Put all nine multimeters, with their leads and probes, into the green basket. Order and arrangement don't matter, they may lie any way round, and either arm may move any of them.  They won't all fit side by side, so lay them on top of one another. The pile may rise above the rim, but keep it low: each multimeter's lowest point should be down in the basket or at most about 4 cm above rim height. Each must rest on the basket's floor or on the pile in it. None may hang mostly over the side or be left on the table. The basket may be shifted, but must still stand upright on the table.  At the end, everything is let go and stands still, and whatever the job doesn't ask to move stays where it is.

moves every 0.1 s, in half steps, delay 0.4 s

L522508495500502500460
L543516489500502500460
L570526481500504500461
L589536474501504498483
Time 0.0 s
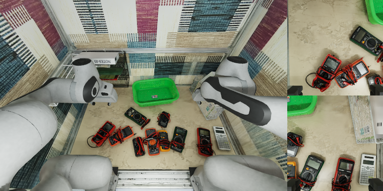C551 R583643349500600500600500499079e579558234 L432643352498600499600502494078e428558237

L585538473
L585542473501504498500
L583542472
L588544472501504498500
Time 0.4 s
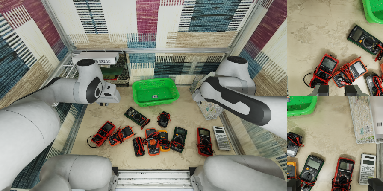C551 R583643349500600500600500499078e579558234 L437644351497600499600503492019e427558237

L569538479
L571540479501504498500
L574542481500504496500
L585546477500504496500
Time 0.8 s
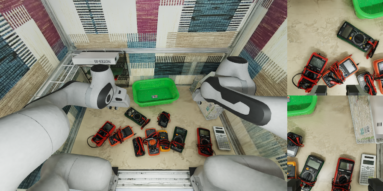C551 R583643349500600500600500499078e579558234 L450649347497600499599503489022e426558237

L570540481
L573542480498504499500
L577542480498504499500
L587544478499504497500
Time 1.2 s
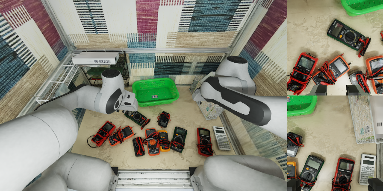C551 R583643349500600500600500499078e579558234 L461652344498600500599502485022e426558238

L572538482
L574538481497504497500
L581538482497504497500
L592540480497506497500
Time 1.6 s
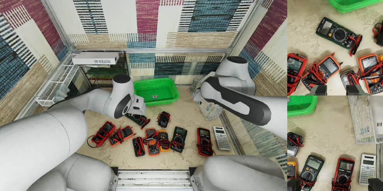C551 R583643349500600500600500499078e579558234 L471657341497600501598503482022e426556242

L577534484496504498500
L582536484495504498500
L584538483495504498500
L594542481495506496500
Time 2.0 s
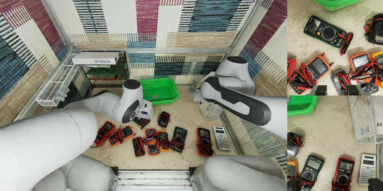C551 R583643349500600500600500499078e579558234 L481661338498600502598503478022e428555247

L578536483495504496500
L581538482495504496500
L585538482496504498500
L592540480496506498500
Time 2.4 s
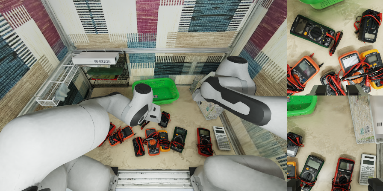C551 R583643349500600500600500499078e579558234 L492665335498600502597503474022e431553253

L577536484
L580538484498506499500
L582540484498506499500
L592544482498506499500
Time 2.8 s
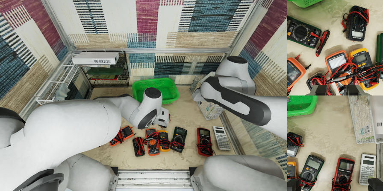C551 R583643349500600500600500499078e579558234 L503669332499600501596501471022e436552260

L575538484
L580540484496504498500
L583540483496506498500
L592542480496506498500
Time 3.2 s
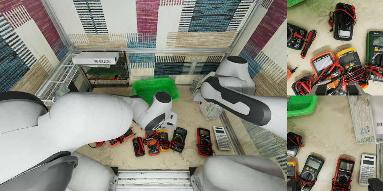C551 R583643349500600500600500499078e579558234 L514673329499600501595502467022e440552269

L578538483496504498500
L581544482496504498500
L581550482496504498500
L588556481496506498500
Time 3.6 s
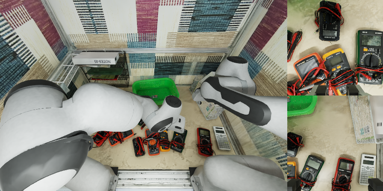C551 R583643349500600500600500499078e579558234 L524677326499600501593502464022e445554278

L573550485
L564560489
L553564493498502499500
L546566495
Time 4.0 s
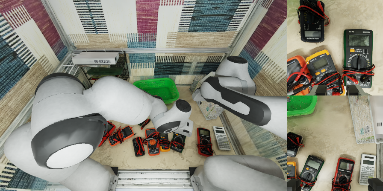C551 R583643349500600500600500499078e579558234 L535681323499600501592502461022e451557288

L542562495499502497500
L535548496
L524542500
L516536503
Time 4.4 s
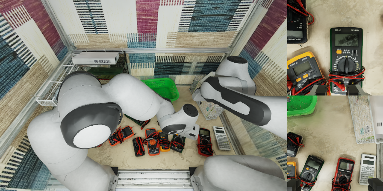C551 R583643349500600500600500499078e579558234 L543688321499600500591501459022e457562296

L512534503
L510534502
L511532500
L511532500
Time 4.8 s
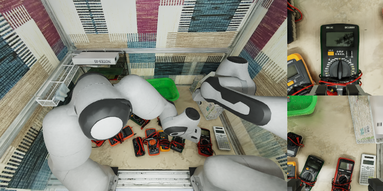C551 R583643349500600500600500499078e579558234 L547694320500600499591500458022e462566301

L511532500
L511530500
L510524502
L508518501
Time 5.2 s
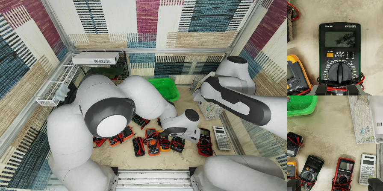C551 R583643349500600500600500499078e579558234 L548697320500600500591500458022e464567303

L508514501
L508512501
L508512501
L506512501
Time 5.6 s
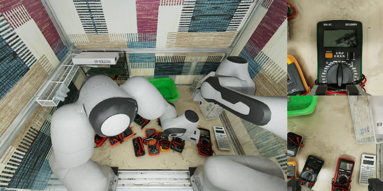C551 R583643349500600500600500499078e579558234 L548699320500600499591500458022e465569304

L504510500
L503506499
hold
hold
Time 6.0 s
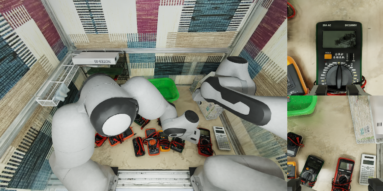C551 R583643349500600500600500499078e579558234 L548700320500600500591500458022e466569304

L499496502
L499496502
hold
hold
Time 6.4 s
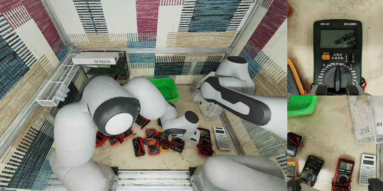C551 R583643349500600500600500499078e579558234 L549702320500600500591500459022e467570305

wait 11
L500502500
L504508502
L505514502
L506520501
L507524499
L508526497
L511530496
L511534494
L513532495
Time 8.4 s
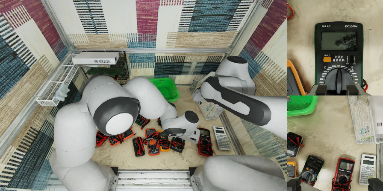C551 R583643349500600500600500499078e579558234 L549702321500600501591500458022e467570305

L513528495
L515524496
L514522498
L514520498
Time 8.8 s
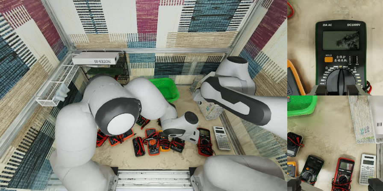C551 R583643349500600500600500499078e579558234 L548703321499600501591501458022e467571305

L514520498
L512520497
L513522495
L511520496
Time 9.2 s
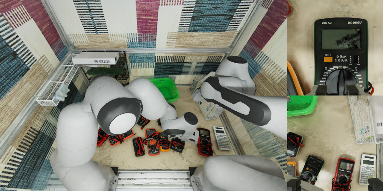C551 R583643349500600500600500499078e579558234 L548705321499600501591501458022e468572306

L508516497
L507512499
L504508500
L504506500
L503506499
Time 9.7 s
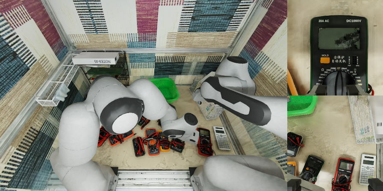C551 R583643349500600500600500499078e579558234 L549707320500600500591500458022e469573307

L503506499
L503506499
L503506499
L503508499
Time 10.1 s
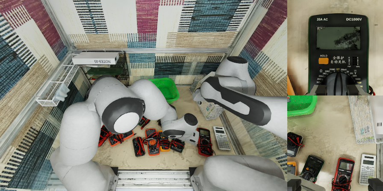C551 R583643349500600500600500499078e579558234 L549708320500600500591500458022e470574307

L502508501
L502506501
hold
hold
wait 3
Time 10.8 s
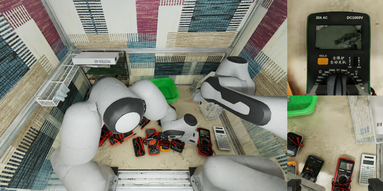C551 R583643349500600500600500499078e579558234 L549709320500600500591500458022e471574307

hold
L500500500500502500478
L500500500500502500478
L498500499500502500494
L498500499499502502494
L498500499499502502494
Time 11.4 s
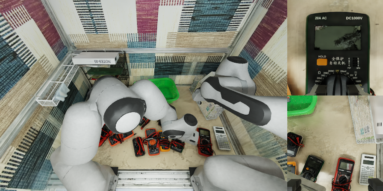C551 R583643349500600500600500499078e579558234 L550709320500600500591500458014e471575308

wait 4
L498478499
L498454499
L498424499
L497396501
L493392506
L481384513503496499494
L469386519
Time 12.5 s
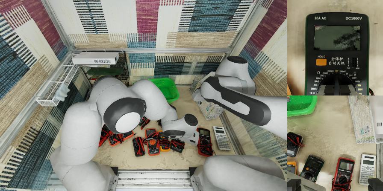C551 R583643349500600500600500499078e579558234 L550708320500600500590500457006e470574307

L458388520
L440404535502492501494
L426420548502490501494
L415434556502488501494
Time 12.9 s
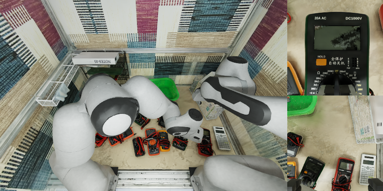C551 R583643349500600500600500499078e579558234 L552696321500600499591500458006e465569303

L430454538500490500494
L430466538500488500494
L429474540500488500494
L422476550500486500494
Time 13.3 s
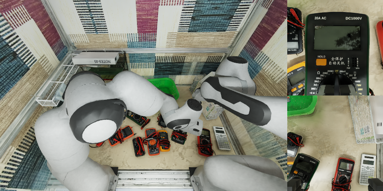C551 R583643349500600500600500499078e579558234 L548684327500600500592500460006e458563298

L434478540500488500494
R487506494500500500460 L432478548503488499494
R474514488500500500460 L430478552503486499494
R461520484500498500460 L425480558503484499494
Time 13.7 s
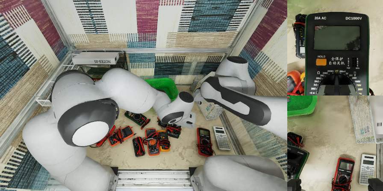C551 R583643349500600500600500499078e579558234 L540681335500600499594500465006e454560296

R464520483500500500480 L438480544501486498494
R451526478 L440480550501486498494
R442532474 L442480555501484498494
R432538467504502502500 L440478565502482496494
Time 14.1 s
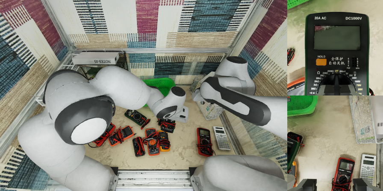C551 R582644349501600500600499500031e579558234 L532681344499600499596501471006e451559296

R445530471 L453478551502486496494
R441532466504500502500 L462476560502486496494
R433534463 L468476567502486496494
R422538458504500502500 L469478578502484496494
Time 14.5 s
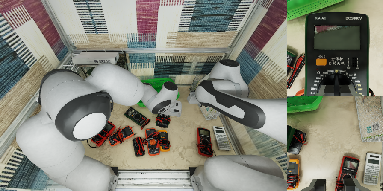C551 R575647347501600498600499501020e579558234 L524681353499600499598501478006e449559298

R436532462 L475484565499486497494
R437534460 L481490571499486497494
R434536461506500501500 L487494577496486498494
R425540457 L488494589498484499494
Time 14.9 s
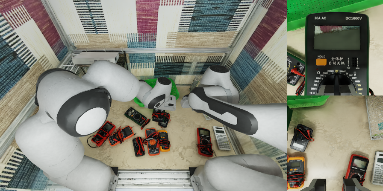C551 R566652344500600498600500503020e580558233 L518680362499600501599501485006e447559299

R440532464 L490494575498488499494
R438536463502500501500 L495494579498488499494
R435538464 L500492583500486500494
R425544462502500501500 L502490593500486500494
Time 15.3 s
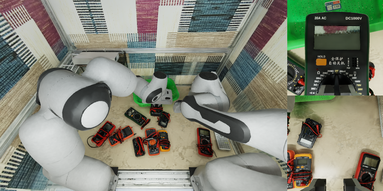C551 R556657339500600498600500505020e581558233 L515679373500600501600500492006e447561303

R439540470 L502490578500486500494
R434546470 L506490579500486500494
R430550470497500501500 L509490583500484500494
R421556466 L509490592502484501494
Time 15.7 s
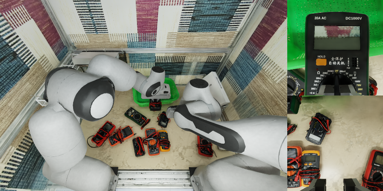C551 R546661334500600500600500506020e582558233 L514679384500600500600500498006e447564309

R434550472 L509488577502486501494
R432550471497500501500 L509490577502486501494
R426550469 L510490575499486502494
R416552467497500503500 L512488580499486502494
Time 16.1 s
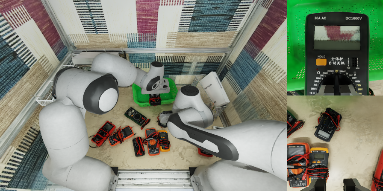C551 R537665330500600501600499508020e582557235 L514680395501600500600499503006e448569316

R429544472 L510486566502488501494
R425546472495500502500 L512488560502492501494
R422550473495500502500 L512490551502494501494
R413558469 L512490551501494503494
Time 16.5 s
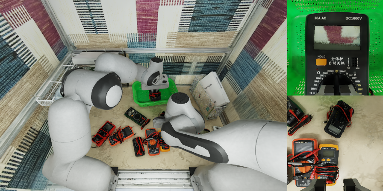C551 R528671326501600502600499510020e580555241 L514680406501600500600499508006e450574322

R426550473493502501500 L510488542
R433558474493500501500 L508486530
R441562480493500501500 L508484517
R448562485 L505480509
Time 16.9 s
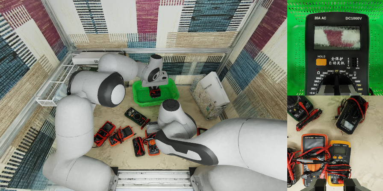C551 R519676322501600503599499512020e576554247 L515681415501600499599499510006e451579327

R455560488 L503478503
R466546493 L503478503
R474542499 L501480503
R482538501 L500484500
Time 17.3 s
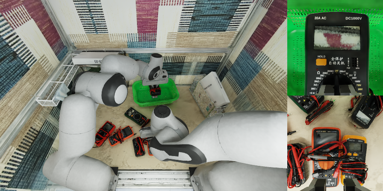C551 R510683318500600502599500513020e571553257 L516682418501600499599500511006e452583329

R486536502 L496490498
R487534501 L495494496
R487532499 L495496496
R486532498 L495498496
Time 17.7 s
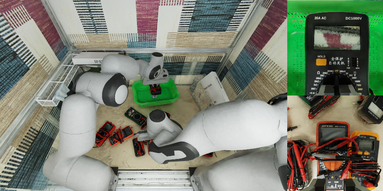C551 R506689316500600501599500513020e566553266 L516680419500600500599500512006e453583329

R486530498 L498500495
R486528498 L498500495
R487522499 L498502495
R489516500 L498502495
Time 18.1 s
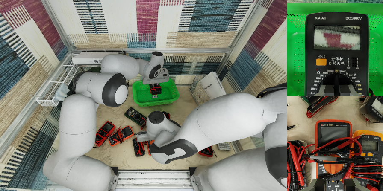C551 R506692317501600501599499513020e565553272 L516679420500600500599500512006e453583329

R490512502 L498500495
R492510503 L499500497
R493510501
R493510501
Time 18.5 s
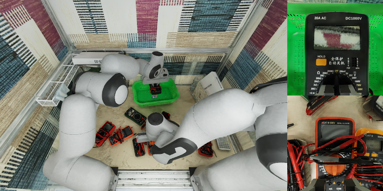C551 R505694316501600501599499513020e564554276 L516679419500600500599500512006e453582329

R494508499
R495504498
hold
hold
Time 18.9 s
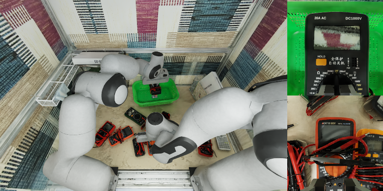C551 R505695317500600500599500512020e563554277 L516679419499600500599501512006e453582328

hold
R503498499
R504498502
R504498502
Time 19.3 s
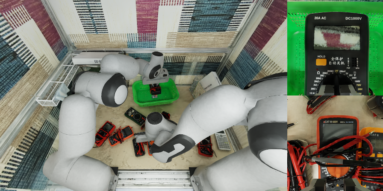C551 R504696316500600499599501512020e563555280 L516679419499600500599501512006e452582328

R504498502
R504498502
R504498502
R504498502
R504498502
R504498502
R504498502
R504498502
R504498502
R504498502
R504498502
R507502503 L500506500
R511504505 L501512498
R511506505 L501512498
R510510502 L501516498
R506514501 L502520501
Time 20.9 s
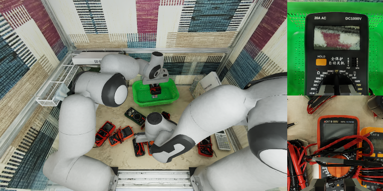C551 R504696316500600499599500512020e563555280 L516679419500600500599500512006e452582328

R503518497 L501520503
R500522496 L503522503
R499526493 L503524503
R495528491 L503522503
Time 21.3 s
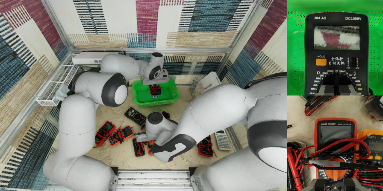C551 R505696318500600500599500512020e563555280 L516680418500600500599500512006e452582328

R492532488495502502500 L503522503
R491534487493502501500 L503522503
R489534486492502503500 L503522503
R487534485492500503500 L504522502
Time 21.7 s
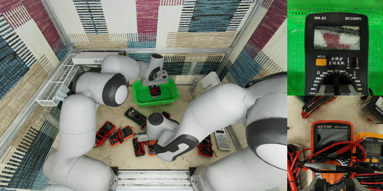C551 R506697319501600503599499512020e563555281 L516683418500600500599500512006e453583329

R485532489492500503500 L504524502
R485532489493500501500 L504522502
R484532491493500501500 L503522503
R484532493493500501500 L503522503
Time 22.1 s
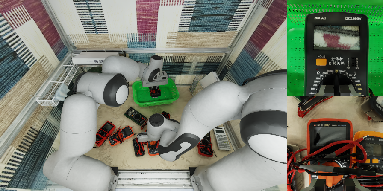C551 R507699318501600503599499511020e563556285 L516686418500600500599500513006e453584330

R483532494493500501500 L505522504
R483528494493500501500 L505522504
R483524494493500501500 L505522502
R483522494493500501500 L505522502
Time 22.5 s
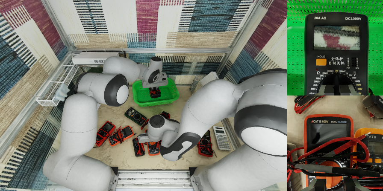C551 R508702318500600503599499512020e562557288 L515688418501600499599499513006e453585331

R482520496 L505522504
R482520496 L505524504
R482520496 L505522504
R485520495 L505522504
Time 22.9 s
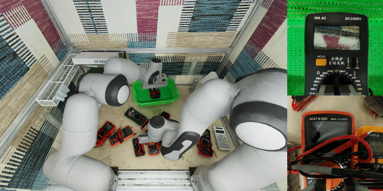C551 R508703318500600502599499512020e561558290 L515691418501600499599499513006e453586331

R488518497 L505522504
R490516498 L505522504
R490512498 L505522504
R495510498 L505524504
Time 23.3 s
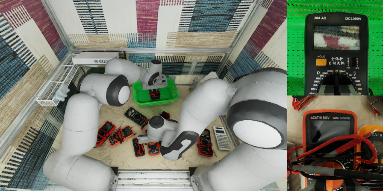C551 R507704317500600501599500512020e560558291 L515694418501600499599499513006e454587332

R496506498 L505522504
L504522506
L506524507
L506522507
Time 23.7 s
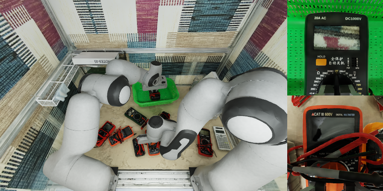C551 R506706317500600500599500512020e559559293 L515696418501600499599499513006e454588333

R502498501 L506522507
L506524507
R502500501 L506522507
L507522508
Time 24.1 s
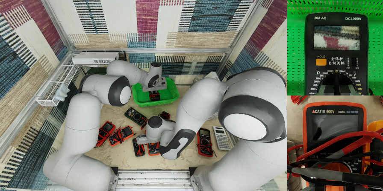C551 R505707317500600499599500512020e558560295 L515699418501600499599499512006e455590334

R503500499 L507524508
R503502499 L507522508
L507522510
L507522510
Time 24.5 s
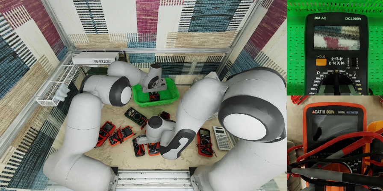C551 R506707317500600499599500512020e558560295 L515702418501600499599499512006e455591334

R501504498 L507522510
R501504498 L508524510
R501504498 L508524510
R501504498 L508524510
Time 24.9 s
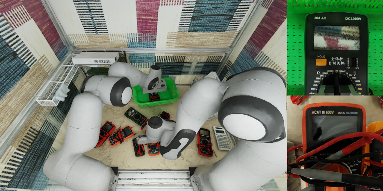C551 R506707317500600499599500512020e558560295 L515704417501600499599499512006e455592335

R501504498 L508524512
L509524513
L508528512
L508532512
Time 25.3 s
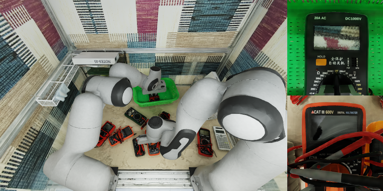C551 R506707317500600500599500512020e558560295 L515707417501600499599499512006e456593335

Re507500508 L508532512
Re507500508 L508532512
L508532512
L508532512
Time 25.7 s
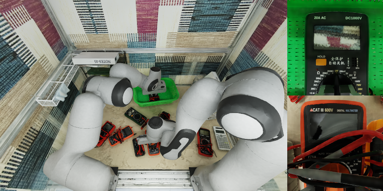C551 R506708317500600499599500512020e558561295 L515707417501600500599499512006e456594336

L508532512
R500500500 L500500500
hold
hold
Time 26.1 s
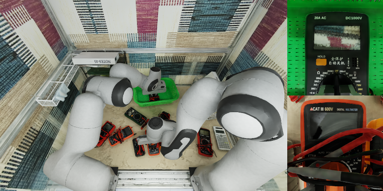C551 R506708317500600500599500512020e558561296 L515708417501600500599499512006e456594336

hold
hold
R502500501500502500479 L500500500500500500519
R502500501500502500479 L500500500500500500519
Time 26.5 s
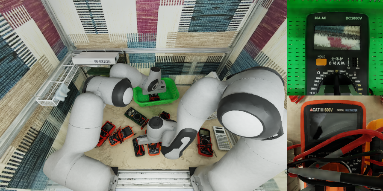C551 R506707317499600499599501512020e559561296 L515708417501600500599499512006e456594336

R502500501500500500493 L500500500500500500517
R502500501500500500494
R502500501500500500494
hold
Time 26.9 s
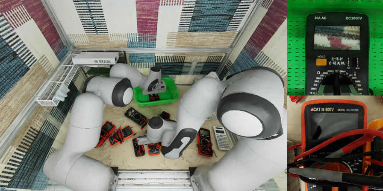C551 R506708317499600499599501511006e559561296 L515708417501600500599499512017e456594336

hold
hold
hold
hold
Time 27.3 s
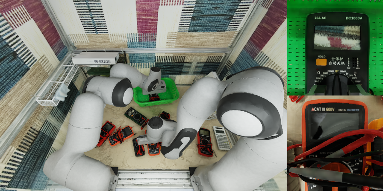C551 R506708317499600499599501511006e559561296 L515708417500600500599500512024e456594335

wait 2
R502476501 L498476499
R502452501 L498450499
R502416501 L478420486
R505382504506496501494 L458396472496498500500
R518370515512494497494e529446265 L430404451491496500500
R532368521518494495494e528456254 L413420434487494499500
R537368525520494494494 L405440424486494498500
R530394520520494496494 L425462429486498496500
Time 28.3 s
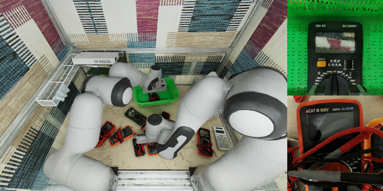C551 R503704316498600493600503508006e561559293 L515703419501600502599499512024e455591334

R531416534516494498494 L426474427485500495500
R531436549511496500494 L426480427483498494500
R533446563507496503494 L419484426484498493500
R525456555505496504494 L432484436485498493500
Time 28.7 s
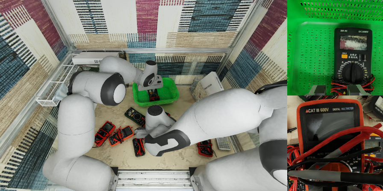C551 R505689319500600494600501509006e564553272 L504691415499600501599501517024e450581328

R522460567504496502494 L429484433485498493500
R521464575504496500494 L429484428486498492500
R523468585504494500494 L425486422486496492500
R516476571504494502494 L437486430488498492500
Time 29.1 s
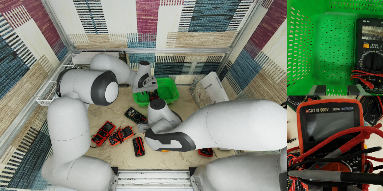C551 R509681326501600498600499510006e567553261 L494690408499600495598502520024e445574324

R514484572501494503494 L439486426488496492500
R512490576499494502494 L440486420488496492500
R512492585499494502494 L437488412486496492500
R506494573498494504494 L447488423489498491500
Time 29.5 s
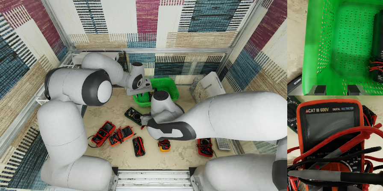C551 R514678337503600500600497509006e567553264 L483689401501599490597502524024e441570319

R507494576498494504494 L449488418489496491500
R508494578498494504494 L450488412489496491500
R513492587499494502494 L447488404487494490500
R508490574499494502494 L457488417489496491500
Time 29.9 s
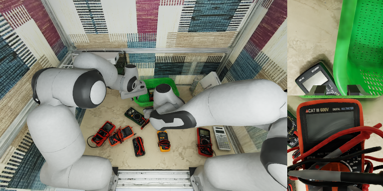C551 R518677347504600501600496509006e567553270 L474689393502599485596502528024e437565314

R507490576499494502494 L459488411489496491500
R508492580499494502494 L463488407489496491500
R511490588500492500494 L464490396487496490500
R506490573500494500494 L469490409491498491500
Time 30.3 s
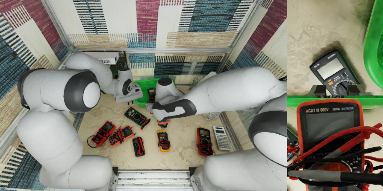C551 R522677358504600500600496509006e569554279 L467689383505598479595502532024e435562309

R507492578499494502494 L470488405491496491500
R506492579499494502494 L472488402491496491500
R509490587502494501494 L472490393489496491500
R506488575502492501494 L478490409491496491500
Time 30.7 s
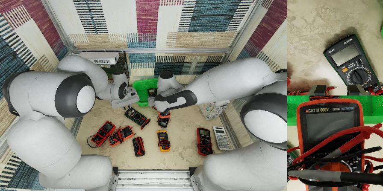C551 R526677369505600500600496509006e571555288 L461690372508597475593502535024e434559302

R507490578500492500494 L478490404491496491500
R508488580500492500494 L477492402492496490500
R508488589500492500494 L474494392492496490500
R504488574502492501494 L478492409493498490500
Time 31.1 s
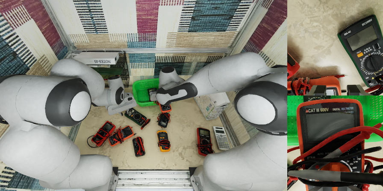C551 R530678380505600500600495508006e574558296 L457690361510595471592502539024e433556296

R504488579502492501494 L477498410493498492500
R506488584502492501494 L478504413495498491500
R508486594500492500494 L478510409493496490500
R501484575502492501494 L480508427495498491500
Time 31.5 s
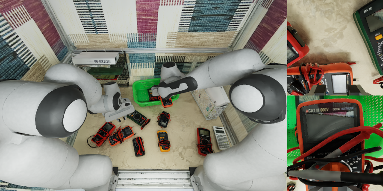C551 R533678391506600499600494508006e576561303 L454691349513594467591502542024e433554289

R499486574502492501494 L485516447499500493500
R497486569502492501494 L488522464503500493500
R497484565502490501494 L493528473503500493500
R494482561503490499494 L494530475501500492500
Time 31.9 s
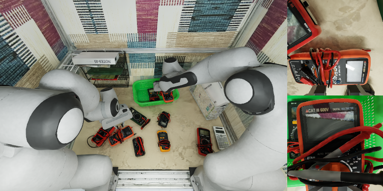C551 R538678402506600499600494508006e578565310 L452693337515592463590503544024e433553284

R490482546503490499494 L497526481499502493500
R486482540502492501494 L499520487499502493500
R483482532502492501494 L502514490499502493500
R482482529502490501494 L501512492499502493500
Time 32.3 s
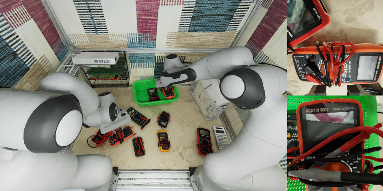C551 R541679411506600499600494508006e579569316 L450696332515592464589503545024e433553283

R482482529503490499494 L503508493501502494500
R483480528503490499494 L502508495501502494500
R483480528503490499494 L501508494501502494500
R481480527503490499494 L501506494
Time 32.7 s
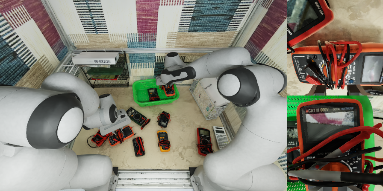C551 R543679416506600499600494507006e580572319 L449698331515592464589503545024e433553284

R479480521503490499494 L500504496
R477480516502490501494
R475480511502490501494
R474478508503490499494
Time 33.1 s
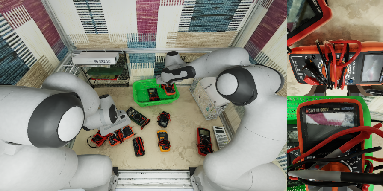C551 R544680419506600499600494507006e580574321 L450698331517592464590500544024e433553285

R473476505503490499494
R473476505503490499494
R476478505503492499494
R484484502
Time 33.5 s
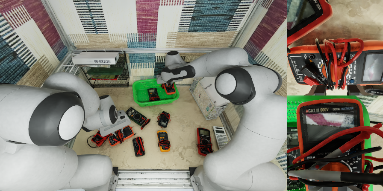C551 R544680421506600499600494507006e580575322 L450699330518591464590500544024e433553285

R495490498
R502494496
R507496494
R507494494
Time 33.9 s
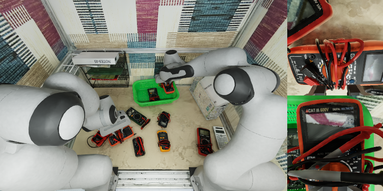C551 R541678422507600500599493511006e579575322 L450699330518591464590500544024e433553285

R502494495
R499494493
R499496493
R499498493
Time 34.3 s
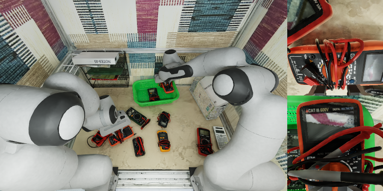C551 R541678423507600501599493512006e578575322 L450699330518591464590500544024e433553285

R499500493
R499502493
R501502494
R500502496
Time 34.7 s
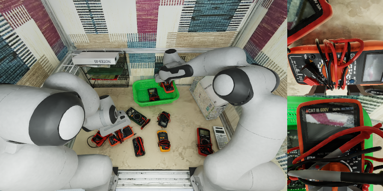C551 R541677423507600501599493512006e578575322 L450699330518591464590500544024e433553285

hold
hold
hold
hold
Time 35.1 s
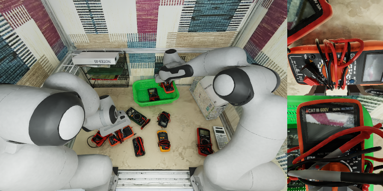C551 R541677422507600500599493512006e578574322 L450699330518591464590500544024e433553285

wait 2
R499506502501504503494 L501504503
R499510502499506502494 L503510503
R499512502500508500494 L503514503
R499518502500512500494 L504520502
R498522504502516501494 L503526499
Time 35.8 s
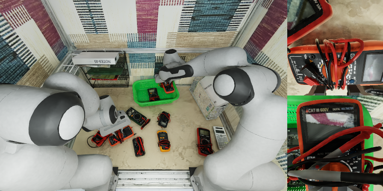C551 R541677422507600500599493512006e578574322 L450699330518591464590500544024e433553285

R498522505502514501494 L503524499
R499524506501510498494 L502528496
R499528506501508498494 L503528497
R499528508501508498494 L503528497
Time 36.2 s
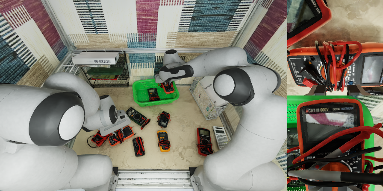C551 R541678421506600500599494510006e578574322 L450699331518592465590499544024e433553286

R498532510501508498494 L503524499
R497536512501506498494 L504522500
R496536514501506498494 L504518500
R496538514501506498494 L504516500
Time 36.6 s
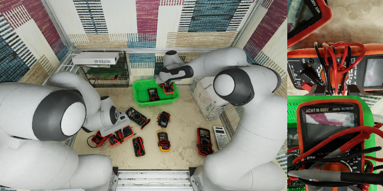C551 R541679420506600500600494508006e578574322 L449701331518592465590499544024e433554288

R496540514501506498494 L504516500
R496538514501506498494 L504516502
R496538514502506496494 L505516502
R496538514502506496494 L505512502
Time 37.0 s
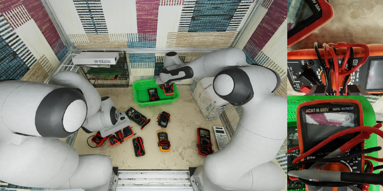C551 R541681420505600500600495507006e579575322 L449702330518592465590500544024e433554290

R496538514502506496494 L504508502
R494538513502504496494 L502504501
R494540513502504495494 L502502501
R494538513502504495494
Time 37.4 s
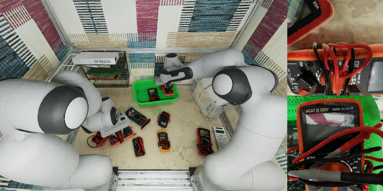C551 R542684420505600499600495507006e579576323 L449703330518592464590500544024e433555292

R496538514502504495494 L500502500
R496538514502504495494
R496538514502504495494
R496540514503504493494 L501504498
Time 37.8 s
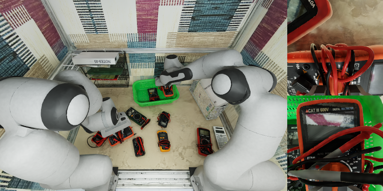C551 R541686420504600499600496506006e579577324 L450704330518591464590500544024e433555294

R496540514503504493494 L501504498
R496540514503504493494 L501504498
R496540514503504493494
R498540514503504493494 L501502498
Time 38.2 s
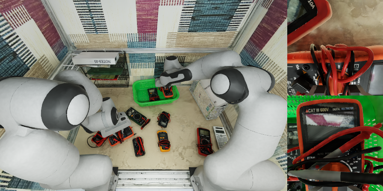C551 R541689420503600499600497506006e579578325 L450705331518591464590500544024e433555294

R497538516503502493494 L500502500
R497540516503502493494
R497540516503502493494 L500502500
R497540516503504493494
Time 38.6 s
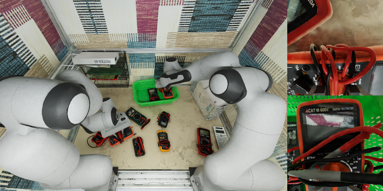C551 R541692420503600499600497506006e579579326 L450705330518591464590500544024e433555294

R497540516503504493494 L500502500
R495540515503504493494 L500504500
R495540515503502493494
R494540517503502493494
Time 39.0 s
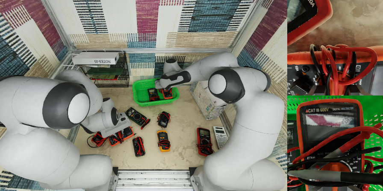C551 R541694420503600499600497506006e578580327 L450705330518591464590500544024e433556295

R496542518503502493494
R496540518503504493494
R496540518503504493494
R496540518503504493494
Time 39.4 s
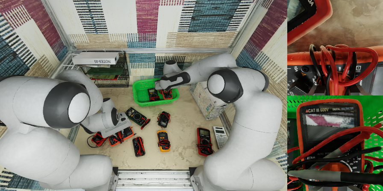C551 R541697420503600499600497506006e578581328 L450706330518591464590500544024e433556295

R495540520503504493494
R495542520503502493494
R495542520503502493494
R495542520503502493494
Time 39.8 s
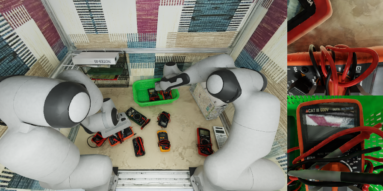C551 R542699419503600499600497506006e578582329 L450706330518591464590500544024e433556295

R495542522503504493494
R495542522503504493494
R495542522505504494494
R494542524505502494494
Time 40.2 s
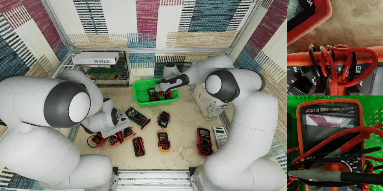C551 R542702419503600499600497506006e578584330 L450706330518591464590500544024e433556295

R494542524503502493494
R495542522503502493494
R495538522503502493494
R495538522503502493494
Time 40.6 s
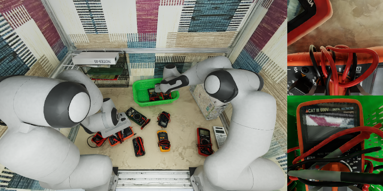C551 R542705419503600499600497506006e578585331 L450706330518591464590500544024e433556295

R495538522503502493494
R495538522502502495494
R495536522502502495494
R495536522502502495494
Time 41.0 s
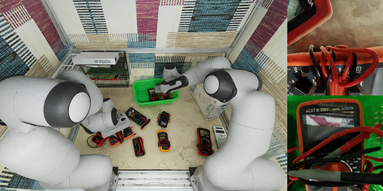C551 R542706419504600499600496506006e578586332 L450706330518591464590500544024e433556295

R494536519
R500500500500500500494
R500500500
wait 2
R501500498500500500519 L500500500500500500476
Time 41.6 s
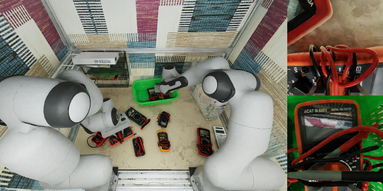C551 R542706421505600501600495505006e577587332 L450706330518591464590500544024e433556295

R501500498500500500519 L500500500500500500476
R501500498500500500517 L500500500500500500492
L500500500500500500494
L500500500500500500494
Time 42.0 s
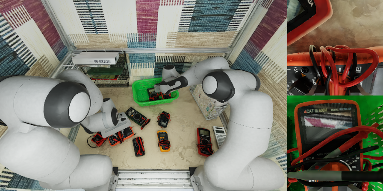C551 R542706421505600501600495505007e577587332 L450706330518591464590500544016e433556295

L500500500500500500494
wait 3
R502502496
R500502496
R500502496
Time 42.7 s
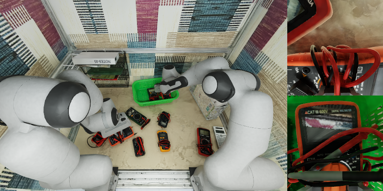C551 R542706421505600501600495505026e577587332 L450706330518591464590500544006e433556295

R500502496
R500502496
hold
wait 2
R501476498 L500478500
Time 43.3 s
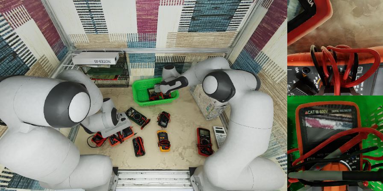C551 R542706421505600501600495506026e577586332 L450706330518591464590500544006e433556295

R501452498 L500456500
R502414495 L500420500
R505380494 L499384502
R515354472 L502352514504498502494
R523342449 L505332524506494505494
R536352415 L515342549508480510494
R548366390498496505500 L525360571508468512494
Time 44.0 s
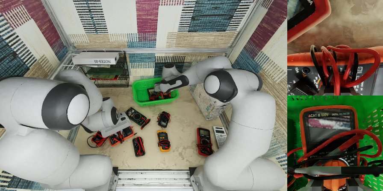C551 R541701421506600501600494505026e578584330 L450703330519590462590499544006e433555291

R551398383498496505500 L527402576505464513494
R552422385498496505500 L530438575501464512494
R548440390498496505500 L532464569500466511494
R533458418499496506500 L525480551496474509494
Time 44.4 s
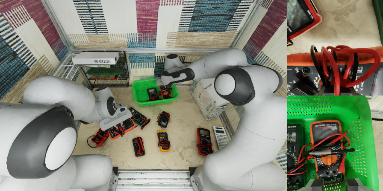C551 R544681417506600502600494503026e579572319 L454683336523591465587496548006e433552272

R531464422501496507500 L529488553497472507494
R531464422503496508500 L528492559498470505494
R534464415503496508500 L533492568499466506494
R530466430506496507500 L527492556499472506494
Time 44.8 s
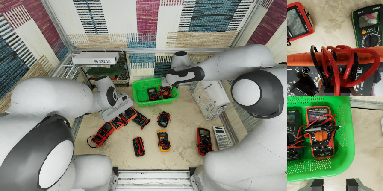C551 R552670402506600499600494503026e580561303 L458673348525593473578497562006e434552268

R531464426506496507500 L528492559501472507494
R533466423506496507500 L530492560502468505494
R536466415506496507500 L531490567502466505494
R531470431507496508500 L526490554500472504494
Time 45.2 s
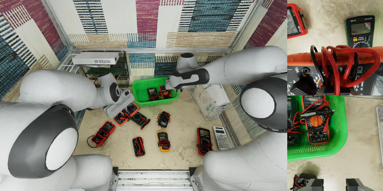C551 R556667391505600497600495503026e578556292 L462673355527593475570499571006e434552274

R535470428507496508500 L527490556500470504494
R536470424507496508500 L528490559501468507494
R542472418507496508500 L532490565501466507494
R533474432507496508500 L526490554502472505494
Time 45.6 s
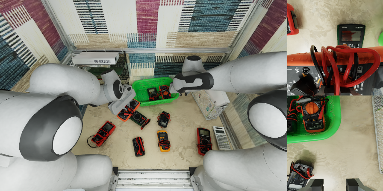C551 R561664381504600496600496504026e575553281 L466673363528594480560499580006e434552280

R530474428509496509500 L527490561501472507494
R528474423509496509500 L531492567501468507494
R527474420507496510500 L533490572500466509494
R525476421507494508500 L538492581502464510494
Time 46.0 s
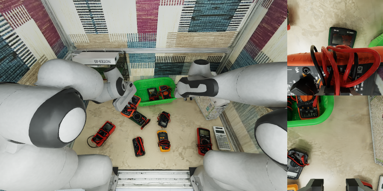C551 R567663370504600496600496504026e573552269 L470673371529594484548500588006e434553286

R520476426509494509500 L543492590501462512494
R512476440508494510500 L539492584502464510494
R500478461508494510500 L542494587500466509494
R492478479508494510500 L541494589500466509494
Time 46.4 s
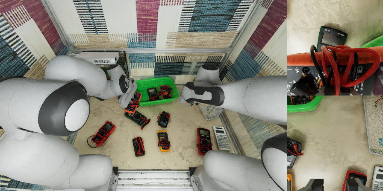C551 R573663359504600496600496503026e570553258 L474673380530595489534500594006e435555293

R485480493508494510500 L539492592500466509494
R483482499508494512500 L539492594503468508494
R484482502508494512500 L535490588503472508494
R484482502508494512500 L531490578503476508494
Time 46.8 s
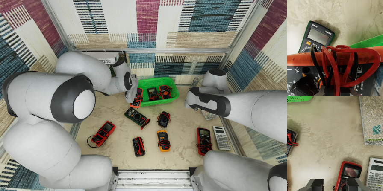C551 R578662351505600496600495503026e568554248 L480674391528596494518501598006e435558301

R488484501507496510500 L525488566501480507494
R491488500504496506500 L517484549502484505494
R496494498 L512482541502490505494
L508480535502492505494
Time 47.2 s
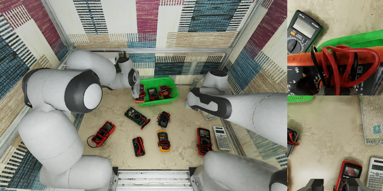C551 R577662350503600497600497504026e568555246 L486675402527596497503502600006e437563310

L507478532502494505494
L506476529501494507494
L507476527501496507494
L505476527501496507494
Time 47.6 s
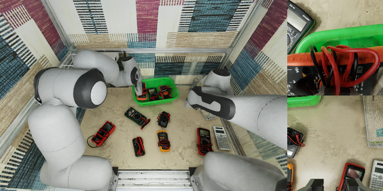C551 R576660350500600500600500506026e569555244 L489677409527596499497502600006e438566315

L505476527501496507494
L504476521499496506494
L500476515499496506494
L498476510499496506494
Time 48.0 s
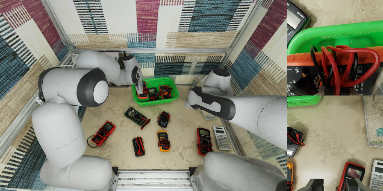C551 R576660350500600500600500506026e569555243 L491677412527596500496501600006e439568318

L497474507499496506494
L497474507499496506494
L497472507499496506494
L498474505
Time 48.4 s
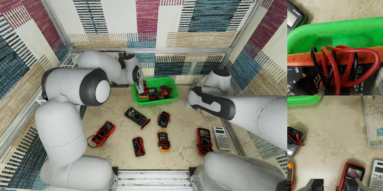C551 R576660350500600500600500506026e569555243 L492678414527596500496501600006e440569319

L497480501
L497488497
L496492494
L496496494
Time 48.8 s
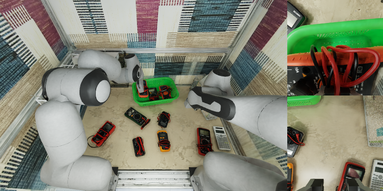C551 R576660350500600500600500506026e569555243 L492676415525597500495502600006e440569319

L496498494
L496500494
L496502494
L496502494
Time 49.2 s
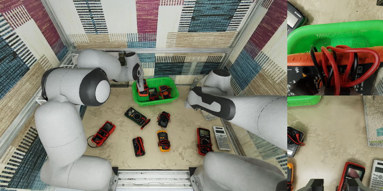C551 R576660350500600500600500506026e569555243 L492674416524597500494502600006e440569319

L498502495
hold
hold
hold
hold
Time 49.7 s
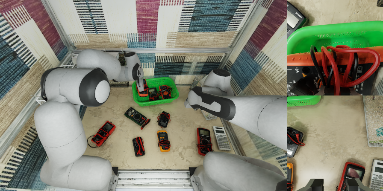C551 R576660350500600500600500506026e569555243 L491674415524597500494502600006e440569319

hold
hold
hold
hold
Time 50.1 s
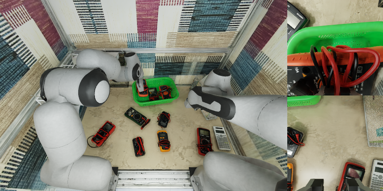C551 R576660350500600500600500506026e569555244 L491674415524597499494502600006e440569318

L505506504
L508510506
L510512507
L508518506
L506524507
L505528509
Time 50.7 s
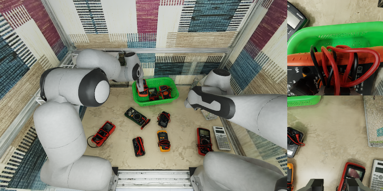C551 R576660350499600499600501506026e569555244 L491674415524597500494502600006e440569318

L504532511
L504534511
L504532511
L505532509
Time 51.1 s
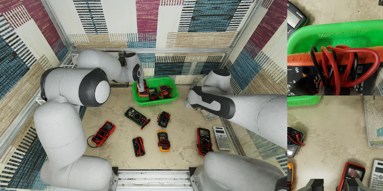C551 R576660350499600499600501506026e569555244 L492675414524597500495501600006e440569318

L505532509
L505530509
L505530509
L505530509
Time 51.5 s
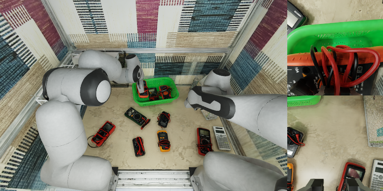C551 R576660350499600499600501506026e569555244 L492678415524597500494502600006e440570320

L504530511
L504530511
L504532511
L504530511
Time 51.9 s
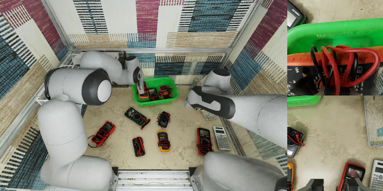C551 R576660350499600499600501506026e569555244 L492680414524597500494502600006e440571321

L505532509
L505532509
L505530509
L502532510
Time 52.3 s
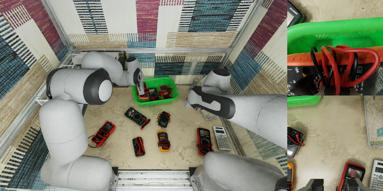C551 R576660350499600499600501506026e569555244 L492683415524597500493502600006e441572322

L502532510
L502532510
L505532509
L505532509
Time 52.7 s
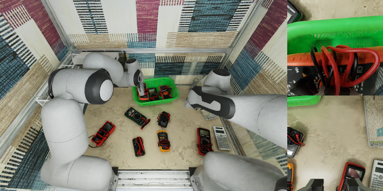C551 R576660350499600499600501506026e569555244 L492686414524597500493502600006e441573323

L505530509
L504532511
L502532510
L502532510
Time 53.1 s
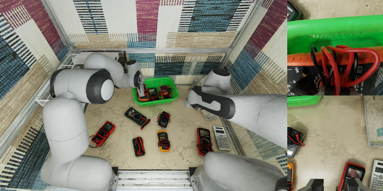C551 R576660350499600499600501506026e569555244 L492688415524597500493502600006e441574324

L504532511
L504534511
L504532511
L504532511
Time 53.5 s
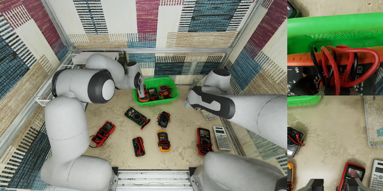C551 R576660350500600499600501506026e569555244 L492691414523597500493502600006e442575325

L504532511
L503532512
L503532512
L503534512
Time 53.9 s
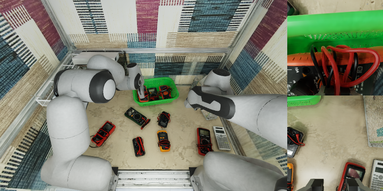C551 R576660350500600499600500506026e569555244 L492694414523597500492502600006e442576327

L505532513
L505532513
L505532513
L505532513
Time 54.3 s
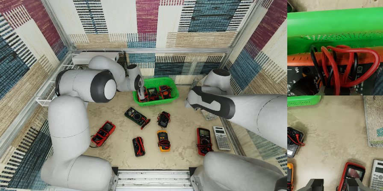C551 R576660350500600499600500506026e569555244 L492696414523597500492502600006e442577328

L504534515
L504534515
L507536514
L507536514
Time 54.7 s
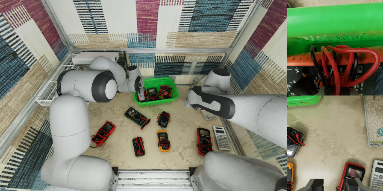C551 R576660350500600499600500506026e569555244 L492699414523597500492502600006e442579329

L507538514
L504538515
L504538515
L504534515
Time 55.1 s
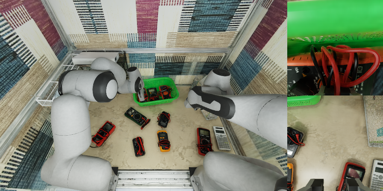C551 R576660350500600499600500506026e569555244 L492701414523597500492501600006e443580330

L504528515
L505528513
L505528513
L505528513
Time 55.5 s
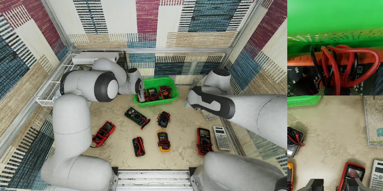C551 R576660350500600499600500506026e569555244 L492703414523597501492501600006e443581331

L506526511
L500500500500500500494
L500500500
hold
hold
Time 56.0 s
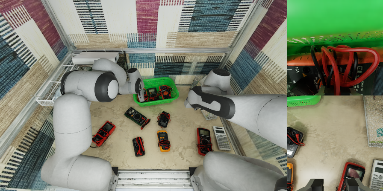C551 R576660350500600499600500506026e569555244 L492704415523597501493501600006e443582331

L501498498500500500519
L501496498500500500519
L501496498500500500517
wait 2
L498496499
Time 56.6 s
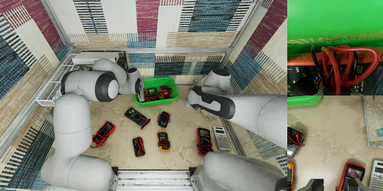C551 R576660350500600499600500506026e569555244 L492704415523597501494501600017e443582331

L498496499
L498496499
L498496499
hold
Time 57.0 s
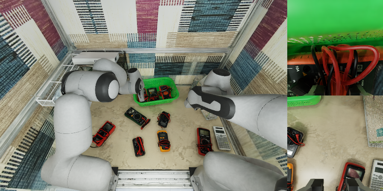C551 R576660350500600499600500506026e569555244 L492704415523597501494500600024e443582331

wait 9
L497500497
L497500497
L497500497
L500500496
L500500496
L500500496
L500500496
hold
hold
hold
hold
hold
hold
hold
hold
L498478499
L497454497
L478430475500508500500
L459414455501516498500
L442424434501528498500
L432440423499536497500
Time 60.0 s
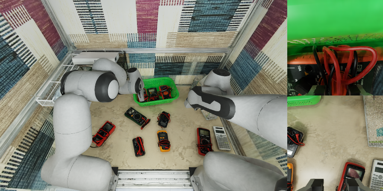C551 R576660350500600499600500506026e569555244 L492702415523597501493501600024e443580330

L443464432501532498500
L445478433501536498500
L447486432500542496500
L445490431500548496500
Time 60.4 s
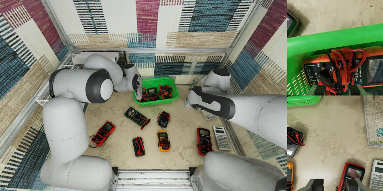C551 R576660350500600499600500506026e569555244 L487692410524597498503501600024e440573324

L443490432500550496500
L442490434500552496500
L444488435500552496500
L447488437500552496500
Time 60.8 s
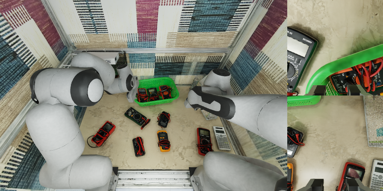C551 R576660350500600499600500506026e569555244 L478688399525597493524501597024e435566316

L448488439502552496500
L449490442501552498500
L449490442501552498500
L449492444501552498500
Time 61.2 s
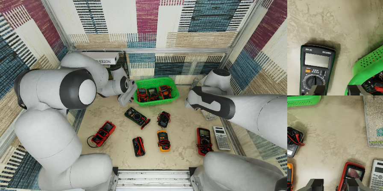C551 R576660350500600499600500506026e569555244 L469687389524596484550502587024e431562310

L448492446500554500500
L445494447499556502500
L442494448499556502500
L442494449501556503500
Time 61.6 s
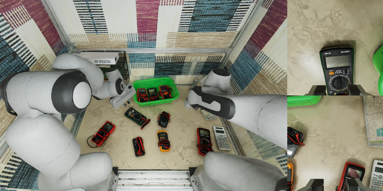C551 R576660350500600499600500506026e569555244 L461687379522595477571500570024e430559305

L440494449501556503500
L440494449500556504500
L438494448500556504500
L435494449500556504500
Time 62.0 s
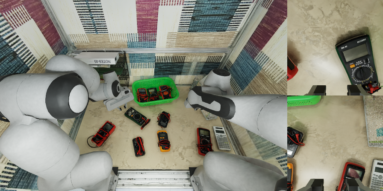C551 R576660350500600499600500506026e569555244 L454687370518594470588499548024e430557300

L434494448500556504500
L432494447500556504500
L430494446502556505500
L429494444501556507500
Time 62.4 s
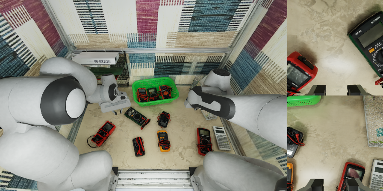C551 R576660350500600499600500506026e569555244 L447687361509593464598498521024e430555295

L427492443501556507500
L426494440502556505500
L423496441502554505500
L439496459505540504500
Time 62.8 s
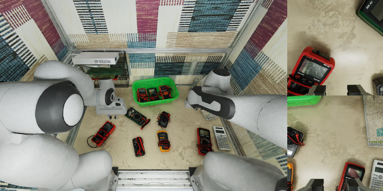C551 R576660350500600499600500506026e569555244 L438687351499592461600498493024e431554289

L445504466506536505500
L449510472509532504500
L452514476509532504500
L454514479507528503500
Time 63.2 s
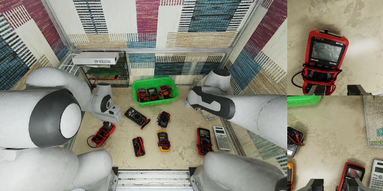C551 R576660350500600499600500506026e569555244 L429688340489591459594497467024e432552281

L466508493507520503500
L474510504507514503500
L480514511509510504500
L483516514510508502500
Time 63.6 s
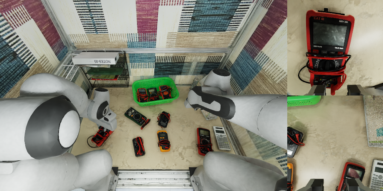C551 R576660350500600499600500506026e569555244 L422690333482590461588497453024e433552277

L483520512508506501500
L485522513508506501500
L486524516505504502500
L488526517505504502500
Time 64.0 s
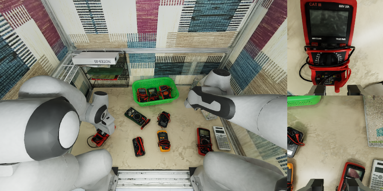C551 R576660350500600499600500506026e569555244 L420691330480590462585498448024e433552276

L490524517
L494522519
L495518520
L495514522505500502500
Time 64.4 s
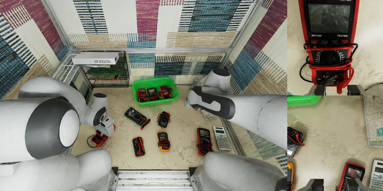C551 R576660350500600499600500506026e569555244 L418693329478591464584499446024e432552276

L495512522505500502500
L494512524505498502500
L497510521
L499508517
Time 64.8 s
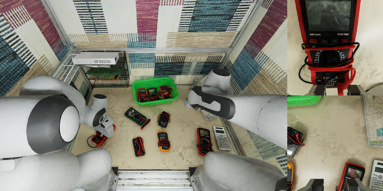C551 R576660350500600499600500506026e569555244 L418694329478591464583498445024e432552278

L501504513
L500500509
L500498504
hold
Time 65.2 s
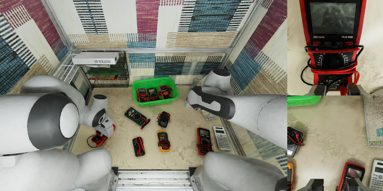C551 R576660350500600499600500506026e569555244 L417695330478591466584500445024e431552280

hold
L499496497
L499496497
L499496497
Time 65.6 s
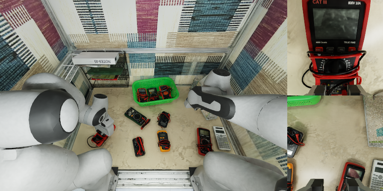C551 R576660350500600499600500506026e569555244 L417696332478591466584500446024e430552282

L499496497
L499496497
L499496497
L499498497
L499498497
L499498497
L499498497
L499498497
L499498497
hold
L497502501
L497508503
L498512505
L498518504
L500524504
L503528503
L506534505
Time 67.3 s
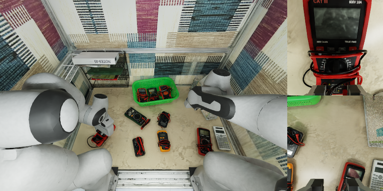C551 R576660350500600499600500506026e569555244 L417696332477591466584501445024e430552282

L508538506501500494500
L508540506501500494500
L508536506501498494500
L508530506501498494500
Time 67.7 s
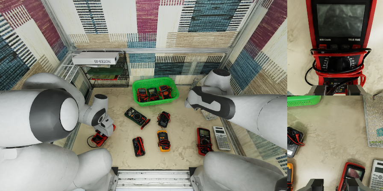C551 R576660350500600499600500506026e569555244 L416696331475591466583502445024e430553283

L507526508501498494500
L507522510501498494500
L507522510501498494500
L507522510
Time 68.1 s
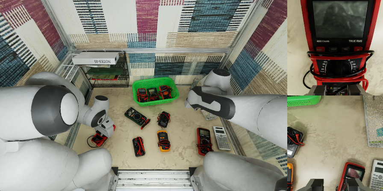C551 R576660350500600499600500506026e569555244 L416699331475591466583502444024e428553286

L506522507
L506520507
L505518509
L505516509
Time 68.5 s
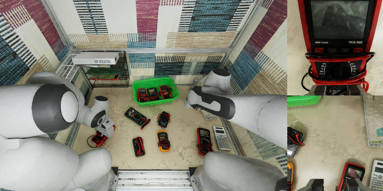C551 R576660350500600499600500506026e569555244 L416700331476591466583502445024e428553287

L505516509
L505516509
L505516509
L504514506
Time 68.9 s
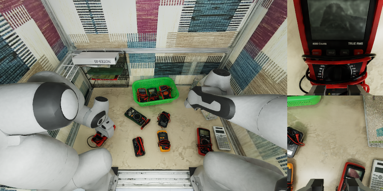C551 R576660350500600499600500506026e569555244 L416701331476591466583501445024e427554288

L502512505
L502512505
L502512505
L503510503
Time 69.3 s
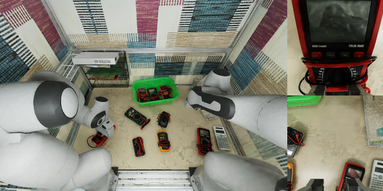C551 R576660350500600499600500506026e569555244 L417702331477591466583501445024e427554290

L502508501
L502504501
hold
hold
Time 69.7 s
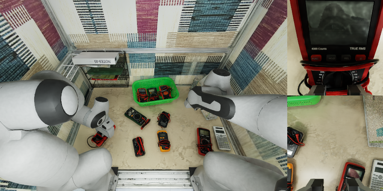C551 R576660350500600499600500506026e569555244 L417703332477591466584500445024e426554291

hold
L503504503
L504506506
L504506506
L504506506
L505506504
L505506504
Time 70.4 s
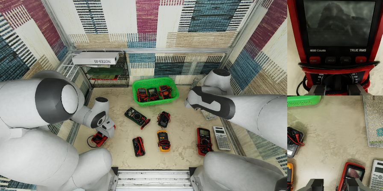C551 R576660350500600499600500506026e569555244 L417704332478591466584500445024e425555292

L505506504
L505506504
L505506504
L505506504
L505506504500500500476
L505506504500500500476
L504506502500500500490
L504506502498500499494
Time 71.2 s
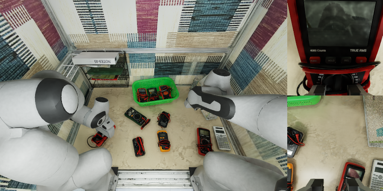C551 R576660350500600499600500506026e569555244 L417704332477591466584500445024e425555292

L504506502498500499494
L504506502498500499494
L504506502
L504506502
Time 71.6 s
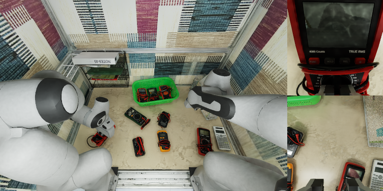C551 R576660350500600499600500506026e569555244 L417704332477591466584501445006e425555292

L504506502
L504506502
L504506502
L504506502
L504506502
L504506502
R507514484496508500500 L504482502
R517530468489516500500 L504458502
R523542453485526500500 L504428502
R528546447479530502500 L502398501
R528542453479528502500 L503386499501506503494
R525536459479528504500 L512376499503506503494
R521534463479528504500 L524374495504506502494
R520534465478530505500 L533374495
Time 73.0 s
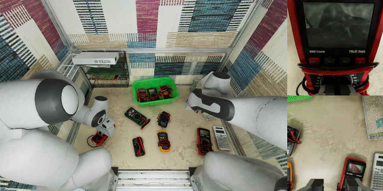C551 R577664346500600495600500497026e569555244 L417702333480591464585499448006e427554290

R513528477481522507500 L531400494
R512530479481522509500 L548414500503500497494
R510534478480524511500 L566424506502496496494
R512538474477528512500 L583426511500494496494
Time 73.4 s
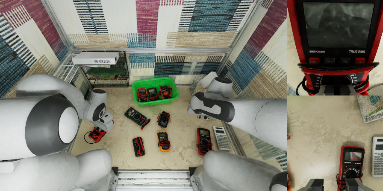C551 R581669339499599487598499483026e568555245 L417688334478591464585500448006e432552275

R507532479482524511500 L570438510
R507532479481524513500 L578446511501492498494
R508532477480526515500 L586454513499490497494
R510534474479530517500 L598456516499488497494
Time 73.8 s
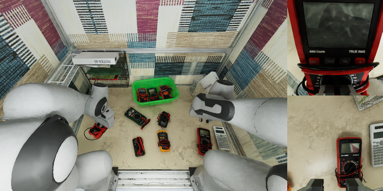C551 R584673334497598481596498472026e568555247 L422678336478591465586501449006e435552264

R508528482482524516500 L585464512497490497494
R509530480484526517500 L590472514497490497494
R507532479483528519500 L596478517495486496494
R510534474480530520500 L605482521495484496494
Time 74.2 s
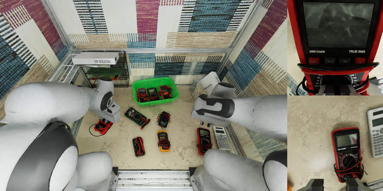C551 R586677330492596474592497461026e568554251 L431672340479592466588502452006e436552263

R507530479484524517500 L590484514494488495494
R510532478483526519500 L593484518494488495494
R510536478483528519500 L596484521494486495494
R512540473482530520500 L605482526494484495494
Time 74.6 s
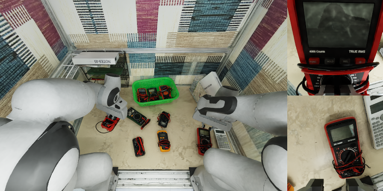C551 R588680326485594470587498451026e570553255 L442670345481592466590503457006e437552266

R509534480485526519500 L588480518493488497494
R510542478485526519500 L591480522493488497494
R510550478485528519500 L593480527494486495494
R513558477485530519500 L602480533494482495494
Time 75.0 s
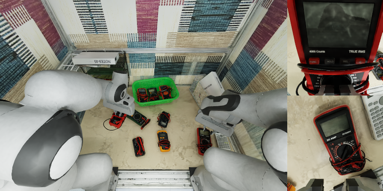C551 R590684322477591466581498441026e573552260 L452670350483592465593503464006e437552273

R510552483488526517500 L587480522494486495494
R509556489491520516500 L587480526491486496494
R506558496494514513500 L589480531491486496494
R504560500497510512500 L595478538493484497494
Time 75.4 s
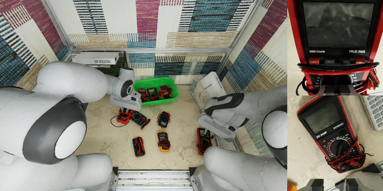C551 R591689317468587464573498432026e577552266 L463670356486592465596504471006e437553282

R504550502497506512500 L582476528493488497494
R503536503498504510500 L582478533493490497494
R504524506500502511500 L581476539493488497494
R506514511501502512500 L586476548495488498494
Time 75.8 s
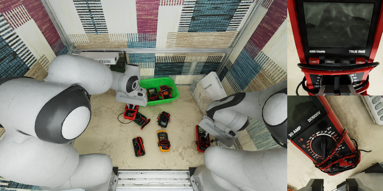C551 R593696314462585463567498426026e582552274 L473670362489592463598503479006e437555291

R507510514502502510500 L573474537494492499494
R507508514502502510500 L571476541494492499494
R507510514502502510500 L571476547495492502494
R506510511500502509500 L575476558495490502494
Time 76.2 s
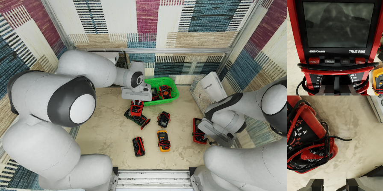C551 R592700313461584462566497425026e585553280 L482671370494592462599501487006e437558301

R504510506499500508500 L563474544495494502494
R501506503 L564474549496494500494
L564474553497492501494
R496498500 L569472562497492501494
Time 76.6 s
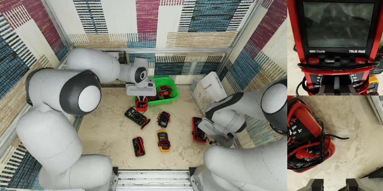C551 R593700314460584464566498424026e586553281 L490671379498592461600500495006e437563310

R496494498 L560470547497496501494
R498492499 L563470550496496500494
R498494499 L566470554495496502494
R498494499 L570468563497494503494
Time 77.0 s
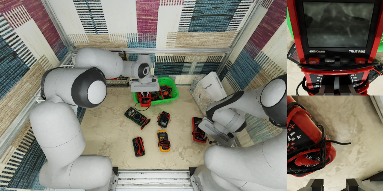C551 R593702315457582463565500424026e589554284 L496672389501592461600500502006e439569319

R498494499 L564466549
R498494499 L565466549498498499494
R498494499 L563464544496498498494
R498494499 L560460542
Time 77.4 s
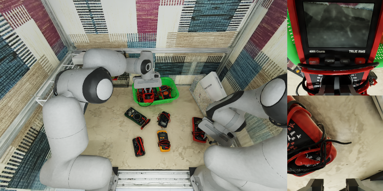C551 R593702315457582462565500424026e589554285 L502673399503592461600501508006e441576327

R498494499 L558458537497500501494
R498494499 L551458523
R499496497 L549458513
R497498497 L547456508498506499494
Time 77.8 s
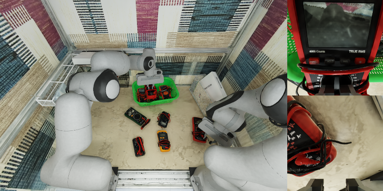C551 R593702315457582462565500424026e589554285 L507675408504592461599501513006e445585333

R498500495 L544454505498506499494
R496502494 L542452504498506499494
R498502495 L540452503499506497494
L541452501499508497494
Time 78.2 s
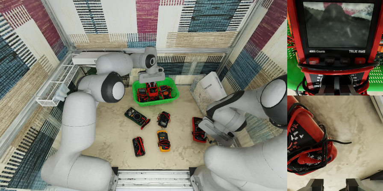C551 R593701315457582463566500424026e589554284 L510676415505592460599502516006e448592337

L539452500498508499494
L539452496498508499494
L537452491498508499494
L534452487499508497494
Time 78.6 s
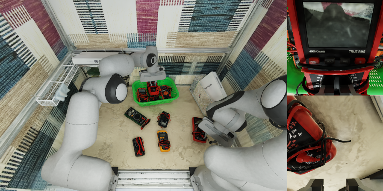C551 R593701314457582463566500424026e588554283 L512676418505592460599502517006e450597339

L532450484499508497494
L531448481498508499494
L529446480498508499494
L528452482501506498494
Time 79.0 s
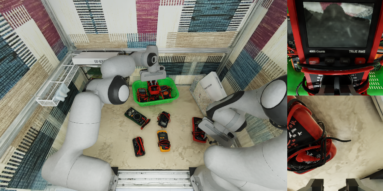C551 R593701314457582463566500425026e588554283 L513677420505592460599502516006e452600340

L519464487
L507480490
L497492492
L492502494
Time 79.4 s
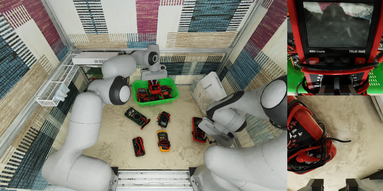C551 R593701314457582463566500425026e588554283 L516674419504591460599502515006e453601340

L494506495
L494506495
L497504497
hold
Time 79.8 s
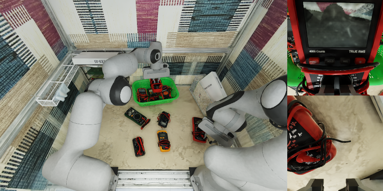C551 R593701314457582463566500425026e588554283 L518669418503592461599502513006e454599339

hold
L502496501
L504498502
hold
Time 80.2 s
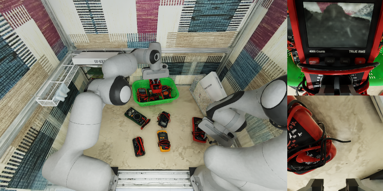C551 R593701314457582463566500425026e588554283 L517671418504591459599502514006e454599339

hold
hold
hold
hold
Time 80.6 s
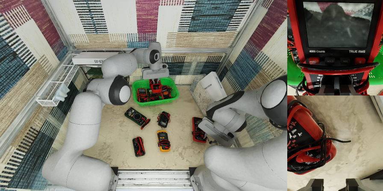C551 R593701314457582463566500425026e588554283 L517670417504591460599502514006e453598339

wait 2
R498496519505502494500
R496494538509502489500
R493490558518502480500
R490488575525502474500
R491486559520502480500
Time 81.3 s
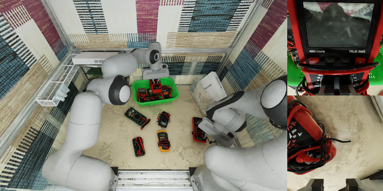C551 R593701315458583463566500425026e588554283 L517670417504592460599501514006e453598339

R489490552519502482500
R493494545518504484500
R496498542518504484500
R495498531512504488500
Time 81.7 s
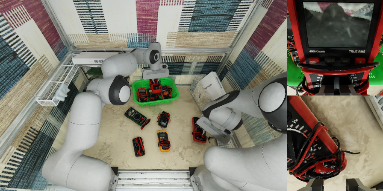C551 R593701323467590470566499425026e586554283 L517670417504592460599501513006e453598339

R493500525510504492500
R495502522508504493500
R497504521507504494500
R496506518504502495500
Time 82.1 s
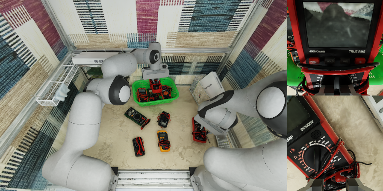C551 R592700330476595479566500425026e583553282 L517670417504592460599501513006e453598339

R496508518504502495500
R496510518504502495500
R496510518
R497512512
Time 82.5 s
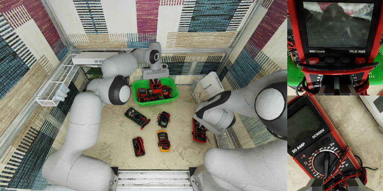C551 R592700334481597484565500424026e582553282 L517670417504592460599501513006e453598339

R499512506
R500514504
R500514504
R501514503
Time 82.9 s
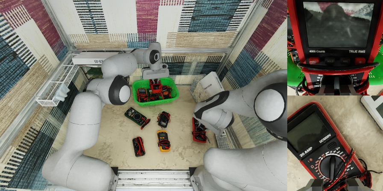C551 R591700337484598487565501424026e582553282 L517670417504591460599501513006e453598339

R501514503
R501514503
R500512504
R502508505
R503504508
R503500508
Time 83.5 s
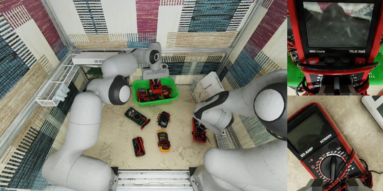C551 R591700337484598487565501424026e582553283 L517670417505591460599501513006e453598339

R505498504
R504496500
R503496497
R503496497
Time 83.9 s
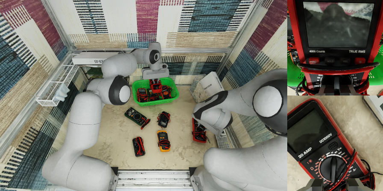C551 R591702337483598486565500424026e583554285 L517670418505592460599501514006e453598339

R503496497
R503496497
R502496496
R502496496
R499496497
R499498497
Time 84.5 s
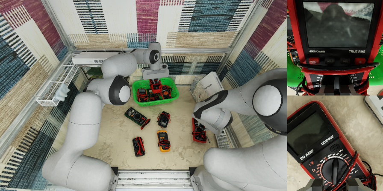C551 R591702338483598486565500424026e584554286 L517670418505592460599501514006e453598339

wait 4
R500502500 L497504501
R501508503 L497508503499498502494
R501512503 L496512505
R501516503 L496516505
R501520503 L496520505
R501522503 L496518505
R501526503 L496520505
R501530503 L496520505
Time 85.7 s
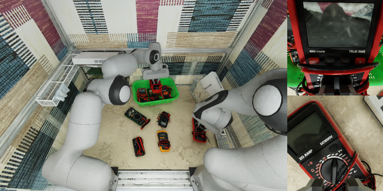C551 R591702337483598486564500424026e584554286 L517671418505591460599501514006e453599339

R500530504 L497520507
R500528504 L497520507
R500526504 L495522506
R500522504 L495520506
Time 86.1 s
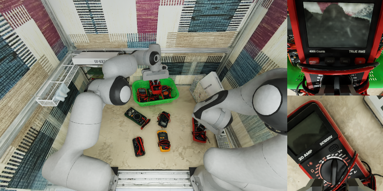C551 R591702337483598486564500424026e584554286 L517673417505591459599501514006e454600340

R499520506 L495522506
R499520506 L496524505
R501520507 L496522505
R499520506 L494524504
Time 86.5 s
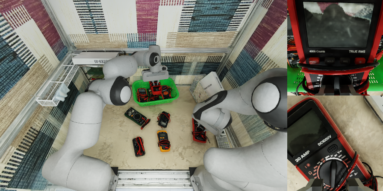C551 R591704337483598486564500423026e585555288 L517676418505591458599501514006e454601340

R498516504 L494524504
R498510504 L494522504
R500504504 L494522504
R500502504 L495524502
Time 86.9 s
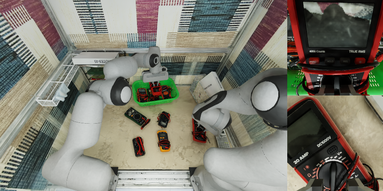C551 R591705337484598486564500423026e585555289 L518678418505591458599501515006e454602341

L495522502
L493524501
L493526501
R501502498 L493524501
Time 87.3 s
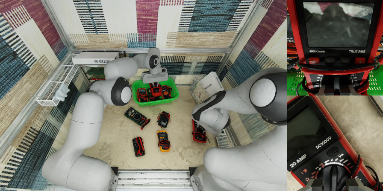C551 R591707337483598486564500423026e587556292 L518681418506591458599501515006e454603341

R501504498 L493524501
R501504498 L493526501
R501504498 L493524501
L493524501
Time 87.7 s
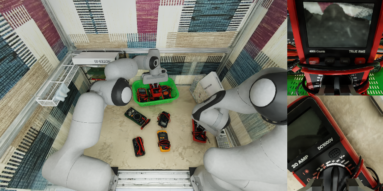C551 R591707338483598486565500424026e587556292 L518683418506591458599500515006e454604342

R501502498 L494526499
R500502500 L494524499505502502494
R500502500 L494524499505502502494
R500502500 L492526499505502504494
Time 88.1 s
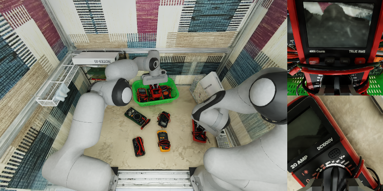C551 R591707338483598486565500424026e587557293 L518686418507590458599500516006e454606342

R500502500 L492524499505504504494
R500504500 L492524499505504504494
L492524499505504504494
L493526497505504504494
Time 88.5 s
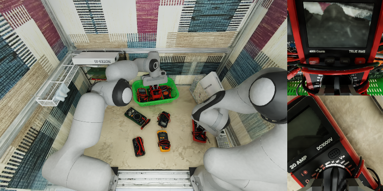C551 R591707337483598486565500424026e587557293 L518688418507591458599500516006e454607342

L493530497505504504494
L493536497505504504494
L493540497503504503494
L494544495502504505494
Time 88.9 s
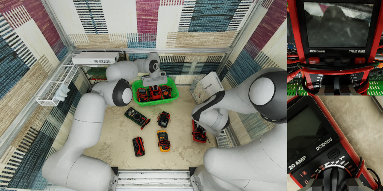C551 R591708337483598486565500424026e587557294 L518690419507591458599500516006e454607343

L493546490502504505494
L500500500500500500494
L500500500
hold
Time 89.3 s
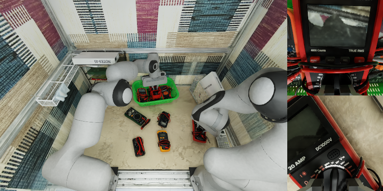C551 R591708337483598486565500424026e587557294 L517691419508591459599499517006e454608343

hold
R500500500500500500474 L500500500500500500519
R500500500500500500474 L500500500500500500519
R500500500500500500491 L500500500500500500517
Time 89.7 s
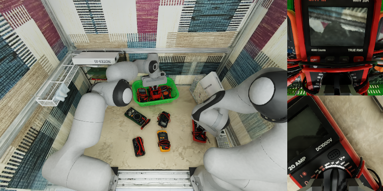C551 R591708337483598486565500424026e587557294 L517691420508591459599499517006e454608343

R497496501500500500494 L499504497
R497496501500500500494 L498506495
R497496501500500500494 L496506494
R497496501 L496506494
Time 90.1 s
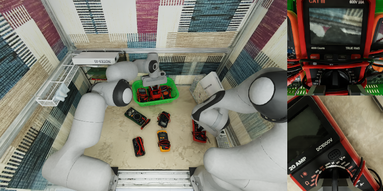C551 R591708338483598486565500424006e587557294 L518691420509591460599498517026e454608343

R497496501 L497504497
R497496501 L497504497
R497496501 L497502497
R497496501 L499502497
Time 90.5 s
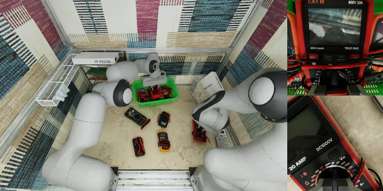C551 R591708338483598486565500424006e587557294 L518691420508591460599498517024e454608343

R497496501
R497496501
R497496501
R497496501
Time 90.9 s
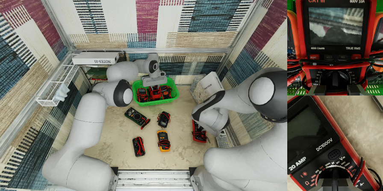C551 R591708338483598486565500424006e587557294 L517691420508591460599499517024e454608343

R497496501
R497496501
R498496499
R498496499
R498496499
hold
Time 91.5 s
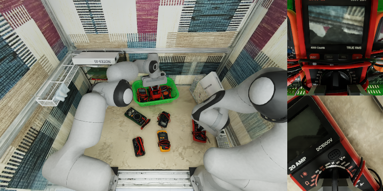C551 R591708338483598486565500424006e587557294 L517691420508591459599499517024e454608343

hold
hold
hold
hold
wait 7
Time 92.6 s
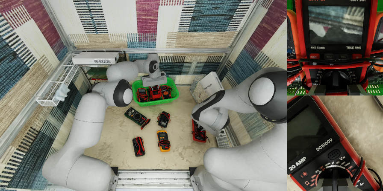C551 R591707338483598486565500424006e587557294 L517691420508591459599499517024e454608343

R499478497 L499478497
R499454497 L499454493
R492420512 L496434461504494502500
R487394525 L495422429505488502500
R478394543504496495494 L491438404509482504500
R473404556507494494494 L486456386510476507500
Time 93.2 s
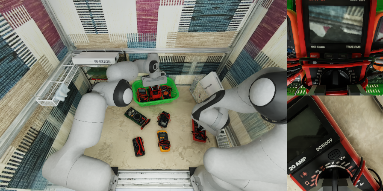C551 R591706338483597486565500424006e586556291 L518690420508591460599499517024e454606342

R469420563507490494494 L480476379511472509500
R479448552504492495494 L482488400509476509500
R477464560502492496494 L478498404511474509500
R475472570502490496494 L477500410512472508500
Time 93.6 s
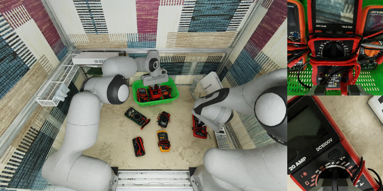C551 R588694341482597486565501424006e580553279 L519681413511592463598497521024e451594337

R469472583502488496494 L478502409514468508500
R477482571499490497494 L482498428512474508500
R473488578499490497494 L473500433512474508500
R473496584501488498494 L467502437514472508500
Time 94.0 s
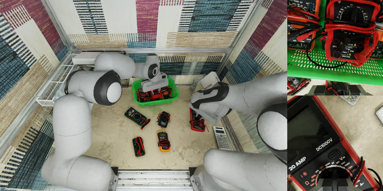C551 R583684349483598489568503426006e576552271 L516680399512595470595498532024e448578326

R466498594501486498494 L459506435516470509500
R474506582498488499494 L467504448512476508500
R471510588498488499494 L459506455512474508500
R471510592500488500494 L451508462514472508500
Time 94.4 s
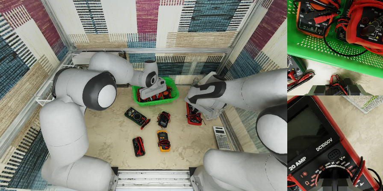C551 R577678357485598491571505430006e575552272 L512681387512597477590500544024e446569317

R465510601501488498494 L443512465516470509500
R474512587500490500494 L457508474512476508500
R472514591500490500494 L454512475511478509500
R471516594500488500494 L450514480513476510500
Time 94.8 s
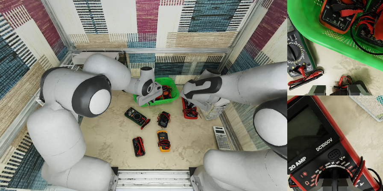C551 R571675367486599493575506435006e576552276 L504684379510598484584500555024e444564309

R466516603501486498494 L441522480514474513500
R475518590500490500494 L454516486512480512500
R472520595500490500494 L458522485510482511500
R472524600502488501494 L464528488511484509500
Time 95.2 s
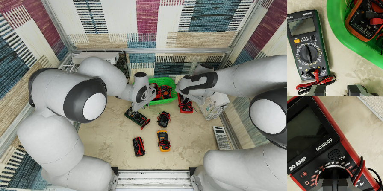C551 R565673377487599495579507439006e577554283 L494688374509599490575500566024e442561304

R467524606503488499494 L459536488511482509500
R476526592500490500494 L472530494509488509500
R472528595500492500494 L487532499507492508500
R472530600500490500494 L504536506506496505500
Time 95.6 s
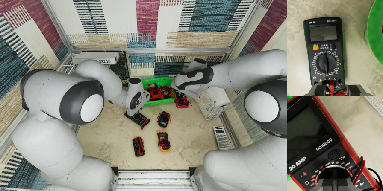C551 R559671387487599496583509444006e579556290 L484693370505600495567501574024e441559302

R468530609503490499494 L511544509505498504500
R478532593501492498494 L516542514
R479534594501494498494 L519534515
R484536589501494498494 L522524519
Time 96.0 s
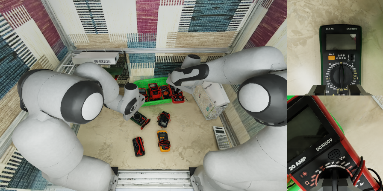C551 R553671397487599498586510449006e580559298 L476697367501600498562501579024e440559302

R486534588 L523514521
R491534584501496498494 L525510522
R499536570 L525508522
R506536564 L525508522
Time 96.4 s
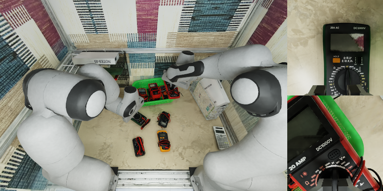C551 R547670407487599499588512454006e580563306 L475702366500600499561501579024e441561305

R509538557 L523508521
R511536553 L518510519
R512536551 L509508513
R513536550 L501506507
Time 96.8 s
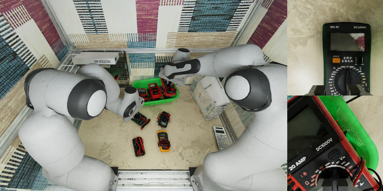C551 R542670414485599500589513456006e580566312 L475702366500600499561501579024e442561306

R513538548
R513538548 L496496498
R515538544 L497494497
R519538541 L497494497
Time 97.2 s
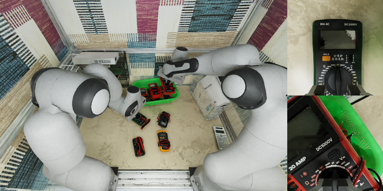C551 R540670418485599500589513457006e580568315 L478703368500600500561500579024e443562308

R521538536 L497494497
R525538533 L497494497
R525538531 L497494497
R524536529 L497494497
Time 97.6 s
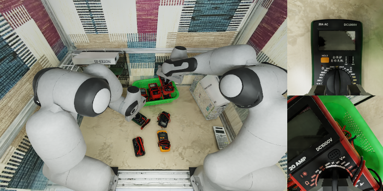C551 R539670420485599500589513457006e580570317 L478704369500600500561500579024e443563309

R520536524 L497494497
R511530518 L497494497
R502520510 L497494497
R497508503 L498496495
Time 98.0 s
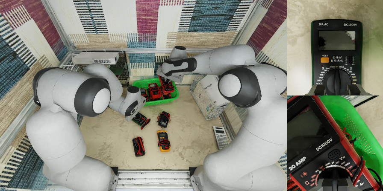C551 R540671421486599500589512457006e580571318 L478704369500600500561500579024e443563309

R496496498 L496498494
R498490495 L496498494
R501490494 L498500495
R503492493
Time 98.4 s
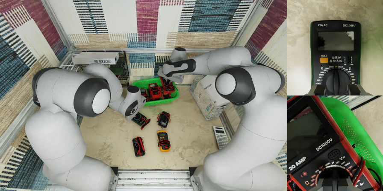C551 R542676425487599499589511456006e580574322 L478703369500600500561500579024e443563308

R506494492
R506494492
R506494492
R506494492
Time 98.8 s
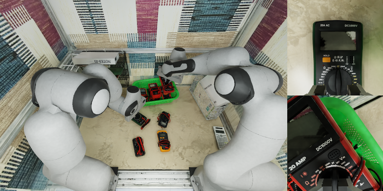C551 R541676425487599499589511456006e580575322 L478703368499600500561500579024e443562308

R504498491
R503500493
R503502493
R502502495
hold
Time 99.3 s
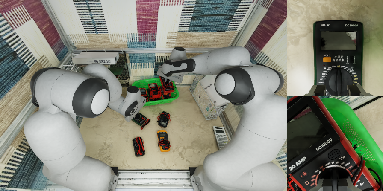C551 R541675425487599499589511456006e580574322 L478703368499600500561501579024e443562308

hold
hold
hold
R498500504
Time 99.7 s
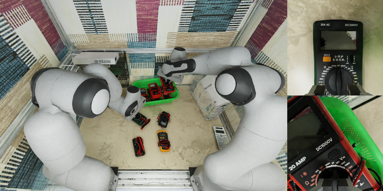C551 R541675424488599499589510456006e580574321 L478703368499600500561500579024e443562308

R497500503
R497500503
hold
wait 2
R497508503 L501500503500514500500
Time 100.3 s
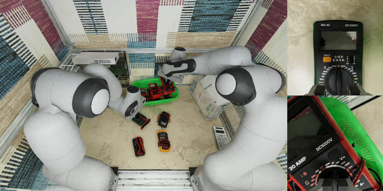C551 R542675424488599499589511456006e580573321 L478703368500600500561500579024e443562308

R496514505 L503500503500530500500
R496514505 L502500505500530500500
R496516505 L501500507500536500500
R496518505 L501500507500544500500
R497520507 L503502508500552500500
R497522507 L503502508500554500500
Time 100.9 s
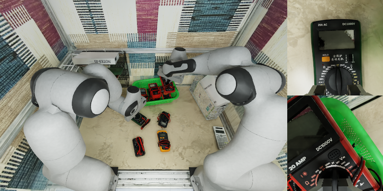C551 R542675424488599500589511456006e580573321 L478703368500600500566500575024e443562308

R497524507 L503506508500554500500
R498526510 L505508509498556499500
R498526510 L505516509498540499500
R497526512 L505522509498524499500
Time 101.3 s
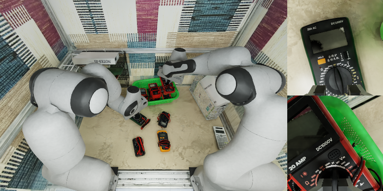C551 R542676424488599500589511456006e580573321 L478703368500600500581500559024e442562308

R497526512 L504528511498512499500
R499528513 L507532510498506499500
R500528511 L506536511
R500528511 L505538513
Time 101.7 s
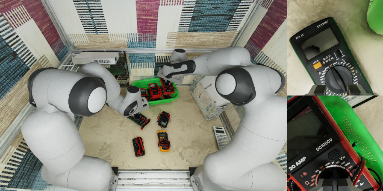C551 R542677423487599500589511456006e580574321 L478703368500600500592500538024e441562308

R500528511 L504534515
R500528511 L506530516
R501528512 L507526514
R501528512 L509524515
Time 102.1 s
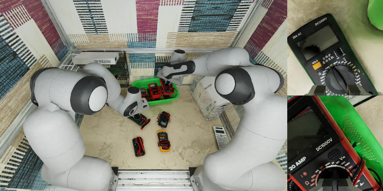C551 R541679423487599499589511456006e580574322 L478705367499600499594502535024e441563310

R501528512 L509522513
R501528512 L508522512
R501528512 L508522512
R501528512 L508522512
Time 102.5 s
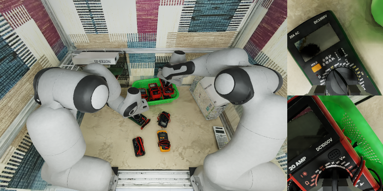C551 R541680423487599499589512456006e580575323 L477707368499600498594502535024e441564312

R501528512 L509522513
R501528512 L509522513
R501532512 L509522513
R500534511 L510522511
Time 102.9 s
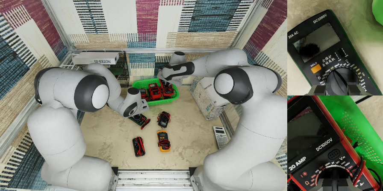C551 R541682423486599499589512455006e581576323 L477707368499600498594502535024e441565312

R500536511 L510522511
R499538513 L510520511
R499538513 L510518511
R499536513 L510518511
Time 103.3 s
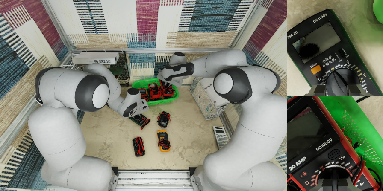C551 R541683423486599499589512455006e581576324 L477708368499600498594502535024e441565313

R499536513 L509518513
R499536513 L508516510
R499536513 L507512508
R500500500500500500494 L500500500
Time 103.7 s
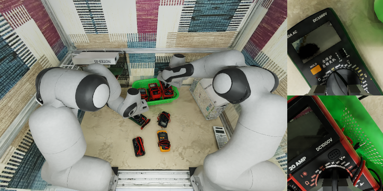C551 R541686423486599499589512455006e581577325 L477708368499600498594502534024e441565313

R500500500 L500500500
hold
hold
hold
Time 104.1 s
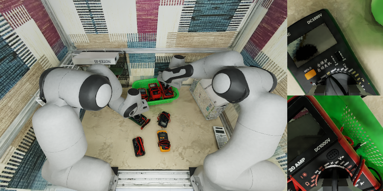C551 R541688423486599500589513456006e581578326 L478710369500600499594501534024e442566315

R501506503
R502510505499498497494
R502512505
R502518505
R502524505
R502528505
R502534505
R502540505
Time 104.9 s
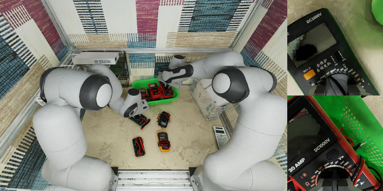C551 R541688423486599500589513456006e581578326 L478710369500600499594501534024e442567315

R502544505
R501550507
R500554504
R500556504
R500560504
R500500500500500500494
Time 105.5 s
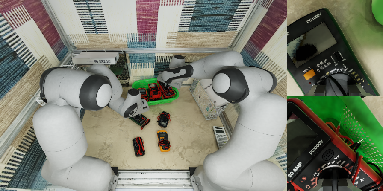C551 R542689423486599500589513455006e581578326 L478710369500600499594501535024e442567315

hold
hold
hold
hold
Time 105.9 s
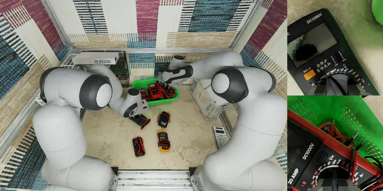C551 R542689424486599500589513455006e581579326 L478710369500600499594501535024e442567315

R500500500500500500519 L502500501
R500500500500500500519 L504502502
R500500500500500500517 L502502501500502500492
R501504498 L502502501500502500492
R499508497
R500510496
R499510497
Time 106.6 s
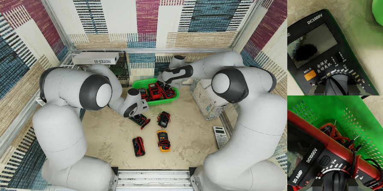C551 R542688424486599501589513455025e581579326 L478710369500600499594500535021e442567315

R501508498
R499506502
R499504502 L503502499500502500496
R498504504
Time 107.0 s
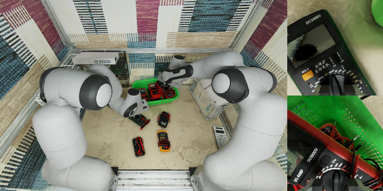C551 R542688424486599501589513455026e581578326 L478710369500600500594500535015e442567315

R498504504
R497502503
R497502503
R497502503
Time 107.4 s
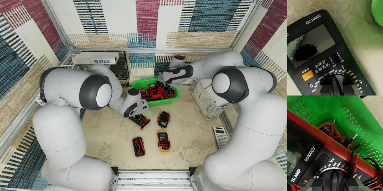C551 R542689423486599501589513455026e581578326 L478710369500600500594500535011e442567315

R498502504
R498502504
R500502504
R500502504
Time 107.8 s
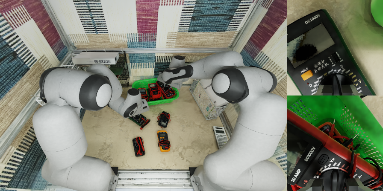C551 R542689423486599500588513455026e581578326 L478710369500600500594500534010e442567315

R500502504
R498502504
R498502504 L500502500500500500490
L500502500500500500490
L500502500500500500495
L500502500500500500494
L500502500500500500494
hold
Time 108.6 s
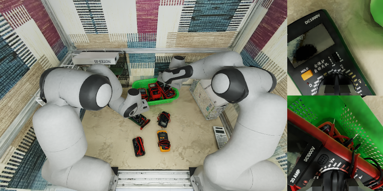C551 R542689423486599500588513455026e581579326 L478710369500600500594500534006e442567315

hold
hold
hold
L500502500500500500514
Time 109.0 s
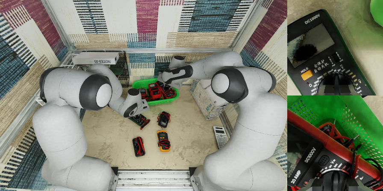C551 R542689424486599501588513455026e581579326 L478710369500600500594500534006e442567315

L500502500500500500509
L500502500500500500509
hold
L498498505
L498496505
L498496505
L498498504
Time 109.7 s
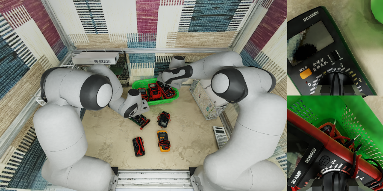C551 R542689424486599501588513455026e581579326 L479711369500600499594500534014e442567315

L499500502
hold
L500502500
hold
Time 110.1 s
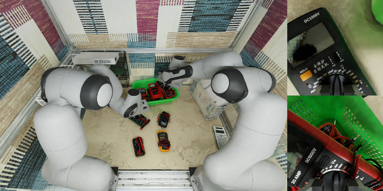C551 R542689424486599501588513455026e581579326 L478711369500600500594500534014e442567315

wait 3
L501502498499500502486
L501502498500500500486
L500502500500500500494
L500502500500500500494
L500502500500500500494
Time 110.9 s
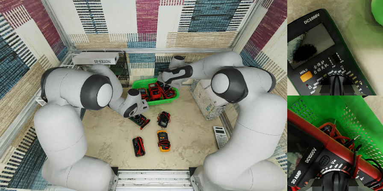C551 R542689424486599501589513455026e581579326 L478710369500600500594500534010e443567315

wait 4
R501478498 L500480500
R500456496 L500458500
R495436472 L500422500
R492418444 L501386498
R492428415504498502500 L496362500
R495444390 L487352501
R501462376504498502500 L481354498
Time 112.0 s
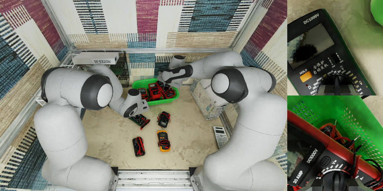C551 R541688424486599500589513455026e580578325 L478710369500600500594500533006e442566314

R508478400 L480392491
R510488401506498501540 L475408502497508503494
R509496399508498501540 L470416513497516503494
R506500391510498502538 L468414527495522502494
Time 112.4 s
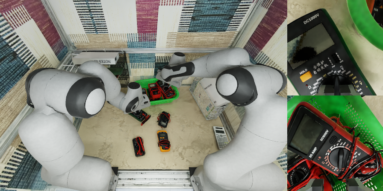C551 R538679417484599500589515456026e580572319 L480696372500600500594500533006e440561306

R505504382510498502517 L462422549495526502494
R505506377511498500506 L461432561497530503494
R509506379509498500500 L461446568497532503494
R511510380509498500500 L465462572497532503494
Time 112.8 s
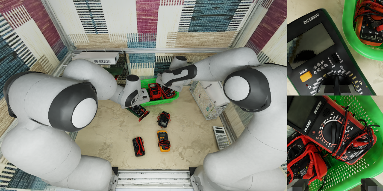C551 R536679405482598501589517458066e579565311 L477684375498600501596501528006e438557296

R512516382512498499500 L472476575496534505494
R514520386512498499500 L478486578494534504494
R515526388510498498500 L496494582494536504494
R516530391510498498500 L511494582496536505494
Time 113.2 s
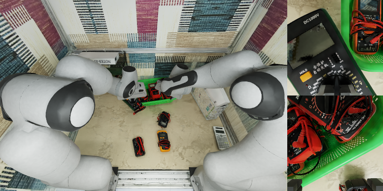C551 R533681391478597502589521461076e578561303 L472677384497600501599503513006e436556296

R517532396511500496500 L522494582496534505494
R518540407511500496500 L542492576496534505494
R520544417509500495500 L560492571496536505494
R522546427509500495500 L571490565496536505494
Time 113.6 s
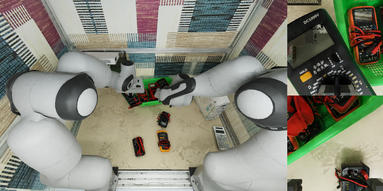C551 R531686376475597504589525463076e575558297 L469676396495600501600505496006e436559303

R522548446506500496500 L579490558497532503494
R518550464506500496500 L574488549497526503494
R516548479 L562486541497522503494
R515546487 L551482534497518503494
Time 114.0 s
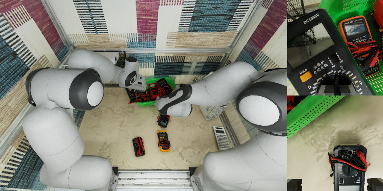C551 R529692364474596507590527465076e574558295 L473678407493600502597507479006e437565313

R512536488 L533478524497514503494
R513526491 L527478519497510501494
R513516495 L522478514497506501494
R512510497 L521478512
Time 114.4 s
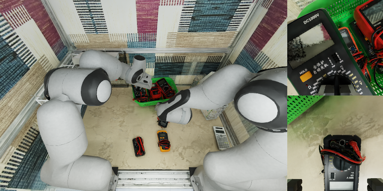C551 R530697359475596508590527466076e574559298 L484680415493600503594508466006e441571321

R514506498 L522478510
R514506498 L523478508
R512508497 L523478508
R510508493 L521478507
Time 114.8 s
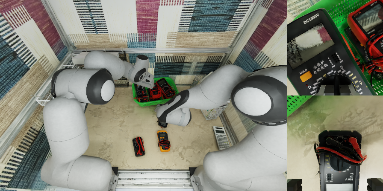C551 R530700358474596508590527465076e574561302 L488682418492600503592508463006e442574324

R507506494 L515474505
R502502496 L512472503
L506470501
L505468498
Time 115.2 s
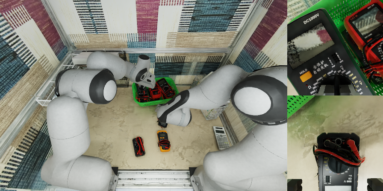C551 R531701358475596509590527465076e575561303 L490683420493600503592508462006e443576326

L503468497
L503468497
L504470495
L502476495
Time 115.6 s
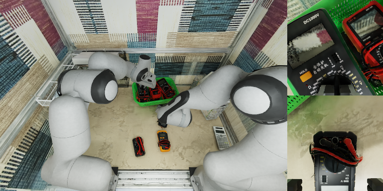C551 R532701358475596509590526466076e575561303 L491684420493600503592508461006e444577327

L499484493
L496492494
L496498494
L496502494
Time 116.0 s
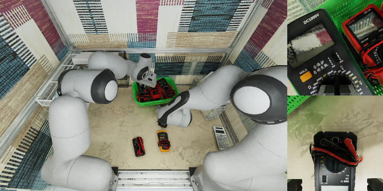C551 R532701358475596509590526466076e575561303 L492681421492600502592508461006e444577327

L496504494
L496504494
L497502497
hold
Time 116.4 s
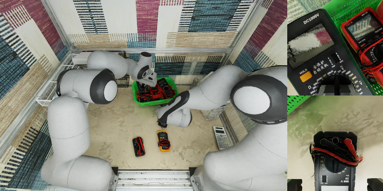C551 R532701358475596509590526466076e575561303 L492679421492600502592509461006e444576326

hold
hold
hold
hold
hold
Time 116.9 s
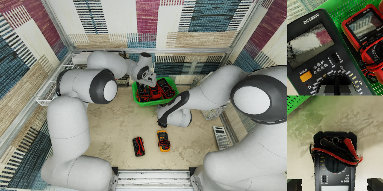C551 R532701358475596509590526466076e575561303 L492680420492600502592508461006e444576326

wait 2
R499504502 L502506501
R499508506 L502510501
R499514508 L500514500
R494518508 L501514503
R490524507 L500516504
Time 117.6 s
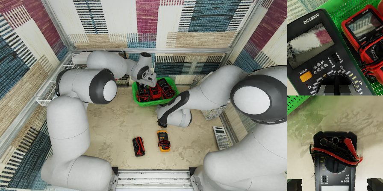C551 R532701358475596509590526466076e575561303 L492679420492600502592508461006e443576326

R489522504 L500512504
R488528503 L499514506
R489532504 L501516507
R489530506 L501516507
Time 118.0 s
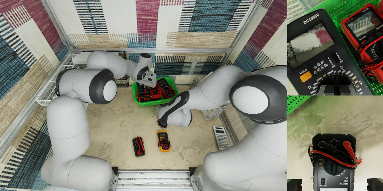C551 R532702358476597510590526466076e574561303 L492680419492600502592508461006e443576326

R489532506 L500518509
R489534506 L500520509
R489530506 L502518510
R489528504 L502520510
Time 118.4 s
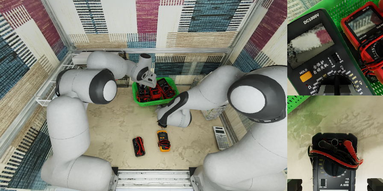C551 R532703358477597510591526466076e574562305 L492681419492600502592508461006e443576326

R489524504 L501522512
R491522505 L501524512
R491522505 L501526512
R492522503 L500526511
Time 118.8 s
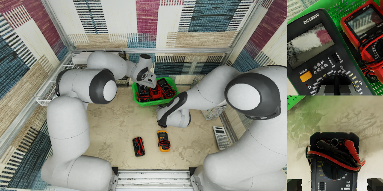C551 R531705358476597510590526466076e574563307 L492682419492600502592508461006e443576326

R492522503 L500526511
R492522503 L499524513
R492522503 L499524513
R493522506 L499524513
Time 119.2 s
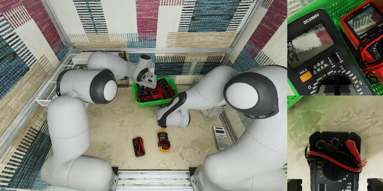C551 R531705359476597510590526466076e574564308 L492683419493600502592507462006e443576326

R493522506 L499524513
R494520504 L499526513
R494518504 L500526511
R495516502 L500526511
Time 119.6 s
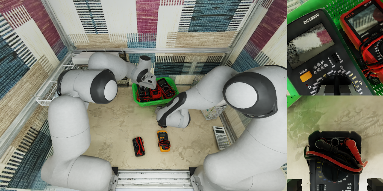C551 R531706359476597510590526466076e574564309 L492685419493600501592507462006e444577327

R495514502 L501526512
R495514502 L501524513
R497512503 L501524513
R497510503 L499524513
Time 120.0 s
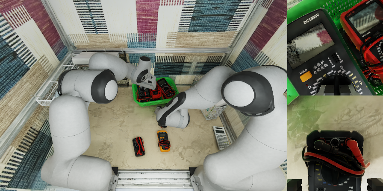C551 R531707359476597510590526465076e574565311 L492686419493600501592507462006e444578327

R497510503 L501524513
R497512503 L501526513
R497514503 L501526513
R497516501 L501526513
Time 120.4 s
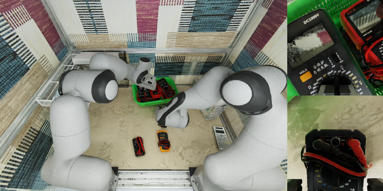C551 R530708359476597510590526465076e574566312 L492688419494600501592506462006e444578328

R496518500 L501526513
R496518500 L501526512
R496518500 L501526512
R497516501 L501526512503502503494
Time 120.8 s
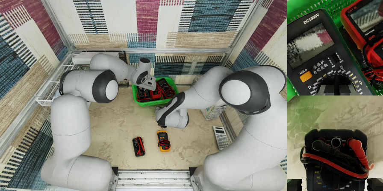C551 R530709359476597510590526465076e574567313 L492690419494600501592506462006e444579329

R497514501 L501526512503502503494
R497512503 L501528512502502505494
R497512503 L500532511502502505494
R497510503 L500534511
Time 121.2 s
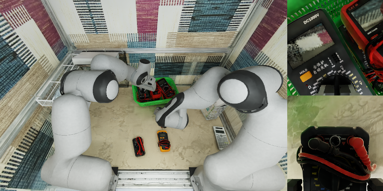C551 R530711359476597510590526465076e573568314 L492691419494600501592506462006e444580329

R499508502 L500538511
R499508502 L500542509
R499506502 L500544509
R499506502 L501548507
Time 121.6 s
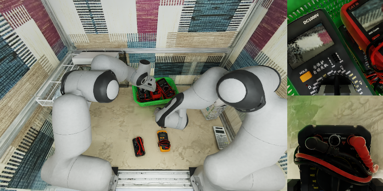C551 R530712359476597509590526465076e573569315 L492692419494600502592506462006e444580330

R499504502 L501548507
L501548507499502506494
L501548507499502506494
L499548506499502506494
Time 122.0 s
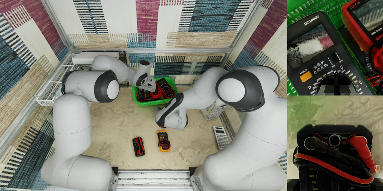C551 R529712359475596510590526465076e573569316 L492694419494600502592506462006e444581330

L497552507499502506494
R500500500 L500500500500500500494
hold
hold
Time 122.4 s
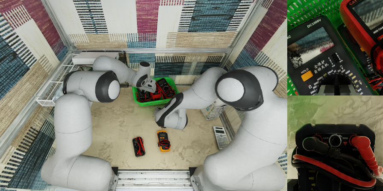C551 R529713359475596509590526465076e574570316 L492696419495600503592506462006e444582331

hold
R500500500500500500460 L500500500500500500519
R500500500500500500460 L500500500500500500519
R501500498500502500460 L498502499500500500517
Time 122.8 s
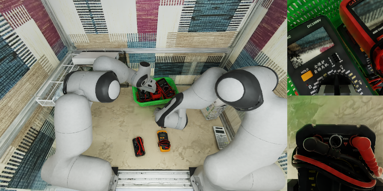C551 R529713359475596509590526466076e574570316 L492696419495600503592506462006e444582331

R500500500500502500460 L499504497
R500500500500502500460 L499508497
L499510497
L501508498
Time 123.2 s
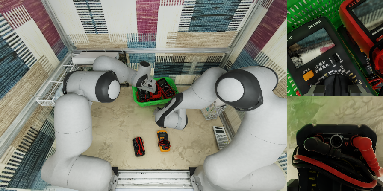C551 R529713359475596509590526466068e573570316 L492695419495600503592506462026e444582331

L502506501
L504504502
L504502502
L503502503
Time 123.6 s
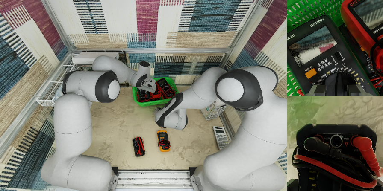C551 R529713359475596509590526466068e573570317 L492696419495600503592506462024e444582331

hold
hold
hold
hold
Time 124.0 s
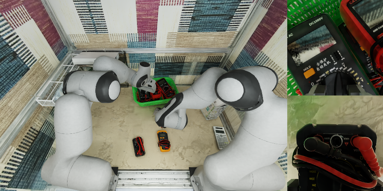C551 R529713359475596510590527466068e573570317 L492696419494600503592506462024e445582331

hold
hold
hold
hold
hold
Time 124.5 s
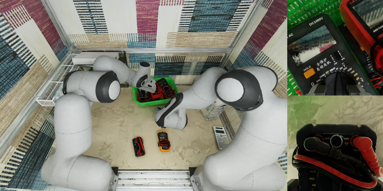C551 R529713359475596510590526465068e573570317 L492696419494600503592506462024e445582331

hold
hold
hold
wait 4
L499476497
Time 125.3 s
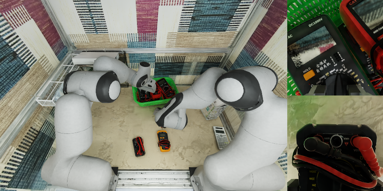C551 R529713359475596510590526465068e573570317 L492696419495600503592506462024e445582331

L499454497
R501476498 L492420490
R501452498 L483390479
R501412498 L462370454
R501374498 L443362432497498503500
R502352501 L427386414495496502500
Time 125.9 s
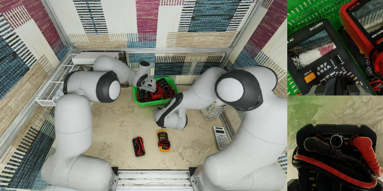C551 R529713359475596510590526465068e573570316 L493694420496600504592506462024e445581330

R508348497 L418414404495496502500
R515358491501496494490 L418438399495496502500
R519394482501496494490 L436462414
R513412495499492493490 L436470414
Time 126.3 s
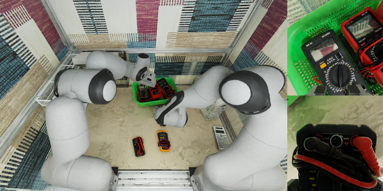C551 R527706361473596509589528464068e573566310 L490678419496600504592505462024e443574323

R502424510499488493490 L434472413497496501500
R492424527496484494490 L428470408
R492438527495486496490 L439474422
R485450542495484496490 L435476420502496501500
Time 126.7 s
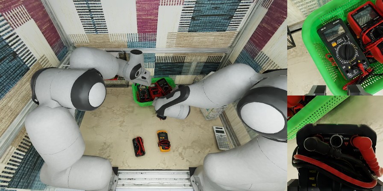C551 R525687364472596509589529465068e571556291 L481668410497600502593504464024e438564312

R480464554494480495490 L434478417
R470472566494478495490 L429480411502496501500
R474484558493482497490 L436484423
R470498566490480498490 L433484419502496501500
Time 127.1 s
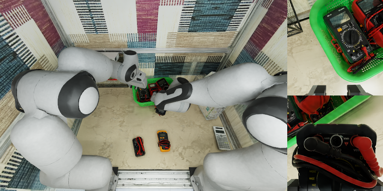C551 R522679368471596507591529470068e571555285 L473665402498600500594502465024e436559303

R468506571489478500490 L430486418502494501500
R462508579487476499490 L423486413502494501500
R465508568489480500490 L434490424
R462508570490480498490 L433490421
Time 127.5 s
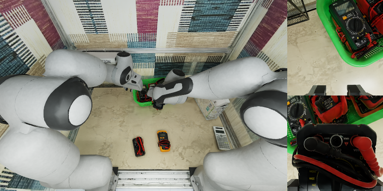C551 R517674376472596504593528478068e572556290 L466663394499600500594501466024e434555294

R457506571491478496490 L431492416504496502500
R452504577491474496490 L426494412
R462500564493478497490 L434494422
R462502570494480495490 L436494423504496502500
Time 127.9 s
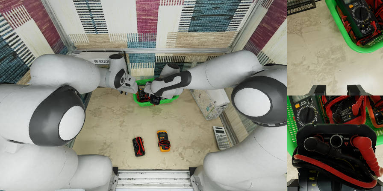C551 R512675386471596498595528485068e575561302 L458661386500600499595500468024e433553284

R463504573494478495490 L438496424
R457504581494476495490 L435498420502496501500
R464500569494480495490 L444500431
R466502570496480494490 L448500435
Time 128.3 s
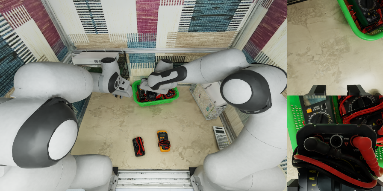C551 R505676396471595491596529493068e575568314 L450660377500600499595499469024e433552275

R469502567496480494490 L455500440
R473500565498480495490 L459500444
R475496559498482495490 L462500448
R485494548500484496490 L469502453
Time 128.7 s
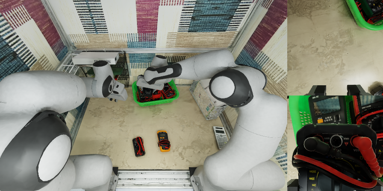C551 R499678405472595486596529500068e573576323 L443660370501600499595499470024e432552267

R491494540500486496490 L476502461
R494494532502488495490 L483502466
R498492530502488495490 L485502471
R497490525502488495490 L486502474
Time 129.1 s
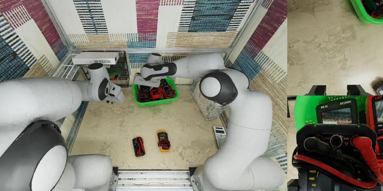C551 R494680413473595483596528503068e569585330 L439660366501600500595499470024e432552262

R500488524502488495490 L486502474
R501488522502488495490 L486502474
R501488522502488495490 L487502476
R503486519502490495490 L491500481
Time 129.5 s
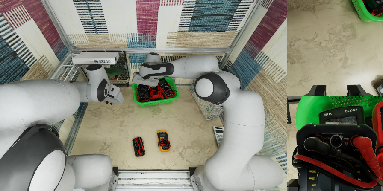C551 R491683417472594482596529504068e567590333 L438660365501600500595499470024e432552260

R506484516502490495490 L496498489
R508482510503490493490 L500498496
R511480509503490493490
R510478507503490493490 L503500503
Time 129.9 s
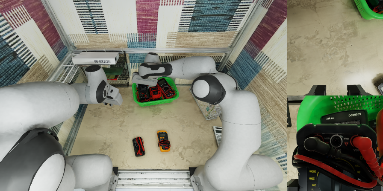C551 R490684419473594481596529505068e566593335 L436660363501600500596499471024e432552258

R511476505502490495490 L503502503
R509478504502492496490 L500502504
R505484502502494496490 L500502504
R504490500 L500502504
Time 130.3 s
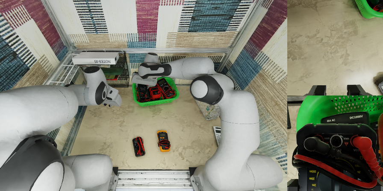C551 R489685420473594481596528505068e565595336 L436660361500600500596500471024e432553256

R502494496 L500502504
R501498494 L500502504
R501498494 L500502504
R502498496 L500502504
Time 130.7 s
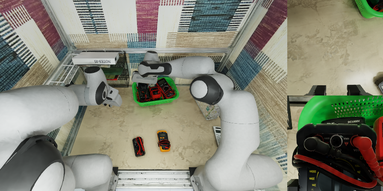C551 R491682421476595481596526509068e565595336 L436660361500600500596500471024e432553256

R502498496 L500502504
R503498497 L500502504
R503498497 L500500504
R503498497 L500500504
R503498497
R503498497
R502500496
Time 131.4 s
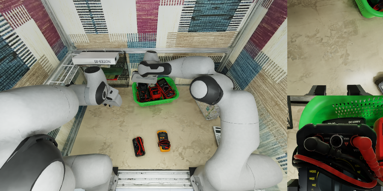C551 R490682421476595481596526510068e565595336 L436660361500600500596500471024e432553256

R502500496
R502502496
hold
hold
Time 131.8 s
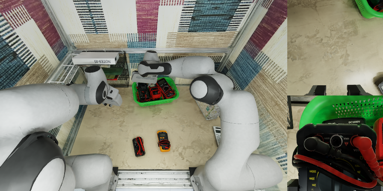C551 R490682421476595481596526510068e565594335 L436660362500600500596500471024e432552257

hold
hold
hold
hold
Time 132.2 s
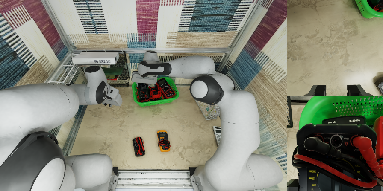C551 R490682421477595481596526510068e565594335 L436660362500600500596500471024e432552257

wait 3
R499506502
R497512501501502503490
R499510502
R499516502
R499518502
R497518501
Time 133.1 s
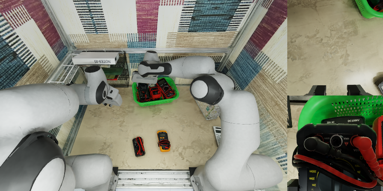C551 R491682421477595481596526510068e565594335 L436660362500600500596500471024e432552257

R497522503
R496524505
R498526505
R497528507
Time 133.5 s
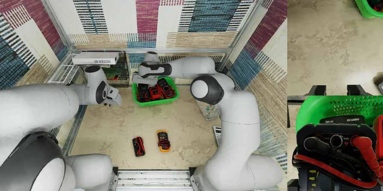C551 R491684421476595482596526509068e565594335 L436660362500600500596500471024e432552257

R494530508
R494532508
R491534509
R491536509
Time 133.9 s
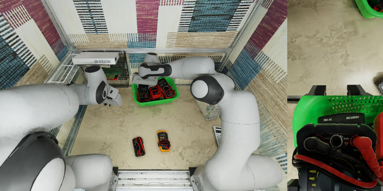C551 R491685420476595482596526509068e565594335 L436660362500600500596500471024e432552257

R491536511
R491536511
R491536511
R491536511
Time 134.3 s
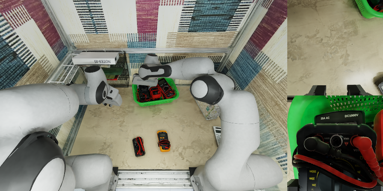C551 R492687420476595482596526509068e565595336 L436660362500600500596500471024e432552257

R491536511
R500500500
hold
hold
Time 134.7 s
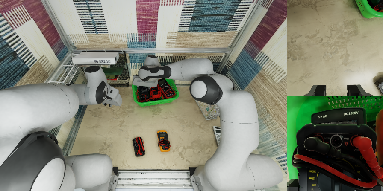C551 R492690420476595482596526508068e565596336 L436660362500600500596500471024e432552257

hold
R500500500500500500514
R500500500500500500510
R500500500500500500510
R500502500500500500505
hold
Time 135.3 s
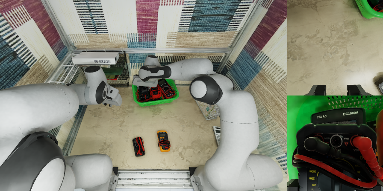C551 R491690420476595482596526508068e565596336 L436660362500600500596500471024e432552257

R501506498
R501504498
hold
hold
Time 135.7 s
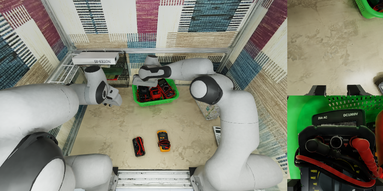C551 R491689420476595482596526508076e566595336 L436660362500600500596500471024e432552257

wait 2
R502484490
R505466478
R513460451501500498500
R520458426501498498500
R520464417
R524472403501500498500
R527478398501500498500
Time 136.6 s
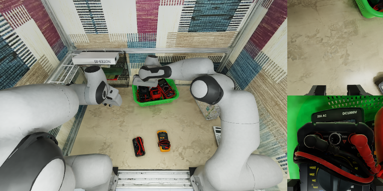C551 R492688419476596482596526509076e566594335 L436660362500600500596500471024e432552257

R528482394502500496500
R521484415
R521486415502500496500
R519486414503500497500
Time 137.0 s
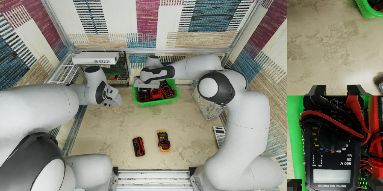C551 R495684409478596483597524511076e569584329 L436660362500600500596500471024e432552257

R521488406
R515488423503500499500
R514486421503500497500
R511486417503500497500
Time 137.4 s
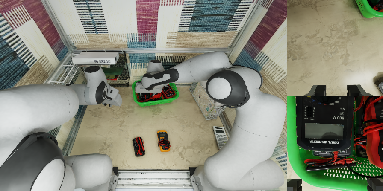C551 R499684397482597485597520513076e571575322 L436660362500600500596500471024e432552257

R509486407503500497500
R505486426
R502486422503500497500
R497488420506500496500
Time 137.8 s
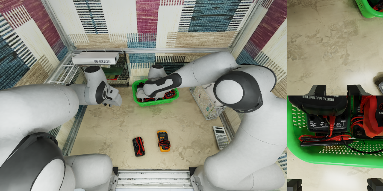C551 R502684385484598486597518515076e571569314 L436660362500600500596500471024e432552257

R493490409506500496500
R491488428506502496500
R485488425506502496500
R478488422506504496500
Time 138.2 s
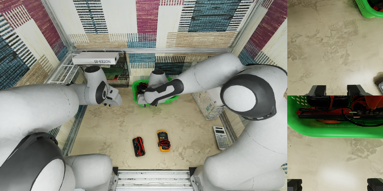C551 R504685373487598487597515517076e570563307 L436660362500600500596500471024e432552257

R470492412507504494500
R471490428506504496500
R466490425506504496500
R461492425506504496500
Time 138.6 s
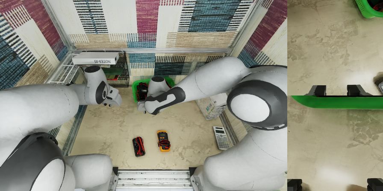C551 R504686361490599489597512521076e569560299 L436660362500600500596500471024e432552257

R456494418507504494500
R460492434506504496500
R455492434506502496500
R454494433509502495500
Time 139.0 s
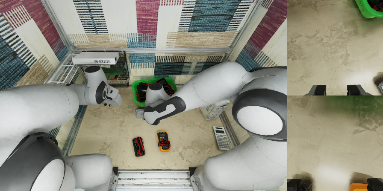C551 R502687350493599491597509522076e567558293 L436660362500600500596500471024e432552257

R446496425510502493500
R453496439509502495500
R450498436508500497500
R450500436508500497500
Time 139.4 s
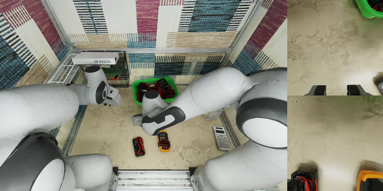C551 R498688339495600493597507523076e565557289 L436660362500600500596500471024e432552257

R445502427509500495500
R450500440508502497500
R448508441505502498500
R451514447
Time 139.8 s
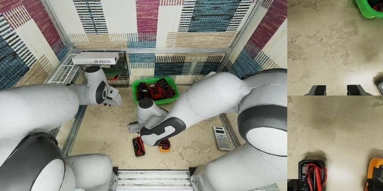C551 R493690328498600495597503524076e563556287 L436660362500600500596500471024e432552257

R452520450502502501500
R453526454502502501500
R458524468
R462528478497504503500
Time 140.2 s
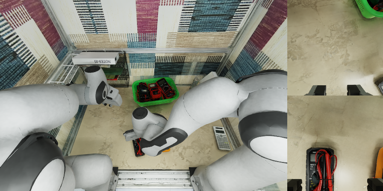C551 R488691319501600499597499526076e561557286 L436660362500600500596500471024e432552257

R465530486497506503500
R467530491497506503500
R466530493497506503500
R464528492497504503500
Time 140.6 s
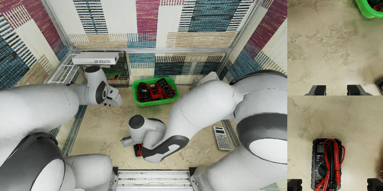C551 R486693313502600502596498527076e559557286 L436660362500600500596500471024e432552257

R463526494497504503500
R461526493497504503500
R462520496497506503500
R461516500497506503500
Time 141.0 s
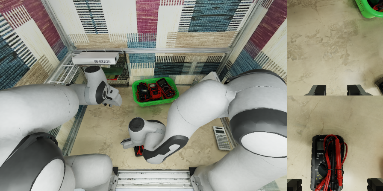C551 R486696311502600502596498526076e557558289 L436660362500600500596500471024e432552257

R462512502497504503500
R463508503
R463508503
R463508503
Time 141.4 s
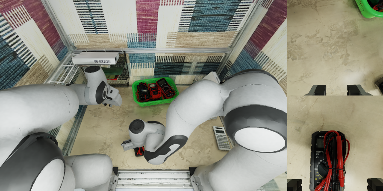C551 R485699310502600501596498526076e556560291 L436660362500600500596500471024e432552257

R468508503
R478508501
R488506501
hold
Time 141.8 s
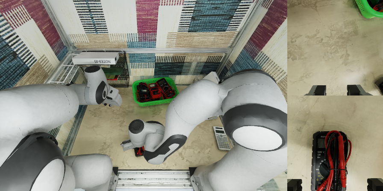C551 R484699310501600501596499526076e555560292 L436660362500600500596500471024e432552257

hold
R504494500
R504494500
R504494500
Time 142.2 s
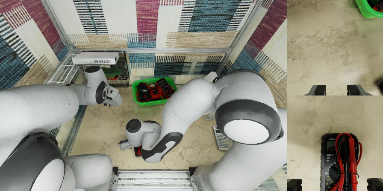C551 R480700310500600499597500525076e553562295 L436660362500600500596500471024e432552257

R504494500
R504492502
R504492502
R504492502
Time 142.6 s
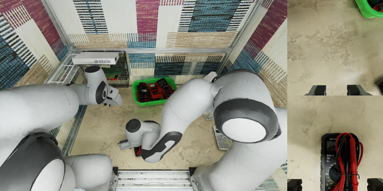C551 R480701310500600499597500525076e553562296 L436660362500600500596500471024e432552257

R504492502
R504494502
R503496499
R503498497
R504500495
R504500495
R504502495
R503500497
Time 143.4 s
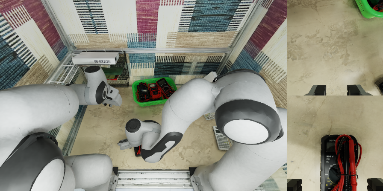C551 R480700311501600500597499525076e553562295 L436660362500600500596500471024e432552257

hold
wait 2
R503504499500502500500
R506510501500504500500
R508516501
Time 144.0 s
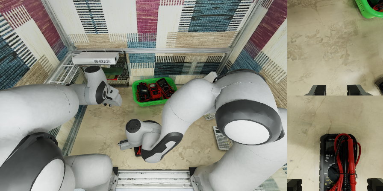C551 R481700310501600500597499525076e553562295 L436660362500600500596500471024e432552257

R505520502
R503524503
R498524504
R495528502
R493532501
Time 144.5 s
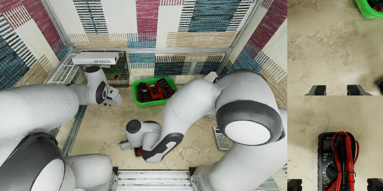C551 R482700310502600500597498523076e553562294 L436660362500600500596500471024e432552257

R493534501
R493540501495502502500
R491544500494502504500
R491544500494500504500
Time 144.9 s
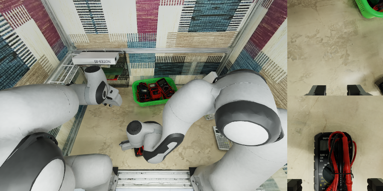C551 R483701310502600502597497523076e553562294 L436660362500600500596500471024e432552257

R489546500492500503500
R489546500493500501500
R488544501495500502500
R486538502
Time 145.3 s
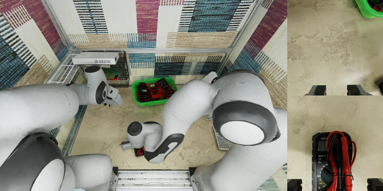C551 R483703310502600503597497523076e552563295 L436660362500600500596500471024e432552257

R485534504
R482532505495498502500
R484530506
R484532506495500502500
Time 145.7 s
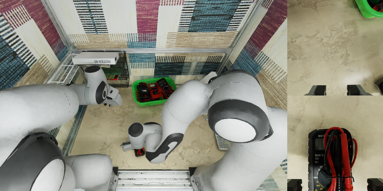C551 R484706310502600502597498522076e551564296 L436660362500600500596500471024e432552257

R482532505495500502500
R482532505495500502500
R482532505495500502500
R481532507495500502500
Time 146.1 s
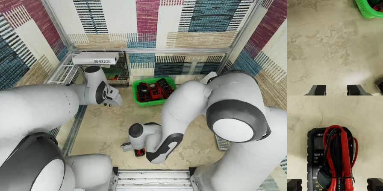C551 R484706310502600503597498523076e550564297 L436660362500600500596500471024e432552257

R481532507495498502500
R485532504495498502500
R491530500494500499500
R497524497
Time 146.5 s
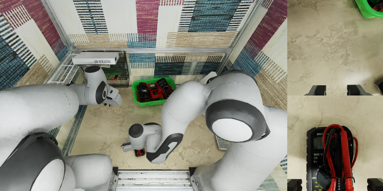C551 R484707310502600503597498522076e549565297 L436660362500600500596500471024e432552257

R500514496
R502504496
R503496499
R503494499
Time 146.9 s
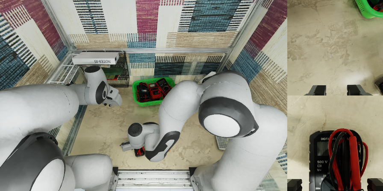C551 R482710311501600501597499523076e547567300 L436660362500600500596500471024e432552257

R503494499
R503498499
R504502500
R505506498
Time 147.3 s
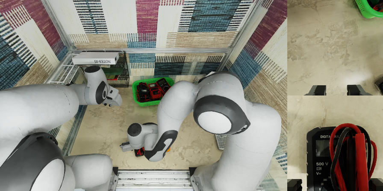C551 R482712310501600499597499522076e546569303 L436660362500600500596500471024e432552257

R505508498
R503508497
R503506497
R503502497
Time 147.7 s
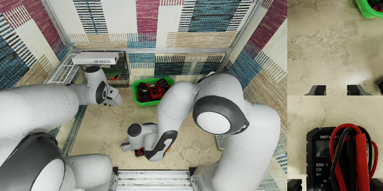C551 R482713311501600499597499522076e545570303 L436660362500600500596500471024e432552257

hold
R503496499
R503494499
R503494499
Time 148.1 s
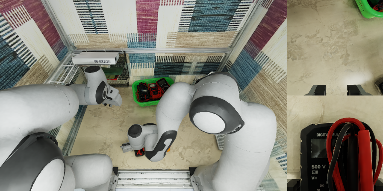C551 R482715310502600499597499522076e544571303 L436660362500600500596500471024e432552257

R503494499
R503492499
R502492501
R500492500
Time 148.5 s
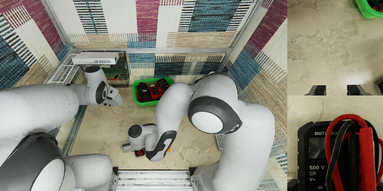C551 R482716310502600499597499522076e543571304 L436660362500600500596500471024e432552257

R502492501
R503492499
R503492499
R503492499
R503492499
R504492502
R504492502
R504492502
R504492500
R505494498
R506498496
R506500496
R506500496
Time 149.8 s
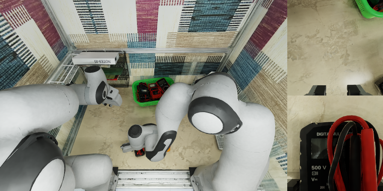C551 R482716310501600500597499522076e543571304 L436660362500600500596500471024e432552257

hold
hold
hold
hold
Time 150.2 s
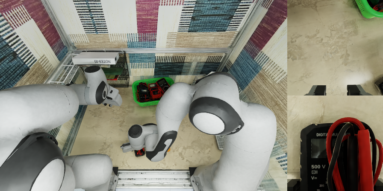C551 R482715310501600500597499523076e544571303 L436660362500600500596500471024e432552257

hold
R500500500500500500460
R500500500500500500460
R500500500500500500460
R497500501500500500460
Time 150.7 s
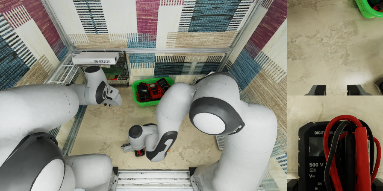C551 R483715310501600500597499523076e544571303 L436660362500600500596500471024e432552257

R497500501500500500460
hold
hold
hold
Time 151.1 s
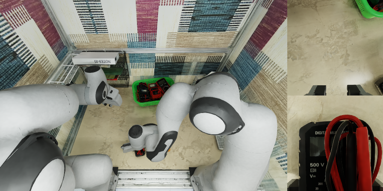C551 R483715310501600500597499523066e544570303 L436660362500600500596500471024e432552257

hold
R499478502
R499454502
R504426511
R512406521
R523412528
R536418542
R543428550502496501490
R546432558
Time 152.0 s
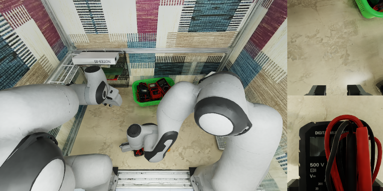C551 R481710310501600500598499521066e547568301 L436660362500600500596500471024e432552257

R537450545
R538456552504496502490
R538462557
R542460567
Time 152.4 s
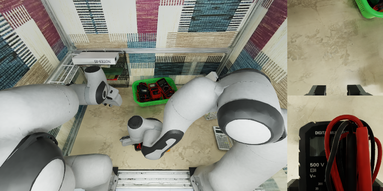C551 R484698316501600500598499521066e555561294 L436660362500600500596500471024e432552257

R534468555502496501490
R536470562504498502490
R537472565
R540472575503498503490
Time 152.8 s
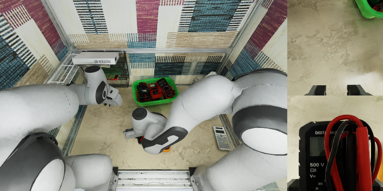C551 R489692324501600502598498520066e560557288 L436660362500600500596500471024e432552257

R534478561
R535478568 L513504495500498500540
R534476575501496503490 L525510489500498500540
R538474585503496503490 L538514484502496501538
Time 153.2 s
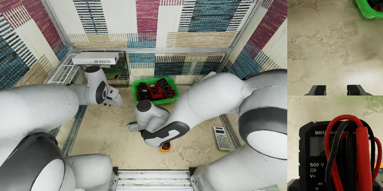C551 R494688333501600504598498520067e563556286 L436660362500600500596500471024e432552257

R527478571 L533512484502496501517
R530478575501498503490 L544516480501496503506
R531480578501498503490 L553518476501494503500
R537478589504498502490 L564520470502494501500
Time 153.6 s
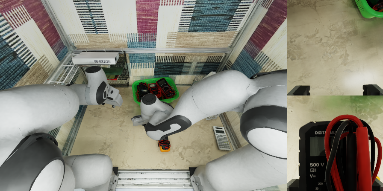C551 R500686342501600506598498519067e565556285 L437660361500600500596500471066e432552257

R528484574 L551516475
R531486578 L557518471500492500500
R531490582502494501490 L563520467502490501500
R537490593504494502490 L576526462502490501500
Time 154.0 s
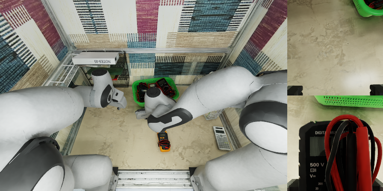C551 R505683352501600508598498518067e567556286 L443663359498600500596502473078e432553256

R528496579501494503490 L562520469502492501500
R531502582501494503490 L563524467501492503500
R530508588501494503490 L565526468499490502500
R534510599501494503490 L577530465499488502500
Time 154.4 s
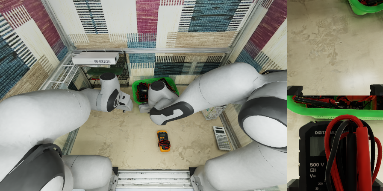C551 R511680362501599510599498516067e568556288 L452666355497600500597503476078e433553256

R524512583498494504490 L563526473500490500500
R526516589498494504490 L566530471500490500500
R529516592499494502490 L570532470497490501500
R535516602 L579536466497488501500
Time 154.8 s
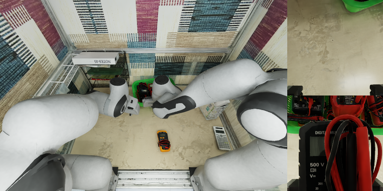C551 R517677371501599513599497515067e570556290 L462669350494600501598506479078e435553255

R527516585499494502490 L565530472497490501500
R529518590501494503490 L569528474497490501500
R532520594501494503490 L575528475497490501500
R539518603501494503490 L588530472497488501500
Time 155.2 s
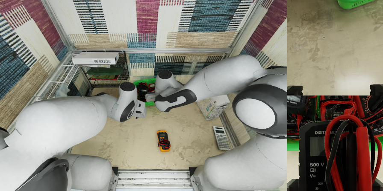C551 R521677381500599515599497515067e571557294 L471672346492600502598508483078e436553257

R531520587499494502490 L573524480496492500500
R534520590499494502490 L575528479495492502500
R534522594499494502490 L575530479497492503500
R539522603501494503490 L586534475498490504500
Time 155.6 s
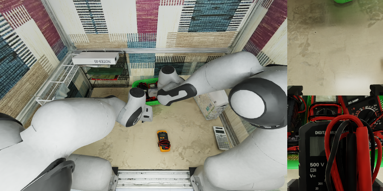C551 R526676392500599517599497514067e573560300 L480676341491600503599510488078e438553260

R533522587501494503490 L570528481497492503500
R534524586501494503490 L573528480495492502500
R534524586500494500490 L576528482495492502500
R538522592500494500490 L584532479497490503500
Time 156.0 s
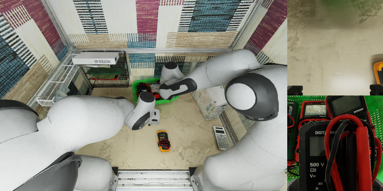C551 R531676402500598518599498513067e575562305 L490680336489599502599511493078e441553265

R529522577500494500490 L568526485495492502500
R527522571499494502490 L573530485493492501500
R527524567499492502490 L575534484493492501500
R529524568498492499490 L584538479495490502500
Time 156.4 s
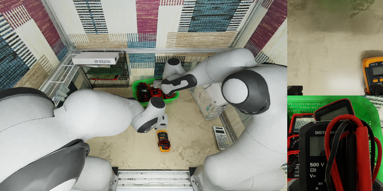C551 R536676411499598519599498513067e577565311 L500683331487599503599513496078e443553272

R525524555498492499490 L567530482493492501500
R518524543498494499490 L566534480492492503500
R512524532499494502490 L557536486494494504500
R509522524499494502490 L551536490496494505500
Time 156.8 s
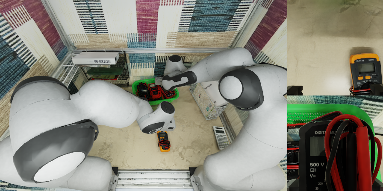C551 R539676419499598519599498513067e578568315 L510687328486599503599514500078e446554283

R508520521500492500490 L547534493495494506500
R508518521500492500490 L534526498495494506500
R508518521 L525524503498496505500
R506514516 L518522508
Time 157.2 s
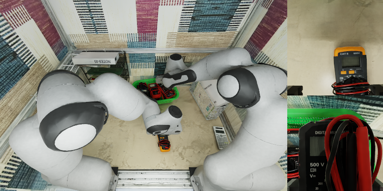C551 R541677422499598519599498512067e578570317 L519692323486599501599514503078e449558294

R502510510 L513522510
R498502504 L513520510
R496496500 L514520508
R495494498 L514520508
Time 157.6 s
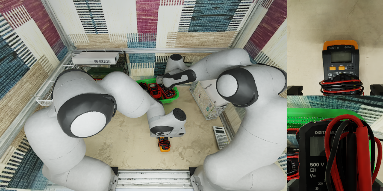C551 R542679424499598519599498515067e579571319 L524696321486599499599514504078e452561301

R495494496 L516522509
R496496494 L514516508
R500496496 L513512510
R502496496 L513506510
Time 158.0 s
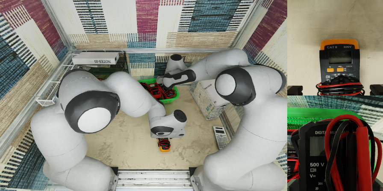C551 R543680426499598519599498516067e579573320 L524699321485599500599515504078e454563303

R502496495 L512502512
R502496495 L510502511
R502496495 L510502511
R502496495 L508502510
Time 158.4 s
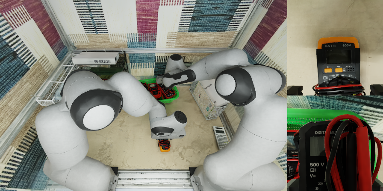C551 R542680426498598519599499516067e579573320 L525701321484599499599516504078e455565305

R502496495 L506502507
R502496495
R502498495
R502498495
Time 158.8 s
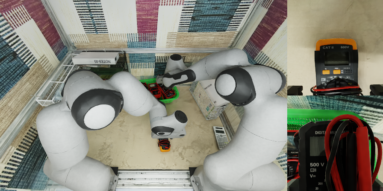C551 R542680426498598519599499516067e579573320 L525701321485599500599515505078e455565306

R502500495
R502500496
hold
hold
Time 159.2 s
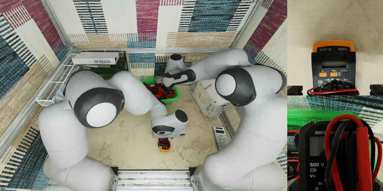C551 R542679426498598519599498516067e579573320 L526702322484599499599516505078e455566307

hold
hold
hold
hold
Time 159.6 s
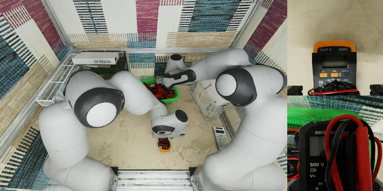C551 R542679425499598519599498516067e579572320 L526702322484599499599516505078e456566307

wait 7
R500506500 L497504501500498500500
R500512500 L497510503500494500500
R500514500 L495512502500494500500
R500514500 L495518502
R499512502 L495524502
R498512504 L494528499
R498512504 L495534496
R498512505 L496536494
R498514505 L499540493
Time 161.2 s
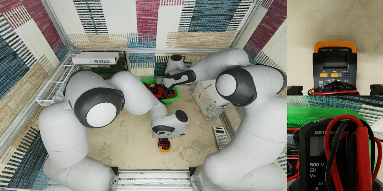C551 R542680425499598519599498516067e579572320 L526702323484599500598516507078e456566307

R498514505 L501536494495498498500
R496514505 L502530495495498496500
R496514505 L506526496494500495500
R495514506 L507524499496500494500
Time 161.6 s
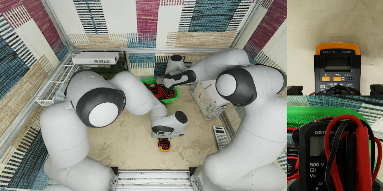C551 R543680424499598519599498516066e579572320 L525704323482598501598518508078e456566308

R495514506 L507522499496500494500
R497516507 L507524499495500496500
R497514507 L506524496495498496500
R497512507 L506524496494498495500
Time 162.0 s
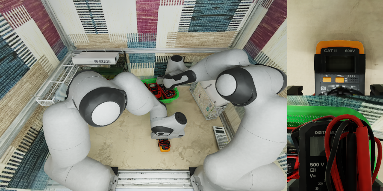C551 R543681424498598519599499516066e579572320 L524705322481598501598518508078e457567308

R495510506 L506524496494500495500
R495510506 L508524497495500496500
R495508506 L507524499496500494500
R497508507 L507524499496500494500
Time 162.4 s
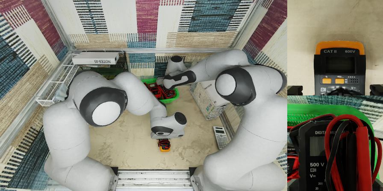C551 R543682424498598519599499516066e580573320 L524706323482598501598518508078e457567309

R499506508 L505522498495498496500
R499504508 L503518497
R499504508 L504512500
R497504507 L504504502
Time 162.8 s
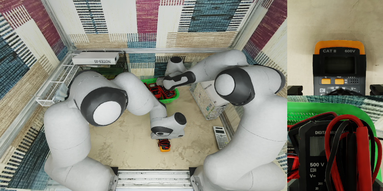C551 R542683424498598519599498516066e579573321 L524707323482598501598518507078e458568309

R497504507 L504500502
R497504507
R499504506 L501500503
R499504506 L499504502
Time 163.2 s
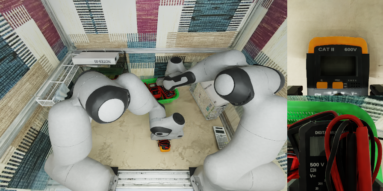C551 R542684424499598519599498516066e579574321 L524710322484599498598517508078e459570312

R499504506 L497508501
R499504506 L498512499
R499504506 L498510499
R499504506 L498510499
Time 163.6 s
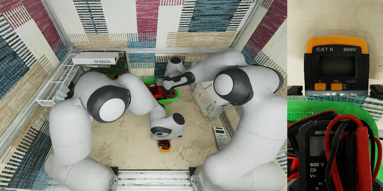C551 R542684424499598519599498516066e579574322 L524711322484599498598517508078e459571312

R499506506 L500506500
R499508506
R498512505 L501500503
R498516505
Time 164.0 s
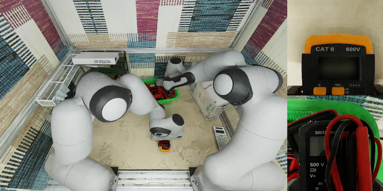C551 R542685424499598519599498516066e579574322 L524713322484599498598517508078e460572313

R498518505 L501496503
R498522504 L501496503
R498528504 L501496503
R498534504 L501496503
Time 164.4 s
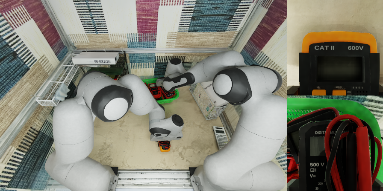C551 R542686425499598519599498516066e579575322 L523714322483599498598517508078e460572314

R500500500500500500490 L500500500
hold
hold
hold
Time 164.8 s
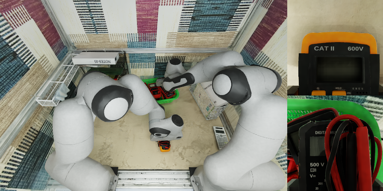C551 R542686425499598520599498516066e579575322 L523714322484599498598516508078e460572314

hold
hold
R500500500500500500514 L500500500500500500460
R500500500500500500512 L500498500500500500460
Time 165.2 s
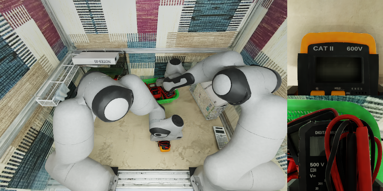C551 R542686425499598520599498516066e579575322 L524714322484599498598516508078e461572313

R500500500500500500512 L500498500500500500460
L500498500500500500460
L500498500500500500460
hold
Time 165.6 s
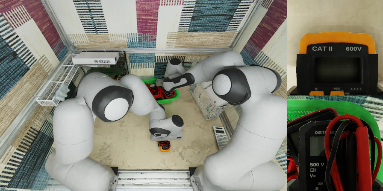C551 R542686425499598520599498516070e579575322 L524714322484599499598516508067e461572313

hold
hold
hold
hold
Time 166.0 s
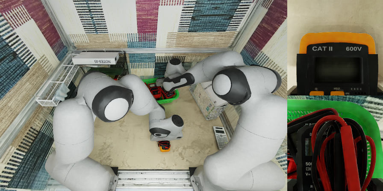C551 R542686425499598520599498516077e579575322 L524714322484599499598516508067e461572313

hold
R500476500 L500476500
R500452500 L499454502
R507414494 L494420508
R514382484 L486390516
R541364457494500499500 L462370540498502504490
R567360434491496500500 L440362559
R584394417489496500500 L427384568
R591432405489494500500 L425410569500504504490
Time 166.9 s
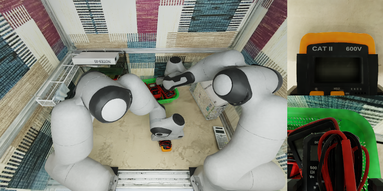C551 R542681427499598522599497515077e579573320 L526710322485599497598515509067e459570311

R587464401489494500500 L429432560496502505490
R563486414491494500500 L446456537494502504490
R557492414490496502500 L450464539492502503490
R556494411488496501500 L452468544492502503490
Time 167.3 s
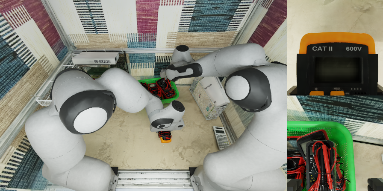C551 R550662423500598520599497514077e580565310 L522692331486599497598515510067e450561301

R562492403488494501500 L447464553492502503490
R552490414491494500500 L456466548493502501490
R547490405491496500500 L457466555493502501490
R541492395491496500500 L459466561493502501490
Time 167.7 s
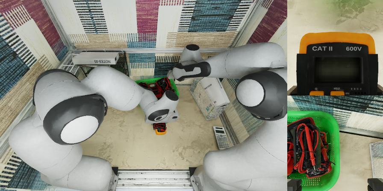C551 R561659415500599517599498514077e581560301 L515686340485599497598515510067e446558295

R541494385489496500500 L459464567491502500490
R535492397491496500500 L466468555491502500490
R531492393491496500500 L471470559489502500490
R529492388491496500500 L474474563489502500490
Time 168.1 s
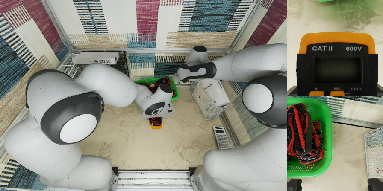C551 R569659406500599513599498514077e581557294 L509683349485599495598516510067e444557295

R528496379491496500500 L477474571487502499490
R524496394494496499500 L484482561487502499490
R519496390494496499500 L490488566486502498490
R514496386493496501500 L494492572486502498490
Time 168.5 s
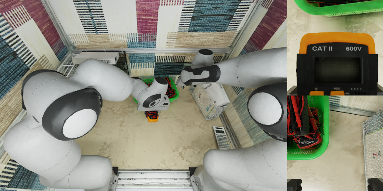C551 R573659395500600508599499515077e579554285 L504679359484599495598516511067e442557296

R512496376493496501500 L496494582486502498490
R510496395495496502500 L496496571487502499490
R505496392 L499498579487504499490
R499496390497496503500 L506498584487504501490
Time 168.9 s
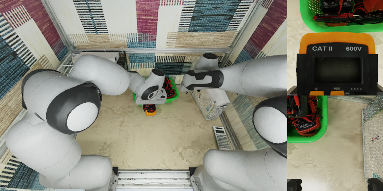C551 R575659382501600504599499515077e576552275 L501675369485599493598516512067e441558299

R496500382497496503500 L510496594487504501490
R497498404 L509498572489506500490
R498498413 L516502575489506500490
R499498420 L522504578489506500490
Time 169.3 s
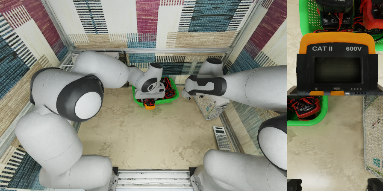C551 R577660370501600501599499515077e572552265 L500674379486598490598516513067e441562307

R497500420 L527500587488506501490
R499500434 L524500568491506500490
R499498449 L526502573491506500490
R499498462 L526504578491506500490
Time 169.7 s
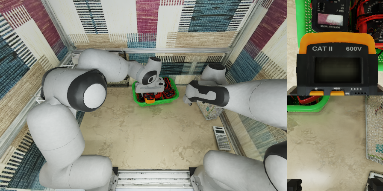C551 R576660360501600500599499515077e570553254 L501673391486598487598515513067e441567316

R500498471500496504500 L528502589491506500490
R498500475500496504500 L523502570491506500490
R498500475498496505500 L521506569491506500490
R501500478 L520510562491506500490
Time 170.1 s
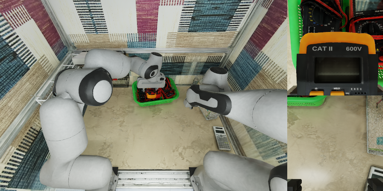C551 R576660354502600500599498515077e569554248 L504673401487598485598515513067e443574324

R500498485 L520508562491506500490
R500498491 L518506557494506499490
L515504544494506499490
L511508534494506499490
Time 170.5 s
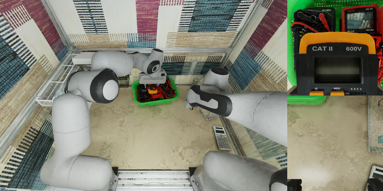C551 R576660352500600499599500516077e568555246 L507674412487598483598516514067e446582331

L506508525493506501490
L504510521495506502490
R500502504 L503510519496506500490
R500502504 L503510517496508500490
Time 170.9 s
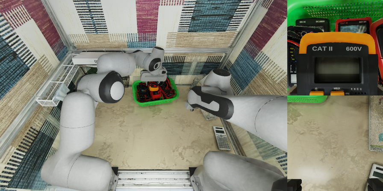C551 R576660350500600499599500517077e568556243 L510676419487598482598516514067e449589335

R500502504 L503510517496508500490
R500502504 L502508514496508500490
R500502504 L501502512496508500490
R500502504 L499498506495506502490
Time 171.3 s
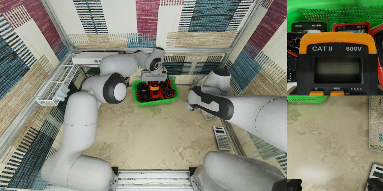C551 R576660350500600500599500517077e568556243 L511678422487597482598516514067e451593337

R500502504 L498496504495506502490
R500502504 L497494503495506502490
R500502504 L497494503496508500490
R500502504 L497496503497506501490
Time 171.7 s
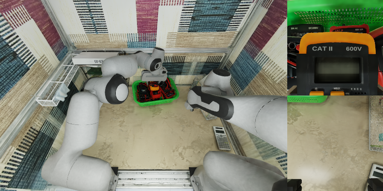C551 R576660350500600500599500517077e568556243 L512680423487598482598515514067e452596338

R500502504
R500502504
hold
hold
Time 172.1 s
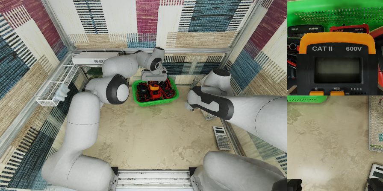C551 R576660350500600500599500517077e568556243 L511679424486597481598516512067e452597339

hold
hold
hold
hold
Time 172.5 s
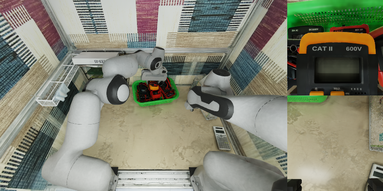C551 R576660350500600499599500517077e568555244 L511679424486597480598516511067e453598339

hold
hold
hold
hold
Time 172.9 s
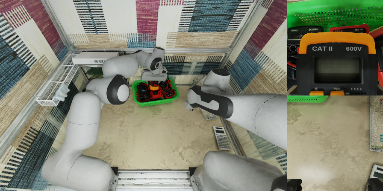C551 R576660350499600499599501517077e568555244 L511679424486597480598517511067e453598339

hold
L503504499
L504510500
L504510500
L504516500
L504520502
L504522502
L503524503
L505524504
L506526505
L506526505
L508526506
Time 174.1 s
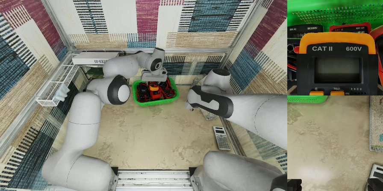C551 R576660350499600499599501516077e568555244 L511681424485597480598517510067e453598339

L506526505
L506526505
L506526505
L506526505
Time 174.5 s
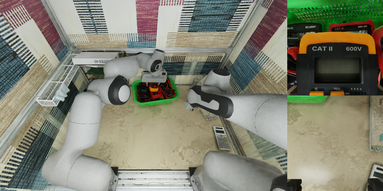C551 R576660350499600499599501516077e568555244 L511684423485597479598518510067e453600340

L506530505
L506536505
L506540505
L506546505
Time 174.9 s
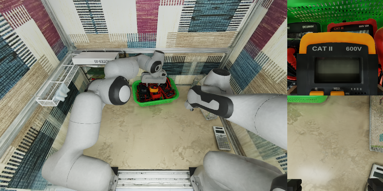C551 R576660350499600499599501516077e568555244 L511686424485597479598518510067e453600340

L500500500500500500490
hold
hold
hold
L500500500500500500514
L500500500500500500512
L501500498500500500512
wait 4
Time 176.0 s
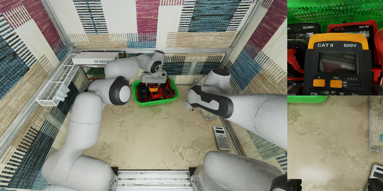C551 R576660351499600499599501516077e568555244 L511686424484597480598518510077e454600340

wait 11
L499480497
L501458498
L500422496
L496394494
L493366486507500494500
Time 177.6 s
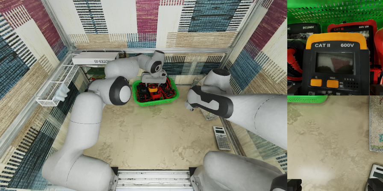C551 R576660351500600499599501517077e568555244 L511686424484597480598518510078e454600340

L490352478513498491500
L478358453522498486500
L465370427528498482500
L456408414526498481500
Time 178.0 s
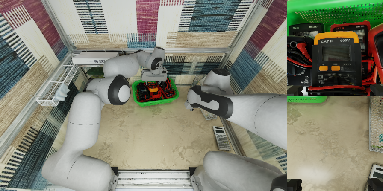C551 R576660351500600499599501517077e568555244 L511676423485597479598518510078e453595337

L450444407522498486500
L455472416518498490500
L465488432514500493500
L479494455511502494500
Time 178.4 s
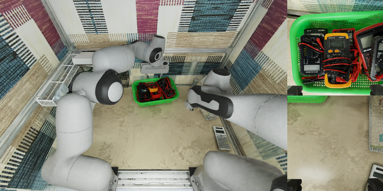C551 R576660351500600499599501517077e568555244 L511655419493599489599508512078e448580328

L488496468509502495500
L493496477506502496500
L496494480504502495500
L497494483504502495500
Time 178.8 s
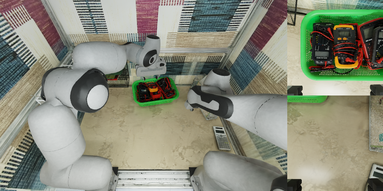C551 R576660350500600499599501516077e568555244 L505649407498600496599503515078e442565313

L498492486504502495500
L498490486504502495500
L498490486506504496500
L500490489506504496500
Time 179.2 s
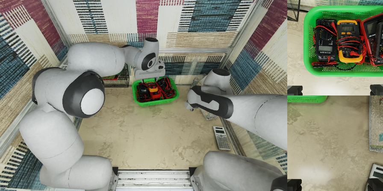C551 R576660350500600499599500516077e568555244 L503649402498600497599503515078e441562308

L501490494506504496500
L503492497504502495500
L505492502504502495500
L506492505504502495500
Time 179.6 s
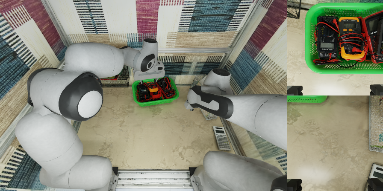C551 R576660350500600499599500516077e568555244 L502649400498600498599502515078e440561306

L508492506504504495500
L508492506504504495500
L506494505
L503496503
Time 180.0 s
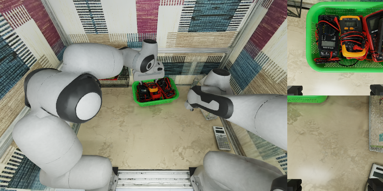C551 R576660350500600499599500516077e568555244 L501649398498600498599502515078e440560304

hold
hold
hold
hold
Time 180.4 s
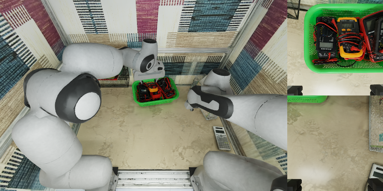C551 R576660350500600499599500516077e568555244 L502648399500600499599500514078e439560304

hold
hold
hold
hold
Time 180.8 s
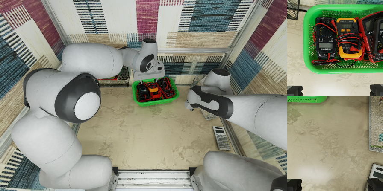C551 R576660350500600499599500516077e568555244 L502648399500600500599500513078e439560304

hold
hold
hold
hold
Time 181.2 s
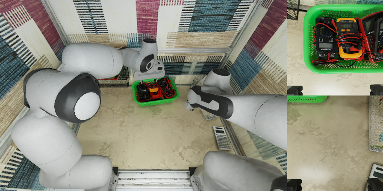C551 R576660350500600499599500516077e568555244 L502648399500600500599500513078e439560304

hold
hold
hold
hold
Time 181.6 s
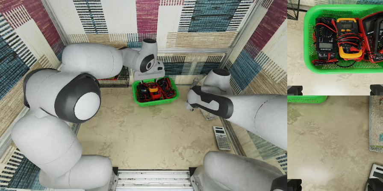C551 R576660350500600499599500516077e568555244 L502648399500600500599500513078e439560304

done
